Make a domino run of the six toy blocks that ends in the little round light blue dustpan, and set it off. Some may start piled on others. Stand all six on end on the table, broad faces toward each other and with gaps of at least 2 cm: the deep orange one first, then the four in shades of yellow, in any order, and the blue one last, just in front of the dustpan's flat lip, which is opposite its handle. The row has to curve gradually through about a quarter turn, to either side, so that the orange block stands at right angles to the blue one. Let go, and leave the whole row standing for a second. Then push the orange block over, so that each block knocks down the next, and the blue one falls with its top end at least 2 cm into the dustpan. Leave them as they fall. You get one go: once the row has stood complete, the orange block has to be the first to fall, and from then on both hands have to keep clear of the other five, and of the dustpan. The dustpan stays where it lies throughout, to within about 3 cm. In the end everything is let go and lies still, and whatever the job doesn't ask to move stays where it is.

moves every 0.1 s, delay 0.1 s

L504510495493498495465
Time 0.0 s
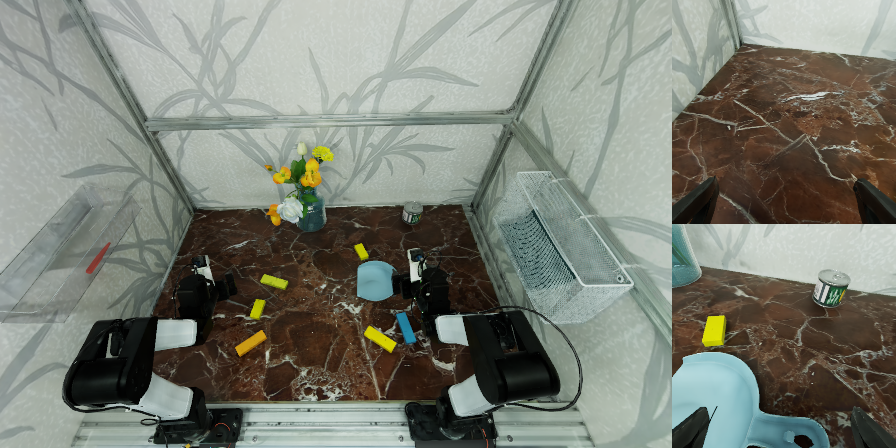C548 R549698377489541591599495515097 L402698376483544588598498520097

L508520490486497490465
L515520490482496485481
L520512494481495482500
L523504498481494481500
L523504497480493480500
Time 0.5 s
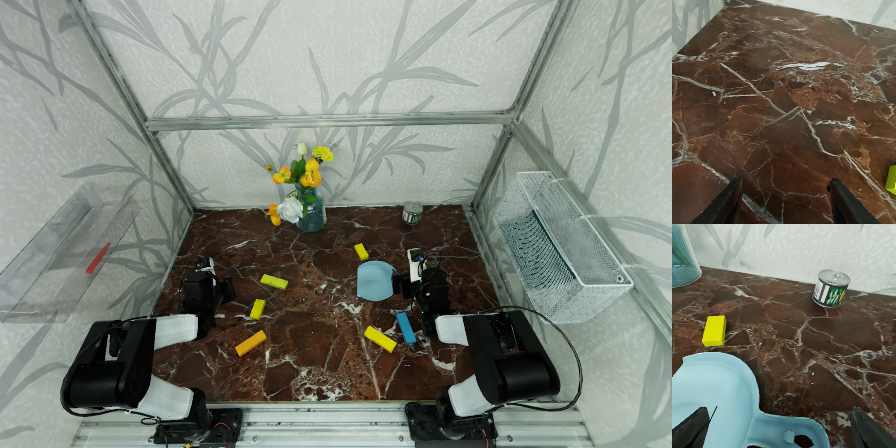C548 R549698377489541591599495515097 L406704374487560579596489525062

L521507495479492480500
L520509492478491480500
L519511492477490481500
L518513492476490481500
L518513492476490482500
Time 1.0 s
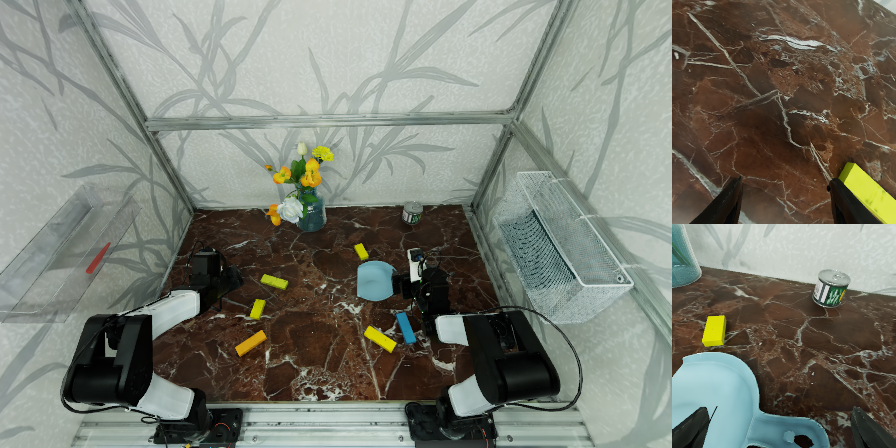C548 R549698377489541591599495515097 L413703377497577564589473537062

L517511492477490482500
L517510492477489483500
L517509492477489483500
L517508493477488484500
L517508492476488484500
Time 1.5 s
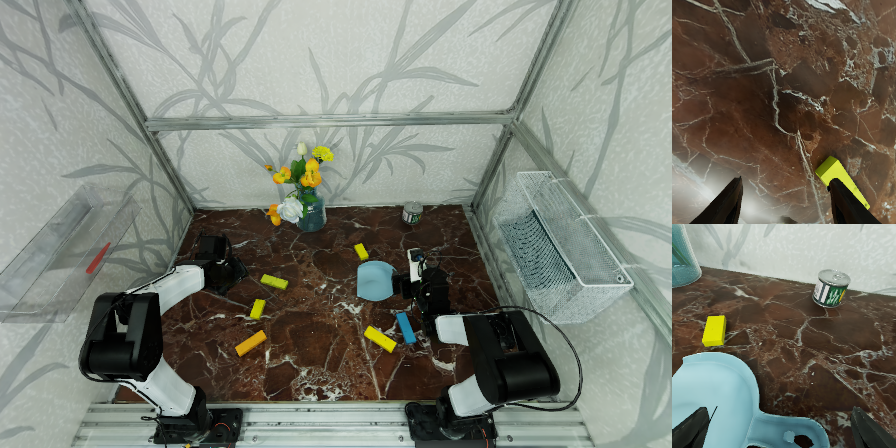C548 R549698377489541591599495515097 L417705380507589545576466555062

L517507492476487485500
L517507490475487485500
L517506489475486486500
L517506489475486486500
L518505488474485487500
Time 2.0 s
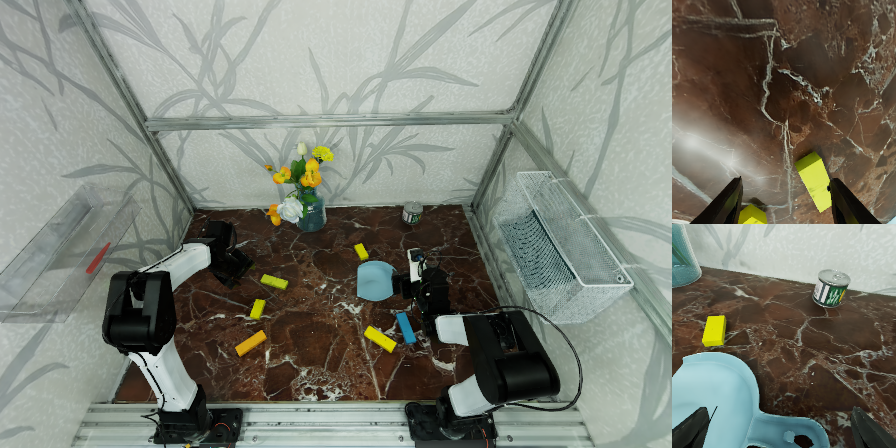C548 R549698377489541591599495515097 L422707382519595526561468573062

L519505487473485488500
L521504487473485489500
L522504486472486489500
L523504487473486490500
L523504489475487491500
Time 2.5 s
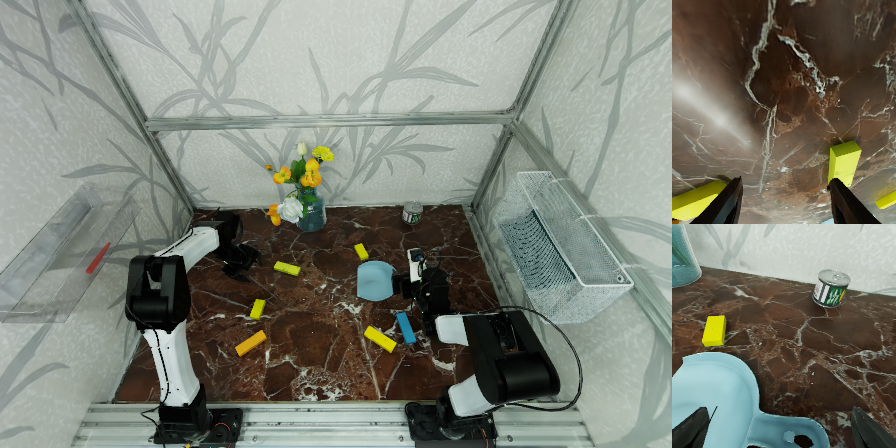C548 R549698377489541591599495515097 L428709385530595507543480588062

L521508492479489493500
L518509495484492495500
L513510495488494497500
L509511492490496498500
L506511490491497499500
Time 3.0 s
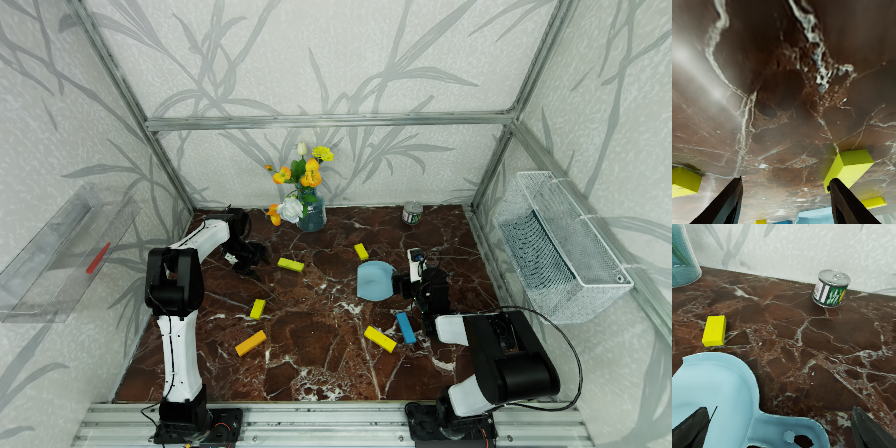C548 R549698377489541591599495515097 L434713388537593498533490594062

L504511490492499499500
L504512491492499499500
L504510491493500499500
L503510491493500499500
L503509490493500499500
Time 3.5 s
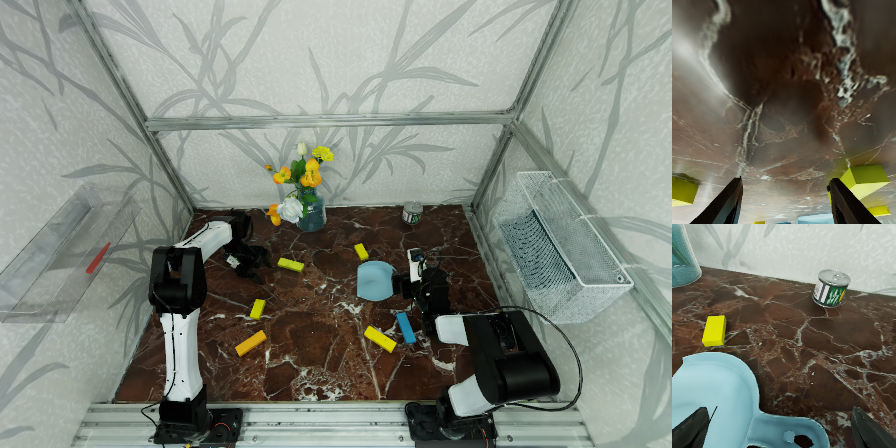C548 R549698377489541591599495515097 L434716387537593494532493595062

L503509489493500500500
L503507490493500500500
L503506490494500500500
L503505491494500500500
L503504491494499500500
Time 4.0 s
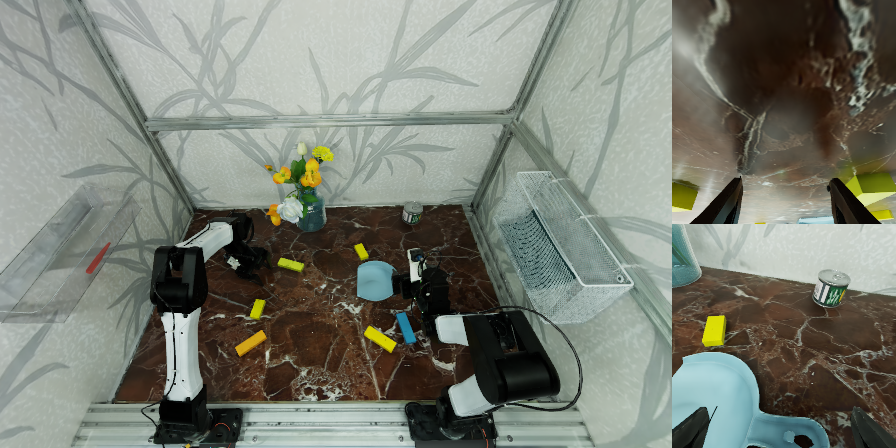C548 R549698377489541591599495515097 L434718387537593493532494595062

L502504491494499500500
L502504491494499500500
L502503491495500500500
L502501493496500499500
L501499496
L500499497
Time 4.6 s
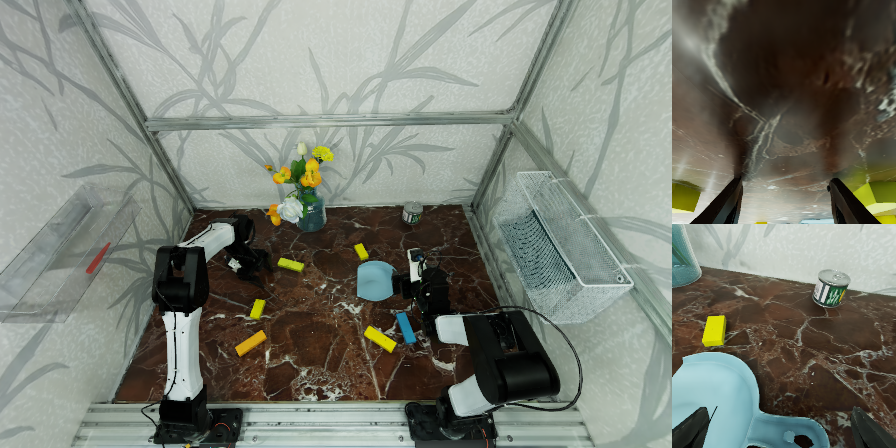C548 R549698377489541591599495515097 L435719385537592490531498595062

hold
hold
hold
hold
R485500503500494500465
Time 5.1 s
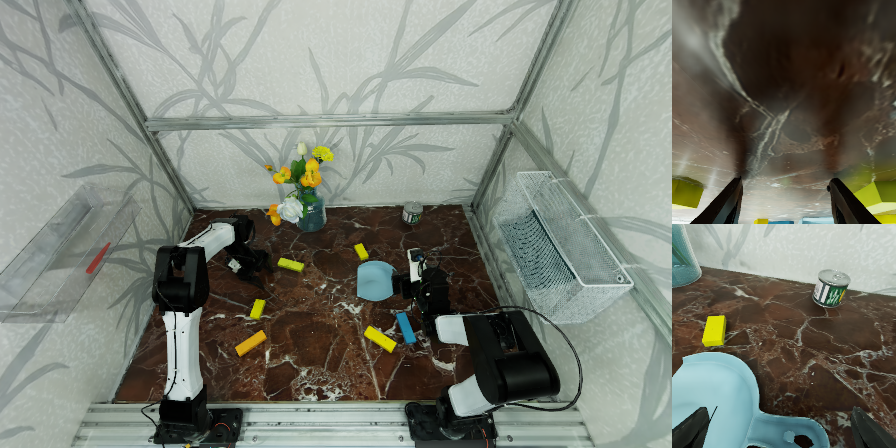C548 R549698377489541591599495515097 L435719384538592488531499595062

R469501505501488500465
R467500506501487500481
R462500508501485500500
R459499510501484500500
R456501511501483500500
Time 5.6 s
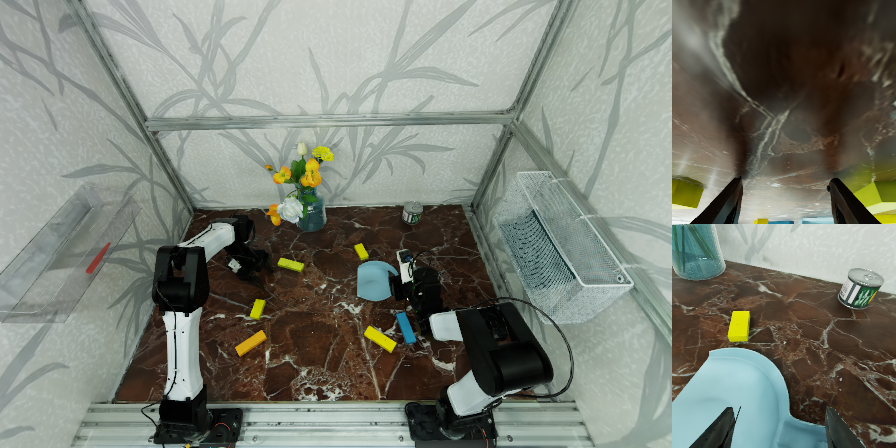C548 R539700377479543588596495526063 L435719384538592488531499595062

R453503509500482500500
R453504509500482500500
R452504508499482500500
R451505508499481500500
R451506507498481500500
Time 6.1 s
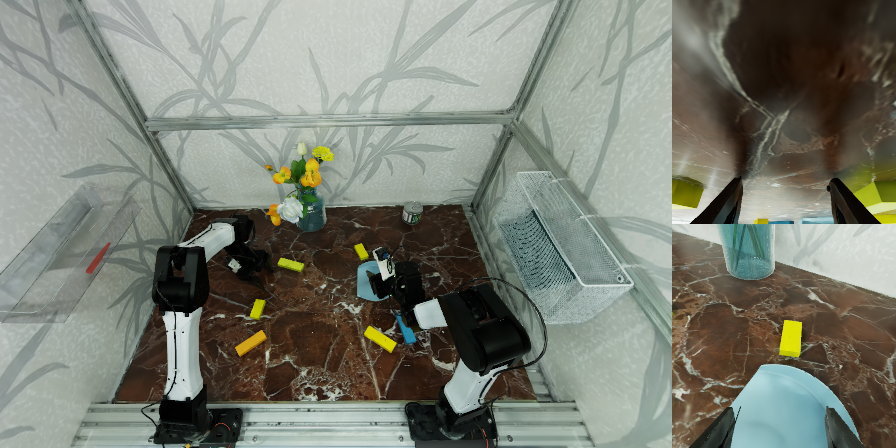C548 R522702380461544581589496546063 L435719384538592488531499595062

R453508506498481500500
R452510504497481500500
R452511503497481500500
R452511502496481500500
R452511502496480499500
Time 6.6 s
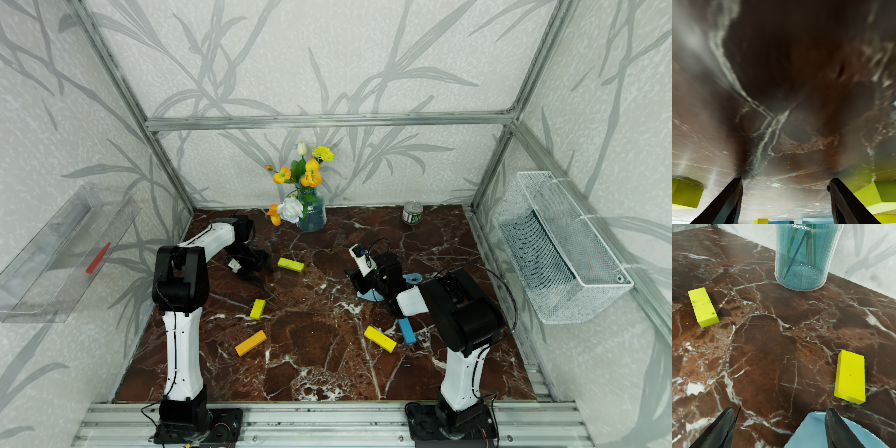C548 R505705383444544570577497564063 L435719384538592488531499595062

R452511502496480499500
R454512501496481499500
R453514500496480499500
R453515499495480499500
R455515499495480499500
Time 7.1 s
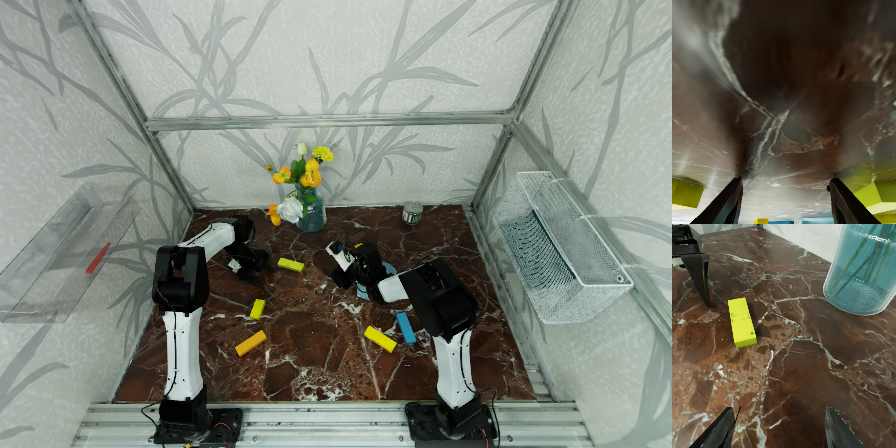C548 R487707386430545555561498579063 L435719384538592488531499595062

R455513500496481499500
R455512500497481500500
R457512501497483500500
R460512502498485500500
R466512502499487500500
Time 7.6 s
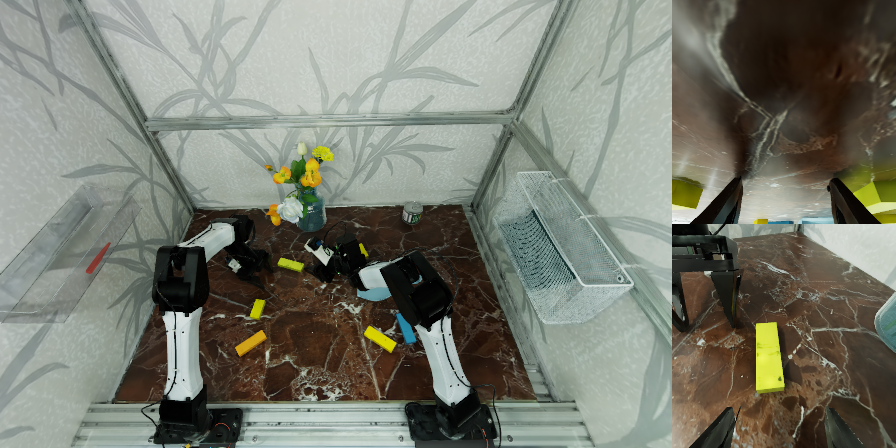C548 R470708390420545540544498590063 L435719384538592489531499595062

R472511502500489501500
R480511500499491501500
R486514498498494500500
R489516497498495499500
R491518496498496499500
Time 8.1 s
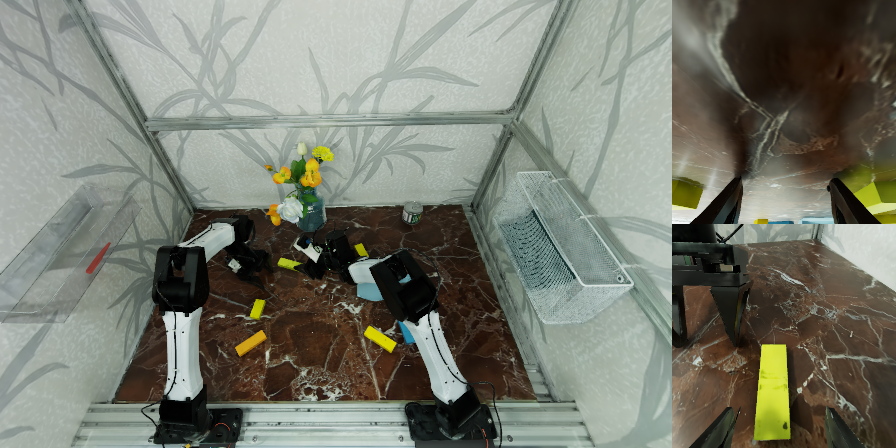C548 R462710392416543534537497593063 L435719384538592488531499595062

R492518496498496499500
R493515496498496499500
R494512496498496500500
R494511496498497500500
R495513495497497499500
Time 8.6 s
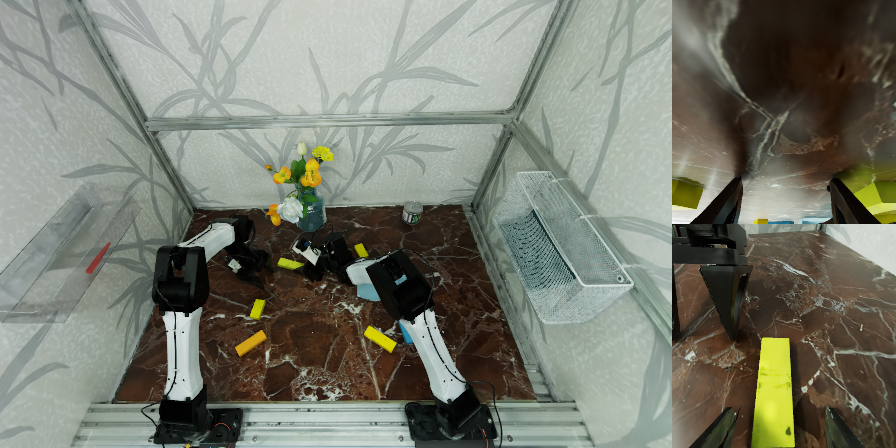C548 R461715392416544533536498593063 L435719384538592488531499595062

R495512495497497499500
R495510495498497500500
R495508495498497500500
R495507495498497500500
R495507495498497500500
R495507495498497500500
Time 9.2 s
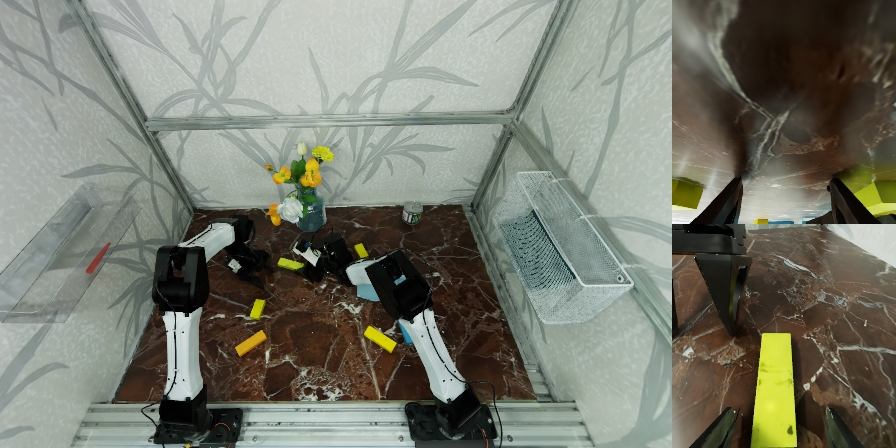C548 R461716392416545532535499594063 L435719384538592488531499595062

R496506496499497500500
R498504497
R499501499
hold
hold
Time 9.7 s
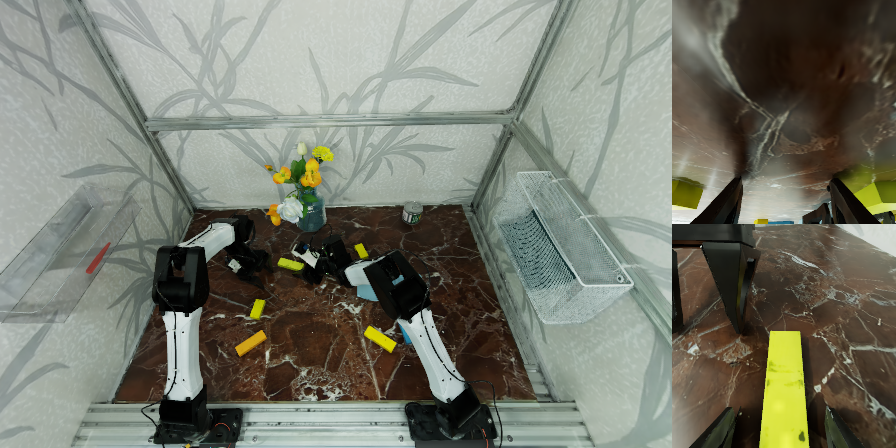C548 R460718391415545529533500595063 L435719384538592488531499595062

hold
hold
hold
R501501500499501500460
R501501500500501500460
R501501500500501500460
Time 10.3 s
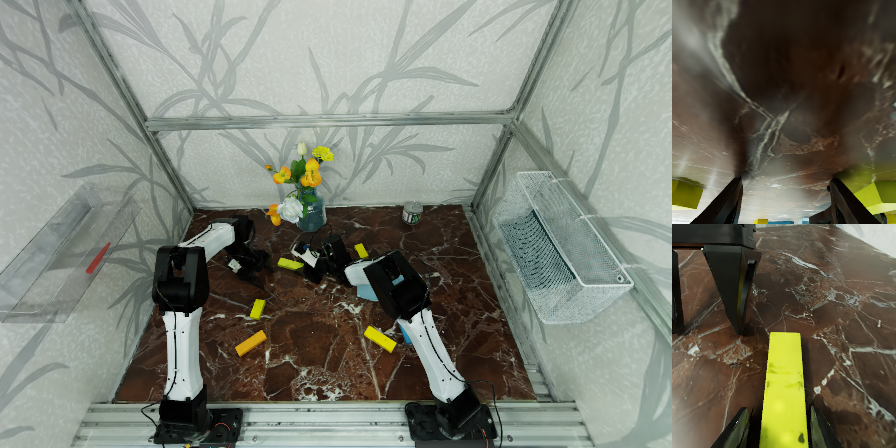C548 R460718391415545529532500595036 L435719384538592488531499595062

R501501500500501500472
R501501500500501500473
R501501500500501500473
hold
R504496498496501500490
R506491496493502500490
R519487499489505501490
R532483501486508501490
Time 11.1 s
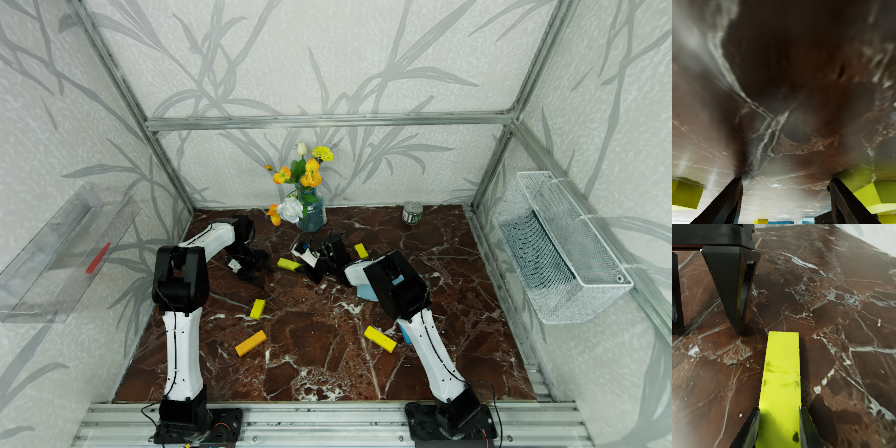C548 R460718391415545529533502594028 L435719384538592488531499595062

R542484501482511501490
R551486506481515501490
R542488505484513502490
R538489502483514502490
R536490500481515502490
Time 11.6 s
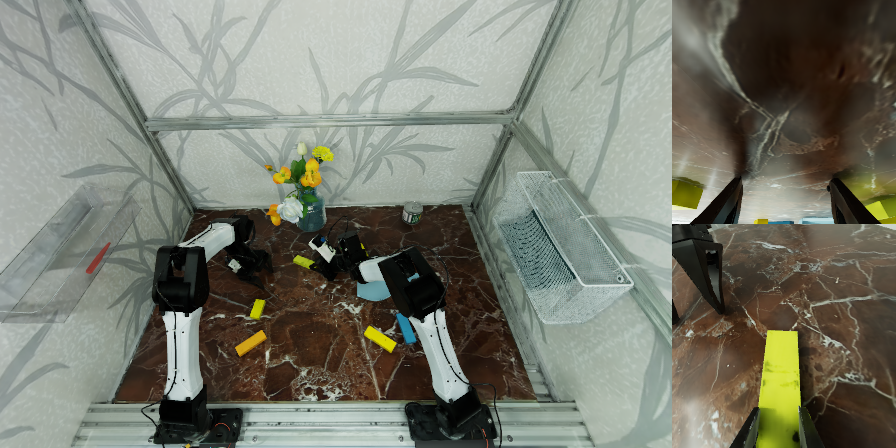C548 R474716392419550532546519587028 L435719384538592488531499595062

R536489499478517502490
R536489499476519502490
R532488499475520502490
R527488496475521502490
R521487494474521502490
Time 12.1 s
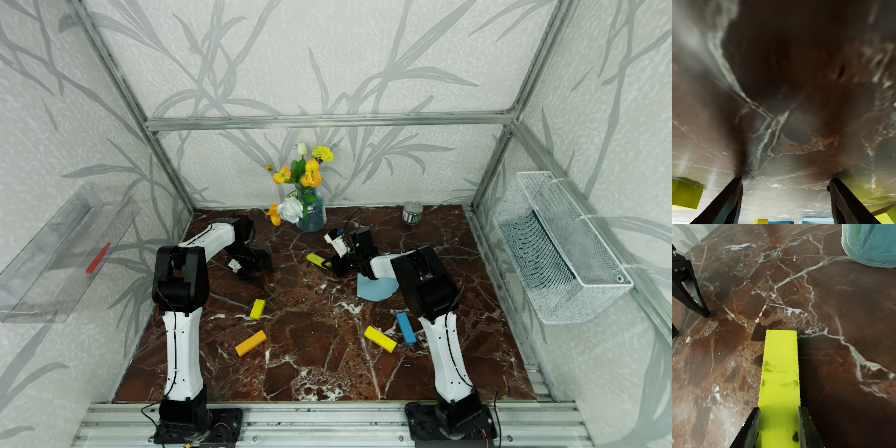C548 R484713393424555534560540570027 L435719384538592488531499595062

R518486492474520502490
R515485492474520502490
R512484492474520502490
R508483491475520502490
R505481491475520501490
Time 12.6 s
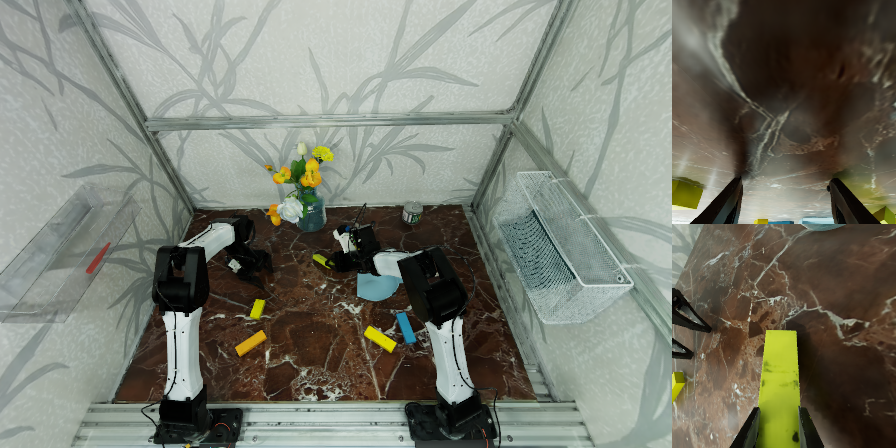C548 R487710391429562532570559541027 L435719384538592488531499595062

R503480491475520501490
R500479490475519501490
R498478488475519501490
R498477487475519501490
R497476486476518500490
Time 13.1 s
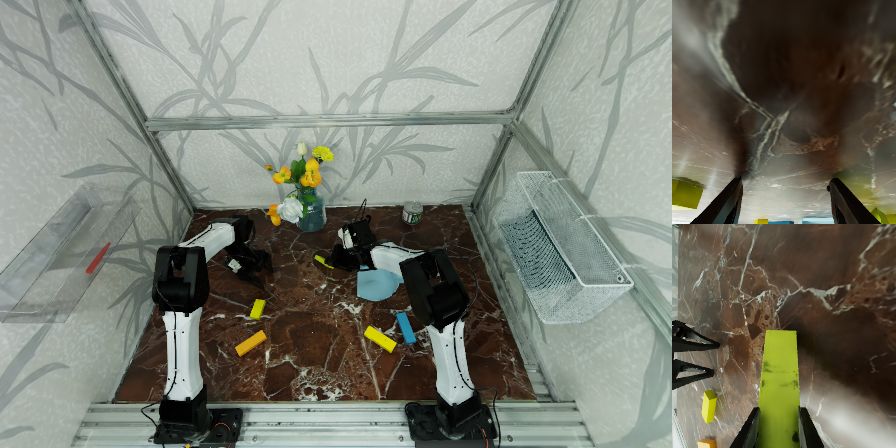C548 R486706390434570528574567506027 L435719384538592488531499595062

R498475487476518500490
R498475487477518500490
R499475488477518500490
R500476489478518499490
R501477489478518499490
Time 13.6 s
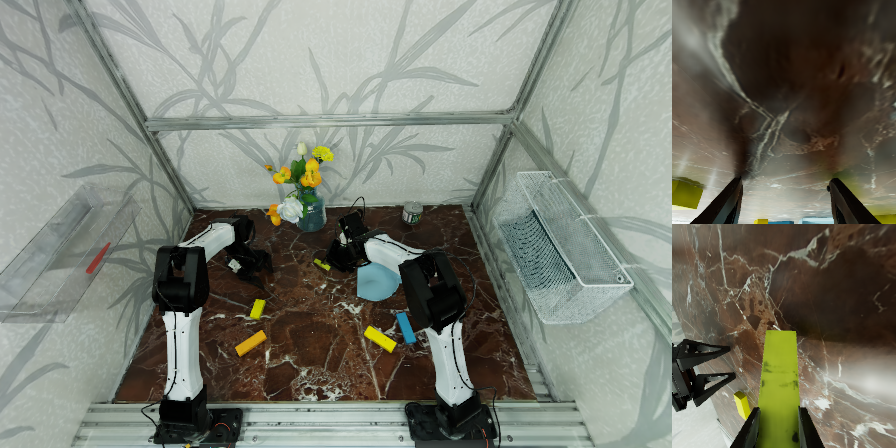C548 R484702387439577520571564472027 L435719384538592488531499595062

R502481488477518498490
R503487487476518497490
R505491486475518496490
R507497485475518495490
R510500484474518494490
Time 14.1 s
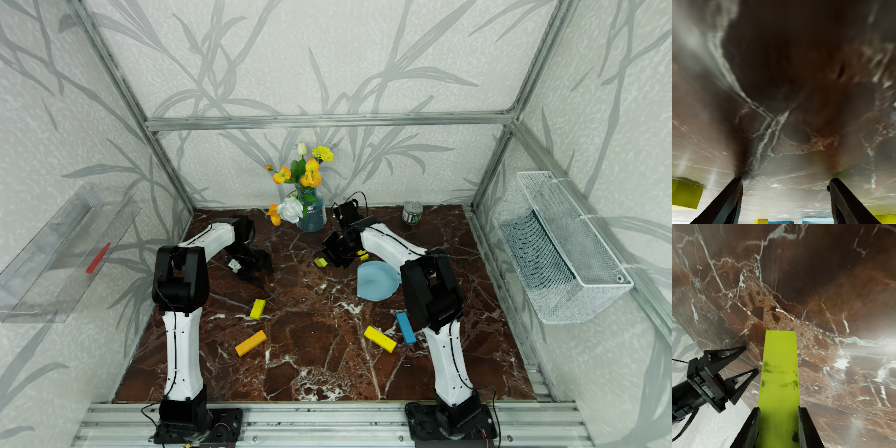C548 R483695386442581512563554443027 L435719384538592488531499595062

R511499484474518493490
R512498485475518493490
R514498485475518493490
R517499485475519492490
R520500486476519491490
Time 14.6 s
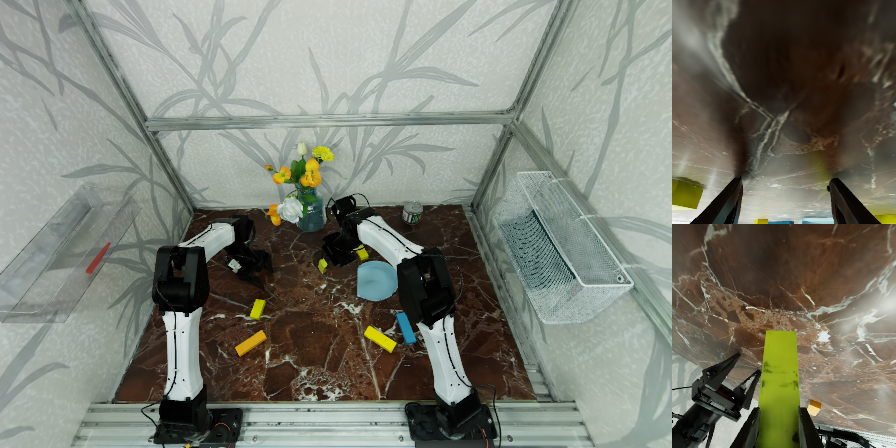C548 R485695384448585501551532420027 L435719384538592488531499595062

R521501487477519491490
R522502488478518492490
R521504494483516493490
R518507499487514494490
R514508498490510495490
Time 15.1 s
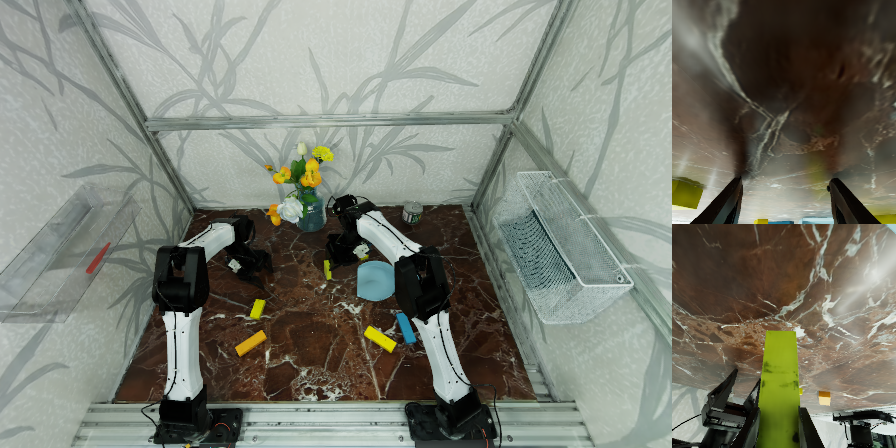C548 R489697383453588493535511407027 L435719384538592488531499595062

R511508497492506496490
R511507496494504497490
R511506496495503497490
R511506494495502497490
R511508492494502496490
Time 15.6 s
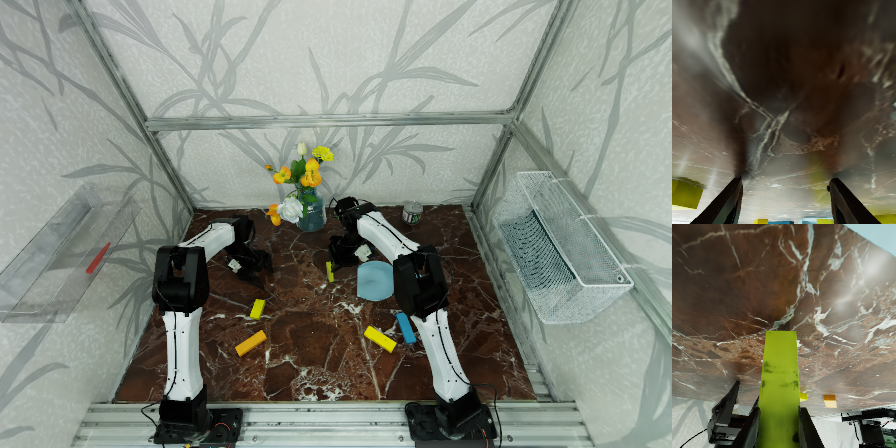C548 R490700383454588491530506405027 L435719384538592488531499595062

R511509491494502496490
R510507492495501497490
R510506493495501497490
R509503494496501497490
R509502495496501497490
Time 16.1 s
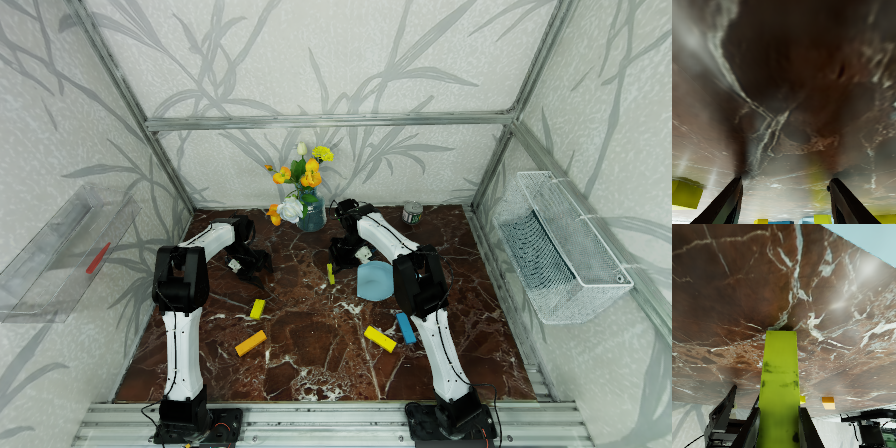C548 R491702383455588489530504405027 L435719384538592488531499595062

R509502495496501497490
R509502495496501497490
R508502495497501498490
R506500497498501498490
R504500497
R503500497
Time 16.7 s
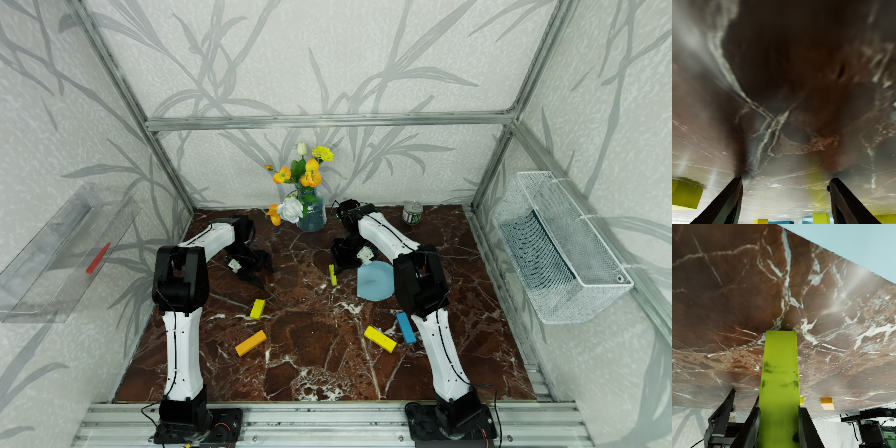C548 R492703382455589488529501404027 L435719384538592488531499595062

R502500497
R502500497
R502500497499500499529
R501500497499500499529
R501499498499500499525
R499498501
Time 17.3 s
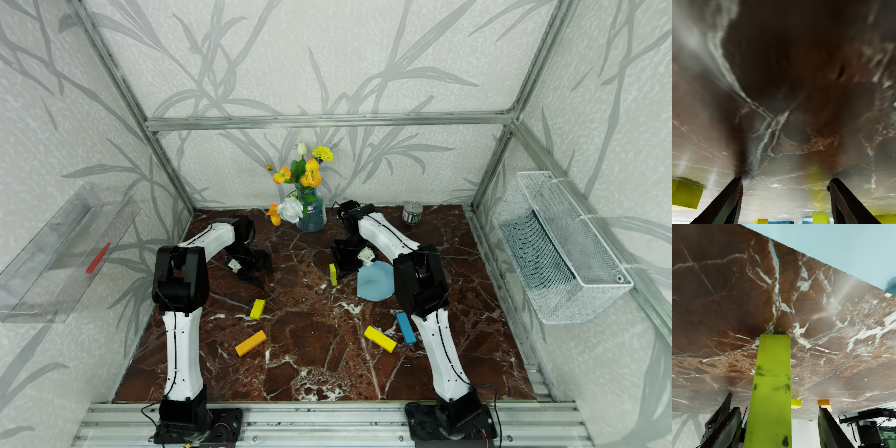C548 R493703381458589486529499404054 L435719384538592488531499595062

R497497503
R497497504
R497497504
R502491500500499501500
R507485496499497500500
R512478498500496500500
R516473502502495500500
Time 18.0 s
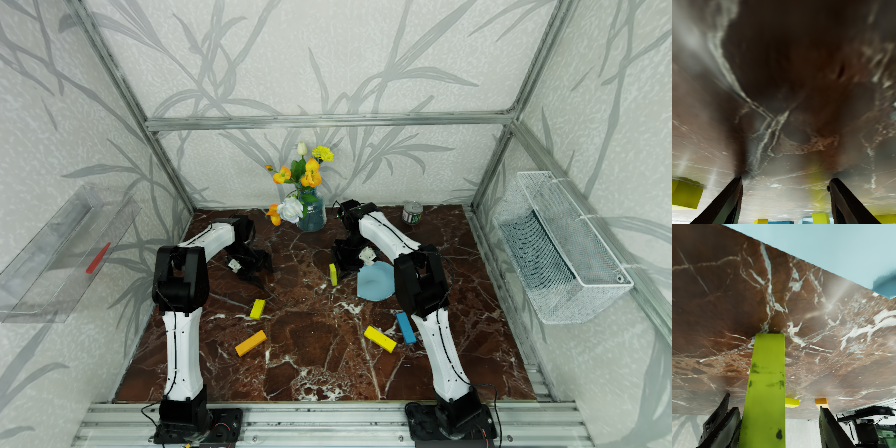C548 R495702380458590485529498404055 L435719384538592488531499595062

R518475505506492500500
R519478505510488499500
R521487496511483497500
R522490489513479496500
R525494482513476495500
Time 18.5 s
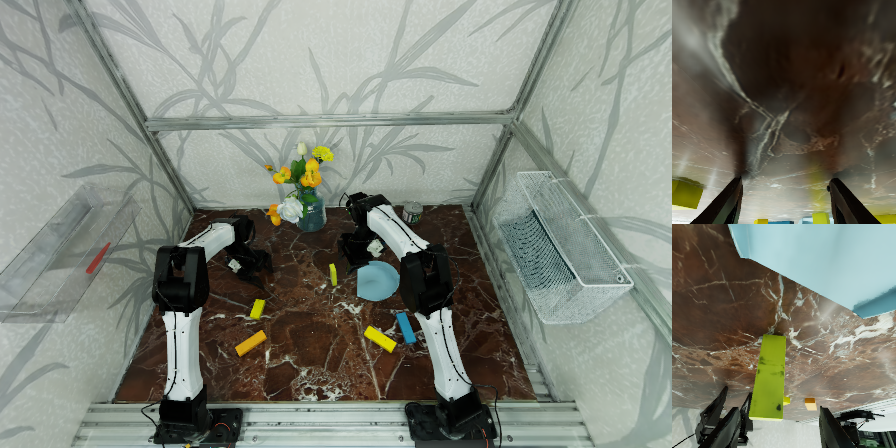C548 R501697381461591486539502408055 L435719384538592488531499595062

R526496482514474495500
R526500485515473495500
R527502486516472495500
R527503486516472495507
R526502487516472495507
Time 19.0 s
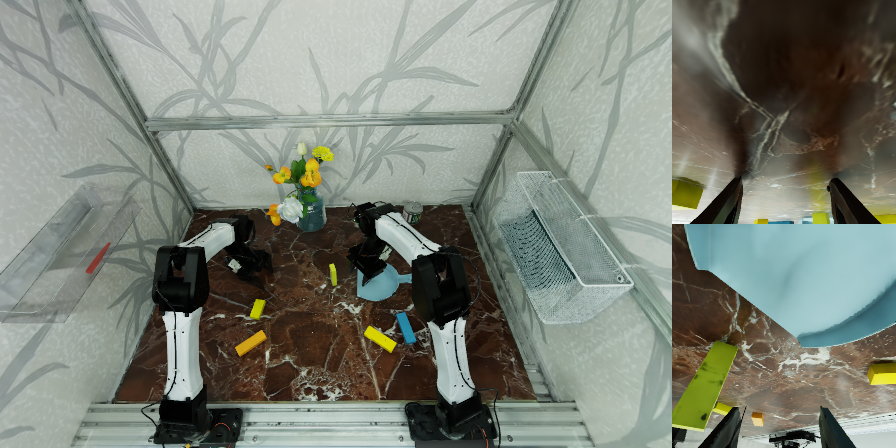C548 R511700371472595485565507424057 L435719384538592488531499595062

R526502488516472495500
R526502488516472495500
R526503488516472495500
R526503488516471494500
R526504489516471494500
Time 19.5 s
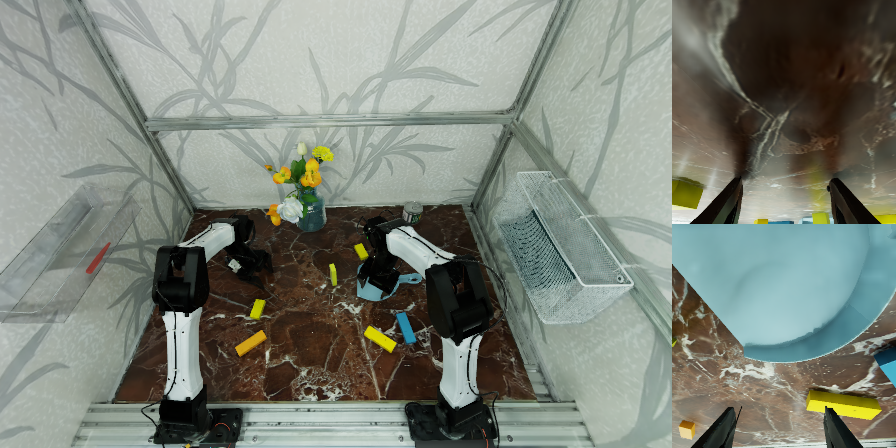C548 R521703361483598489586510450061 L435719384538592488531499595062

R526504489516471494500
R526505489515472494500
R526504490515472494500
R525504490515472494500
R525505490515471494500
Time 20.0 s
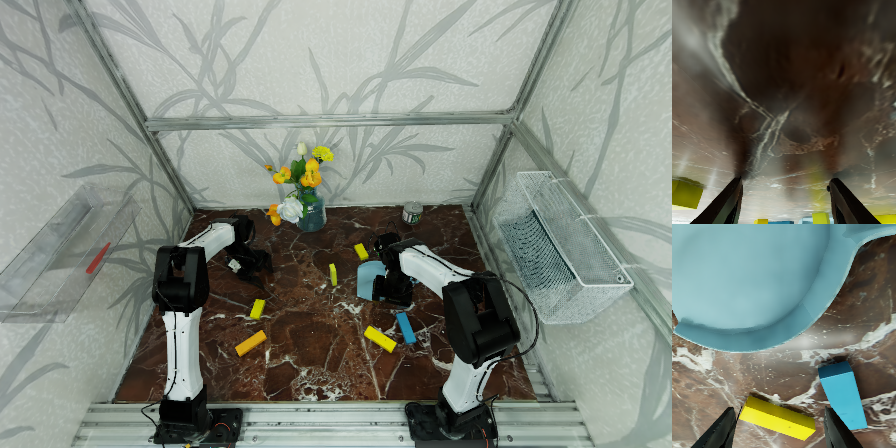C548 R531707351492600497598507481061 L435719384538592488531499595062

R524505490515472494500
R523505491515474495500
R519508493514478496500
R515509496513482497500
R509507502511487498500
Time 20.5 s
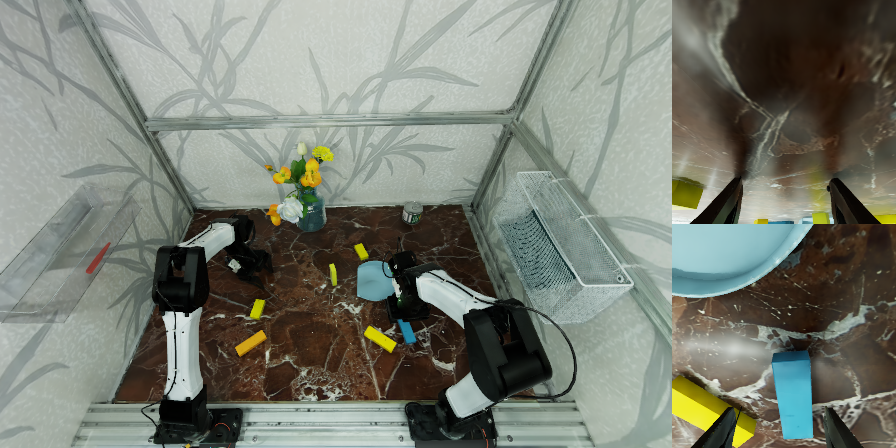C548 R541712342497600507599502511061 L435719384538592488531499595062

R505507505508491499500
R502507506506495500500
R502508504505497500500
R502508502503498500500
R502507502503498500500
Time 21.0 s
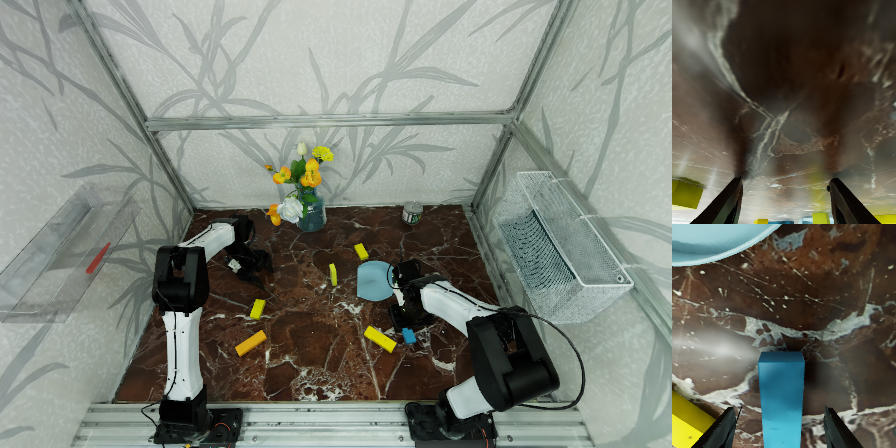C548 R543716340498599511598500519061 L435719384538592488531499595062

R502506502
R502508500501499499500
R502508498
R501507499500499499500
R501506499
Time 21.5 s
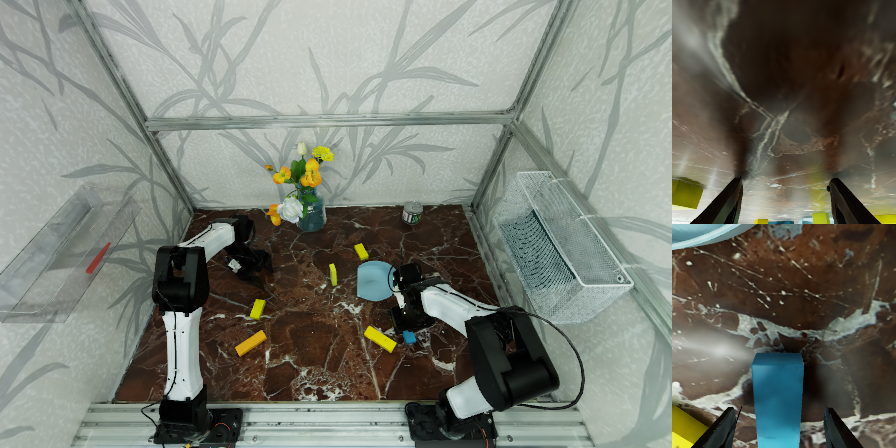C548 R543718339498599511598500519061 L435719384538592488531499595062

R501504501
R500503501
R500503501
R500503502
R500503501
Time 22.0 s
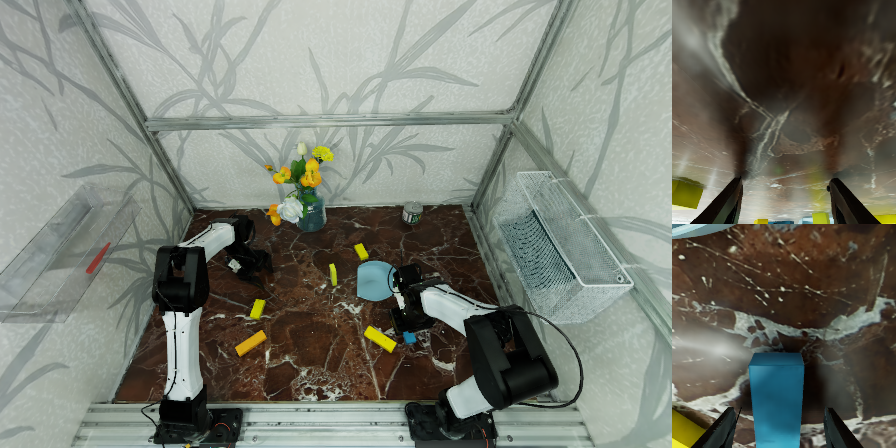C548 R543718339499599511598499519061 L435719384538592488531499595062

R500502500
hold
hold
hold
hold
R500500500500500500460
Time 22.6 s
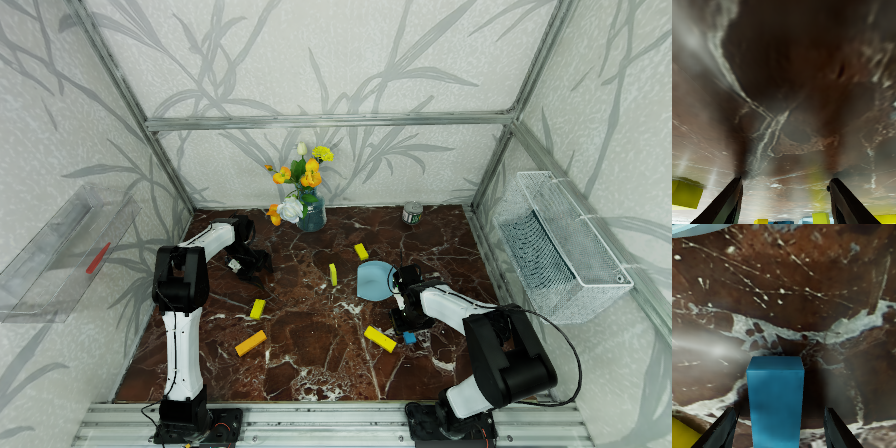C548 R544719339499599511598499520061 L435719384538592488531499595062

R500500500500500500460
R500500500500500500460
R500500500500500500472
R500500500500500500473
R500500500500500500473
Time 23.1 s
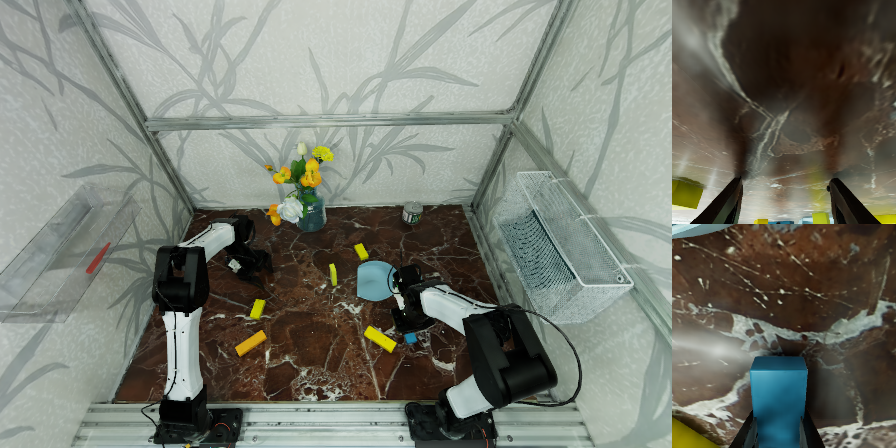C548 R544719339499599511598499520028 L435719384538592488531499595062

R500493493497500500490
R500486487494500499490
R492477486496497499490
R483469489498494500490
R469468494503489501490
R462472495505486502490
R468480494504489502490
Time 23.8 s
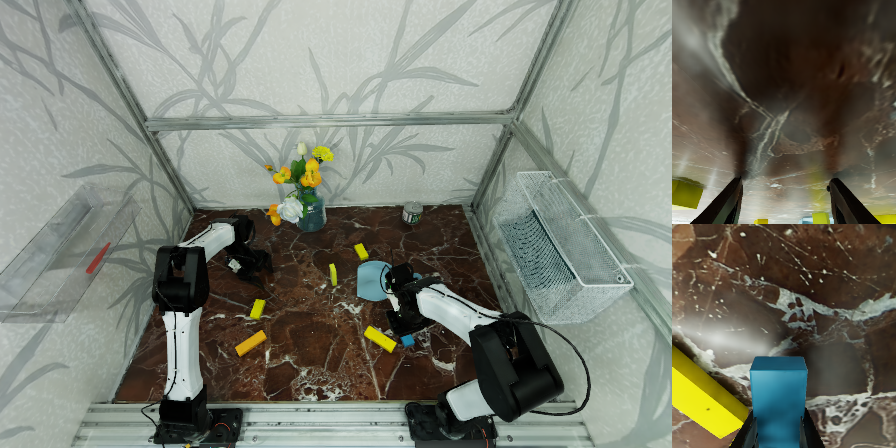C548 R538713334499600508595498530028 L435719384538592488531499595062

R468486492503489502490
R464488492504488503490
R463489493505488504490
R461492492505487504490
R459496493505486505490
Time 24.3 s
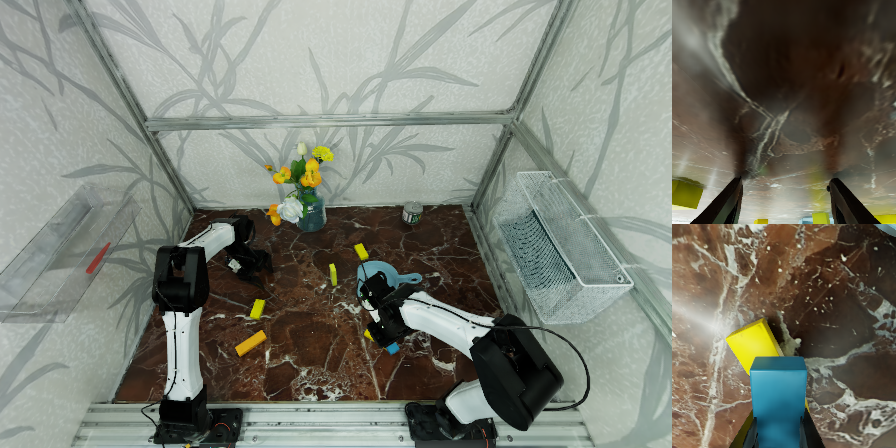C548 R525711327497600509587498549028 L435719384538592488531499595062

R460497494504486505490
R461505493503486504490
R461510492502486504490
R467506495503490504490
R475508497502493504490
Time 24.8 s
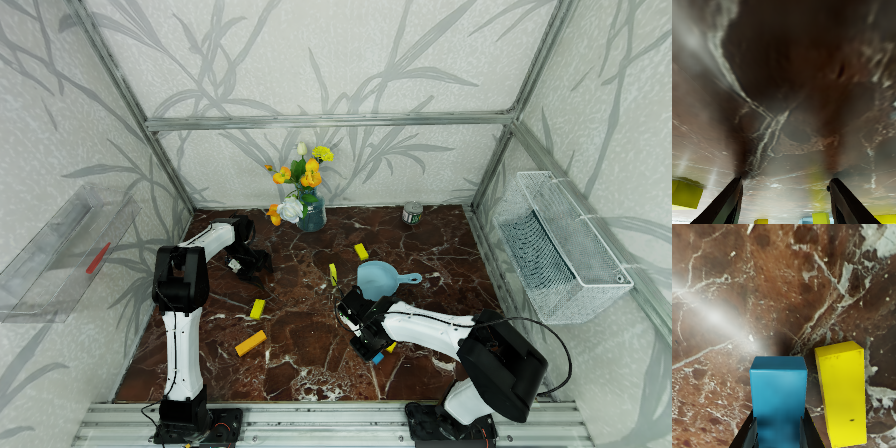C548 R513715321494599509575499566028 L435719384538592488531499595062

R482510498501495503490
R489511497500497501490
R494511495498498500490
R497505496
R496502498
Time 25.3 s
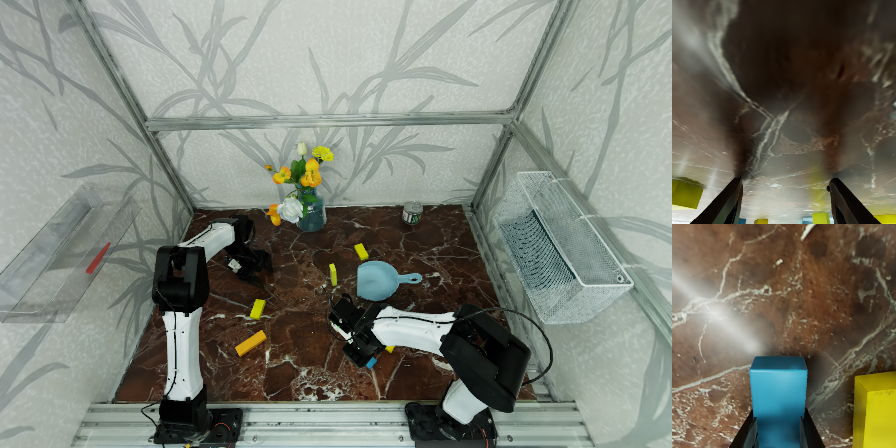C548 R509719319493599509571499571028 L435719384538592488531499595062

R496500498
R497501498
R497500498500500501537
R497500498500499501537
R497500498499500501530
R498500499
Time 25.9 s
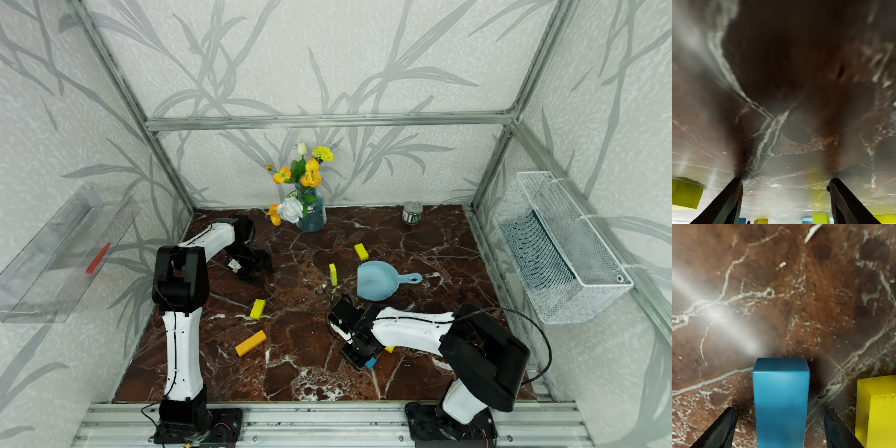C548 R509719319492599509570499571063 L435719384538592488531499595062

hold
hold
hold
R504496495494499494500
R509492490487499489500
R504489496483499485500
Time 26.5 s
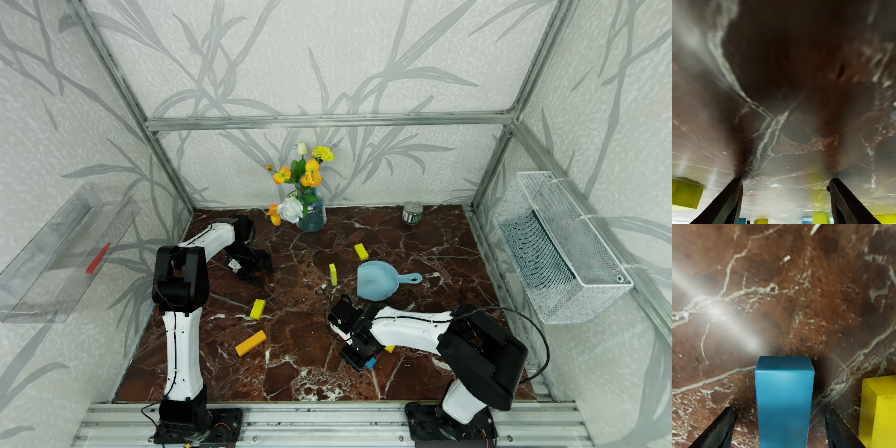C548 R509719318495600506570499571063 L435719384538592488531499595062

R499487502482499483500
R501491500486499486500
R504496500489500489500
R508498498490500490500
R503500502491500491500
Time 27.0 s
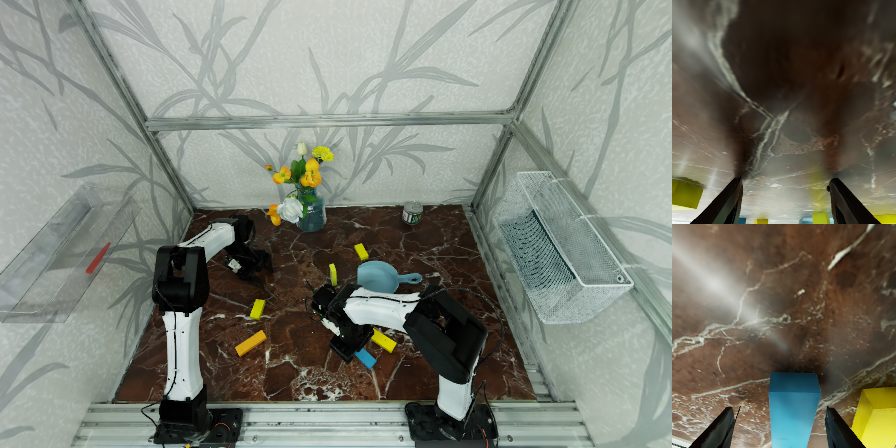C548 R505717320509599491570500572063 L435719384538592488531499595062

R500499504493500493500
R502498502495500495500
R503498501496500496500
R503499502496500496500
R501501503496500496500
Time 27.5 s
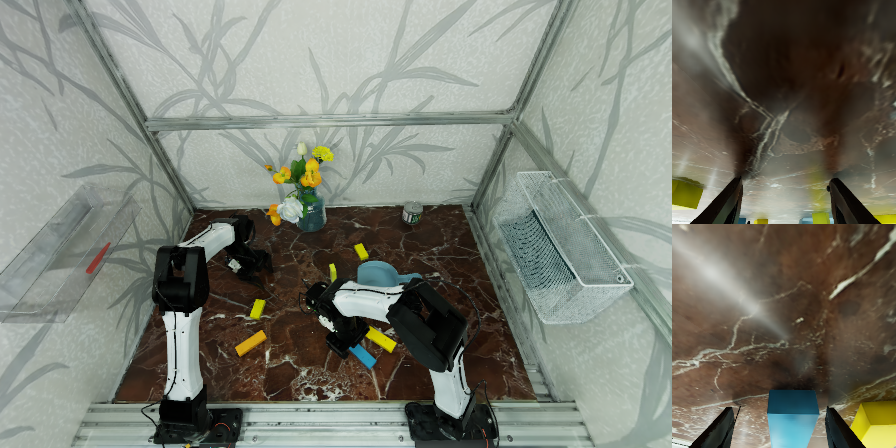C548 R504718322515598486570499571063 L435719384538592488531499595062

R501501504496500497500
R503499502497500497500
R505498500497500498500
R505497499
R505497499
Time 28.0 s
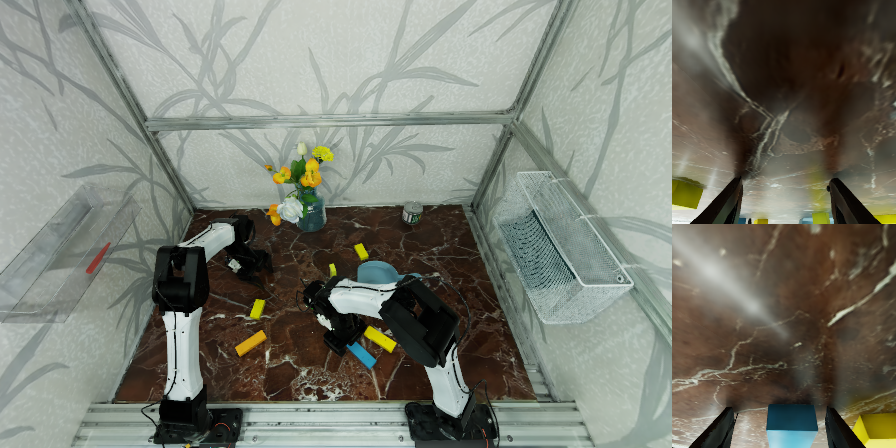C548 R502719323516598485570499571063 L435719384538592488531499595062

R505497499
R505497499
R504497499
R503498499
R502499499
hold
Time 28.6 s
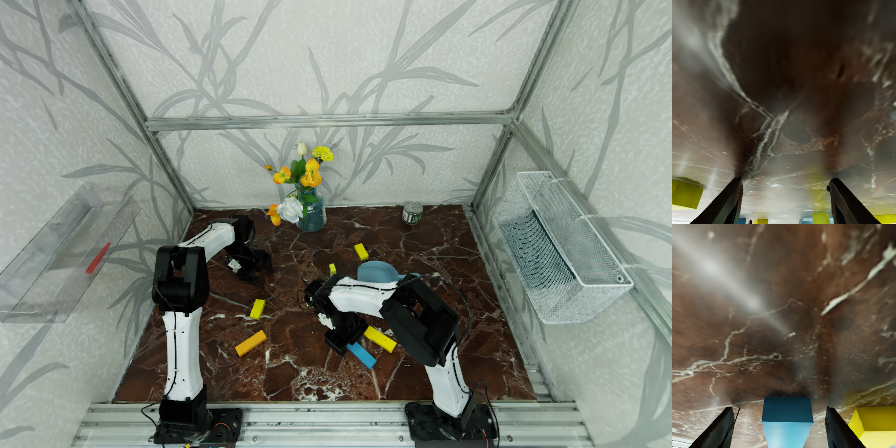C548 R504718323517597483570500571063 L435719384538592488531499595062

hold
hold
hold
R499500501501500500460
R499500501501500500460
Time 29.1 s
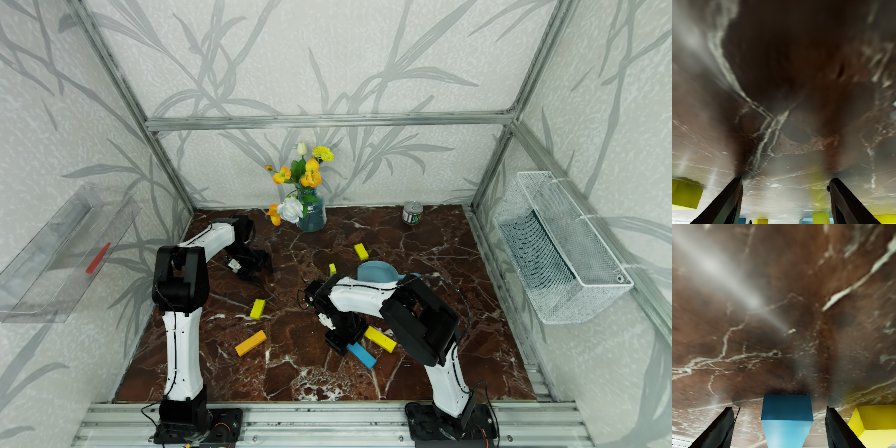C548 R504718323518597483570500571055 L435719384538592488531499595062

R499501501501500500460
R500501500501500500471
R500501500501500500472
R500501500501500500472
R501493500500498500490
R503484500499495501490
R498475510502493507490
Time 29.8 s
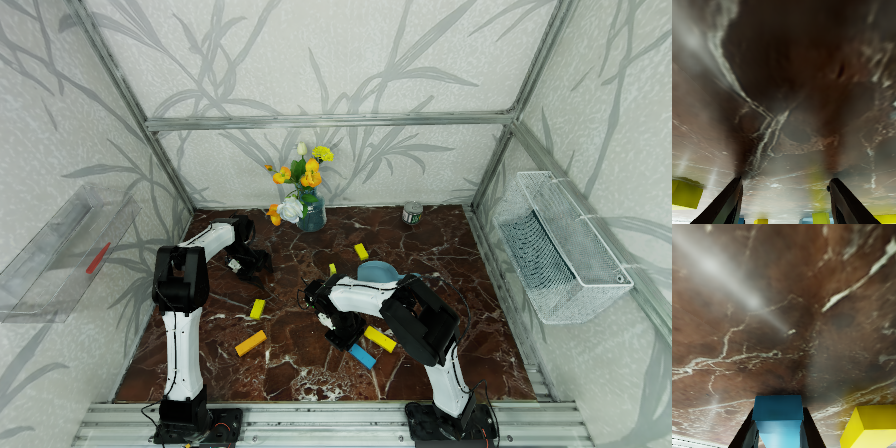C548 R504718323518597483570500572029 L435719384538592488531499595062

R492466520505491513490
R490459532509491520490
R490456538511490524490
R491459539512489526490
R490463538513488527490
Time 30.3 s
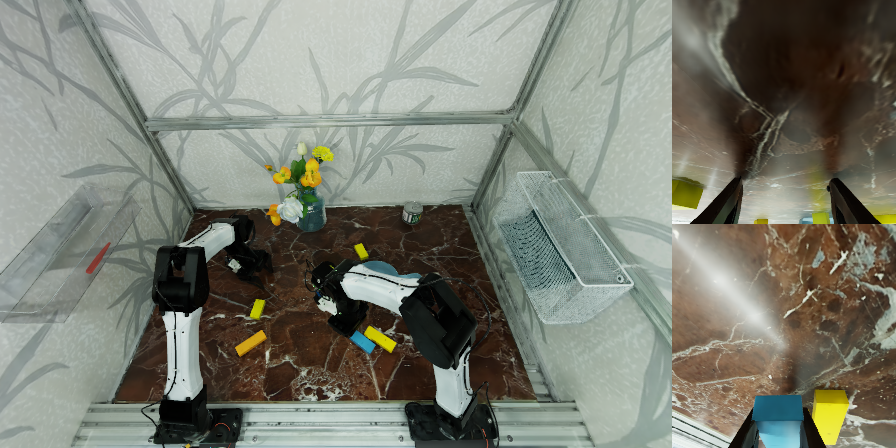C548 R503709332504599489564506577029 L435719384538592488531499595062

R489467536513487528490
R488468534514486528490
R489471531514486528490
R490472528515486528490
R489473527515486528490
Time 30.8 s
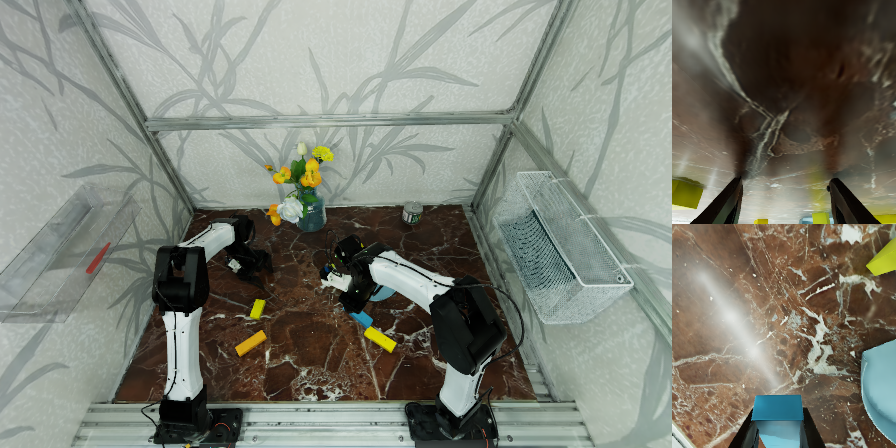C548 R504700345475597501553513584029 L435719384538592488531499595062

R489472526516486529490
R488472526517486529490
R488472526518486530490
R488471525518486530490
R488471525519486530490
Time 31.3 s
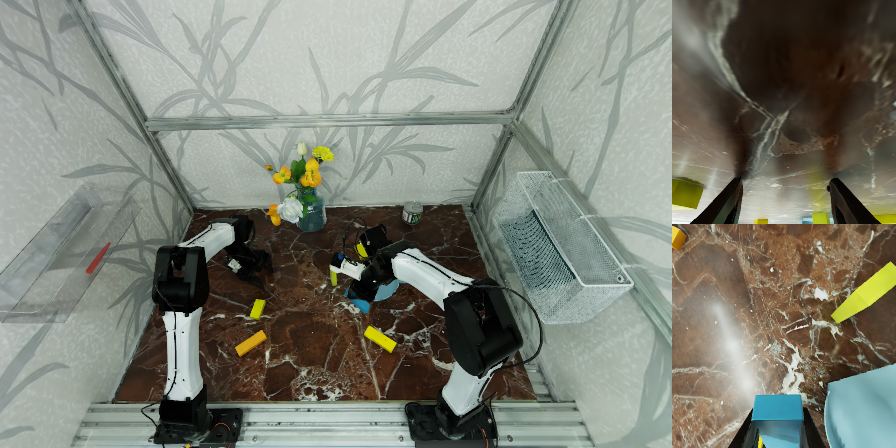C548 R505696354449586507540516590029 L435719384538592488531499595062

R489472524519486530490
R489474523519486530490
R489478523518486530490
R489483523517486529490
R490487523516487529490
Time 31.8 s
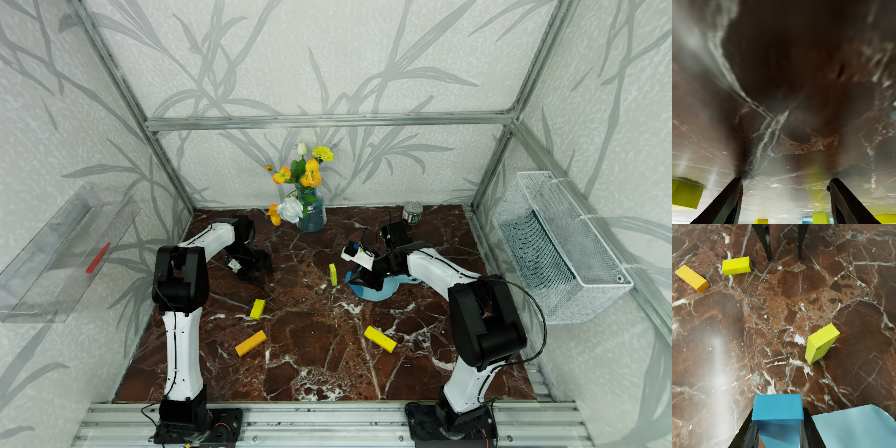C548 R505692364425564513526511596029 L435719384538592488531499595062

R491487523517487529490
R492489524516488528490
R493491524516489527490
R493496520514490523490
R494497516512491519490
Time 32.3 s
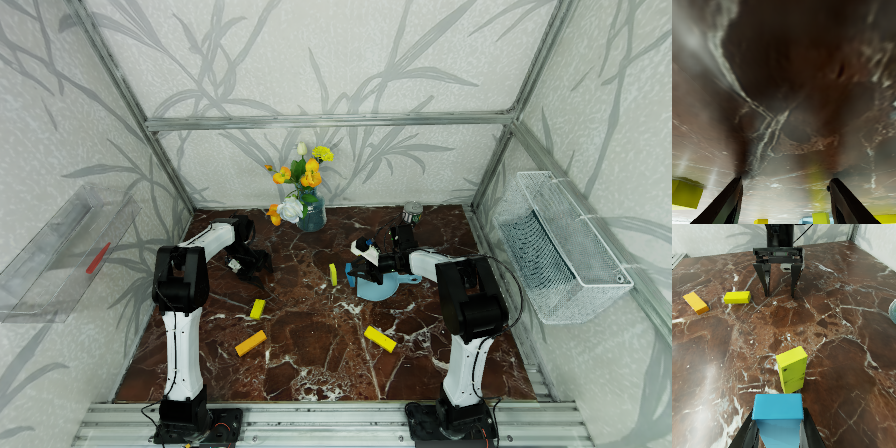C548 R505696373409540511515507599029 L435719384538592488531499595062

R495495511510493515490
R496493508509494511490
R497492507508496508490
R498493505507496506490
R498495504505497506490
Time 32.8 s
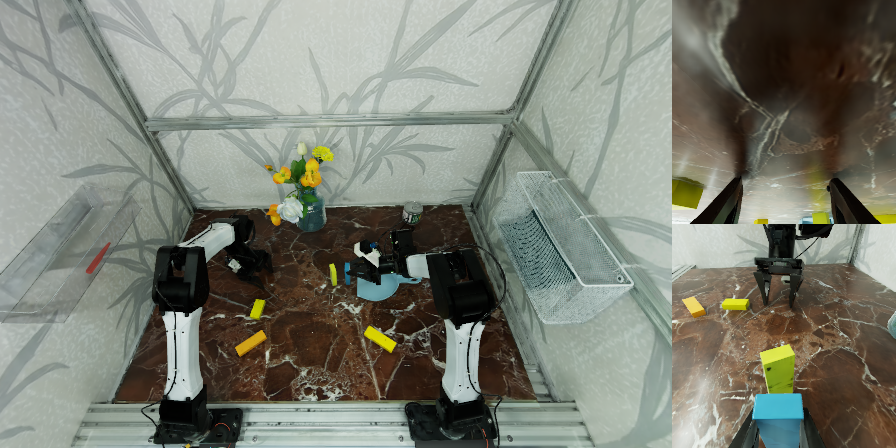C548 R504700377405529508510503599029 L435719384538592488531499595062

R499496504505497505490
R499497502504497505490
R499498501502498504490
R500499501502498503490
R500499501501499503490
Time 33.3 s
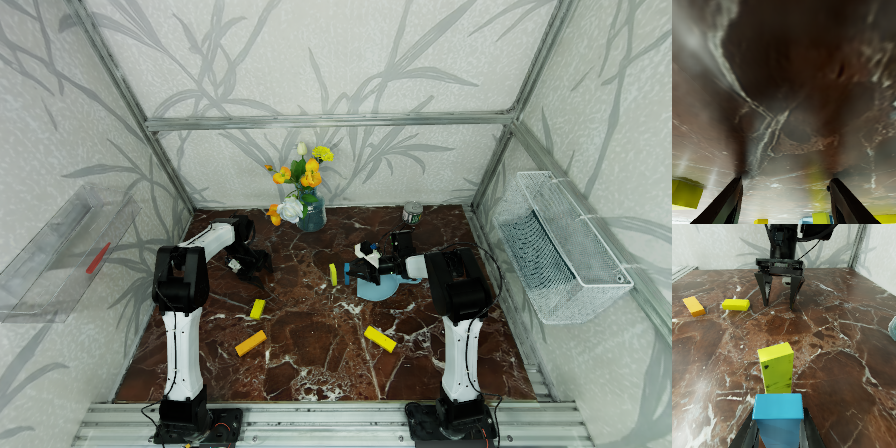C548 R504702377404527508508502600029 L435719384538592488531499595062

hold
hold
hold
hold
hold
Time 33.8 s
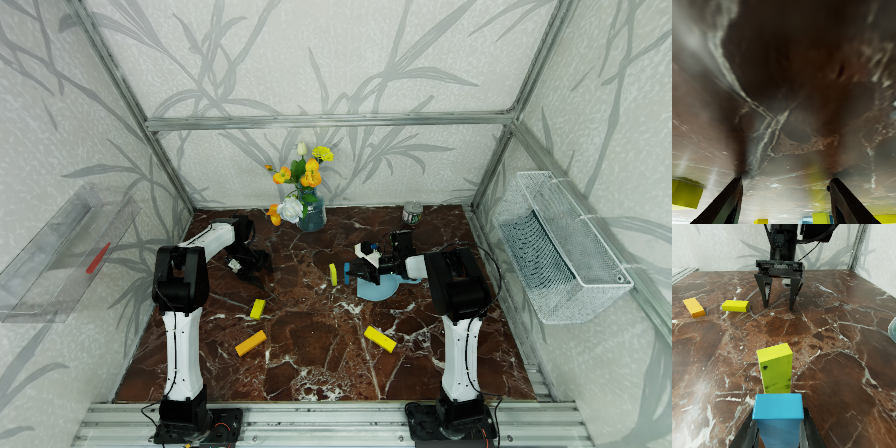C548 R504702377404526507508502600029 L435719384538592488531499595062

hold
hold
hold
hold
R500499498
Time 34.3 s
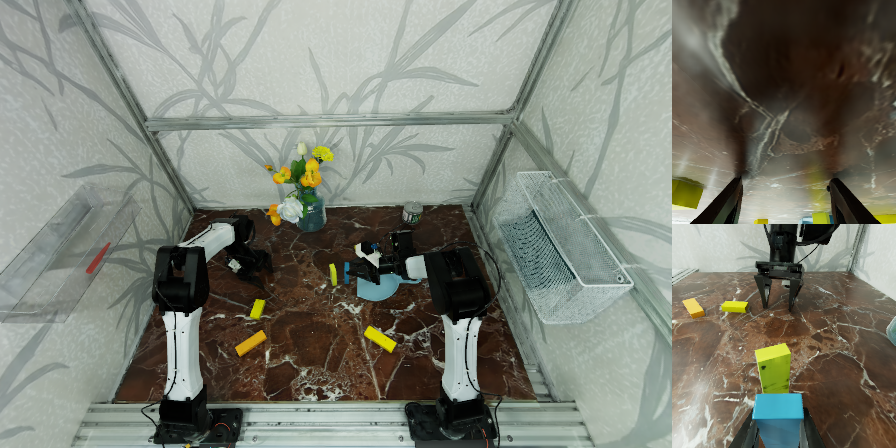C548 R504702378403525507508501600029 L435719384538592488531499595062

R500499498500499500529
R500499498500499500529
R500499499500499500524
hold
hold
hold
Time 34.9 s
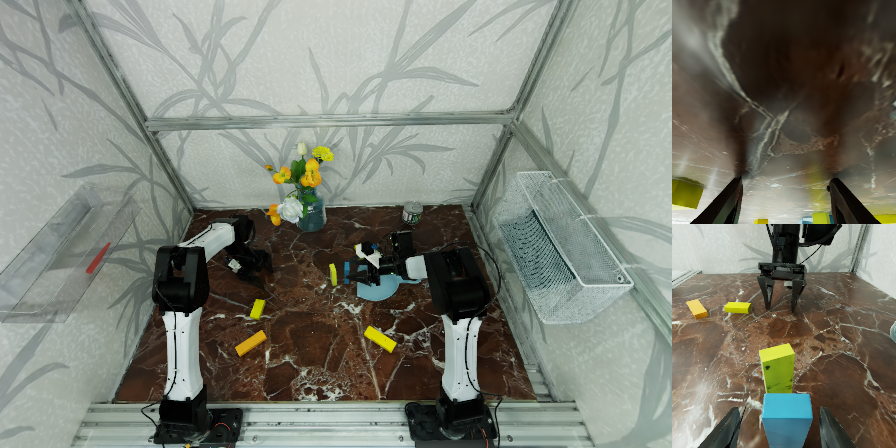C548 R504702377403524506507502600056 L435719384538592488531499595062

R506498496500499500500 L502492497498499500500
R512498491499497500500 L503485494496497499500
R520494492499498500500 L506472496499494498500
R524489496500500500500 L510460501502492496500
R524484506501502500500 L516451499505489494500
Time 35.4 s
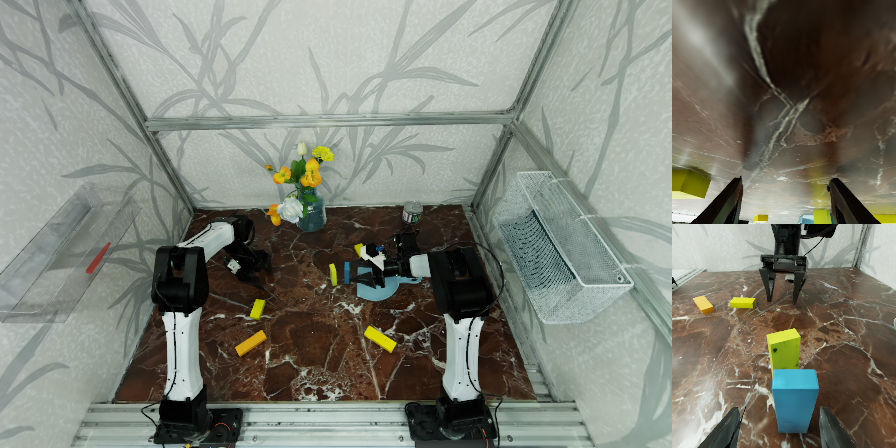C548 R508703375403525505506505600056 L435716383538592488529501596062

R522481513501504500500 L521450493505488493500
R517479517502504500500 L522459488504488493500
R516480523502505500500 L525467485504487493500
R516480529502507500500 L527471484505486492500
R515482532501507500500 L527474485505487493500
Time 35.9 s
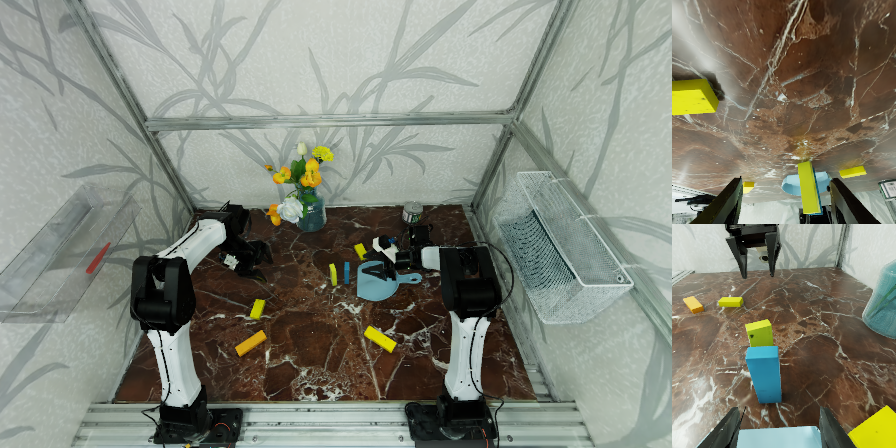C548 R517699382404525511513504599056 L441699378544590500516493598062

R515487532500508500500 L529476484506488493500
R513491533500507500500 L531481482507489494500
R512496531499507499500 L530487479506490494500
R509498525499506499500 L530495478505493496500
R507499519499505499500 L530501481505496498500
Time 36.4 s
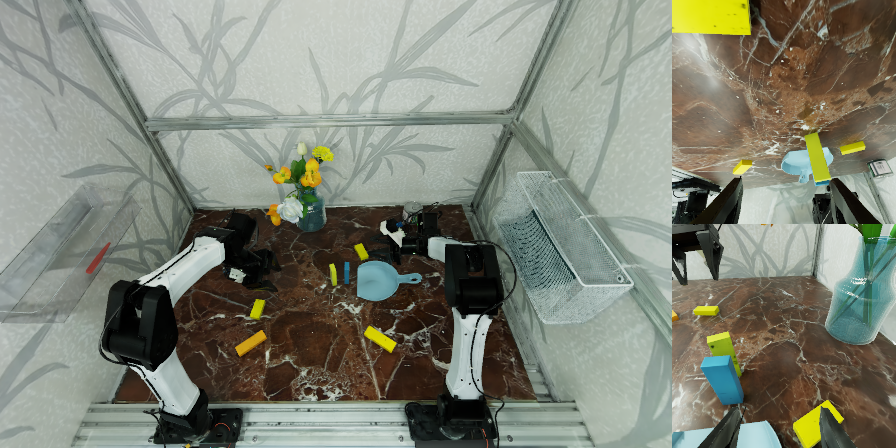C548 R522693394405523519520501598056 L451691366548587509505487599062

R505501515499504499500 L530507480504498499500
R504502513499504498500 L522507488504498500500
R503503510499503498500 L522509489503500501500
R502503508499503498500 L524511489502503503500
R502503507499503498500 L528516483501505504500
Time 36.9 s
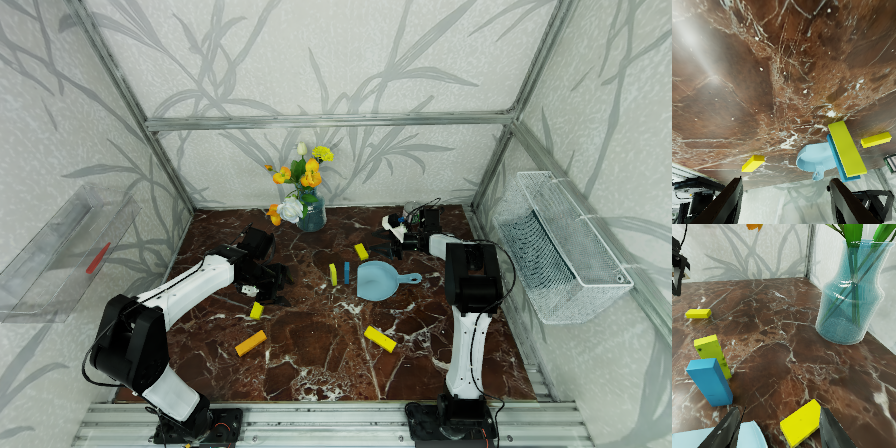C548 R523692397405523521522501597056 L462694356548587509507486599062

R502504506499503498500 L524514485500505504500
R502504506499502498500 L524517486499506505500
R501504505 L527519487498507506500
R501503504 L532524484497509508500
R501502501 L526518490498507506500
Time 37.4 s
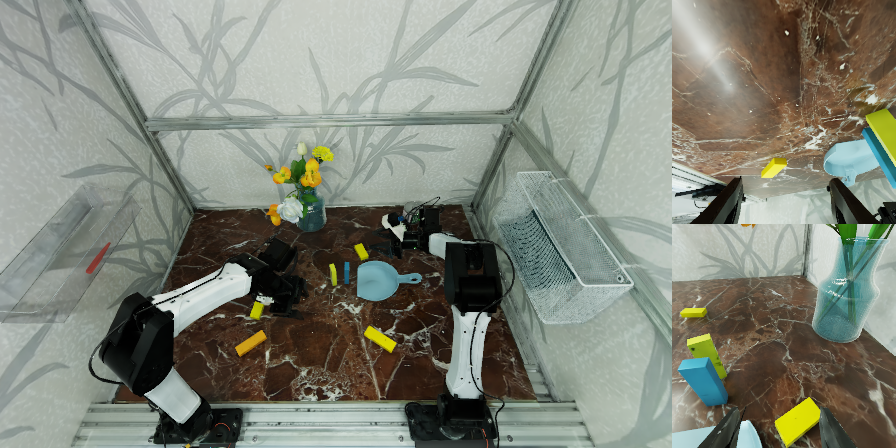C548 R524692399406524523524501597056 L473698347543590502519488597062

L527514493499507506500
L530513493499508507500
L537515491498510508500
L541518486497512509500
L539518486497511509500
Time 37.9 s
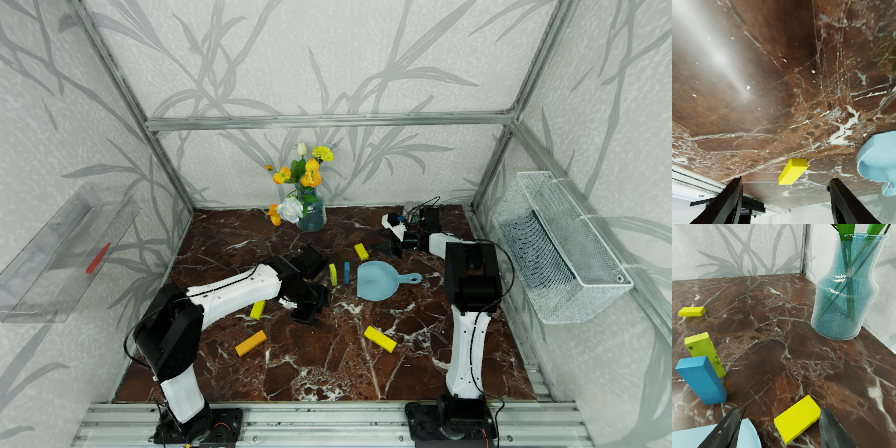C548 R524693399406525523524502597056 L487702342537593495534492594062

L536517488497510509500
L536517489497509509500
L537517490497509508500
L538518491497508508500
L525516493498506507500
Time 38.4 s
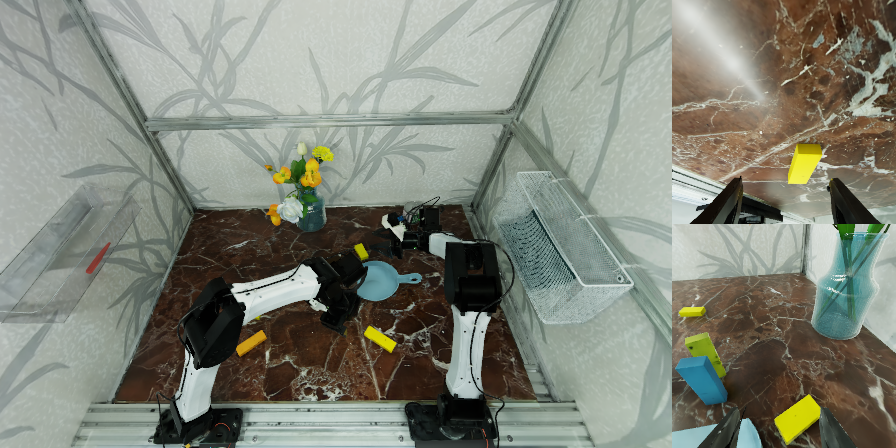C548 R524693399406525523524502597056 L506706338529595488549496587062

L524517495499505505500
L522518497500504503500
L528518501501504501500
L526520500500504501500
L518518499500503502500
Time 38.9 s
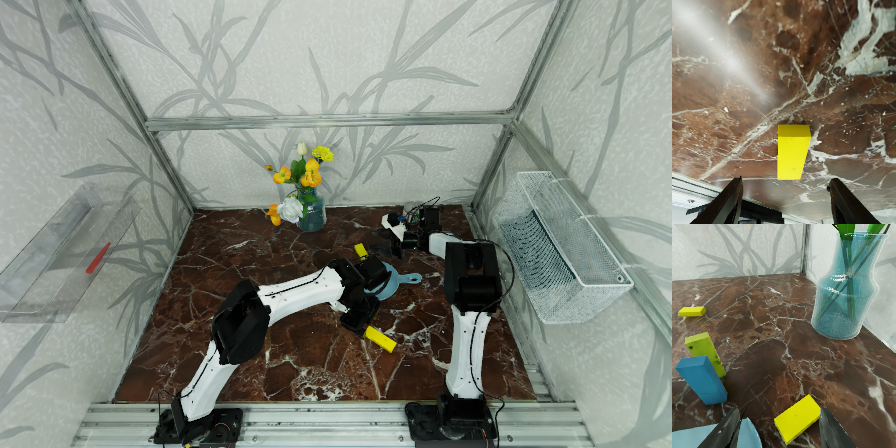C548 R524693399406525523524502597056 L518708337528595487554496584062

L511520499499502503500
L506522498499501503500
L506523498499501503500
L506524498499501503500
L507522499
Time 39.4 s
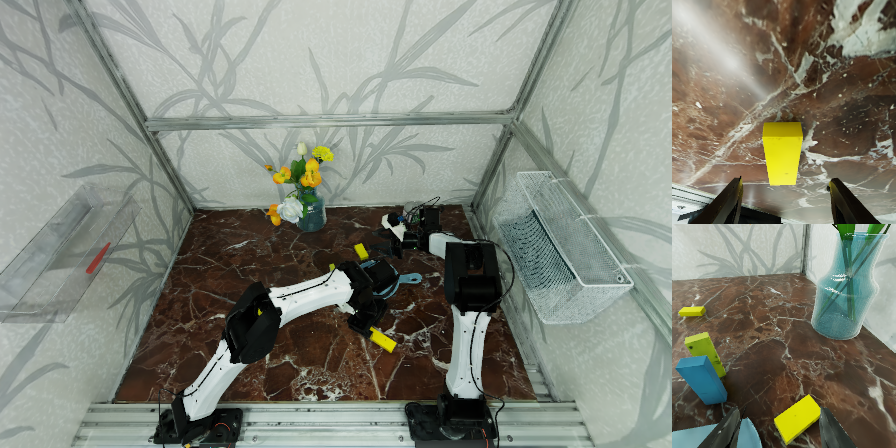C548 R524693399406525523524502597056 L522711337527595486556497583062

L505521499
L503520499500501502500
L501521499500501503500
L500521498499501503500
L500520498499501503500
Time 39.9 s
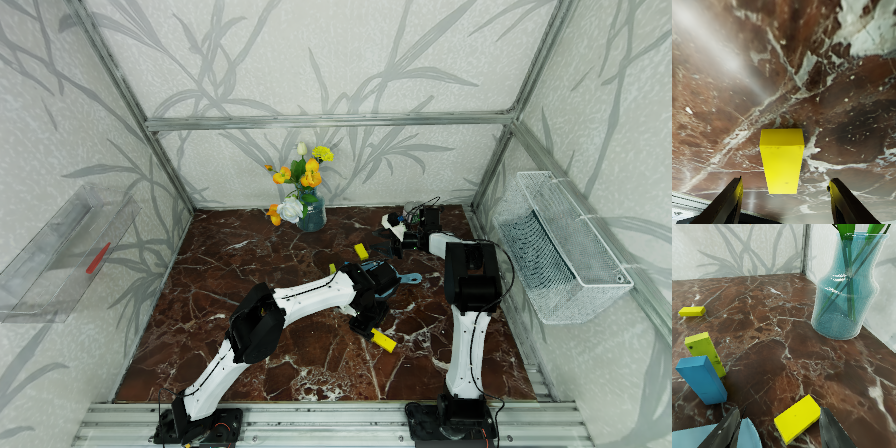C548 R524693399406525523524502597056 L522713337526595485556497583062

L500519498499501503500
L500518498
L500518499
L500518499
L501515499
L502507500
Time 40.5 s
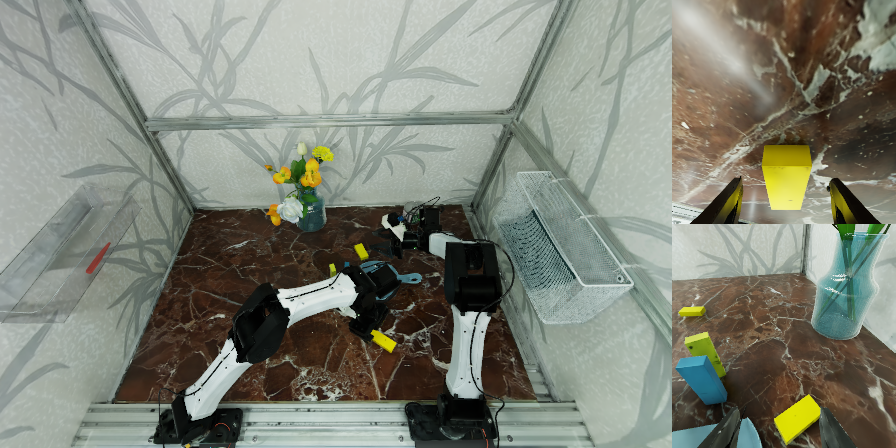C548 R524693399406525523524502597056 L522717336523596484557500582062

L503500501
L503496502
L502496502
L502497502
L501497501
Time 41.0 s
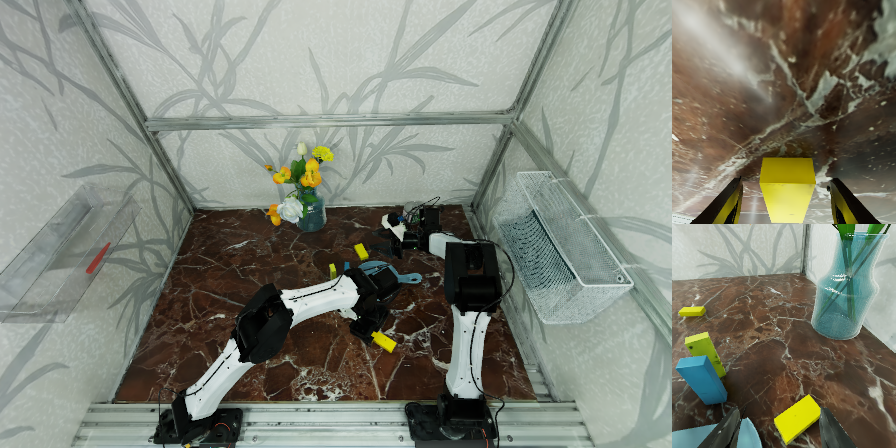C548 R524693399406525523524502597056 L522719336523596484557500582062

L500498501
hold
hold
L499499500500499500460
L499499500500499500460
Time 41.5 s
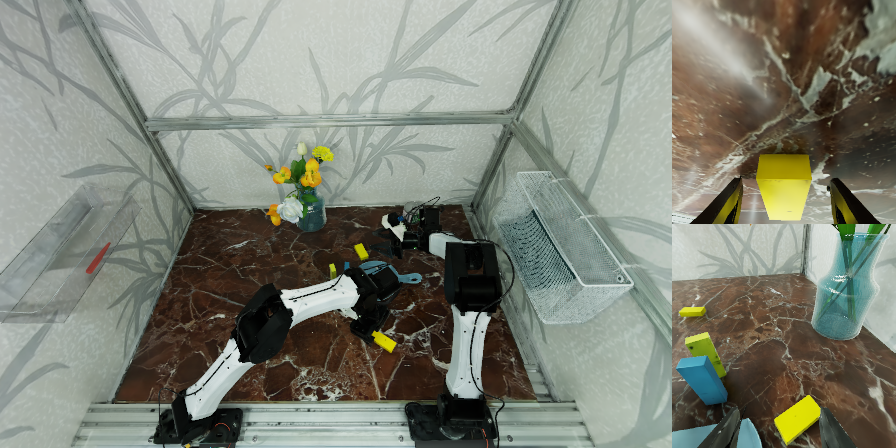C548 R524693399406525523524502597056 L523719336523596484557500582053

L499499500500499500460
L499499499500499500472
L499500499500500500473
L499500499500500500473
L492492499501503503490
L485485500501506506490
L483473510506510506490
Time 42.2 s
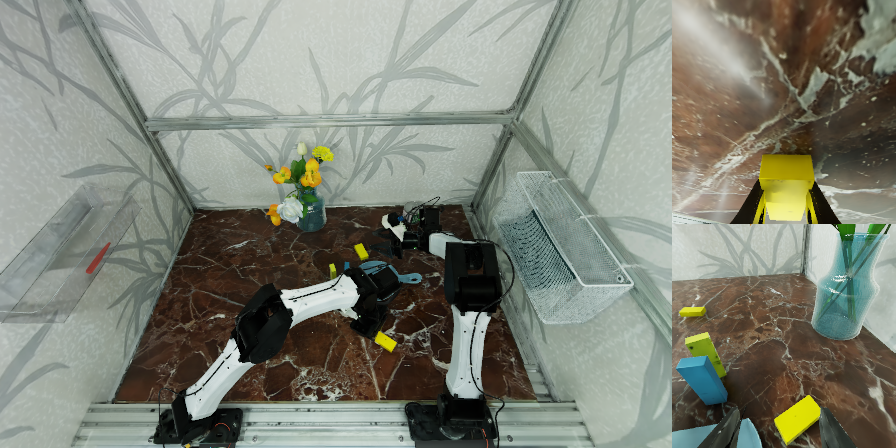C548 R524693399406525523524502597056 L522718336523596485558499582028

L485461520509513505490
L492453532515516500490
L493451540518517498490
L489458542520518499490
L490458542521519498490
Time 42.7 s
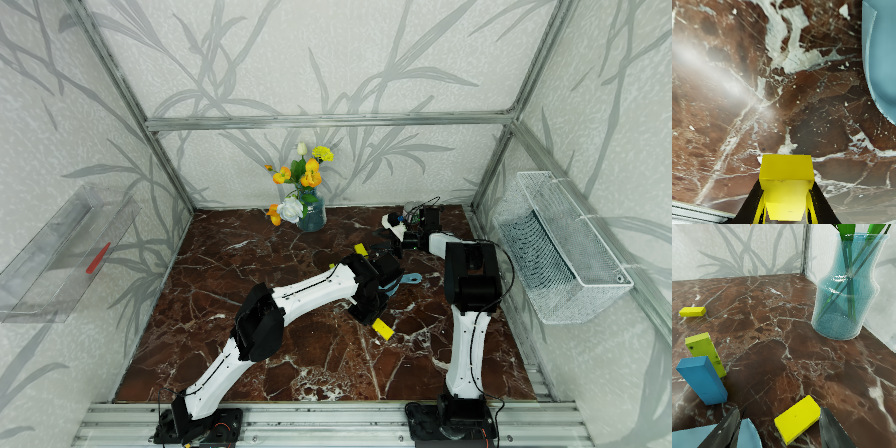C548 R524693399406525523524502597056 L521707344520598495570489570028

L490457537523521498490
L491454534524521497490
L491454530525521496490
L490458528525521496490
L489464526525520496490
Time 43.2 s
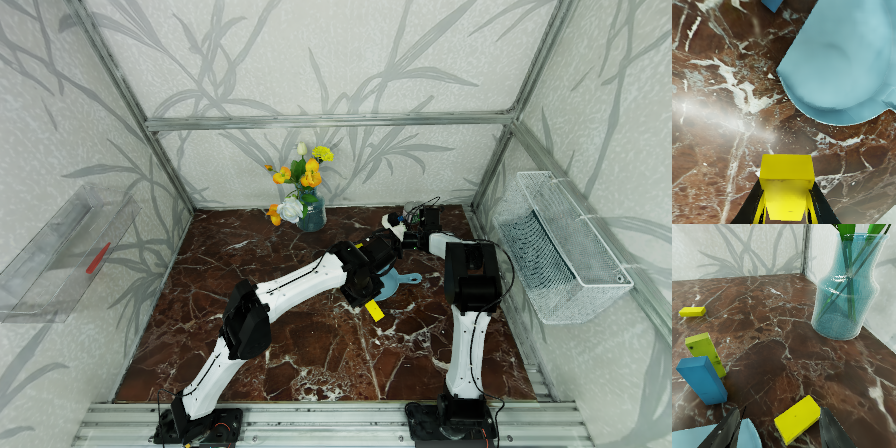C548 R524693399406525523524502597056 L518695354521597513585475547028

L491467526525520495490
L492469524526520494490
L493467522527520493490
L494467520528519493490
L496466519528519492490
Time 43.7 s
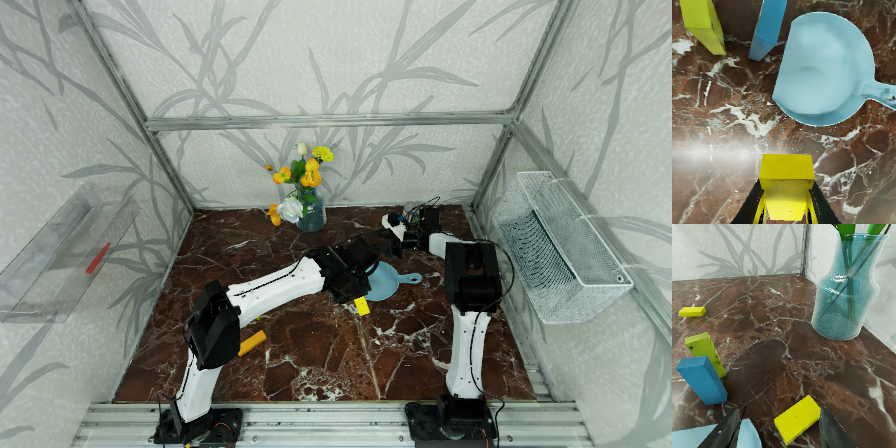C548 R524693399406525523524502597056 L511690356527592528593467519028

L497467518529519491490
L497468517529519491490
L497469517529519490490
L498469517530519489490
L498469517531519489490
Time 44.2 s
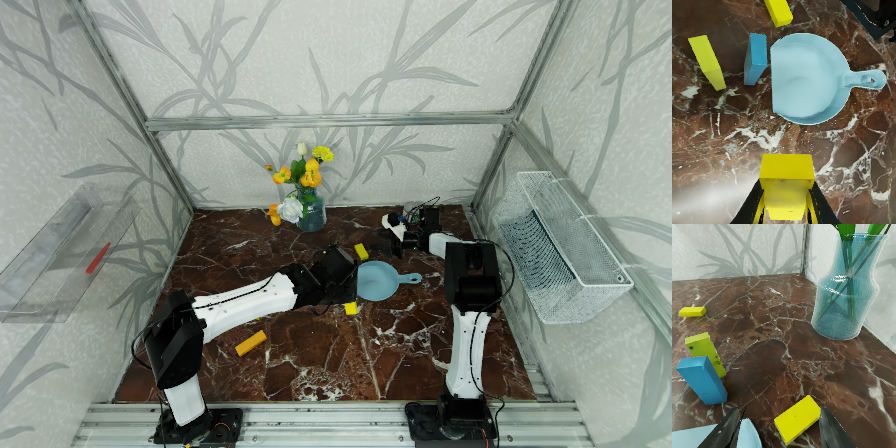C548 R524693399406525523524502597056 L505687354538583541592463487028

L499469517531520488490
L501468518531520488490
L501467518532520487490
L501467519533520487490
L501467519534520487490
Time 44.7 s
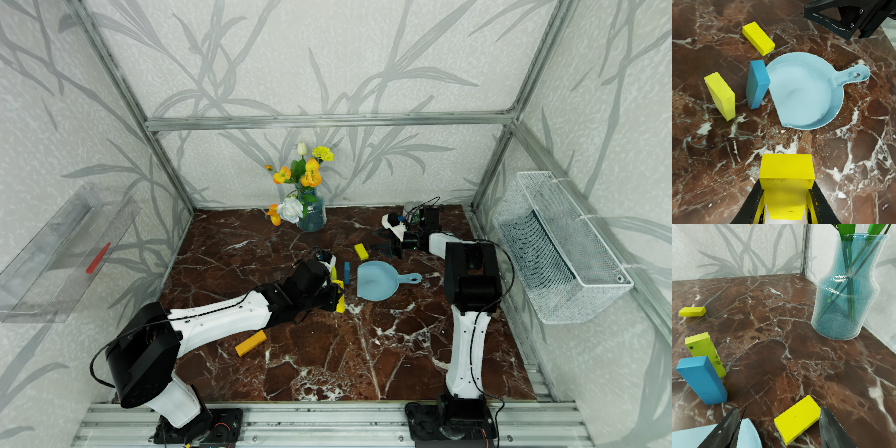C548 R524693399406525523524502597056 L498688355552569551585467458028

L501467522534520487490
L500466523535521487490
L499467525536521487490
L499469526537521488490
L497479528536520490490
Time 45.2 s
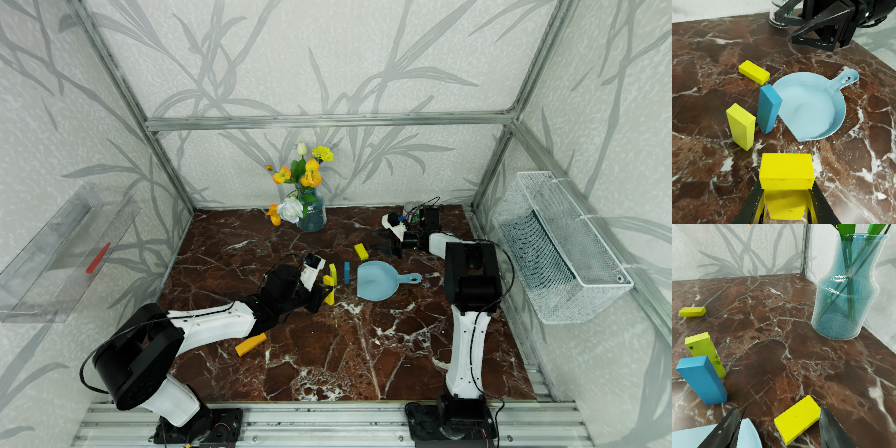C548 R524693399406525523524502597056 L490689360566550556572477435028

L494491529534519492490
L498489521527514493490
L499490519523511494490
L501488517521510494490
L499494519518508494490
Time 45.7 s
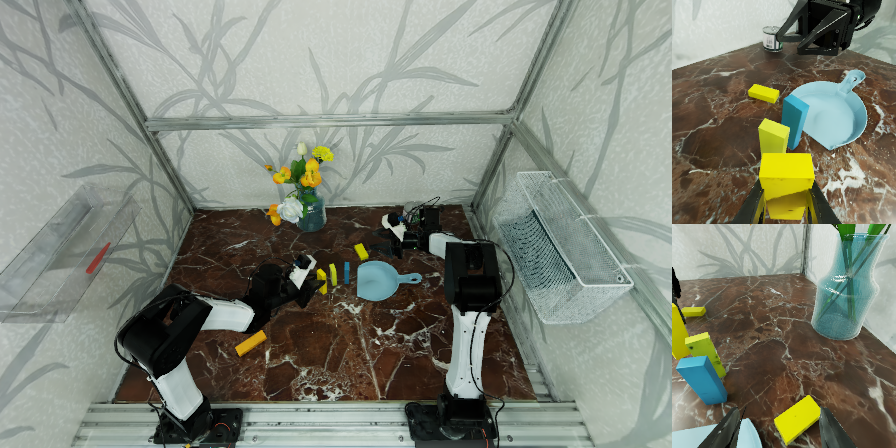C548 R524693399406525523524502597056 L485695367575536555562492422028

L497495517514505495490
L500492513513504496490
L503488511512504495490
L502490511511503496490
L501494511509502496490
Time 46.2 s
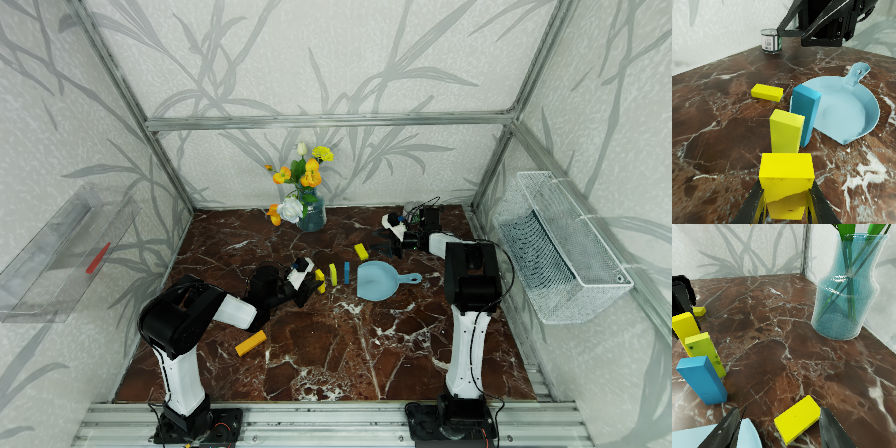C548 R524693399406525523524502597056 L483701370577533554559496419028

L501492511509502496490
L502488510509502496490
L502490510508502496490
L502493509506501497490
L502495508506501498490
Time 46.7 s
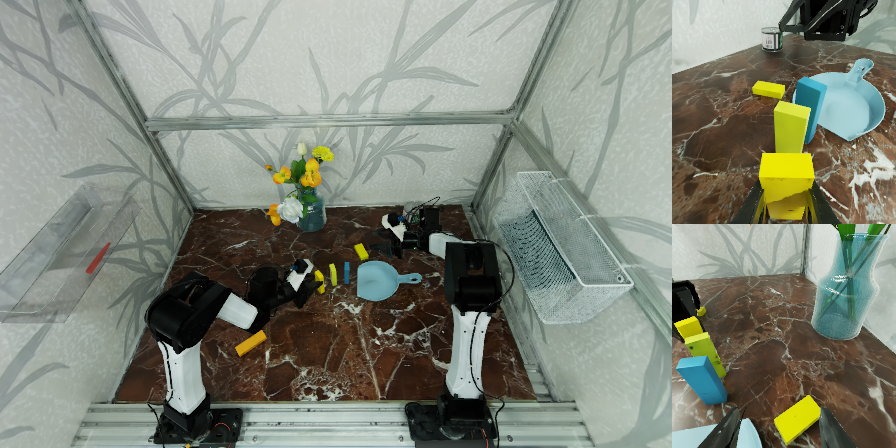C548 R524693399406525523524502597056 L483703371578532554558496419028

L501496507505501498490
L501496507505501498490
L501496507504501498490
L501496507504501499490
L501496507504501499490
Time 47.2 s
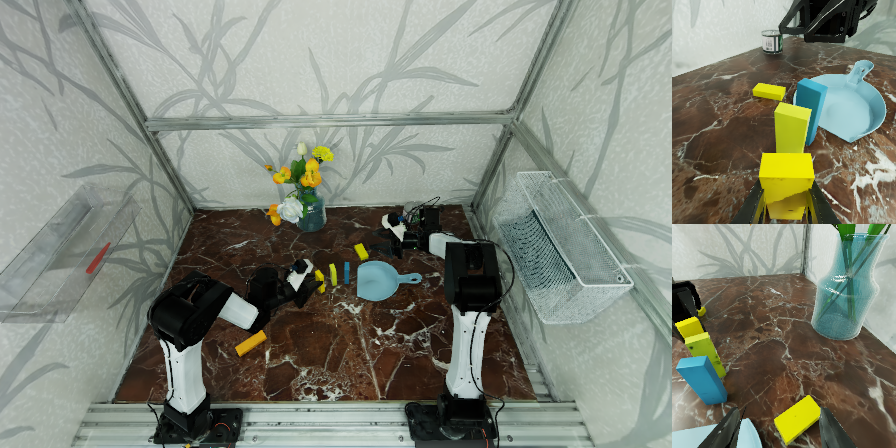C548 R524693399406525523524502597056 L483703371578531555558497419028

L501496507504501499490
L501496506503501499490
L500496504503501499490
L501496502
L501496501
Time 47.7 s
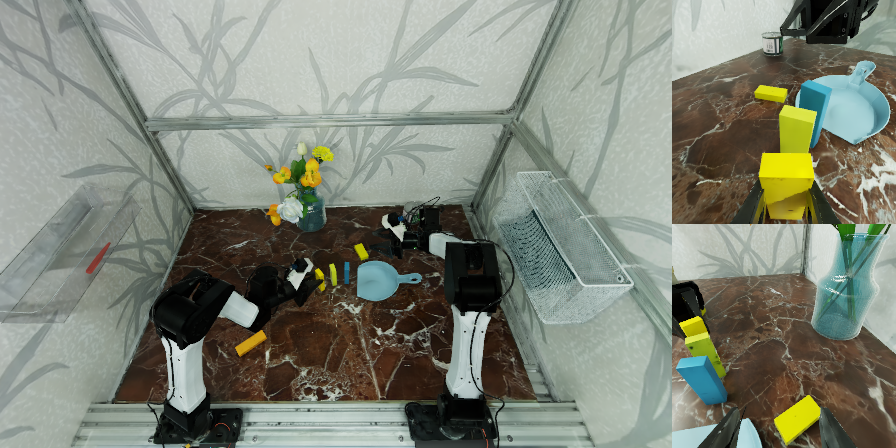C548 R524693399406525523524502597056 L483703373578530555558498418028

L501496501
L501496501
L501496501
L501496501
L501497500
L500498500
hold
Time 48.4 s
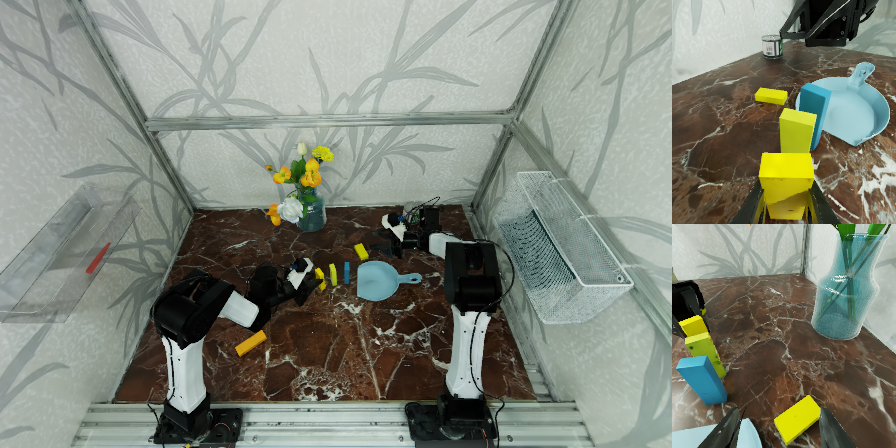C548 R524693399406525523524502597056 L483702373579528555557499418028

hold
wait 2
L500500500499500500529
L500500500499500500529
L500500500500500500525
hold
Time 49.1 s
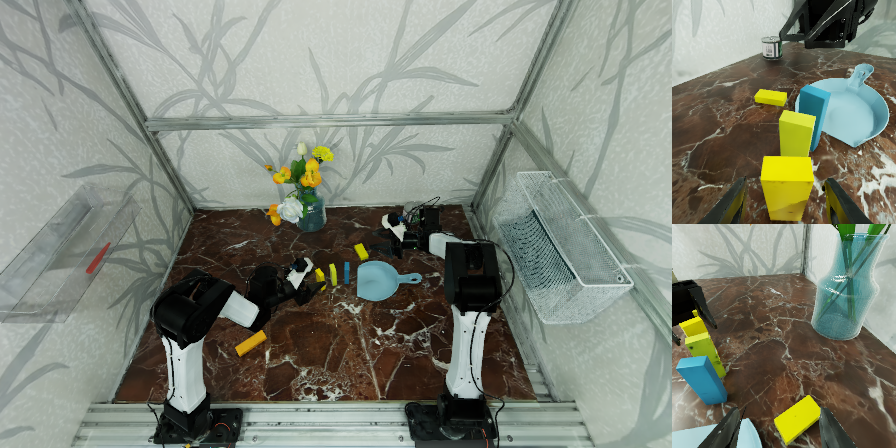C548 R524693399406525523524502597056 L483702373579528555557499418056

hold
hold
L495500494499501500500
L491498489499502500500
L481501483497501502500
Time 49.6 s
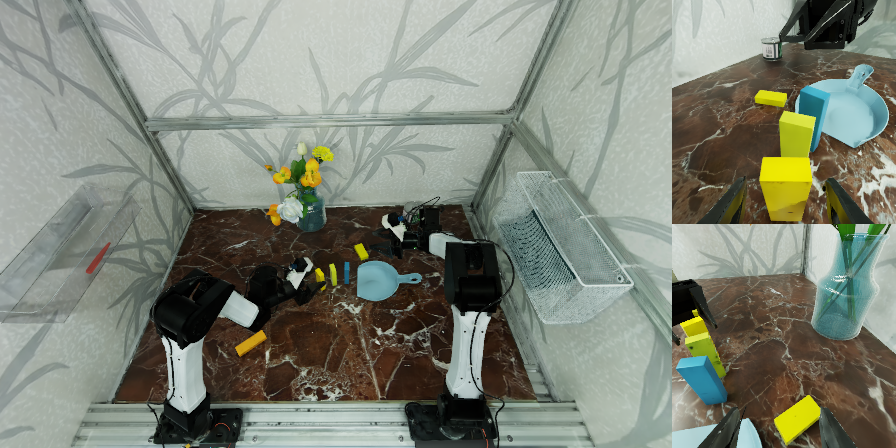C548 R524693399406525523524502597056 L483702373579528554557499418056

L474502479495499503500
L470505479491496506500
L468511479487493508500
L469516479482491511500
L468520479478489513500
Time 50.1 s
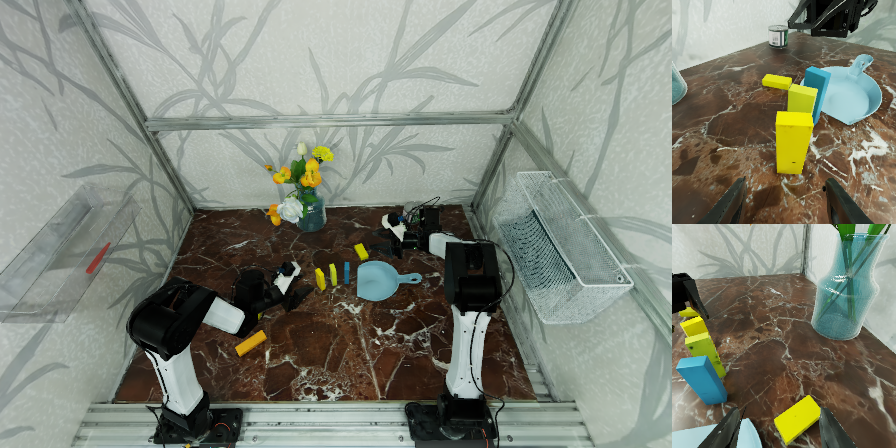C548 R524693399406525523524502597056 L473702367576534556561495421056

L468520481476487515500
L466523480474486516500
L466525479473485517500
L465523480473484517500
L466518482474484516507
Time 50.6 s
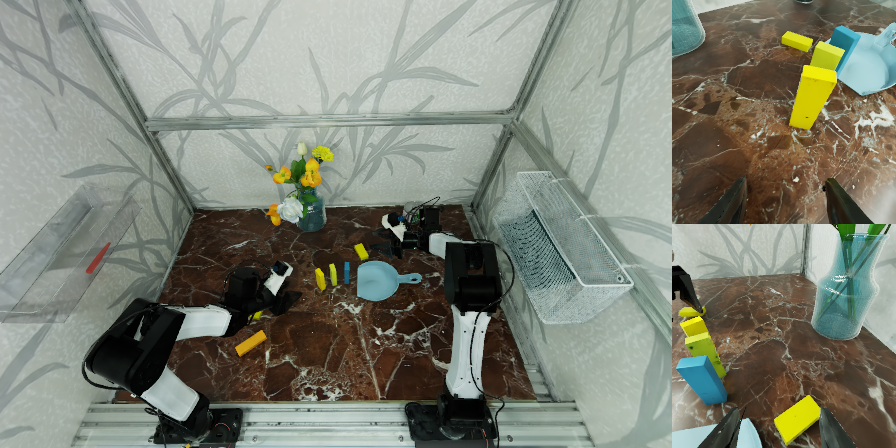C548 R524693399406525523524502597056 L464703363562556555572488431056

L465516482475484516507
L465515481475484517500
L465515480475484517500
L465513479475484517500
L464511478475484517500
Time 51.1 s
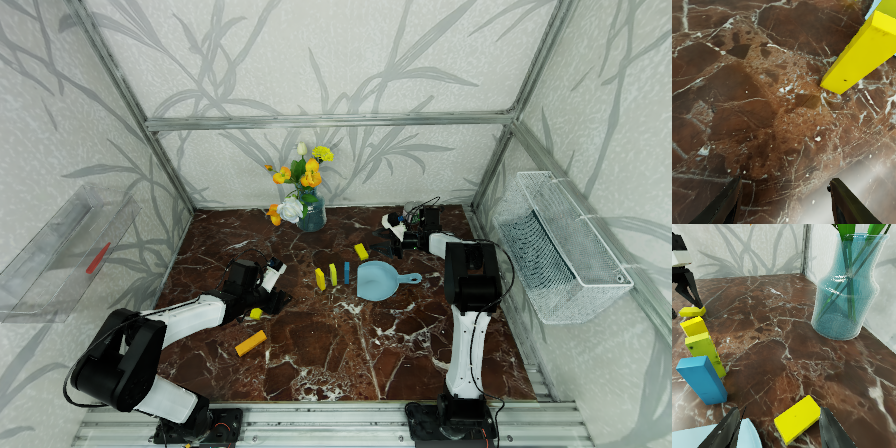C548 R524693399406525523524502597056 L455706362542578547584486448063

L464510477476484517500
L463511476475484517500
L463514475474484518500
L463516474473485518500
L465515476474485517500
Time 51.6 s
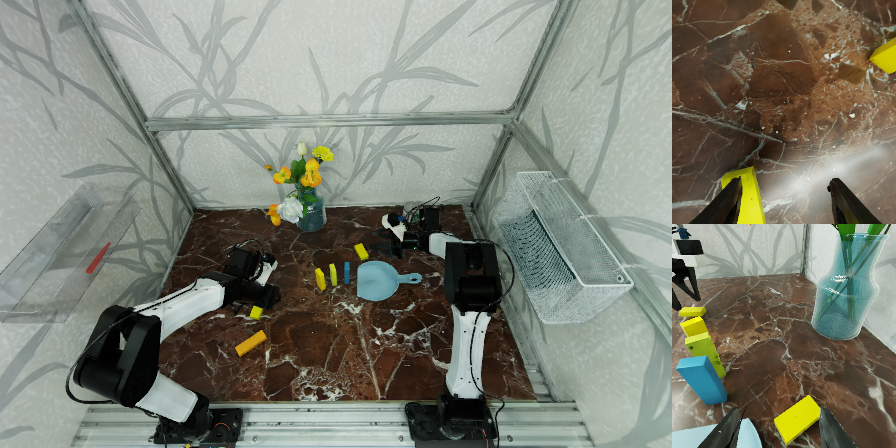C548 R524693399406525523524502597056 L446706361523591533593489466063

L466513478476486517500
L472513485481488514500
L477515490485490512500
L483513489488493509500
L486514487490495507500
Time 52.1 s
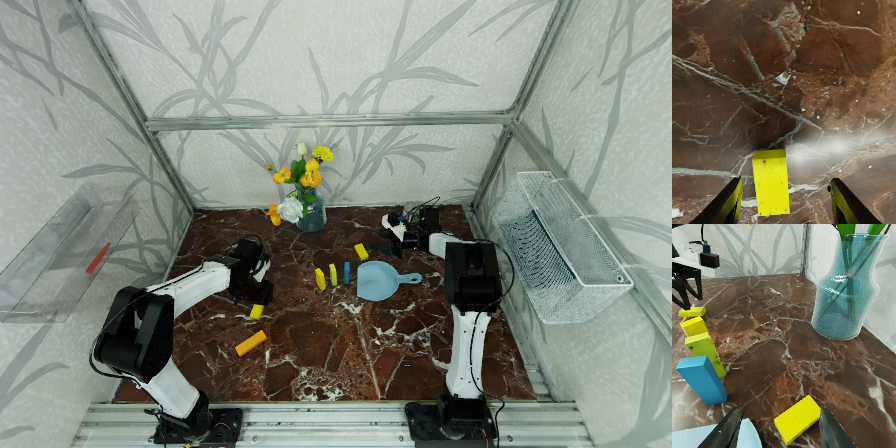C548 R524693399406525523524502597056 L439710361509598518598495480063

L488514486492496506500
L489515486492497506500
L489516486492498506500
L490514486493498505500
L490513486493498505500
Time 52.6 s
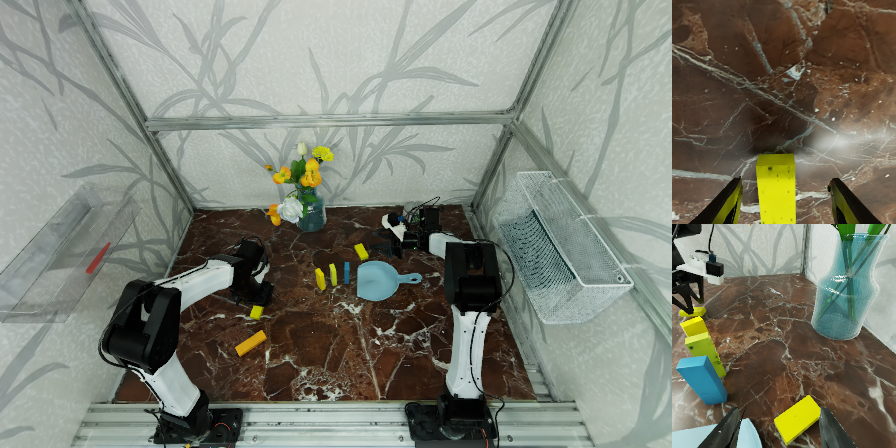C548 R524693399406525523524502597056 L438713361506599514598496483063

L490513484493498505500
L489516482492498505500
L489515481492498505500
L490513482492498505500
L491511483493499505500
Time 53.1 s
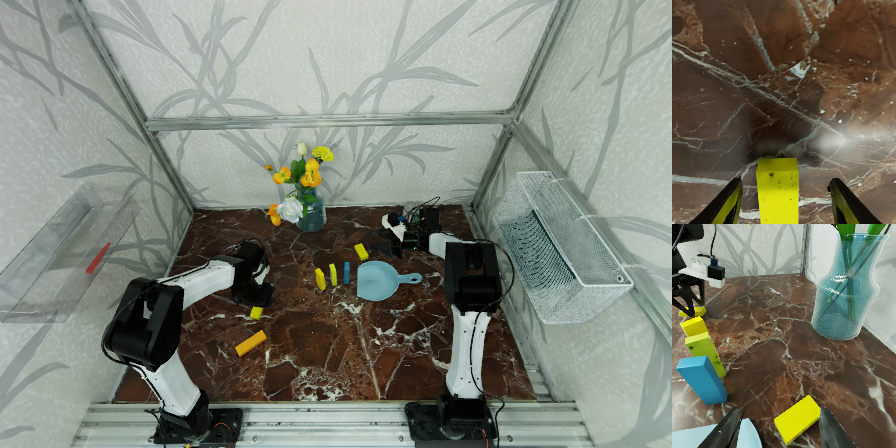C548 R524693399406525523524502597056 L437715360506599513599496483063

L491510484493499505500
L491509484493499505500
L491509484493499505500
L492508484494499504500
L494505487495499503500
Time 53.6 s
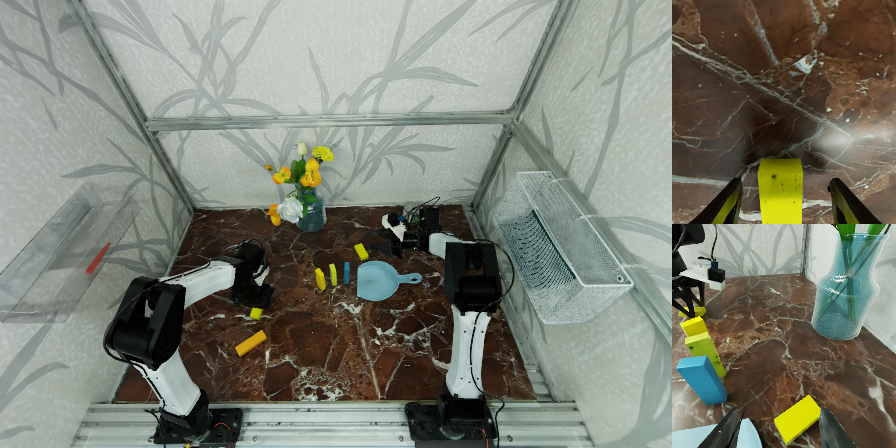C548 R524693399406525523524502597056 L436717359504599511599498484063

L496503491497499502500
L498500496
hold
hold
hold
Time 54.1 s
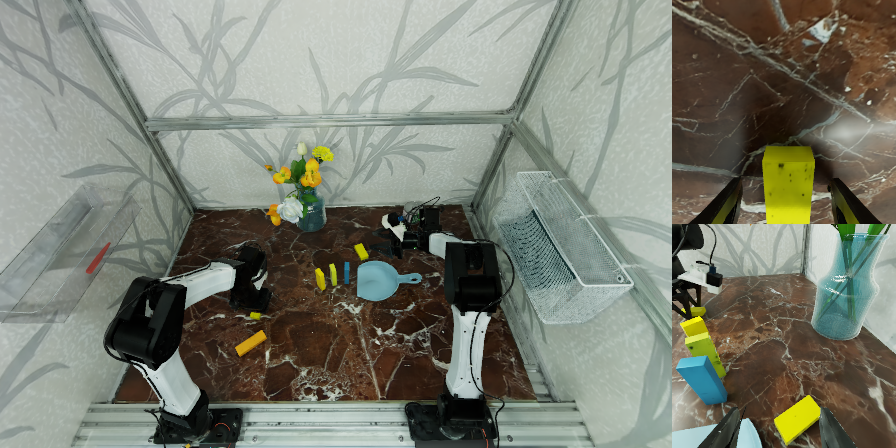C548 R524693399406525523524502597056 L435718356501600507599500485063

hold
hold
hold
L501499501
L501499501
L501499501
L501499501
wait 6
L501499501500500500460
L501499500500500500460
L500499501500500500460
L500499501500500500472
L500499502500500500473
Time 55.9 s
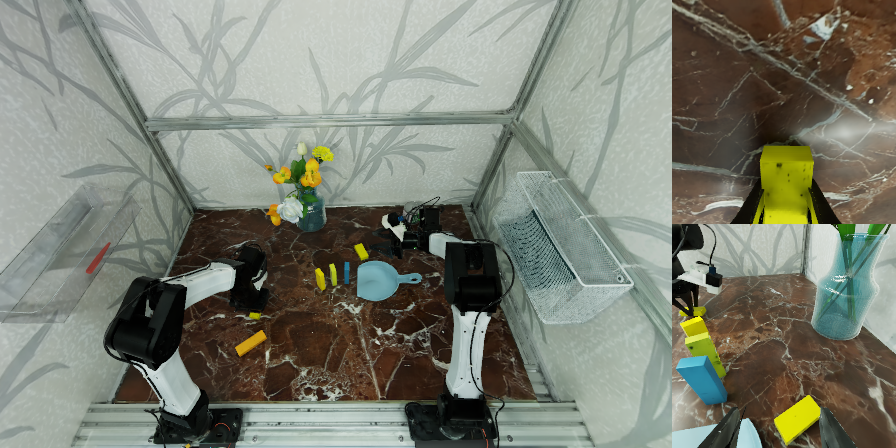C548 R524693399406525523524502597056 L435718356501600507599500485028

L501499502500501500473
L499493499499503500490
L498487496498506500490
L493484498501508499490
L488481501505509498490
L477488498505507498490
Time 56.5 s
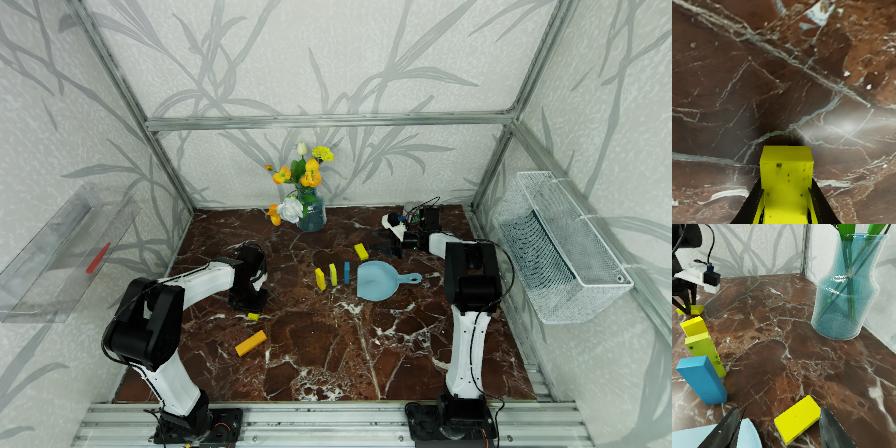C548 R524693399406525523524502597056 L434716355501600506598500481028

L469499490503506499490
L472511486500504500490
L480514488499503500490
L491511494500503499490
L496508497
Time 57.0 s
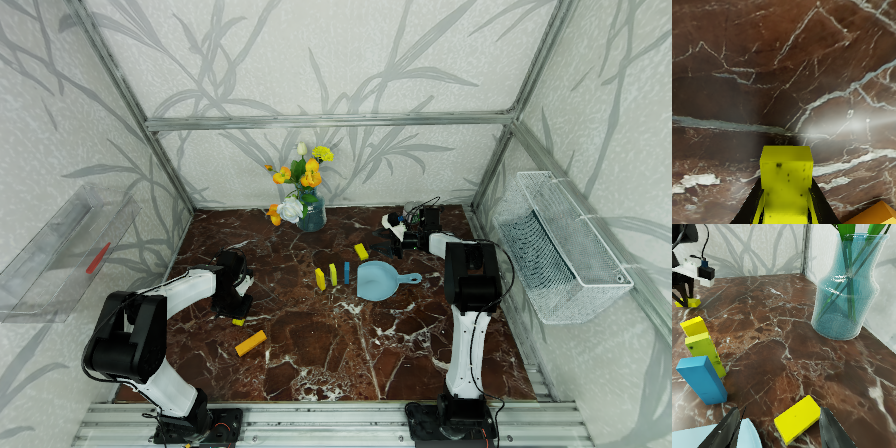C548 R524693399406525523524502597056 L424717350500600506598501479028

L499505499
L500503500
L500501502
L500500502
L500501501501501499537
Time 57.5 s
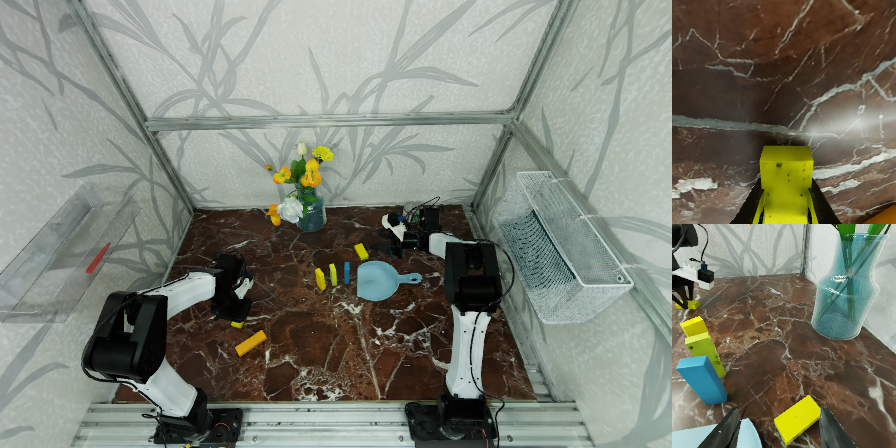C548 R524693399406525523524502597056 L423718349500600506597501477028

L500500501500501499537
L500500501500500499530
hold
hold
hold
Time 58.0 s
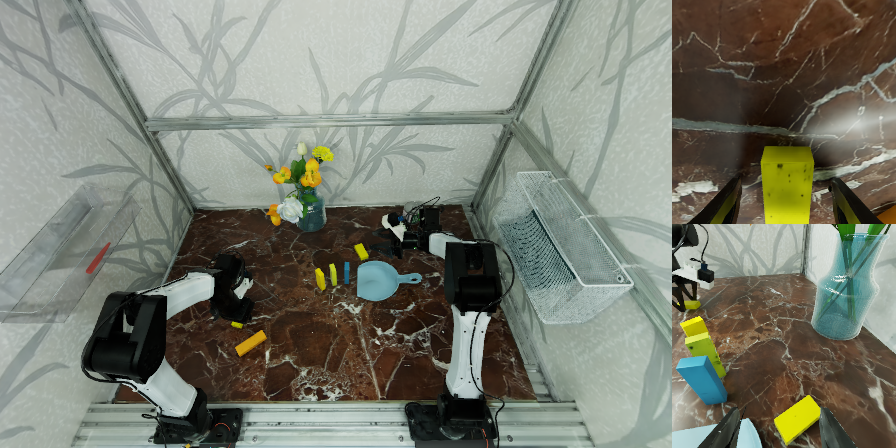C548 R524693399406525523524502597056 L423718350502600507597500477064

hold
L498496492492500503500
L496493484484499505500
L497490491478499507500
L500493496475500508500
L501500497476500507500
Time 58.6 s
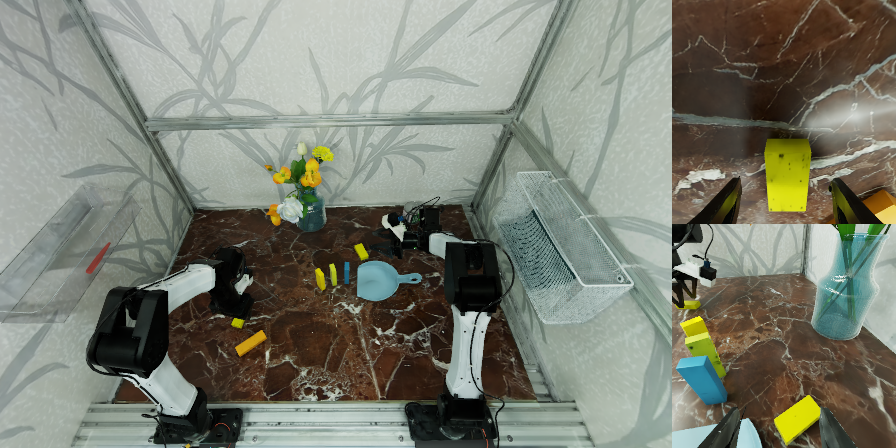C548 R524693399406525523524502597056 L423715351500600498597499477064

L500504493480500507500
L500505491483500506500
L500505493486500505500
L500504494489500505500
L500505494491501504500
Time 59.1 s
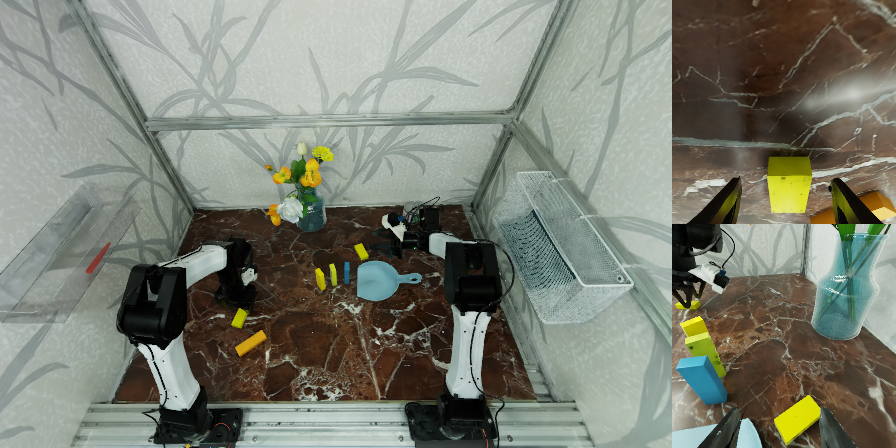C548 R524693399406525523524502597056 L423716354497598482597498477064

L501505495492501504500
L501507498493501504500
L501506498493501504500
L500505495494501504500
L500504493494501504500
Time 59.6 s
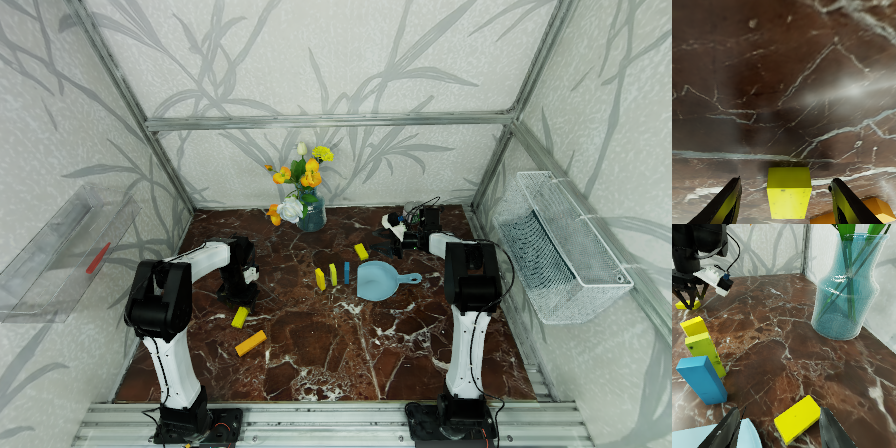C548 R524693399406525523524502597056 L424717356497598479597498477064

L500503493494501504500
L500503493495500504500
L499503493495500503500
L499504493495500503500
L499502496497500502500
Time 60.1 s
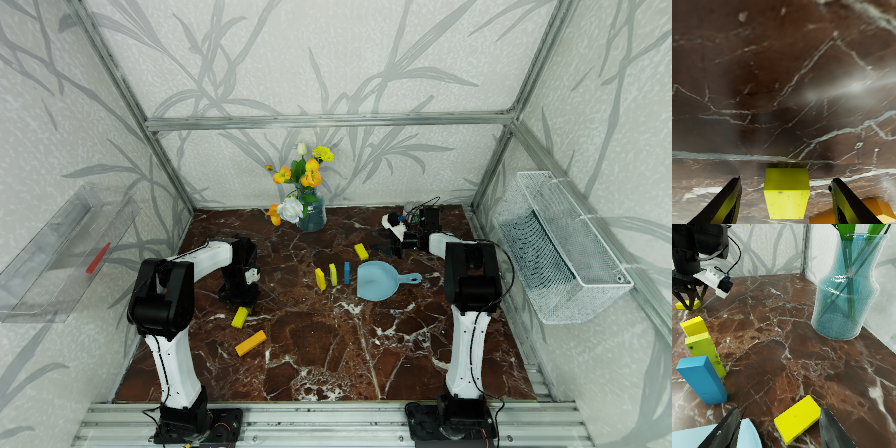C548 R524693399406525523524502597056 L424718355495597476597499477064

L499501498
hold
hold
hold
L500499500500500500460
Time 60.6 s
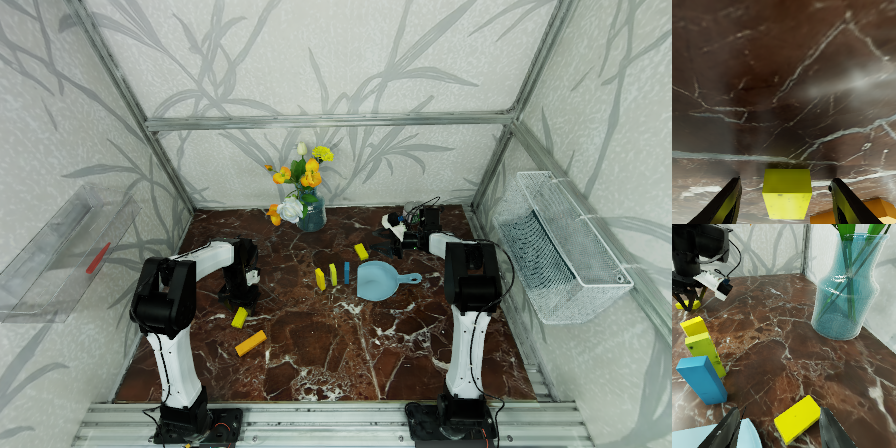C548 R524693399406525523524502597056 L424719354493596474597500477064

L500499500500500500460
L501499501500500500460
L501499501500500500472
L501499501500500500472
L500500500500500500473
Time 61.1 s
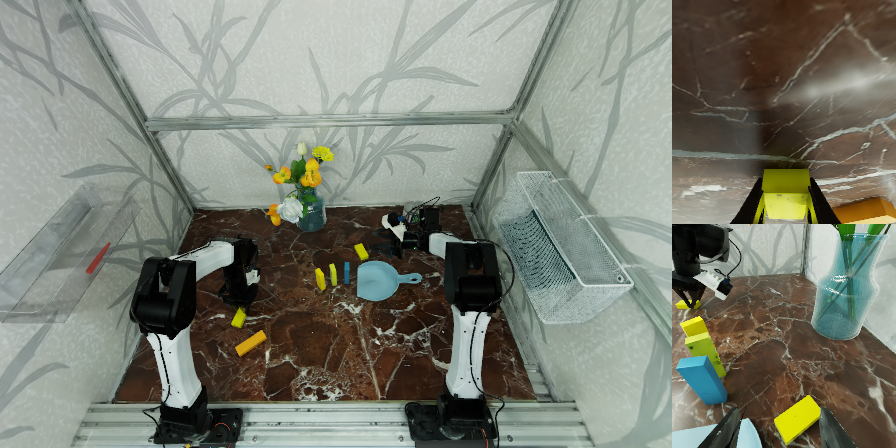C548 R524693399406525523524502597056 L424718354493596474597500477028

hold
L504494502502500498490
L508488506504500495490
L514483512510501493490
L519478518516502490490
L526477521522504488490
L531480520526505486490
L534485518527506485490
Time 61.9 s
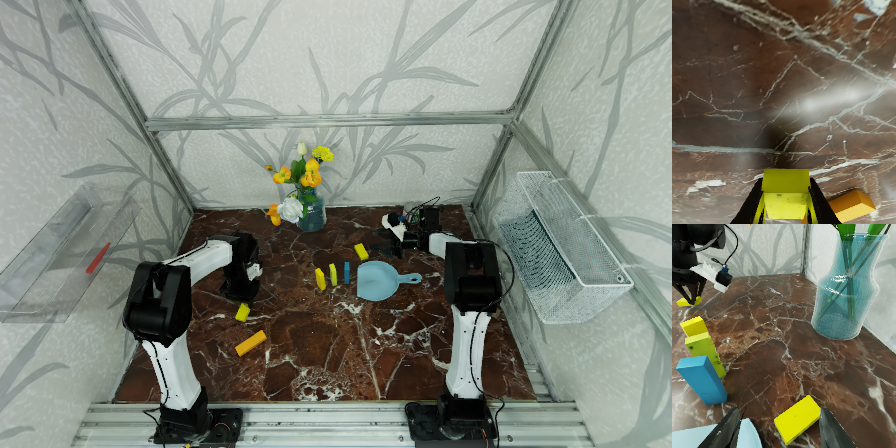C548 R524693399406525523524502597056 L428713357498599486597498475028

L535488520528506484490
L536487524529506483490
L537485526531506483490
L538482528532506482490
L539479528533506482490
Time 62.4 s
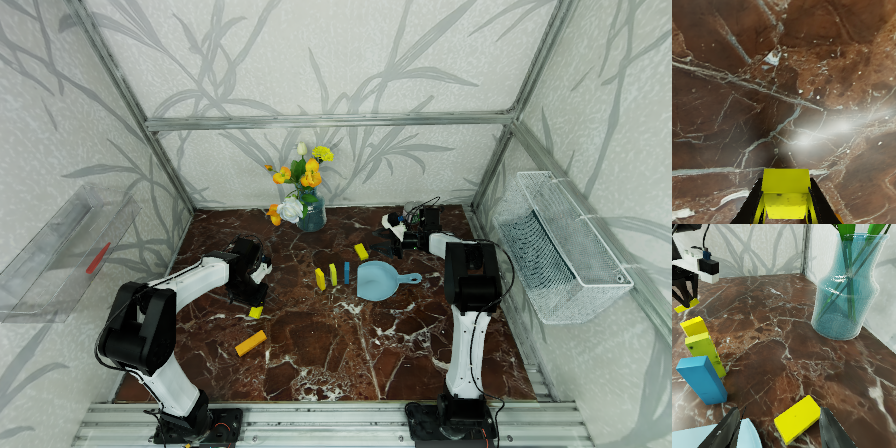C548 R524693399406525523524502597056 L439710358512599512594493466028

L538476530533506482490
L539474530534506482490
L539472530535506481490
L539470529535506481490
L539466529536506480490
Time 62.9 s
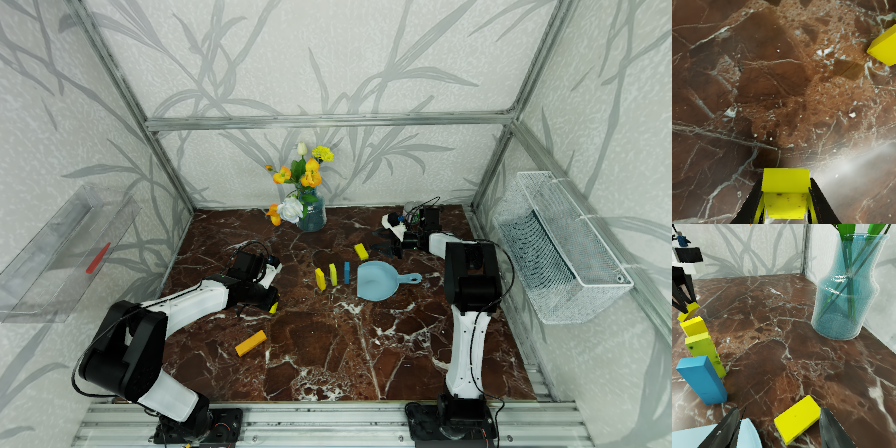C548 R524693399406525523524502597056 L450708361528588538590491456028

L539461530537506480490
L539458528538507480490
L538454527539507479490
L538453524539507479490
L537454522538507479490
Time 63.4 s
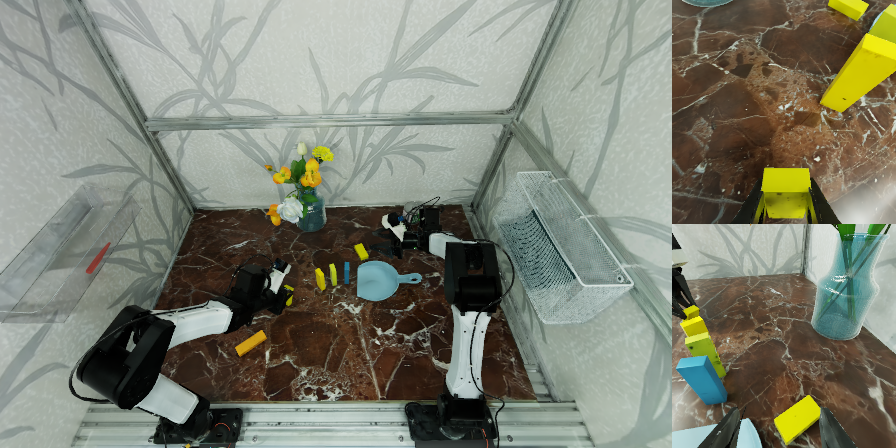C548 R524693399406525523524502597056 L461705365543567560585492447028

L536461517536508480490
L534463514535508481490
L530470511531507483490
L526473508528506485490
L518471507523505487490
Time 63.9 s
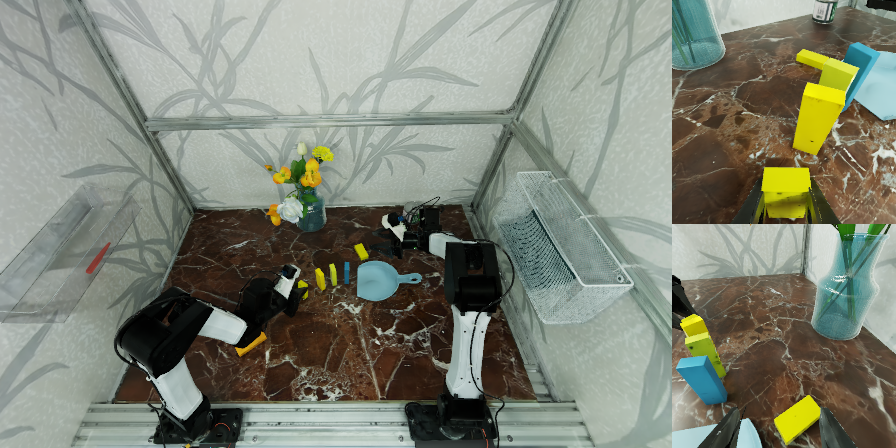C548 R524693399406525523524502597056 L471706367556543570579495439028

L511474505519503490490
L507477504515503492490
L506484501512503494490
L505489500510503495490
L505487499510503496490
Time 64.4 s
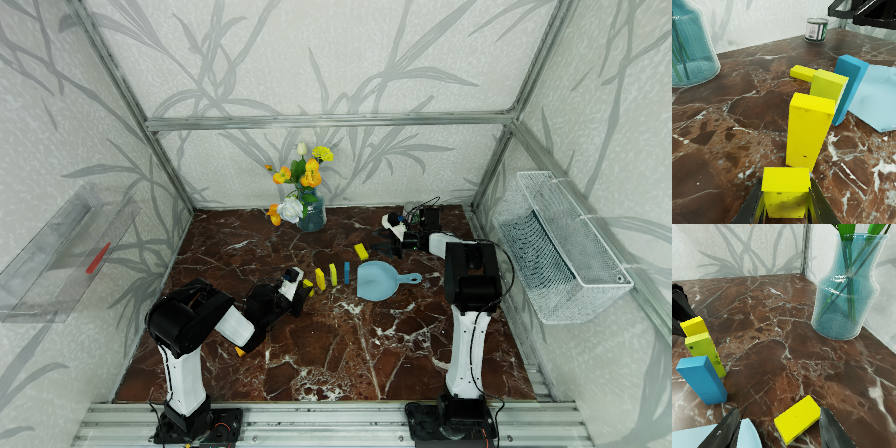C548 R524693399406525523524502597056 L474707368560534573578497438028

L504488499509503496490
L504491498507503497490
L503494498506503498490
L502495497505502498490
L502495497505502499490
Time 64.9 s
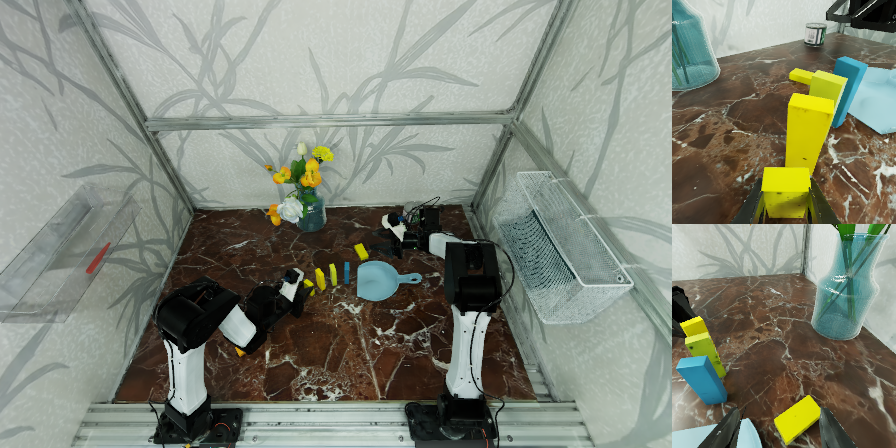C548 R524693399406525523524502597056 L475707369560531574578497437028

L502495497504502499490
L502495497504502499490
L502495497504502499490
L502495497504502499490
L501495497504502499490
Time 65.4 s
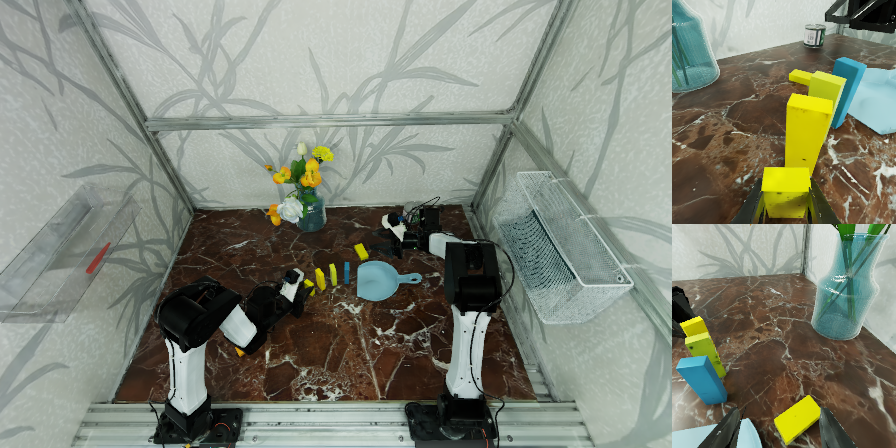C548 R524693399406525523524502597056 L475707369561530574578498437028

L501495497503502499490
L501495498502502499490
L501495499
L501495500
L500495501
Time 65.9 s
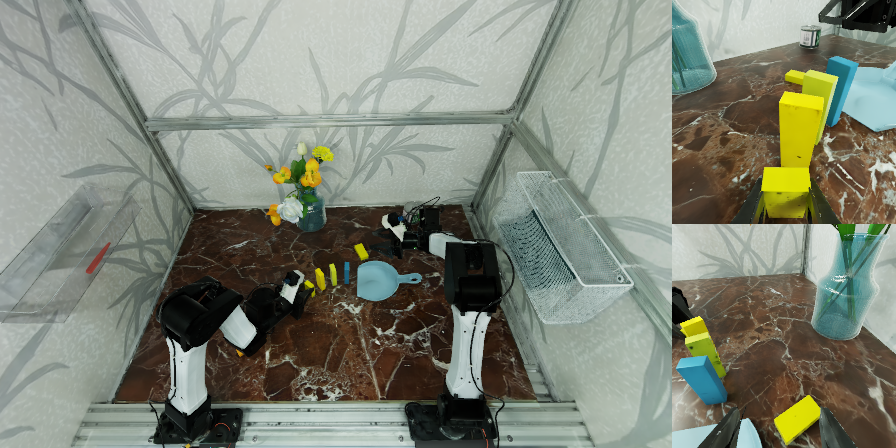C548 R524693399406525523524502597056 L475707368562529573576499435028

L500496502
L499496502
L499496502
L500497502
L500498501
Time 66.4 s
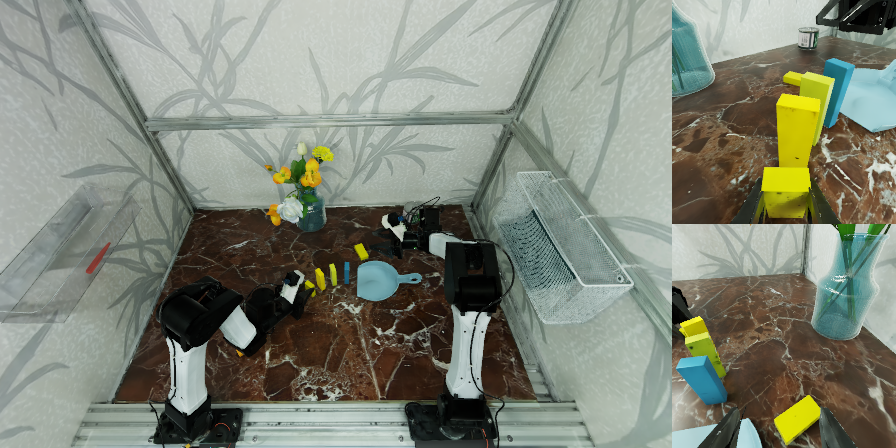C548 R524693399406525523524502597056 L476707367563528573576499435028

L500498501
L500498501
L500498501
L500498501
L500498501
L500498501
hold
L500498501
hold
L500498501501499500529
L500498501501499500529
L500499501501499500525
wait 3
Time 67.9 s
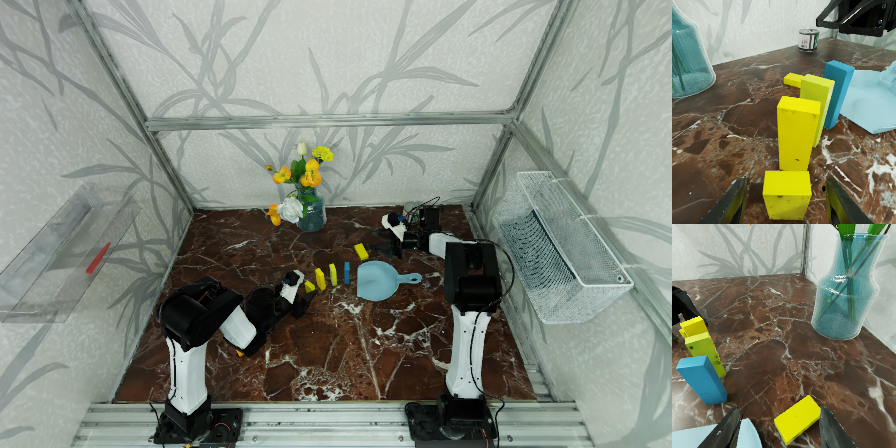C548 R524693399406525523524502597056 L476706368563528573576499435056

R500506504496506495507 L496499495499501501500
R500511508492512491507 L493498490497501501500
R499516508487517487500 L486495484496501502500
R499514507485519485500 L482495480495500503500
R496507507486520484500 L474497483493498503500
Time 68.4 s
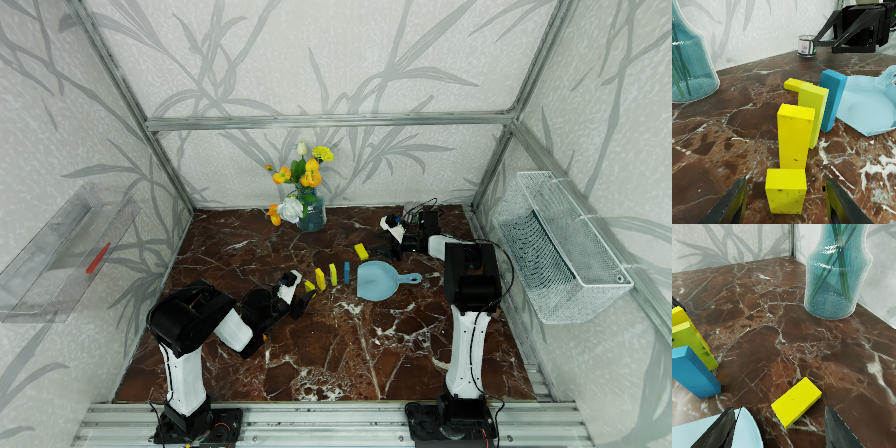C548 R525699400411534529534510594062 L474702365563526573576500435056

R496502507487520483500 L467499487492495504500
R498503506488520483500 L461500495492492504500
R501505505488519484500 L458502499492491504500
R502505503489517486500 L461505501491491503500
R503504503490516487500 L461507502491491503500
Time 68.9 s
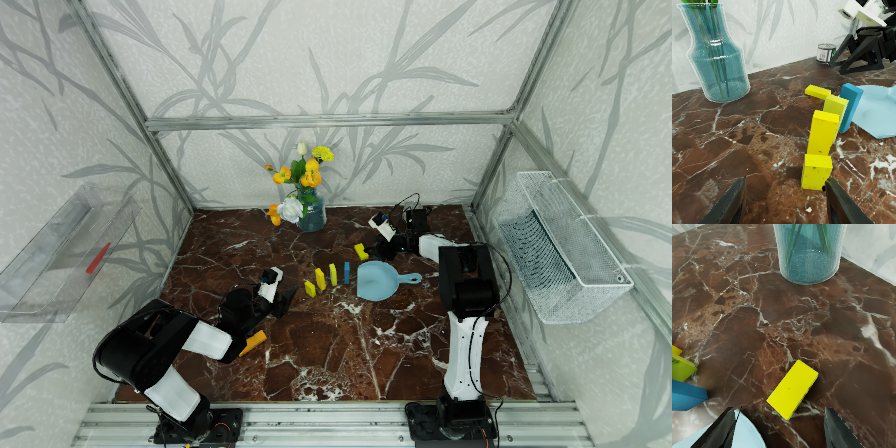C548 R522703402426556538554516583062 L461693364554526580583500444056

R502500504491516487500 L462506503491491502500
R501496505492515487500 L459504504491490502500
R500491507493515488500 L459503505492489502500
R501490508494515488500 L460502505492489501500
R502492506494515488500 L461501507493489501500
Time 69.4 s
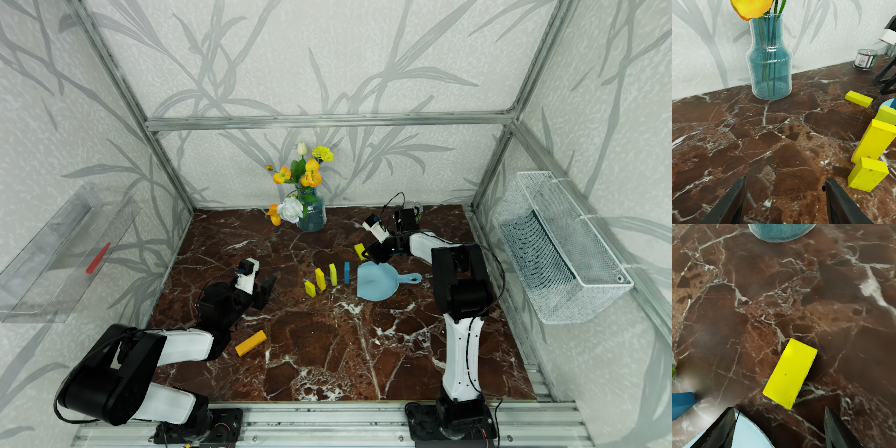C548 R521708401442572539569518570062 L444688368540527587591500458056

R502492505496512490500 L472504505493492500500
R502493504495511490500 L473499507494492500500
R501495504495512490500 L470495509495491499500
R500497505494513489500 L462490512496489499500
R500500503494511491500 L471493509497491499500
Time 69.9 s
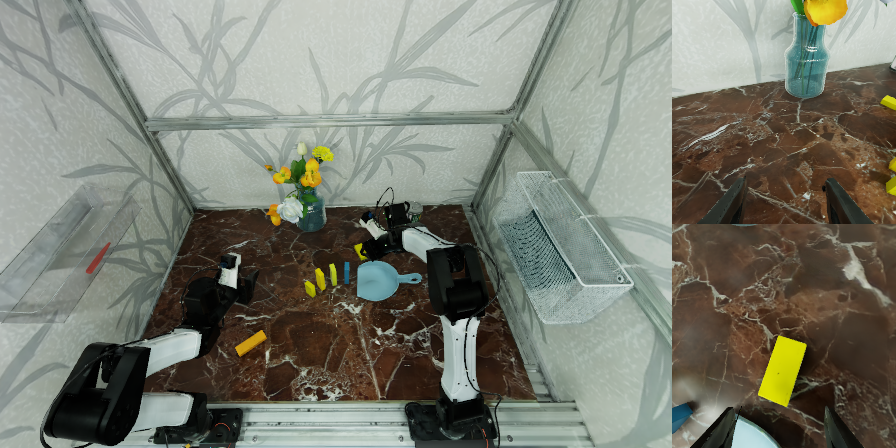C548 R520707403456581539579514560062 L431684372527529592596500472056

R501505501493511490500 L472494509496492499500
R503510500491512489500 L469494509496491499500
R502513500490513488500 L460489512497488498500
R501510499492510490500 L470490509498491498500
R500509501492511489500 L471490509498491498500
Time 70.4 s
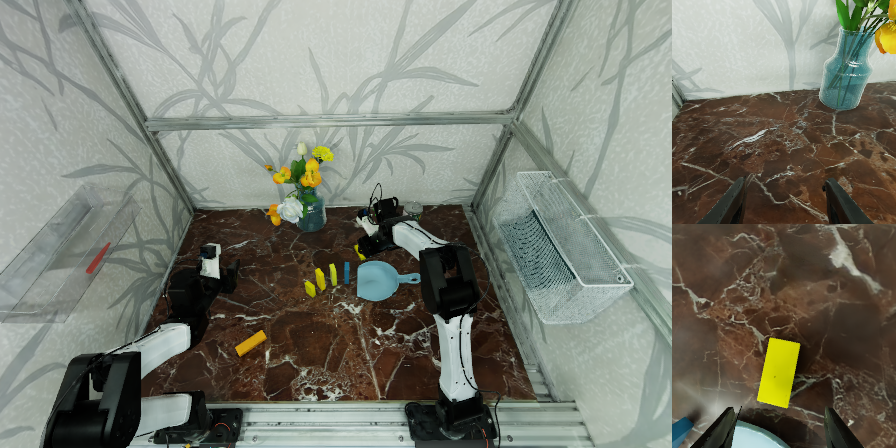C548 R519708404469588537587510549062 L418679376514528595599500485056

R500508503492511489500 L469490510498490498500
R499507506493511489500 L466487511498490498500
R495509509496510490500 L471487510499491498500
R494510511498510491500 L479492507499494498500
R494509511499508493500 L485498505498495498500
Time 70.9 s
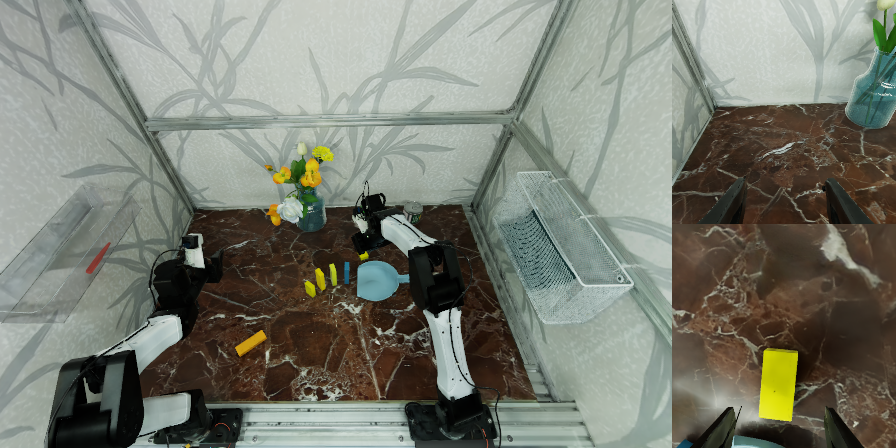C548 R516710407480592533592505539062 L407672380504525597600501496056

R497512507499506494500 L490502503497497498500
R499513503499504495500 L493503503497498498500
R500514502499503496500 L495505502497498498500
R499513502500502497500 L495505502497498498500
R498509503500501497500 L495505502497498498500
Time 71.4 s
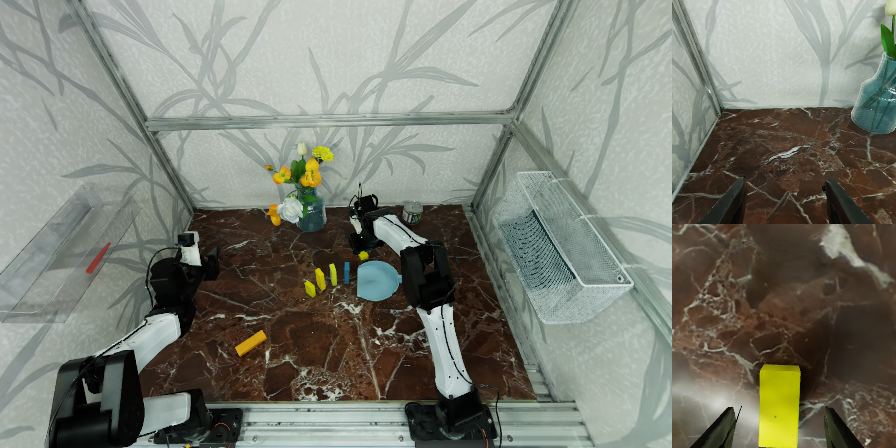C548 R515715409486594532594502535062 L405670381502524597600501498056

R498507502501501497500 L496505502497499498500
R499508501500501497500 L496505502497499498500
R499509500500501497500 L497506501497499499500
R499510499500501497500 L499506500
R499509500500501497500 L500504500
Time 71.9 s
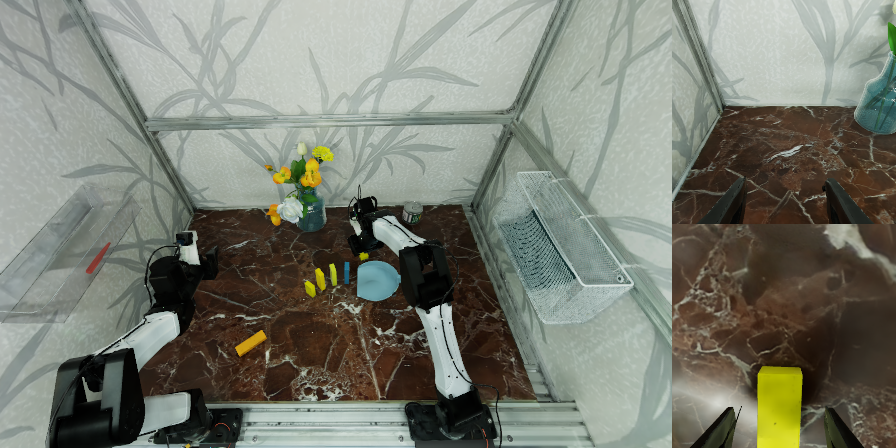C548 R515716408486594531594502535062 L404671381501526596600499499056

R499508500
R500508500
R500508500
R500507500
R500507500
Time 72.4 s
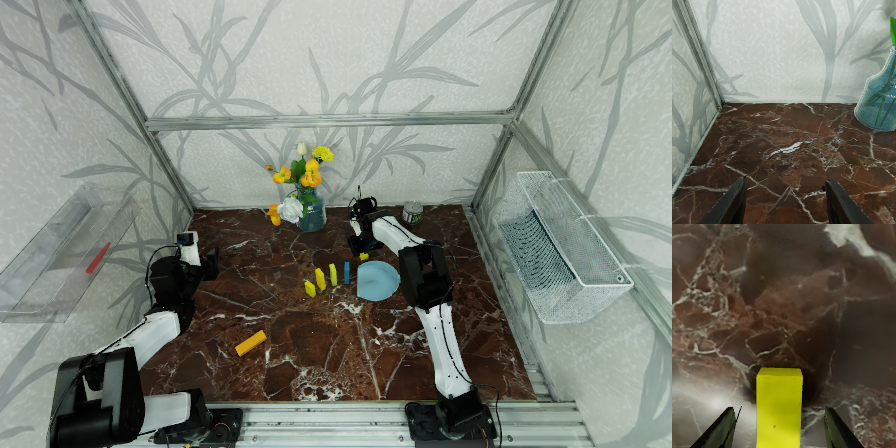C548 R515717409487594531594502534062 L404672381501528596600499499056

R500505499
R500502500
hold
hold
hold
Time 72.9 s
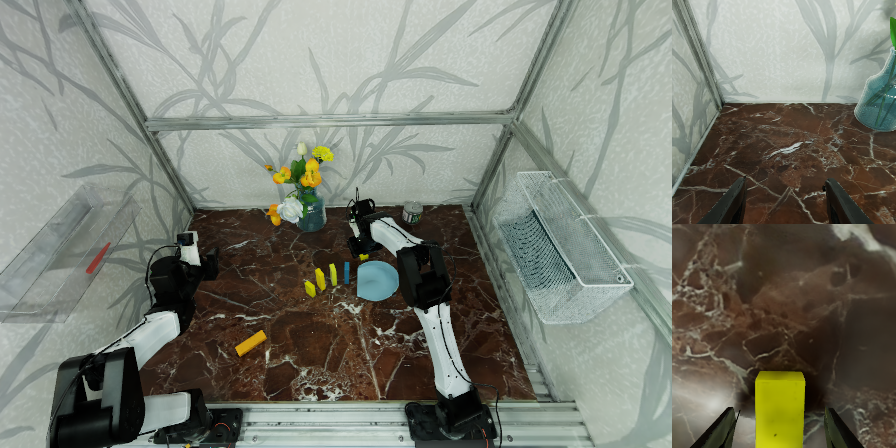C548 R514718408489594531594500534062 L404672381501528596600499499056

hold
R500500500500500500460
R500500500500500500460
R500500500500500500460
R500500500500500500472
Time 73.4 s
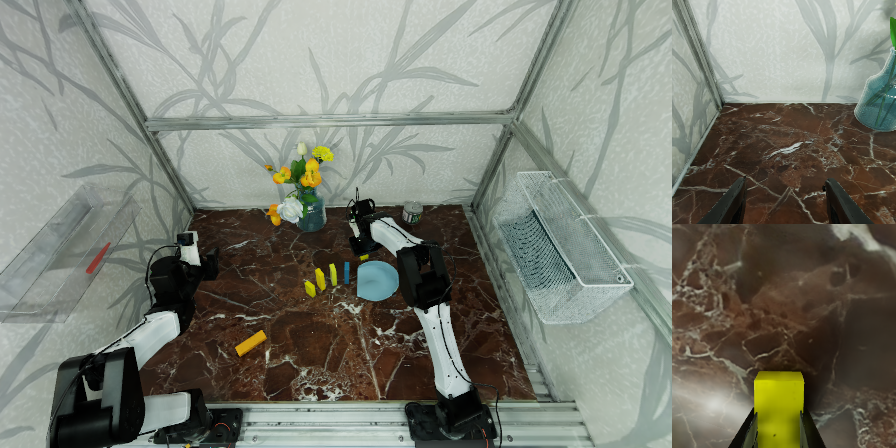C548 R514718409489594531594500534029 L404672381501528596600499499056

R500500500500500500472
R500500500500500500472
R499493494497497500490
R499486488495494501490
R496469490497491502490
R493453494501488504490
R487435493507485506490
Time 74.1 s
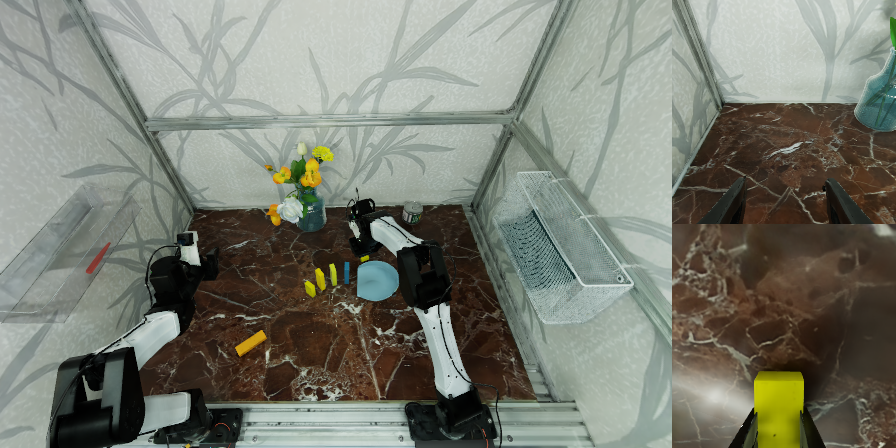C548 R515718406489596527593500537029 L404672381501528596600499499056

R484421491512482508490
R486429493511485507490
R484435479510484507490
R483449463508482505490
R484460451505481504490
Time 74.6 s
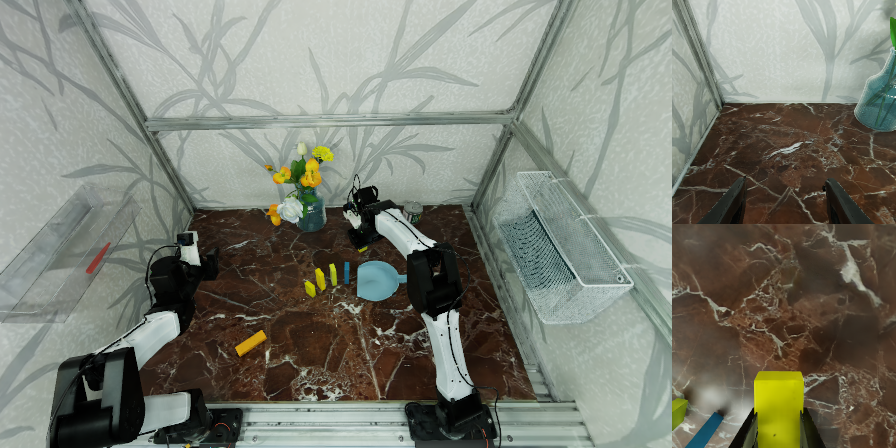C548 R512700402480593532586501551028 L404672381501528596600499499056

R483460453507482504490
R483461462509484505490
R485468462508486504490
R486473461507486504490
R486477460506486503490
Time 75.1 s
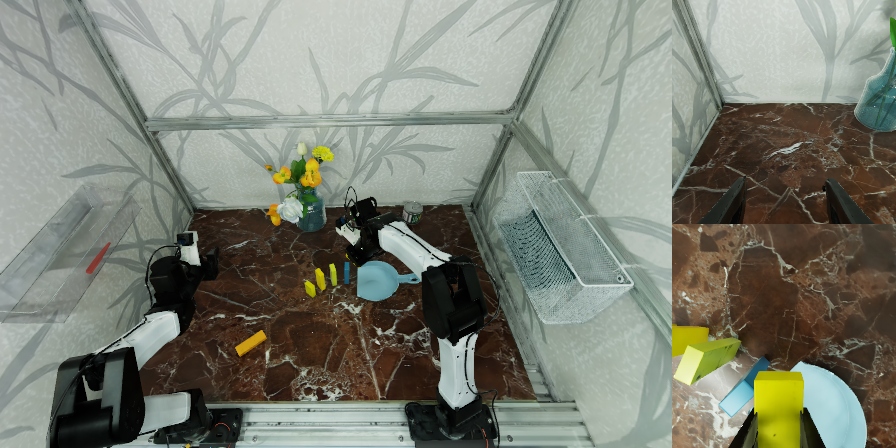C548 R508694382475592528575500566028 L404672381501528596600499499056

R485480460506486503490
R484482460506486503490
R484484460506486503490
R484487461505486503490
R483490462505486503490
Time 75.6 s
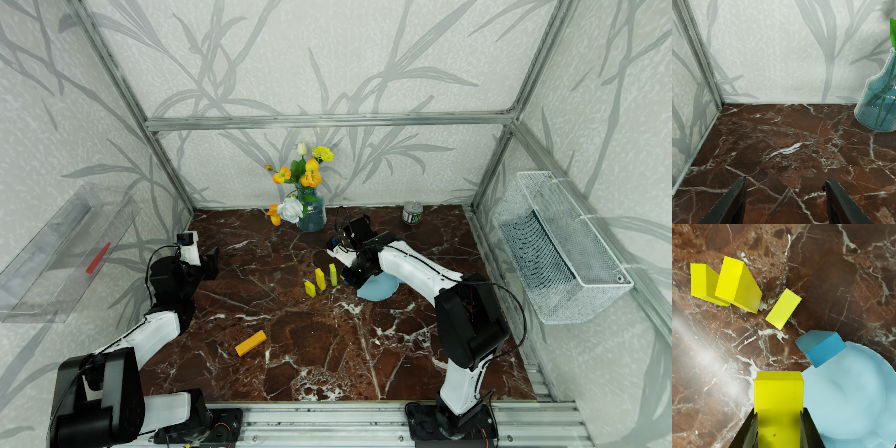C548 R504694364472593525564499577028 L404672381501527596600499499056

R483492463505487503490
R482497463504486503490
R481499465504486503490
R481501468504486504490
R479505470504486504490
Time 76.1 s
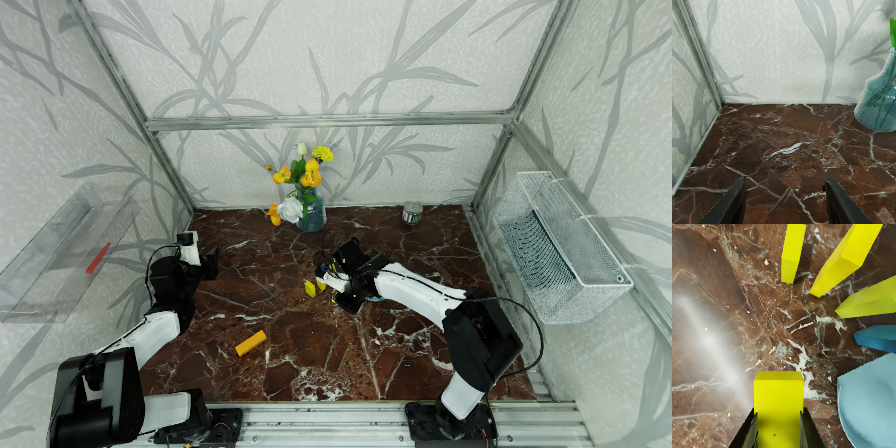C548 R498699347470593519550498587028 L404672381501527596600499499056

R478508472504486504490
R477509474503486504490
R479513477503487503490
R481519479501488503490
R484522482500490502490
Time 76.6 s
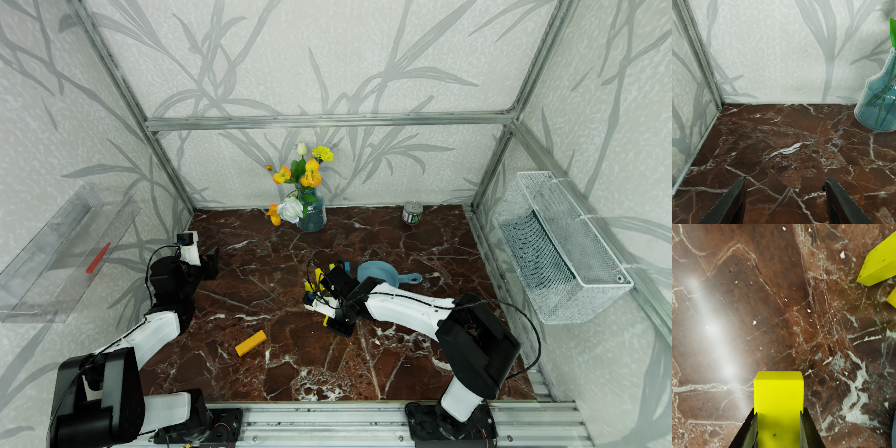C548 R492707334467593515535497594028 L404672381501527596600499499056

R489526484499492500490
R491525486498493500490
R495518490499495501490
R498512493499497501490
R498503496499497502490
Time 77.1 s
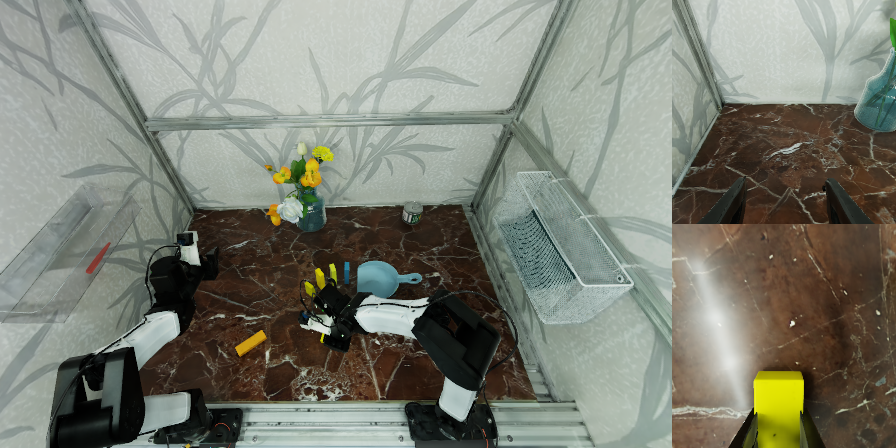C548 R490718328470595510527499596028 L404672381501527596600499499056

R498500497
R499500496
R500500496
R500500496498498500537
R500500495498498500537
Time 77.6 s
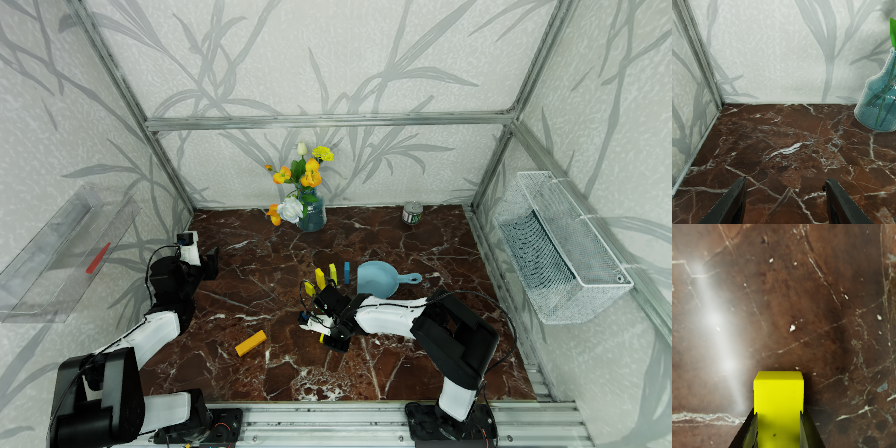C548 R490718329469595510527499596031 L404672381501527596600499499056

R501500496498498500530
R500498497
R500497498
R500497499
R499497500
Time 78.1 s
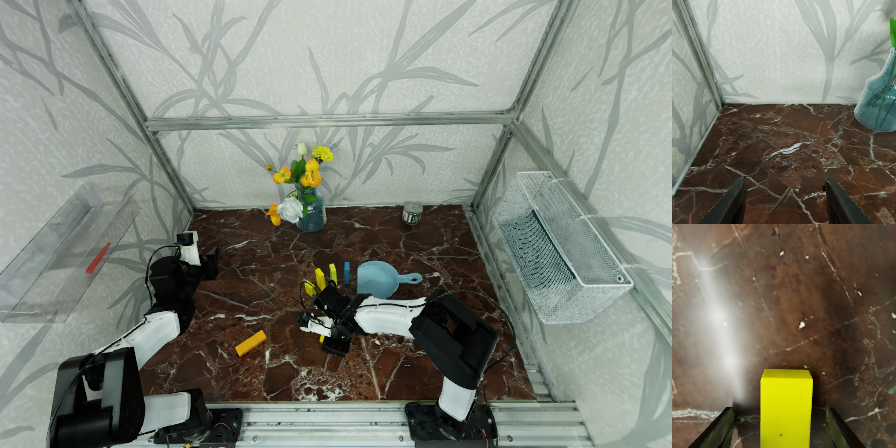C548 R490719327469595507525500597064 L404672381501527596600499499056

R493491505503500509500
R486484508506499517500
R486479509509499524500
R487474511511499529500
R489473513512499532500
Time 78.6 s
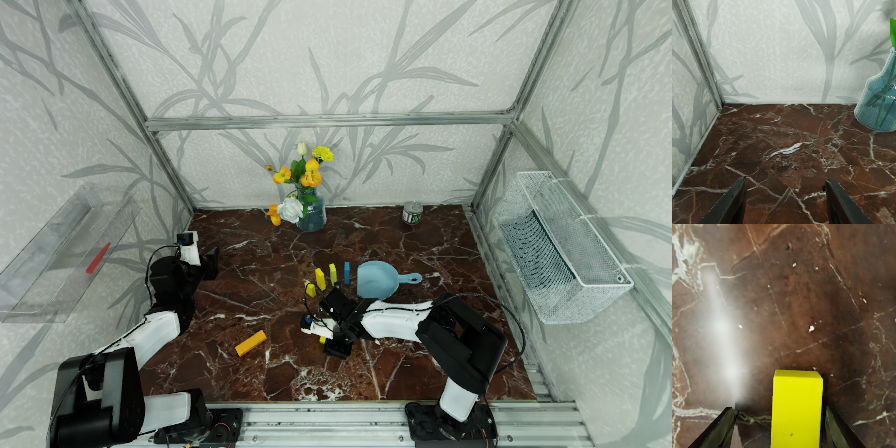C548 R489718326458591508523502597064 L404672381501527596600499499056

R489473513513499533500
R490476511513499532500
R491477510514499532500
R494483509512500527500
R495486508510500522500
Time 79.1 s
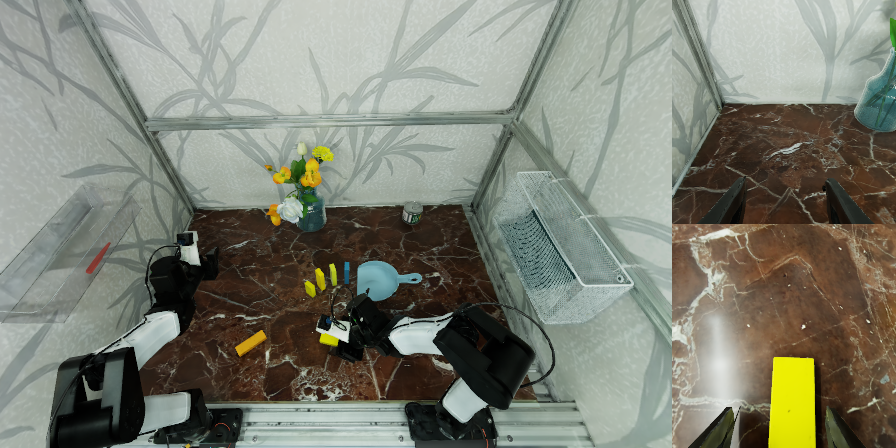C548 R492717326433573515524502597064 L404672381501527596600499499056

R494487509508500517500
R495490508506501513500
R498494506504501509500
R500497504502502506500
R501500504501502504500
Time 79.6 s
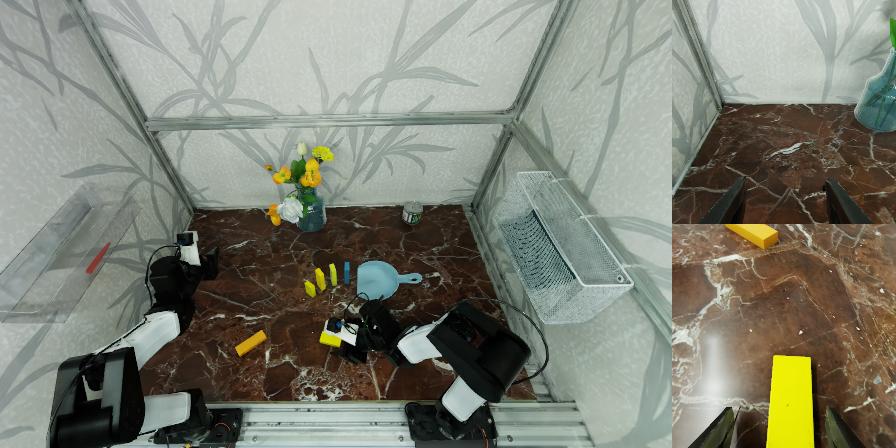C548 R493717326423562518523500597064 L404672381501527596600499499056

R502502503500502503500
R503503503500502502500
R503502502500502502500
R501500503500502502500
R500499503501502502500
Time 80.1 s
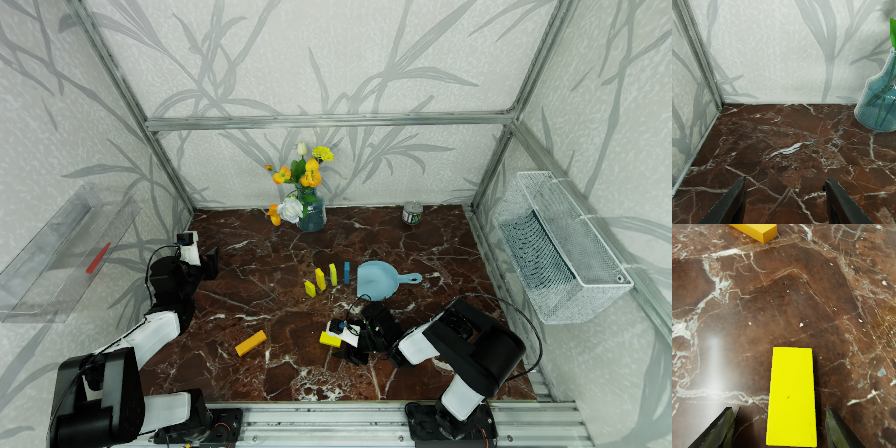C548 R494719325423562518523501597064 L404672381501527596600499499056

R500498504501502502500
R500498504501502502500
R500498504501502502500
R500498504
R500498503
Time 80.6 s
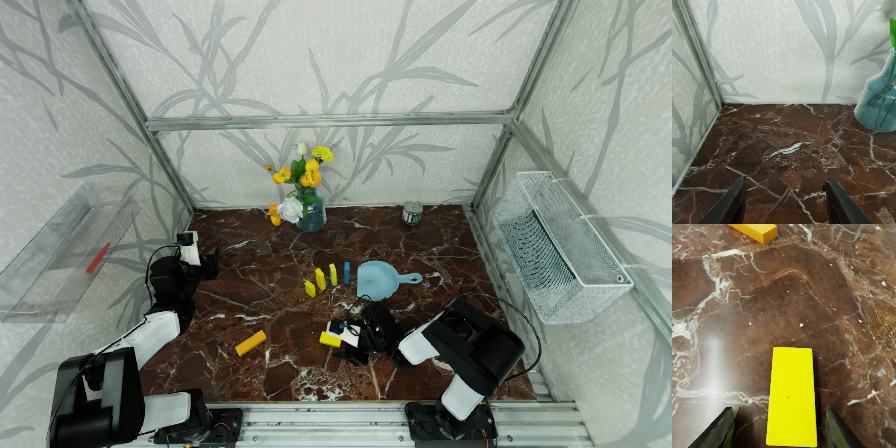C548 R494718326423561518524500597064 L404672381501527596600499499056

R500499503
R500499502
hold
hold
hold
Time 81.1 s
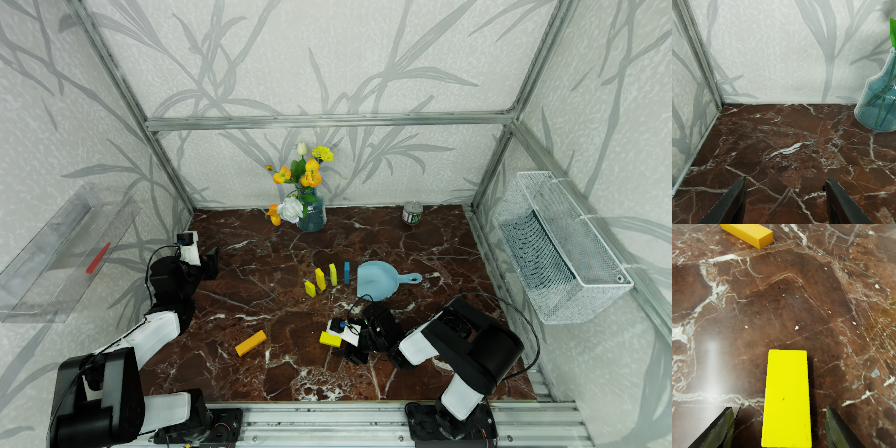C548 R493718326422560520525500597064 L404672381501527596600499499056

R501501500500500500460
R501501500500500500460
R500500500500500500460
R500500500500500500471
R500500500500500500472
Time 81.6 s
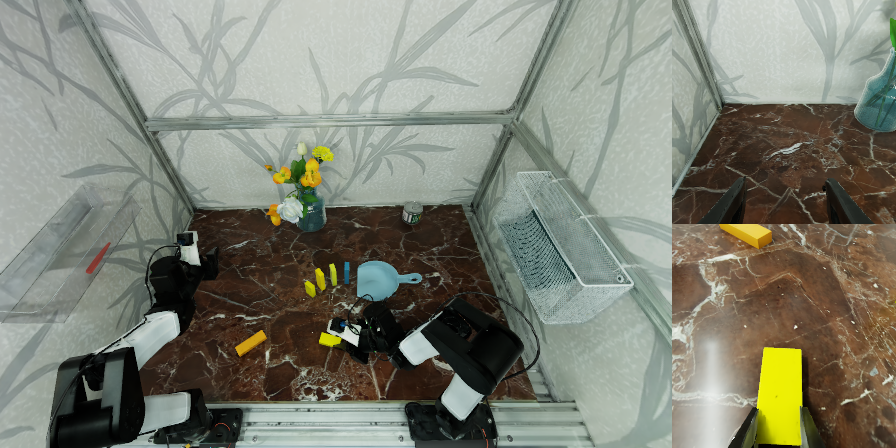C548 R494718326422560520525500597029 L404672381501527596600499499056

R500500500500500500472
hold
R505501495498498495490
R511503491497497490490
R509497494499494486490
R506492499502492484490
R500490506506489481490
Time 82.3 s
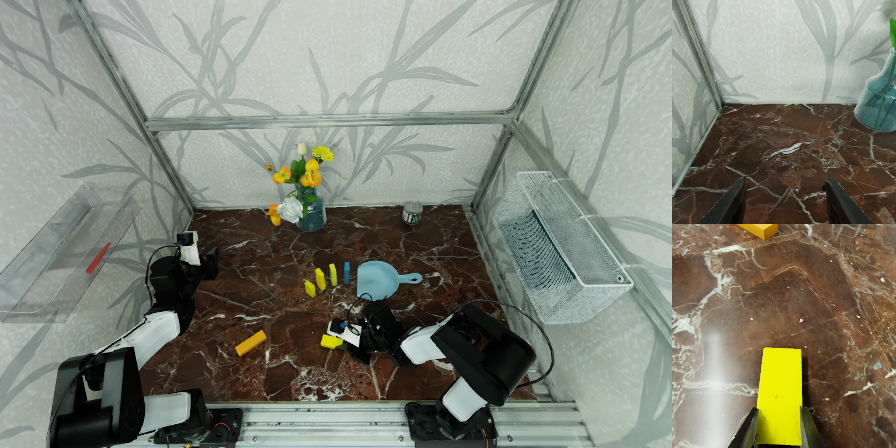C548 R495717325426565517522500597029 L404672381501527596600499499056

R497490510508487480490
R495493509509485478490
R496496508509484477490
R497500507509484475490
R498503507508484474490
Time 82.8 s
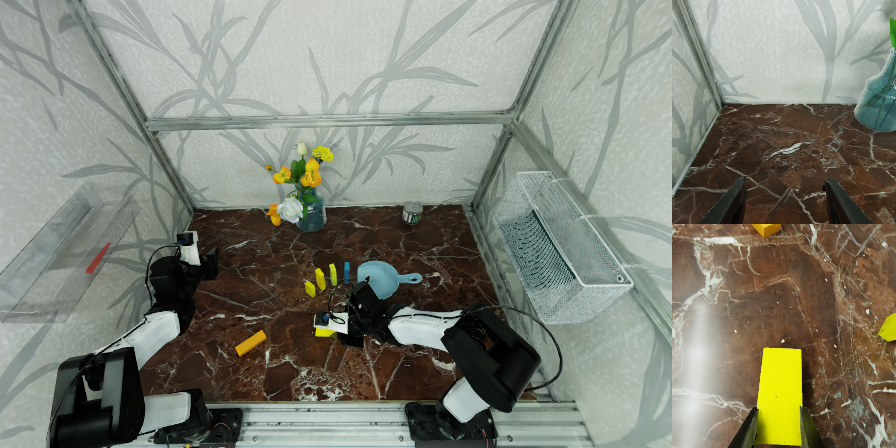C548 R491711332437576516507485599029 L404672381501527596600499499056

R498501507509484474490
R498499507509484474490
R498498507509484474490
R498497508509483474490
R499497508509483474490
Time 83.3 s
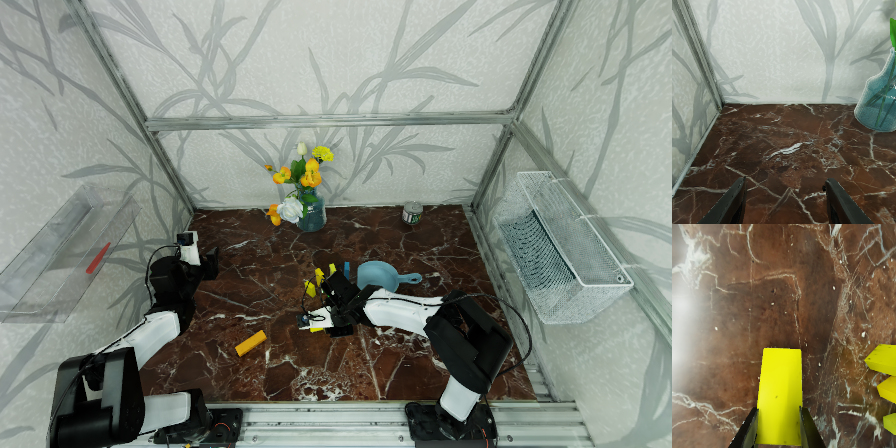C548 R486710337456588516483474595029 L404672381501527596600499499056

R499497508509483474490
R500497507509483473490
R499496508509483473490
R500495508509483473490
R501494509509484473490
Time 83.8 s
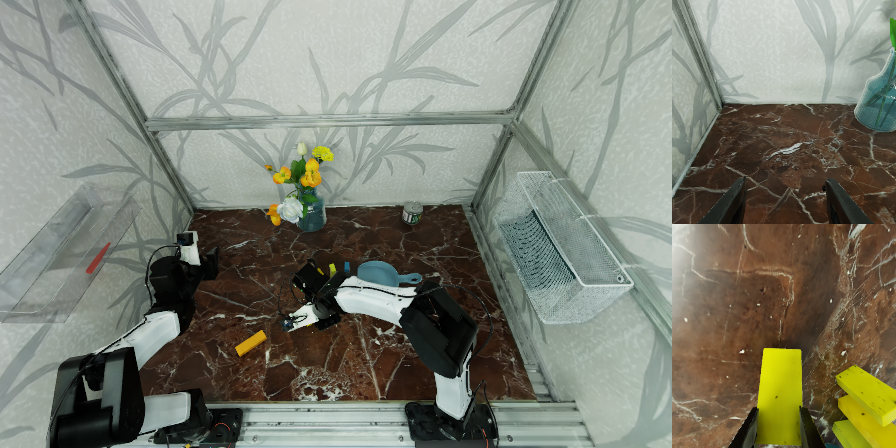C548 R481708343476595522458470586029 L404672381501527596600499499056

R502494509509483473490
R502494508509483473490
R503494509509483472490
R502494509509483472490
R503493510509483472490
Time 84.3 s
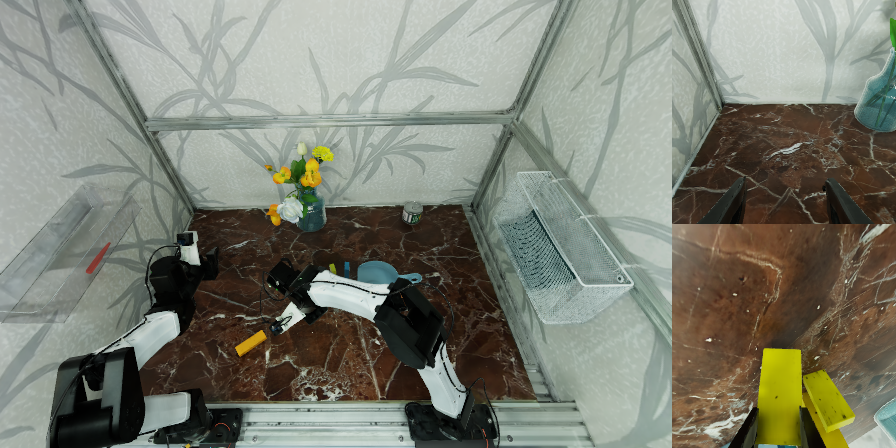C548 R476706349495595531436473572029 L404672381501527596600499499056

R504493510509482472490
R504492511509482472490
R503492511509482472490
R501493512510483473490
R500493512510484475490
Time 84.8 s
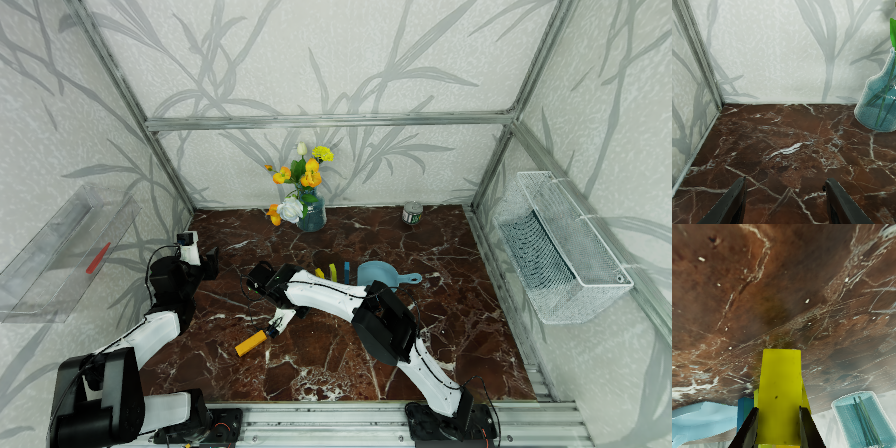C548 R472704355510589544419482555029 L404672381501527596600499499056

R499497511509486478490
R499499510508488482490
R501500507506491486490
R504502503504494488490
R503502501503496491490
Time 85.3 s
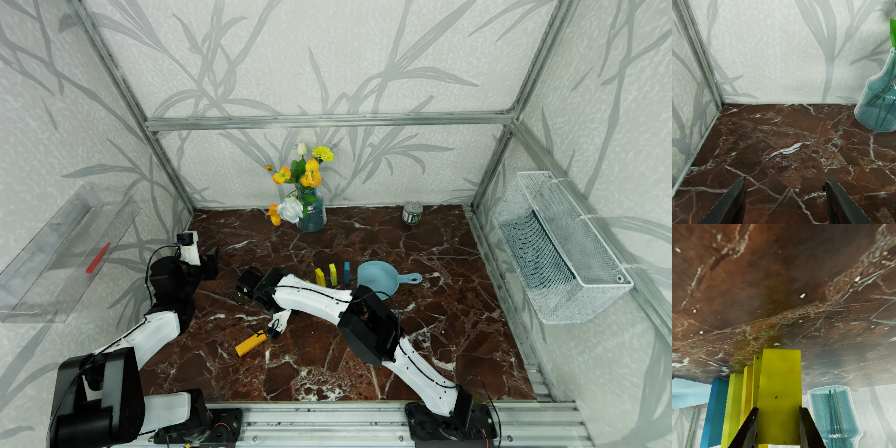C548 R469705359518583553410492543029 L404672381501527596600499499056

R502504500502497493490
R502505498502497493490
R504505497501497493490
R506507496501497492490
R507506496500497491490
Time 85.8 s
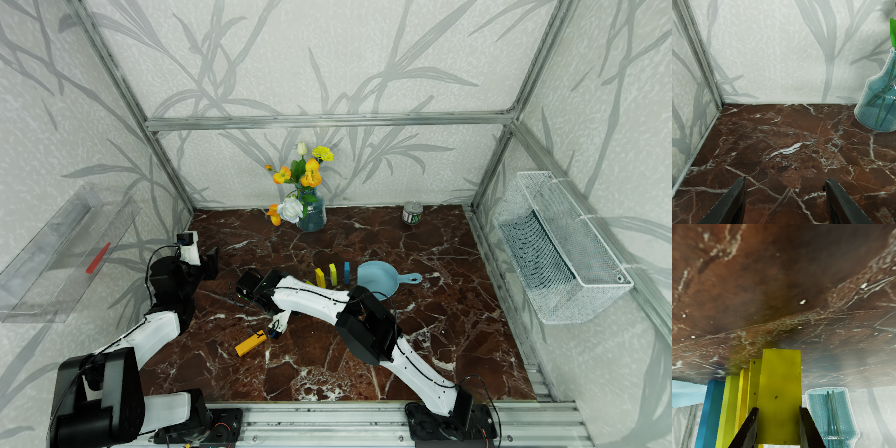C548 R469707360518582554410492542029 L404672381501527596600499499056

R508506495500497491490
R507504495500497492490
R507501496501498492490
R507501496501498492490
R507501496501498492490
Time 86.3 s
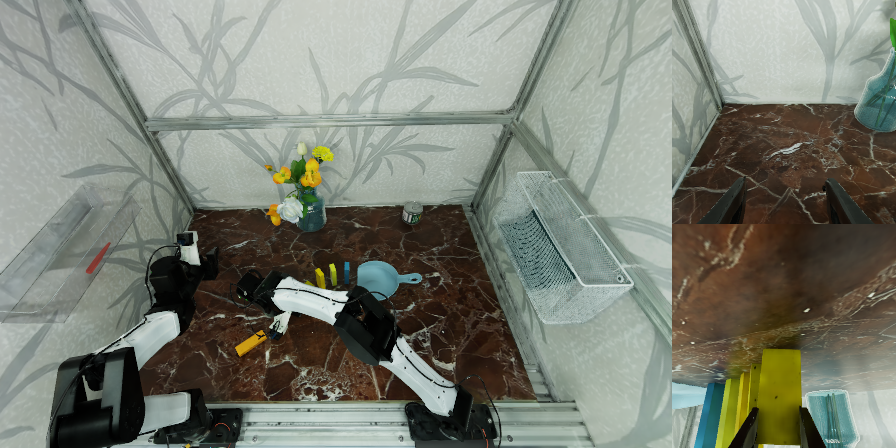C548 R469708360519582554409494542029 L404672381501527596600499499056

R506501496500498493490
R505500497500499495490
R504500499
hold
hold
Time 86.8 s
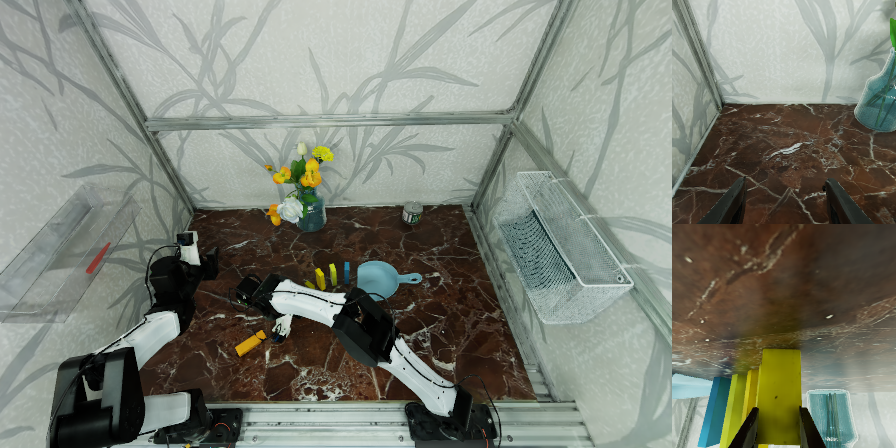C548 R471708359524580555408499540029 L404672381501527596600499499056

hold
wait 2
R498499500
R498498499499500500490
R498498499
R499499499
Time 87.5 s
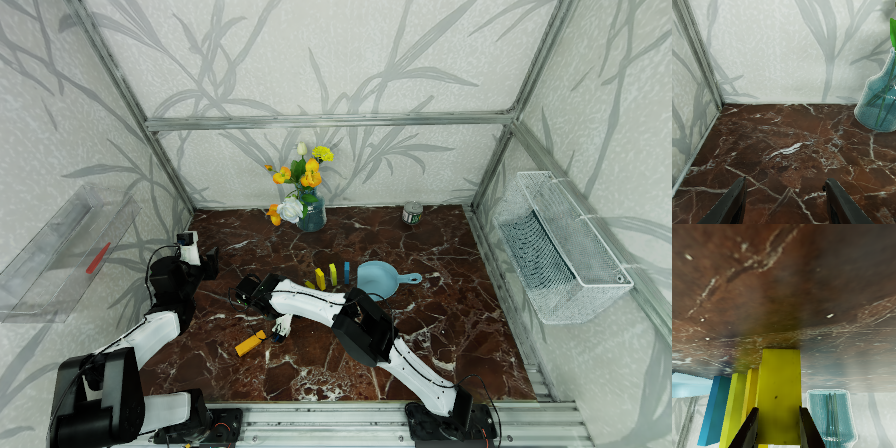C548 R470708359524580555408500540029 L404672381501527596600499499056

hold
R501501498
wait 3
R499500498
R499500497
R499500497500500501530
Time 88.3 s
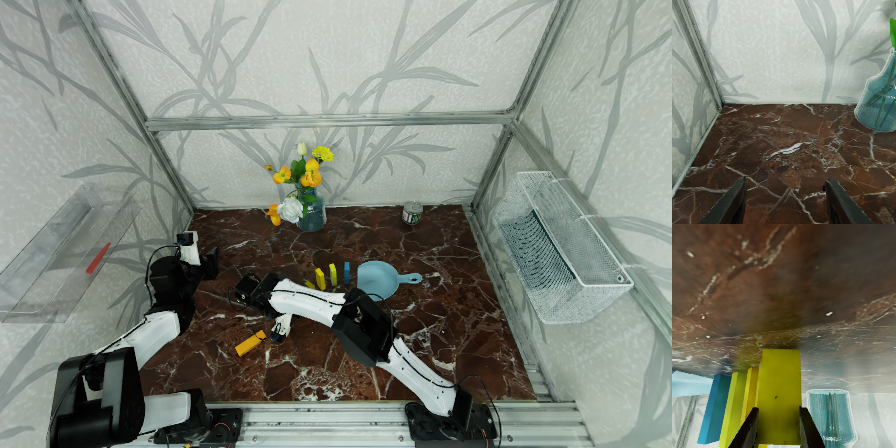C548 R470708359524580555408500540029 L404672381501527596600499499056

R499500498500500501530
R499500498500500501525
hold
hold
hold
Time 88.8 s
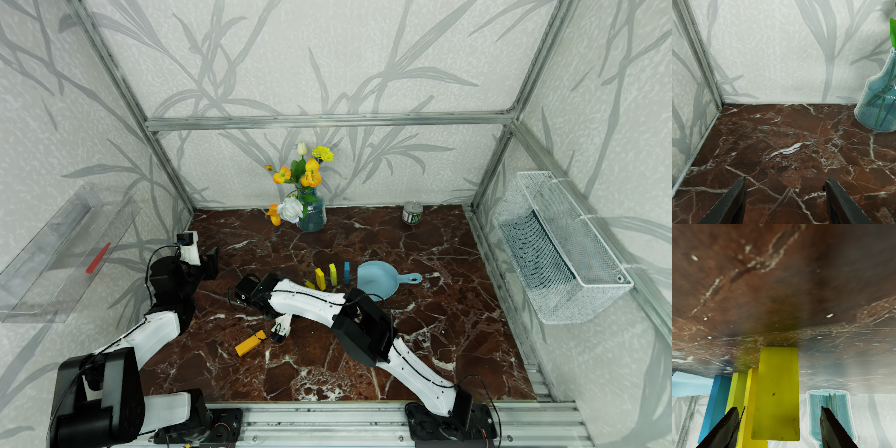C548 R470708359524580555408501540057 L404672381501527596600499499056

hold
R501493494500501500500
R503487489499502498500
R501481483497502499500
R496475480497502500500
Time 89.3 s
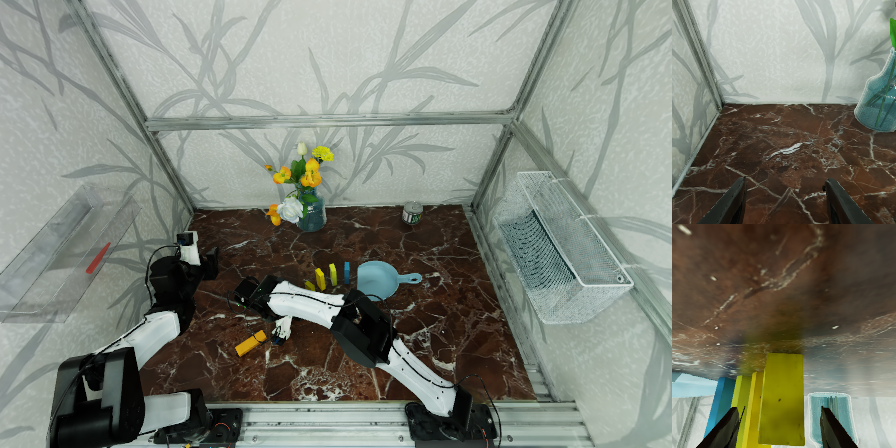C548 R471708356526580554408503540057 L404672381501527596600499499056

R491475479494503504500
R489479479492503506500
R489489481488505509500
R490499483485507510500
R488506486482508512500
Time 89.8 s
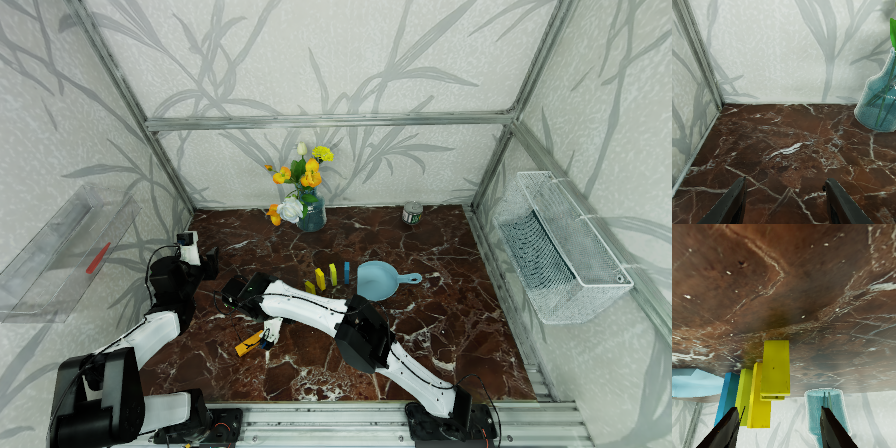C548 R465700349519586547409497542057 L404672381501527596600499499056

R487511489480509514500
R485514488478509515500
R485514490478510516500
R482512490478510517505
R481511489478509517505
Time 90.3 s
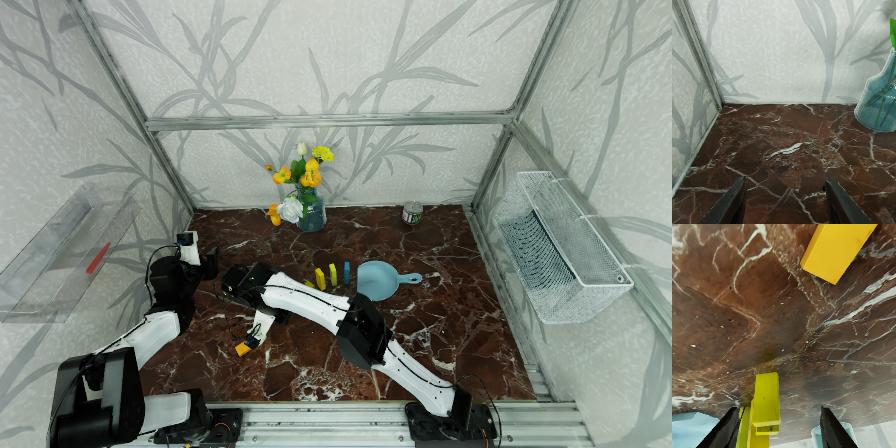C548 R458701344505596526415491551058 L404672381501527596600499499056

R478509489478509518500
R477508490479509519500
R477508491479509519500
R477508491479508520500
R477506491478508520500
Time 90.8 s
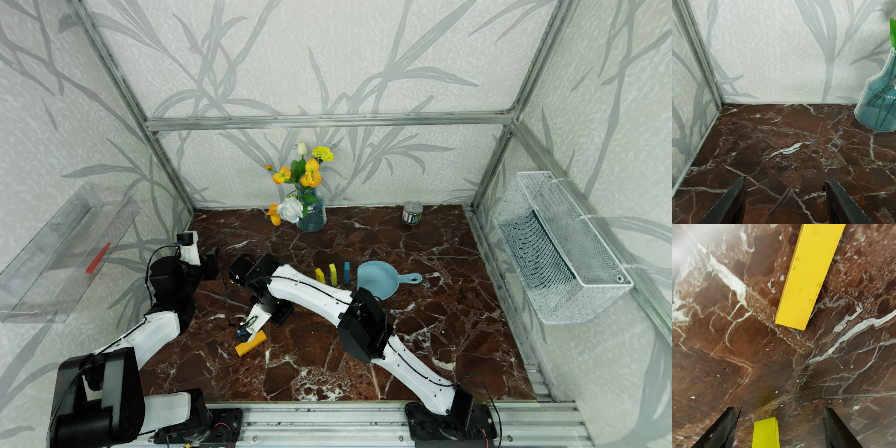C548 R452705340487599502422489562061 L404672381501527596600499499056

R476502491479508521500
R474494493480509522500
R474492492480509522500
R473486494480509523500
R473482495481509524500
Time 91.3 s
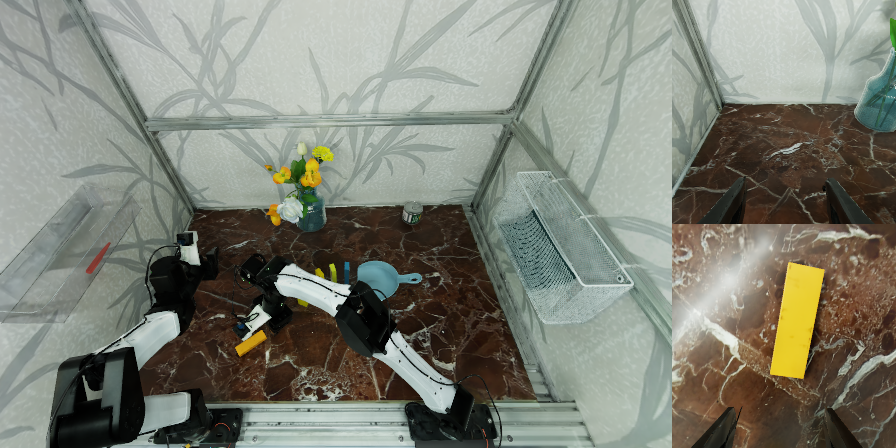C548 R447712335470593479431494572061 L404672381501527596600499499056

R474480497482508524500
R476480497483508524500
R479483499486507522500
R483487500488506519500
R484483503493504515500
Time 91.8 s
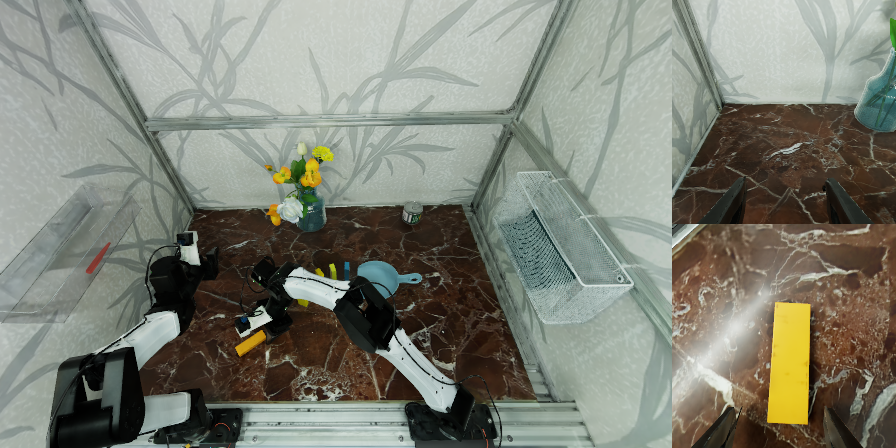C548 R443717331453580463439501579061 L404672381501527596600499499056

R487483505496502512500
R489485506498501510500
R494491505499501508500
R497495504498501506500
R498496504498501505500
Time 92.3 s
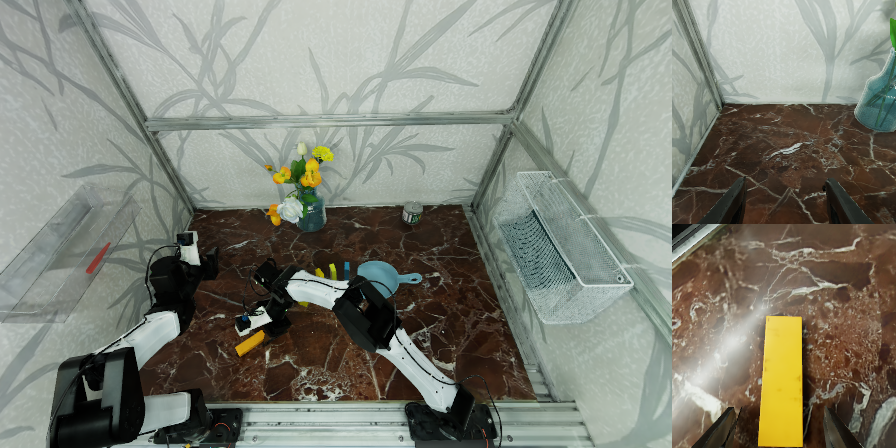C548 R440718331447575461440500580061 L404672381501527596600499499056

R497493505499501505500
R498495505498501504500
R500498503497501503500
R500497503497501503500
R500497503498501503500
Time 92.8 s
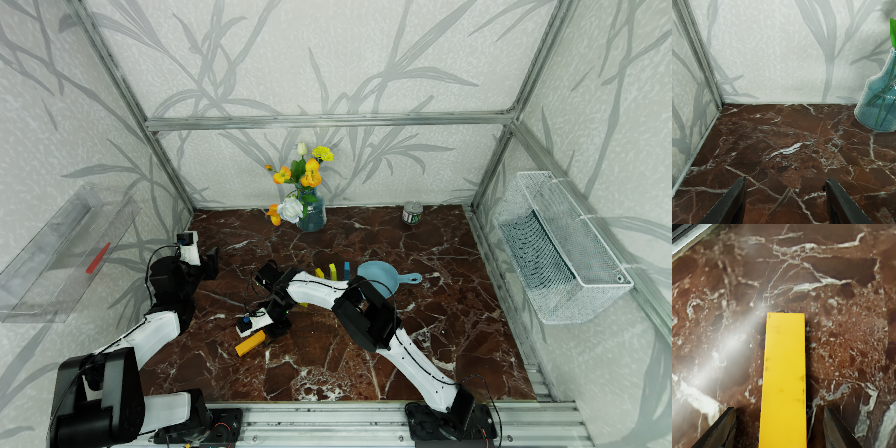C548 R440719331446574461441500580061 L404672381501527596600499499056

R500497503498501502500
R500497503
R500497503
R500497503
R500497503
R500497503
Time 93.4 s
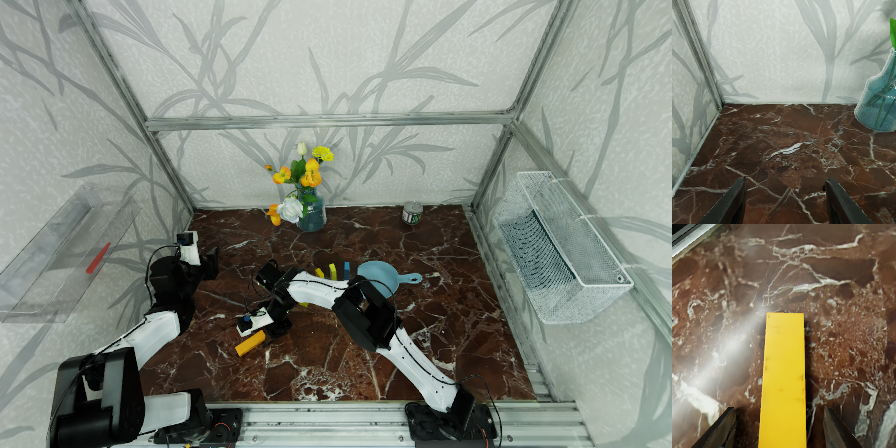C548 R440719331446574460441500581061 L404672381501527596600499499056

R499497502
R499497500
R498498499
R498498500
hold
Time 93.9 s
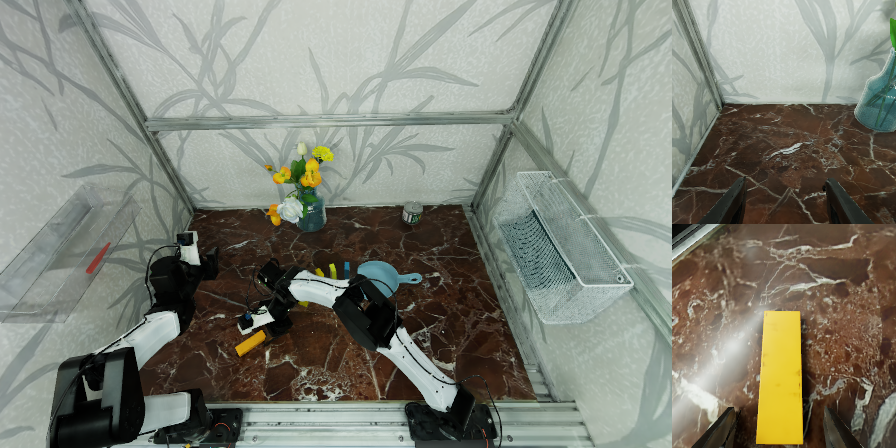C548 R441718332445573460441501581061 L404672381501527596600499499056

hold
R499499500500500501460
R499499500500500501460
R499499500500500500460
R500500500500500500474
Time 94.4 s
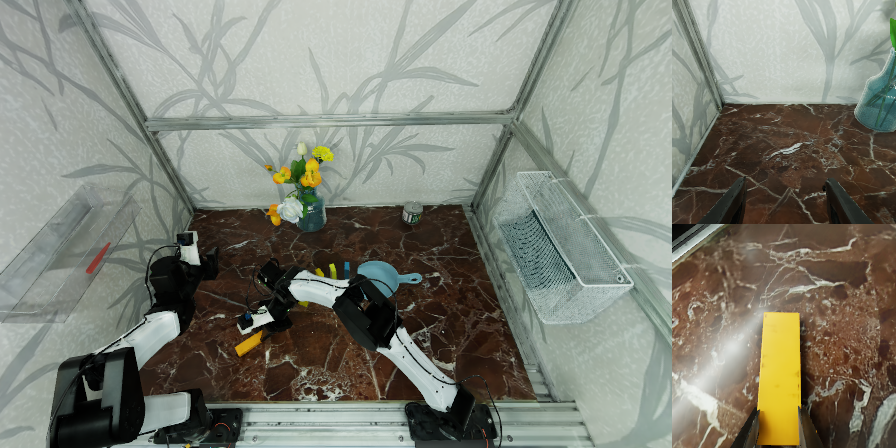C548 R440718332444572459441500581027 L404672381501527596600499499056

R500500500500500500474
R500500500500500500474
R507496499501499496490
R513493497503497492490
R515486499507495490490
R515481502512493488490
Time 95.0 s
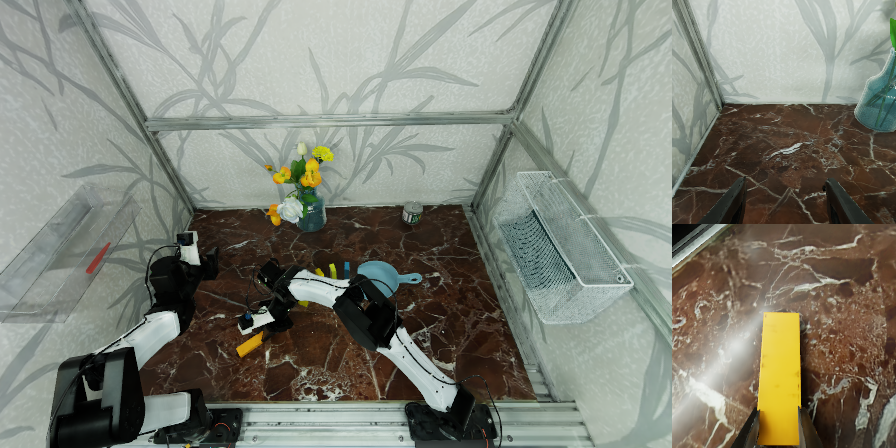C548 R442718331447574458441503581027 L404672381501527596600499499056

R515479505517491487490
R516479506520489486490
R518484504522487484490
R519487504523487483490
R521490507524487482490
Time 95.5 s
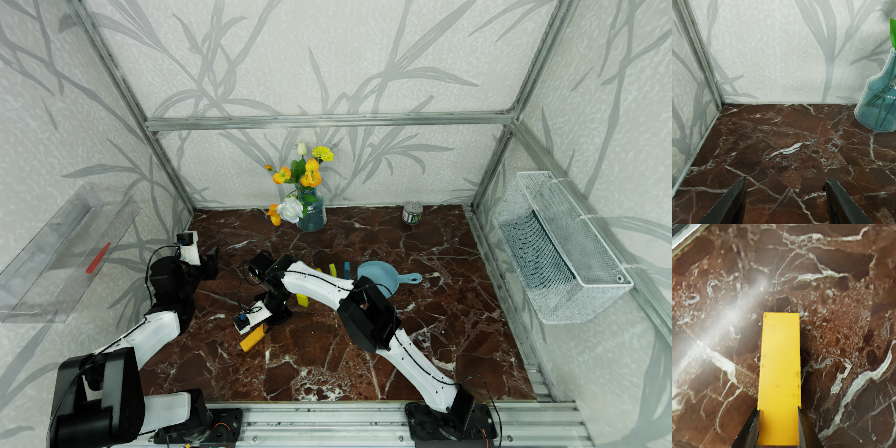C548 R444710334459586470433495574027 L404672381501527596600499499056

R523492509524487481490
R523493512524487482490
R523496513524487482490
R522499514525487482490
R519497515526487483490
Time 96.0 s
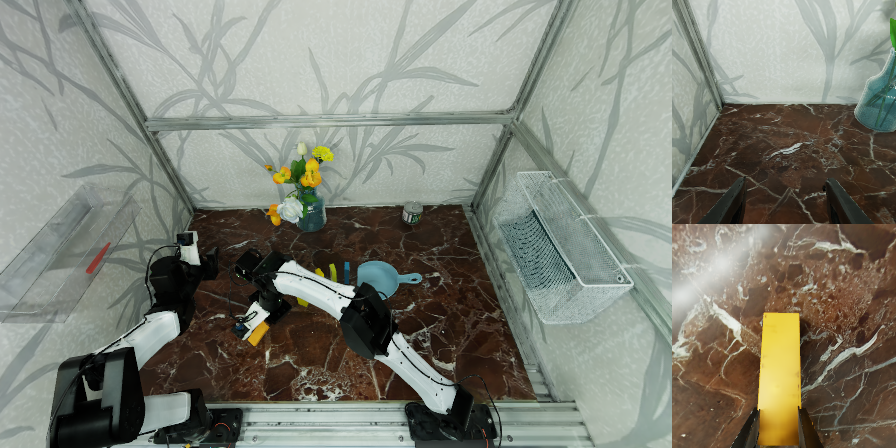C548 R449704338475596490423486562027 L404672381501527596600499499056

R517493517527487484490
R516488518528487485490
R518483519528488485490
R519480518529488486490
R518477519529488487490
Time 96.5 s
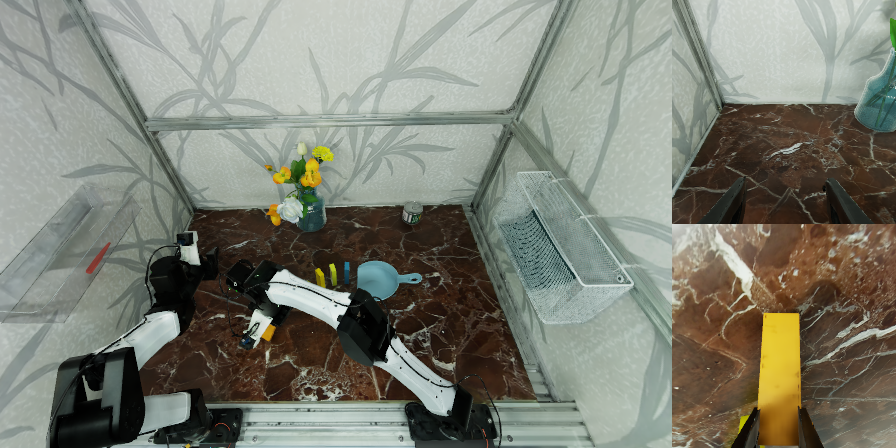C548 R453705342492599514412486546027 L404672381501527596600499499056

R517475519530488487490
R515476520530488488490
R515476520530488488490
R514475520530488488490
R512473520531489489490
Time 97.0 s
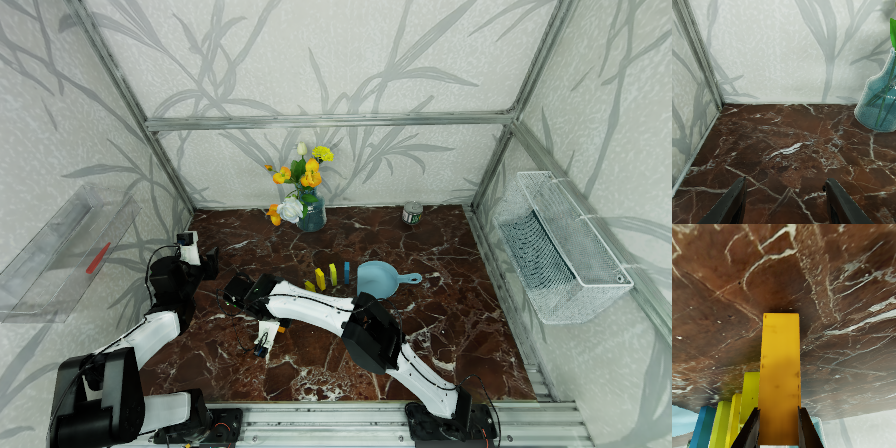C548 R459702345502592540405489529027 L404672381501527596600499499056

R511473519530489489490
R511474517530490490490
R511479515526491491490
R511483512524493492490
R508487510518495494490
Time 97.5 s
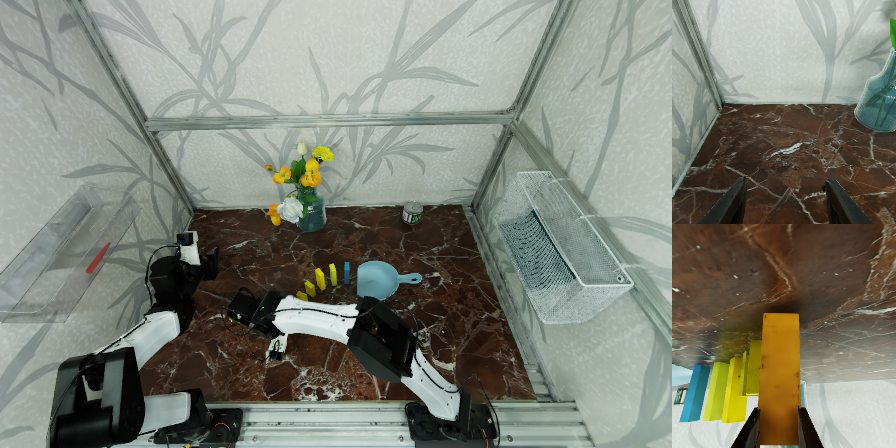C548 R464701348505578562401495515027 L404672381501527596600499499056

R505489508514497496490
R503489507511498497490
R505491506509499497490
R505492505508499497490
R507494503507500496490
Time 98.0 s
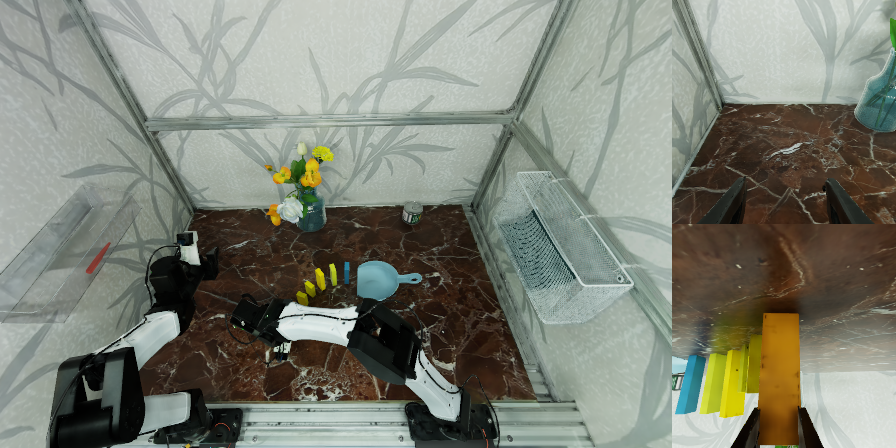C548 R465702349504573568401496511027 L404672381501527596600499499056

R508497502506500495490
R509498502505500495490
R509498502505500495490
R509498502505500495490
R509498502504500495490
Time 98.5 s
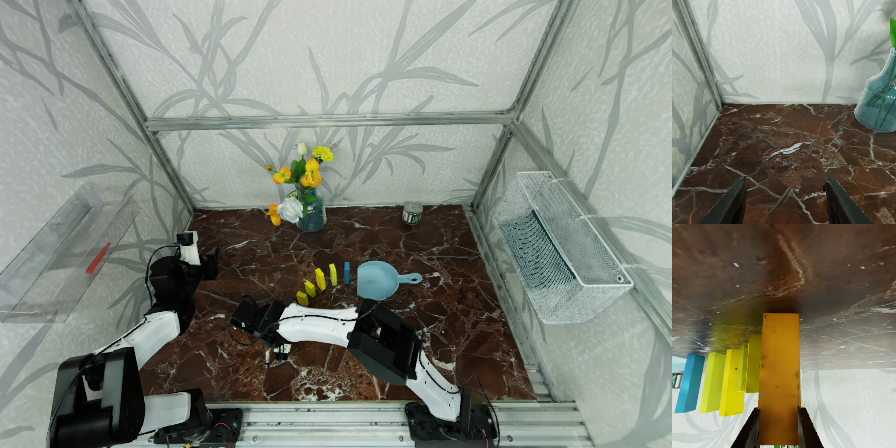C548 R465702349504572570401495511027 L404672381501527596600499499056

R509498502504500495490
R509498502504500495490
R508498501504500495490
R508498501503500495490
R507497501502500496490
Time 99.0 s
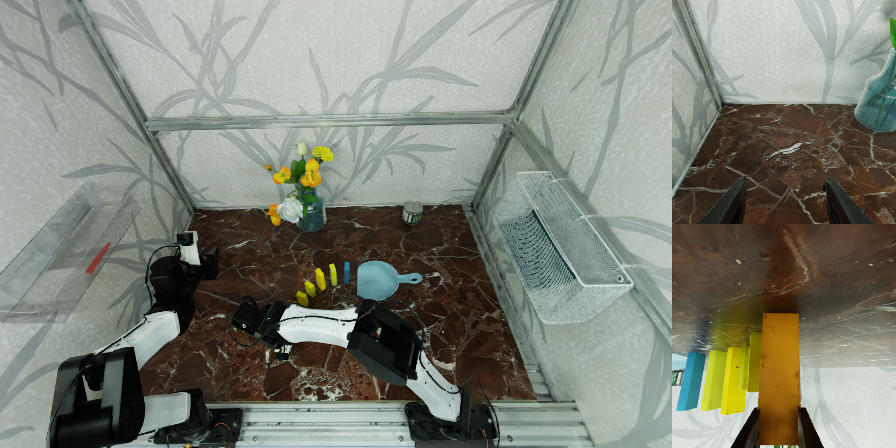C548 R466702350505570571401496511027 L404672381501527596600499499056

R505498500501500497490
R504497500
R502497500
R501498500
R500498500
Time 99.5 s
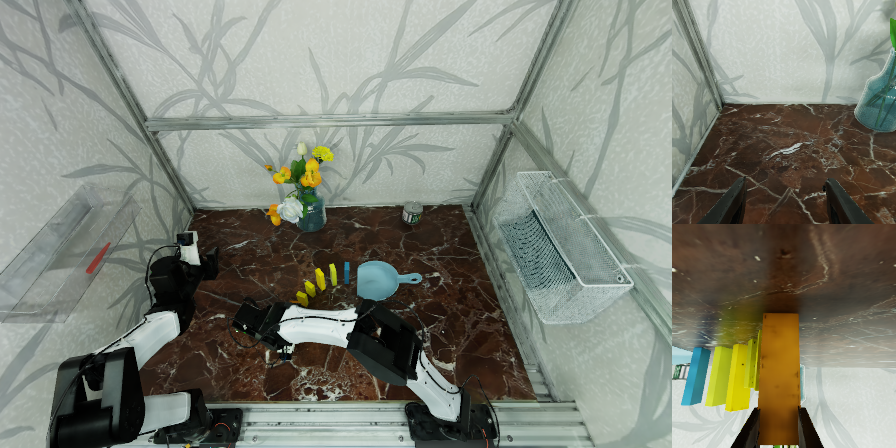C548 R467702350507569572401500511027 L404672381501527596600499499056

R499497500
R499498500
R499498501
R498498501
R498498501
R497497501
R496497501501499503490
R496497501
R497497501
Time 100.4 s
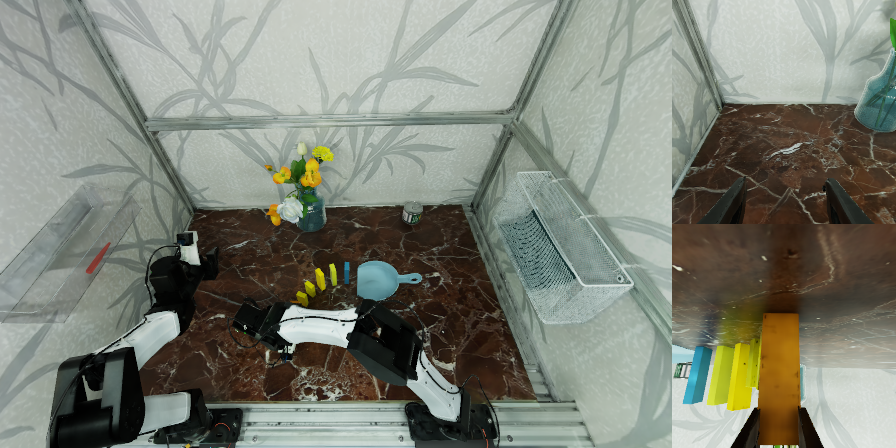C548 R468702350508569572401500510027 L404672381501527596600499499056

R496497501
R496498501
R496499501
R497500501
hold
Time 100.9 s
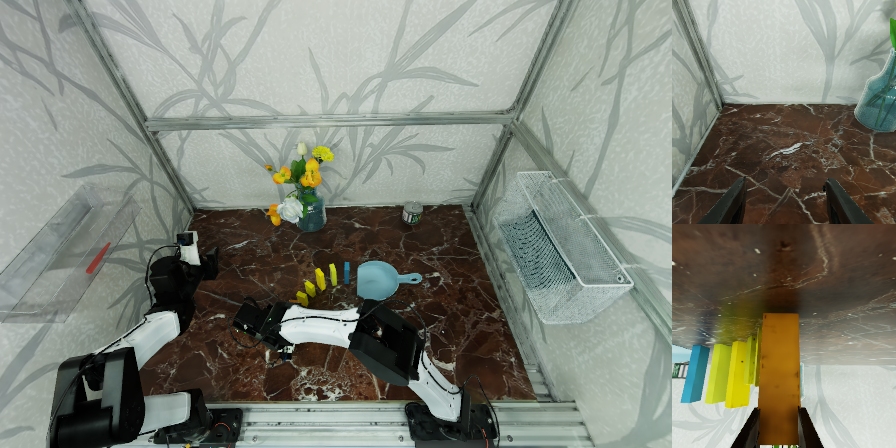C548 R467701350506568573401498510027 L404672381501527596600499499056

hold
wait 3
R501501499
R501502499
R501502500500500500530
R500501500500500500530
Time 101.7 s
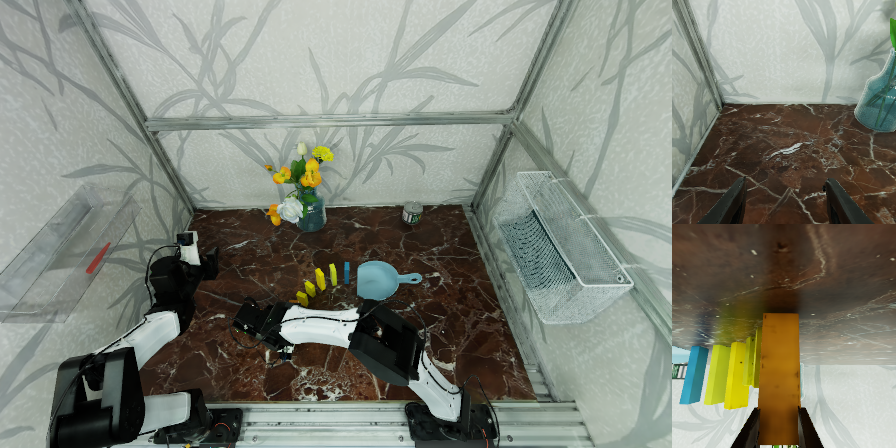C548 R467701350506568573400498510028 L404672381501527596600499499056

R499500500500500500525
hold
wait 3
R504493499499501498500
R507488497498501496500
R506478497498503499500
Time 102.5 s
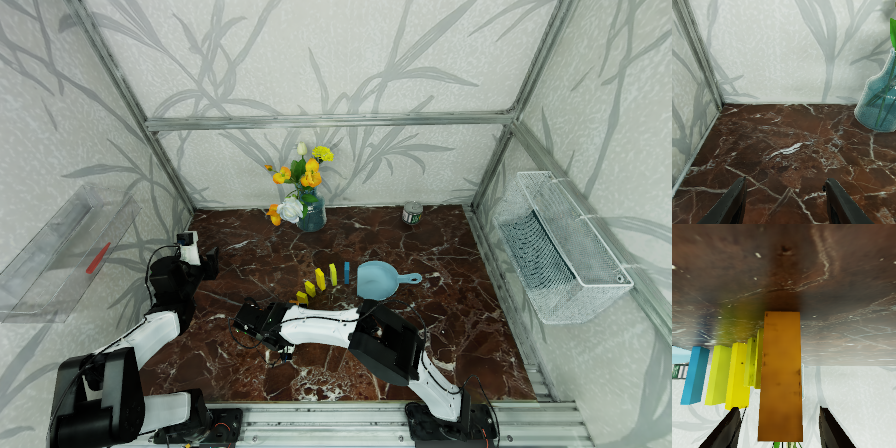C548 R468701350507569572400499510055 L404672381501527596600499499056

R504471498499504502500
R502471496499508507500
R502475494498511510500
R501487491497516512500
R501496489496519514500
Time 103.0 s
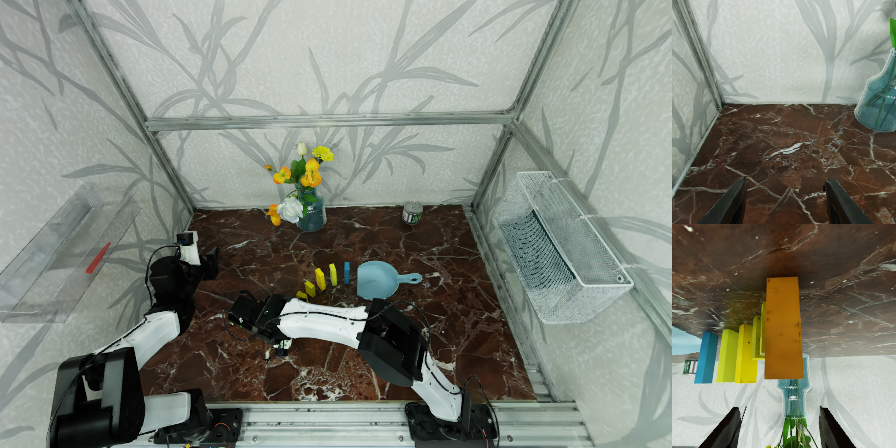C548 R468692349508570571402494517055 L404672381501527596600499499056

R500504486496521515500
R499513484495522515500
R499519483495523515500
R497523484494524515500
R497526484494524514460
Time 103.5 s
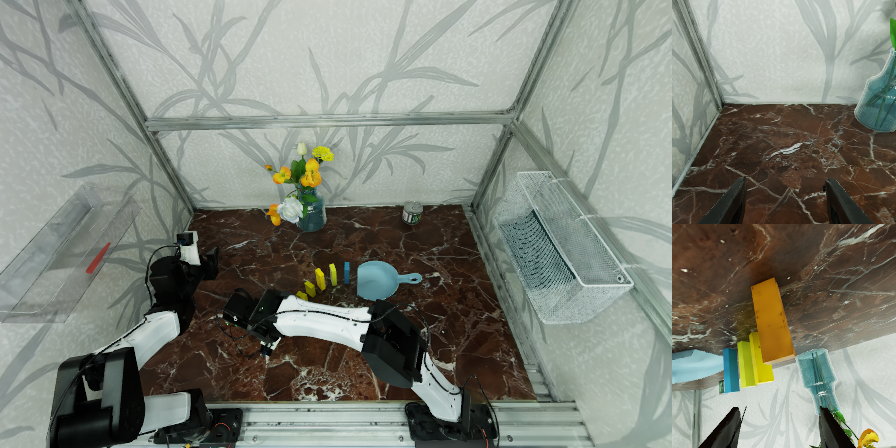C548 R467689345509574567412475540055 L404672381501527596600499499056

R497526484494524515460
R496525484494524515463
R495524484494524516484
R493524484494525516500
R493524484494525517500
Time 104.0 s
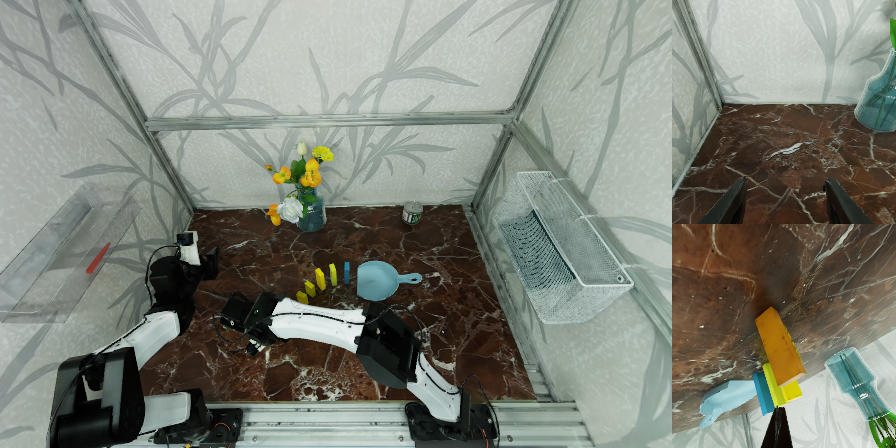C548 R466694340510580559433461563000 L404672381501527596600499499056

R492524485494525517500
R492524485494524517500
R492525485494524517500
R492526484494524517500
R493526483494525516500
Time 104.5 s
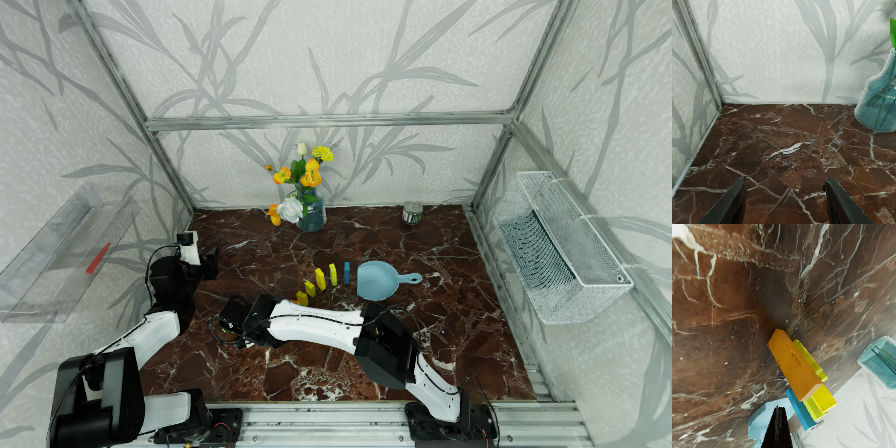C548 R463697335506585553463453580000 L404672381501527596600499499056

R493525484494525517500
R493522485494524517500
R495522485494522516500
R495516490495518514500
R496511495496515512500
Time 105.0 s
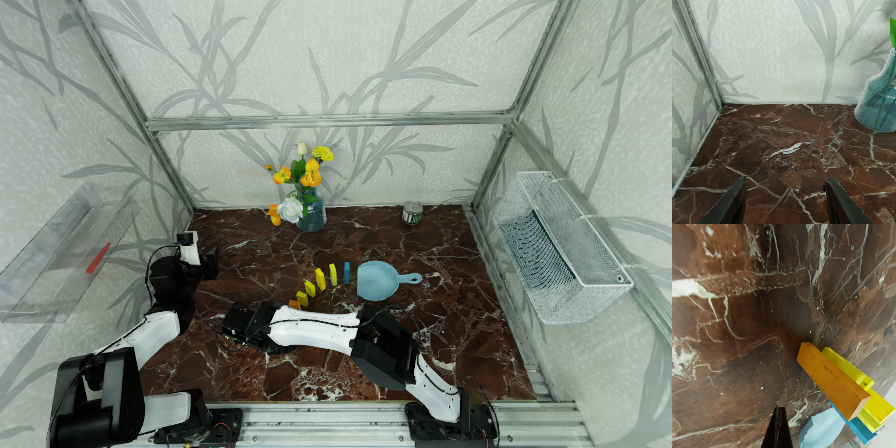C548 R462704330505589545493455589000 L404672381501527596600499499056

R496504502498511510500
R498501507499508507500
R500500508499506505500
R502500510499505504500
R502500509500504503500
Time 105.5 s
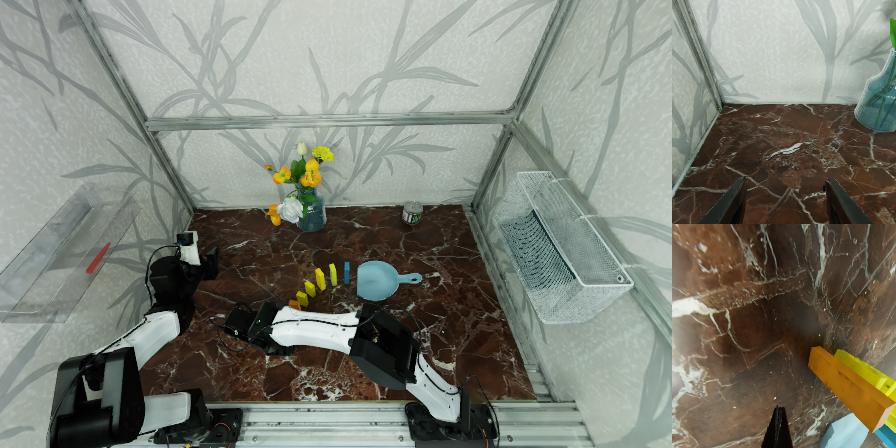C548 R461706330503590543504457590000 L404672381501527596600499499056

R501499509500504503500
R501499508500504503500
R501499508500504503500
R500499506500503503500
R498499504500502503500
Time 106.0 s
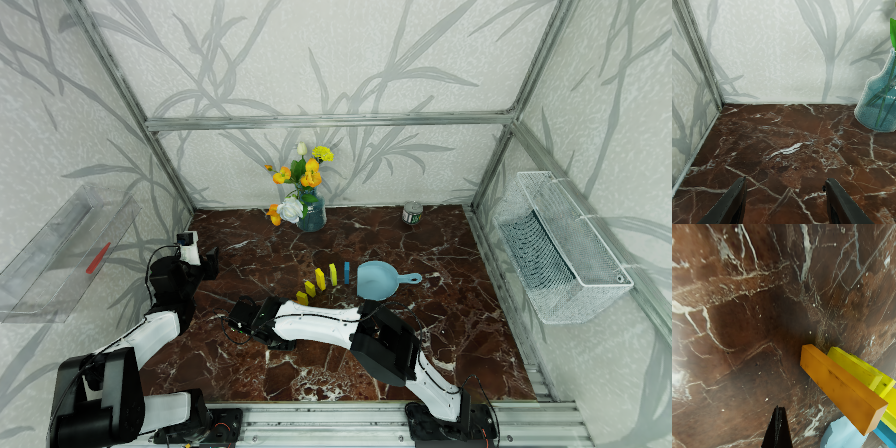C548 R462706333503590543507457590000 L404672381501527596600499499056

R498500502500502502500
R498500501
R498499501
R498499501
R498500501
R498499501
R498500501
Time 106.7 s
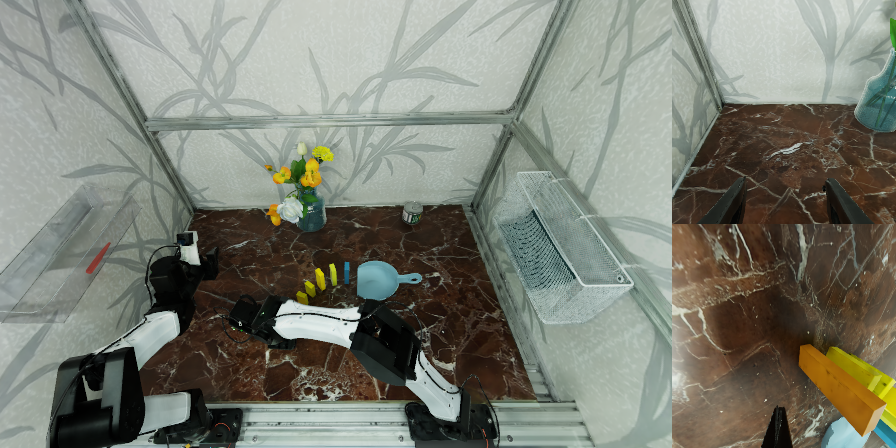C548 R462706334503590543509457590000 L404672381501527596600499499056

R501499516
R504499531
R506499544
R505502537
R503507534500496498500
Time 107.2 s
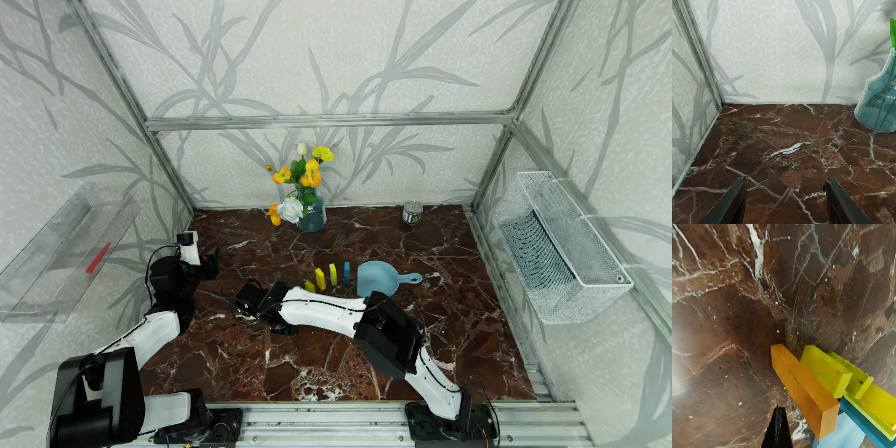C548 R464703344502590543515457589000 L404672381501527596600499499056

R502513533499495496500
R502516537498495496500
R501516529498495496500
R504492523497496495500
R503469515497496495500
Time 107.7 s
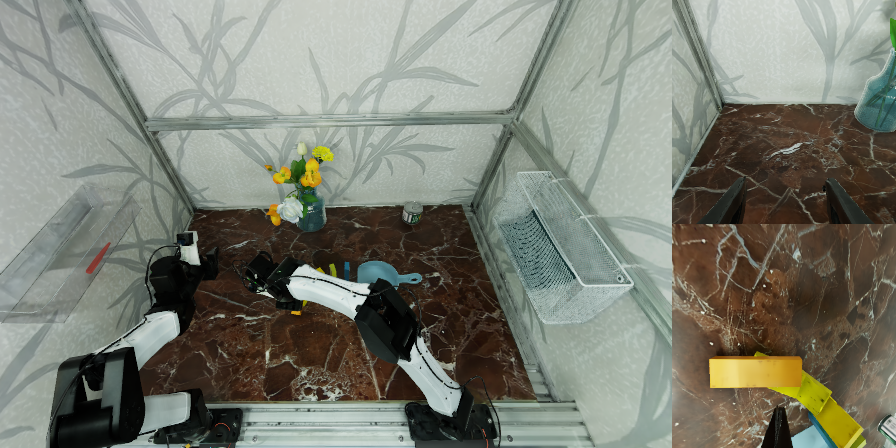C548 R465701359500590544516456589000 L404672381501527596600499499056

R497456489497495496500
R498460460496495494500
R504485450494496491500
R504494454495497492500
R505493471498499495500
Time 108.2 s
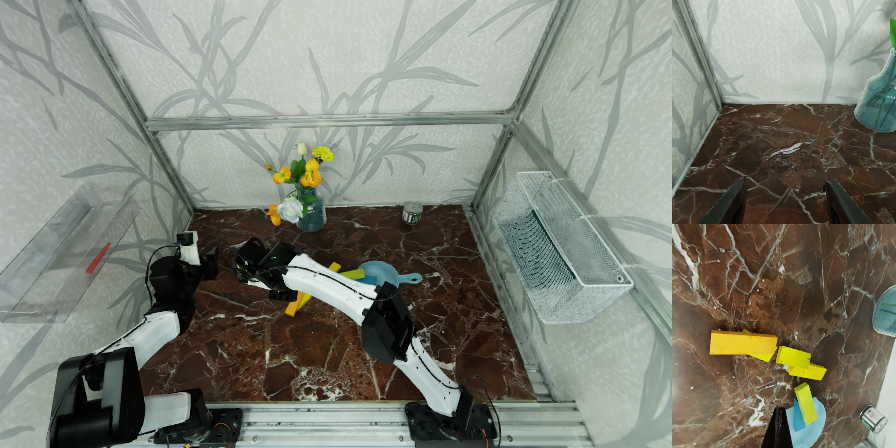C548 R462686354499590543512457590000 L404672381501527596600499499056

R506495482499501496500
R507498489500501496500
R505499490500500497540
R504498490501500497540
R503497487501499498540
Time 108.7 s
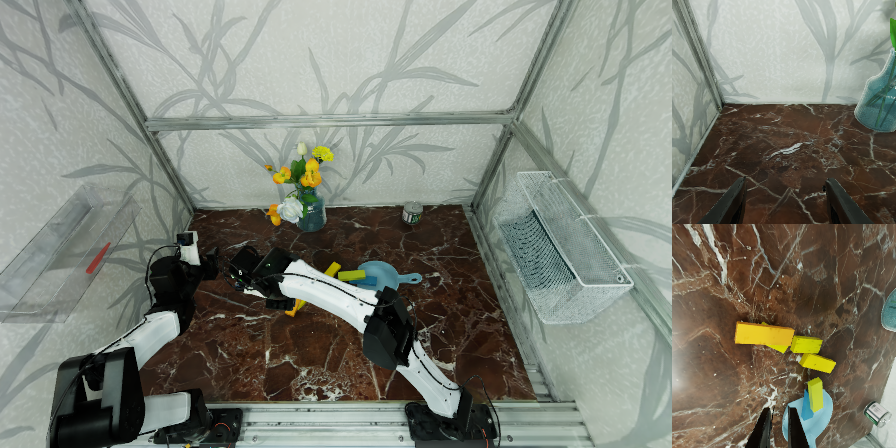C548 R463684349500591542512459590026 L404672381501527596600499499056

R502497486501499497522
R502497489501499497514
R502498493
R503498496
R503498497
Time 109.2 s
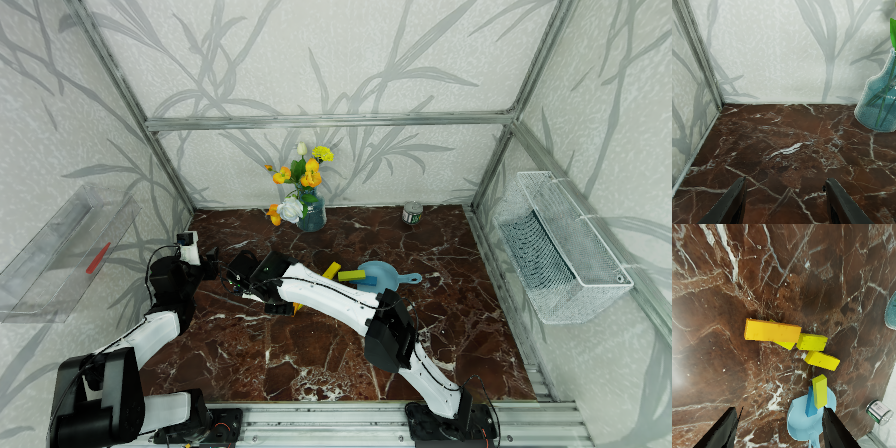C548 R463684346501591541511459591059 L404672381501527596600499499056

R502498497
R502498497
R502498497
R502498498
R502499499
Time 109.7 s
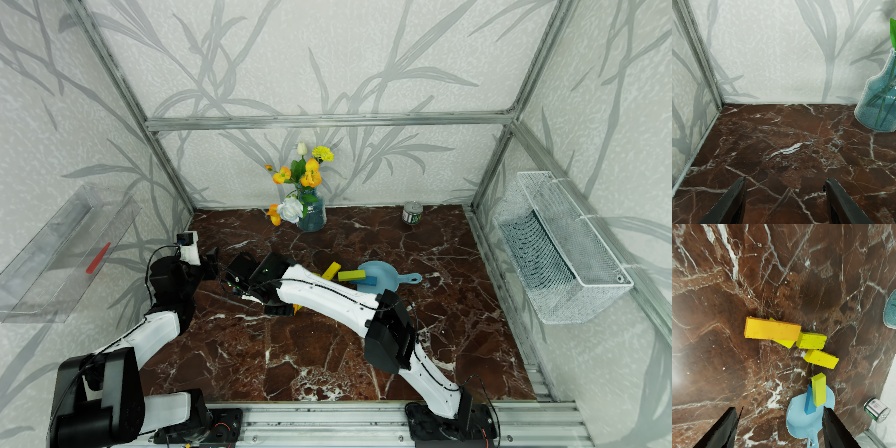C548 R463683345502591542510458590059 L404672381501527596600499499056

hold
R501502500
R500503500
R500502500
R500502500
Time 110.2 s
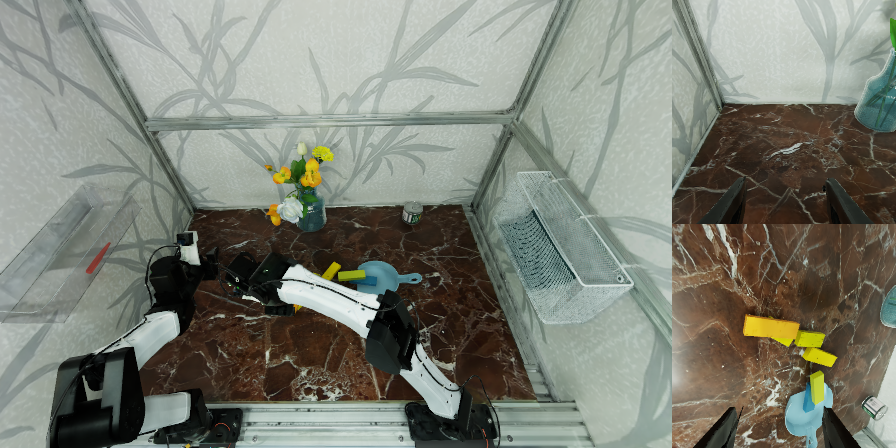C548 R464683345502590543510457590059 L404672381501527596600499499056

R500502500
R500502500
R500502500
R500502500
R500502500
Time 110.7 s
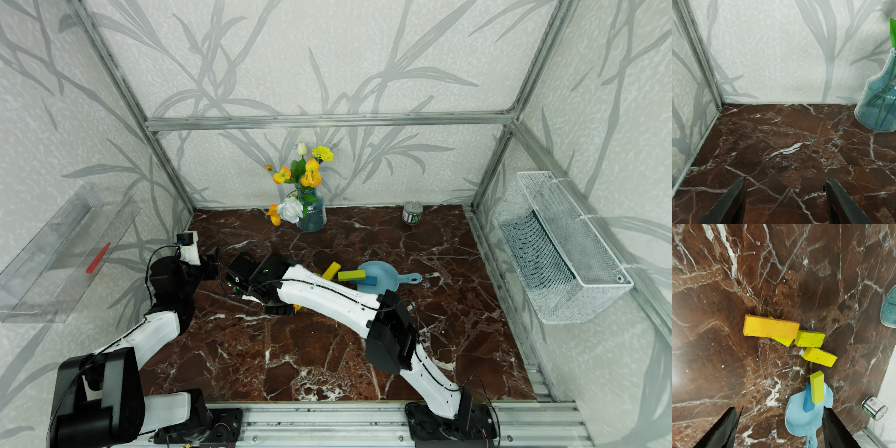C548 R464683345502590543510457590059 L404672381501527596600499499056

hold
hold
hold
hold
hold
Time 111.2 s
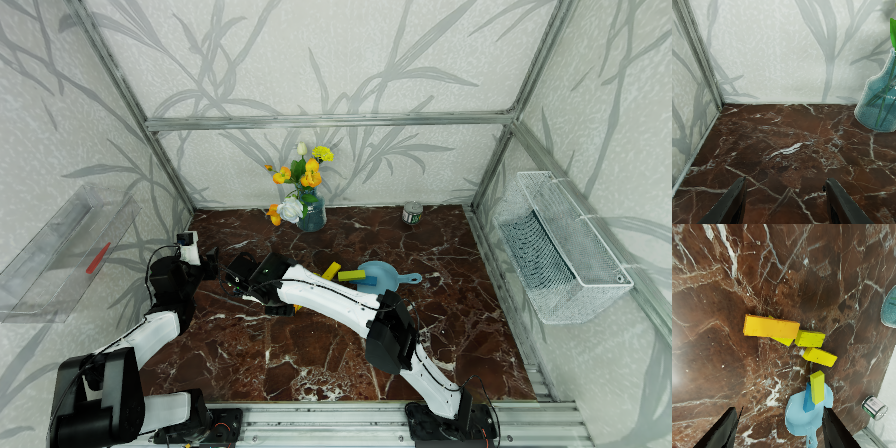C548 R464683345502590543510457590059 L404672381501527596600499499056

hold
hold
hold
hold
hold
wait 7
done
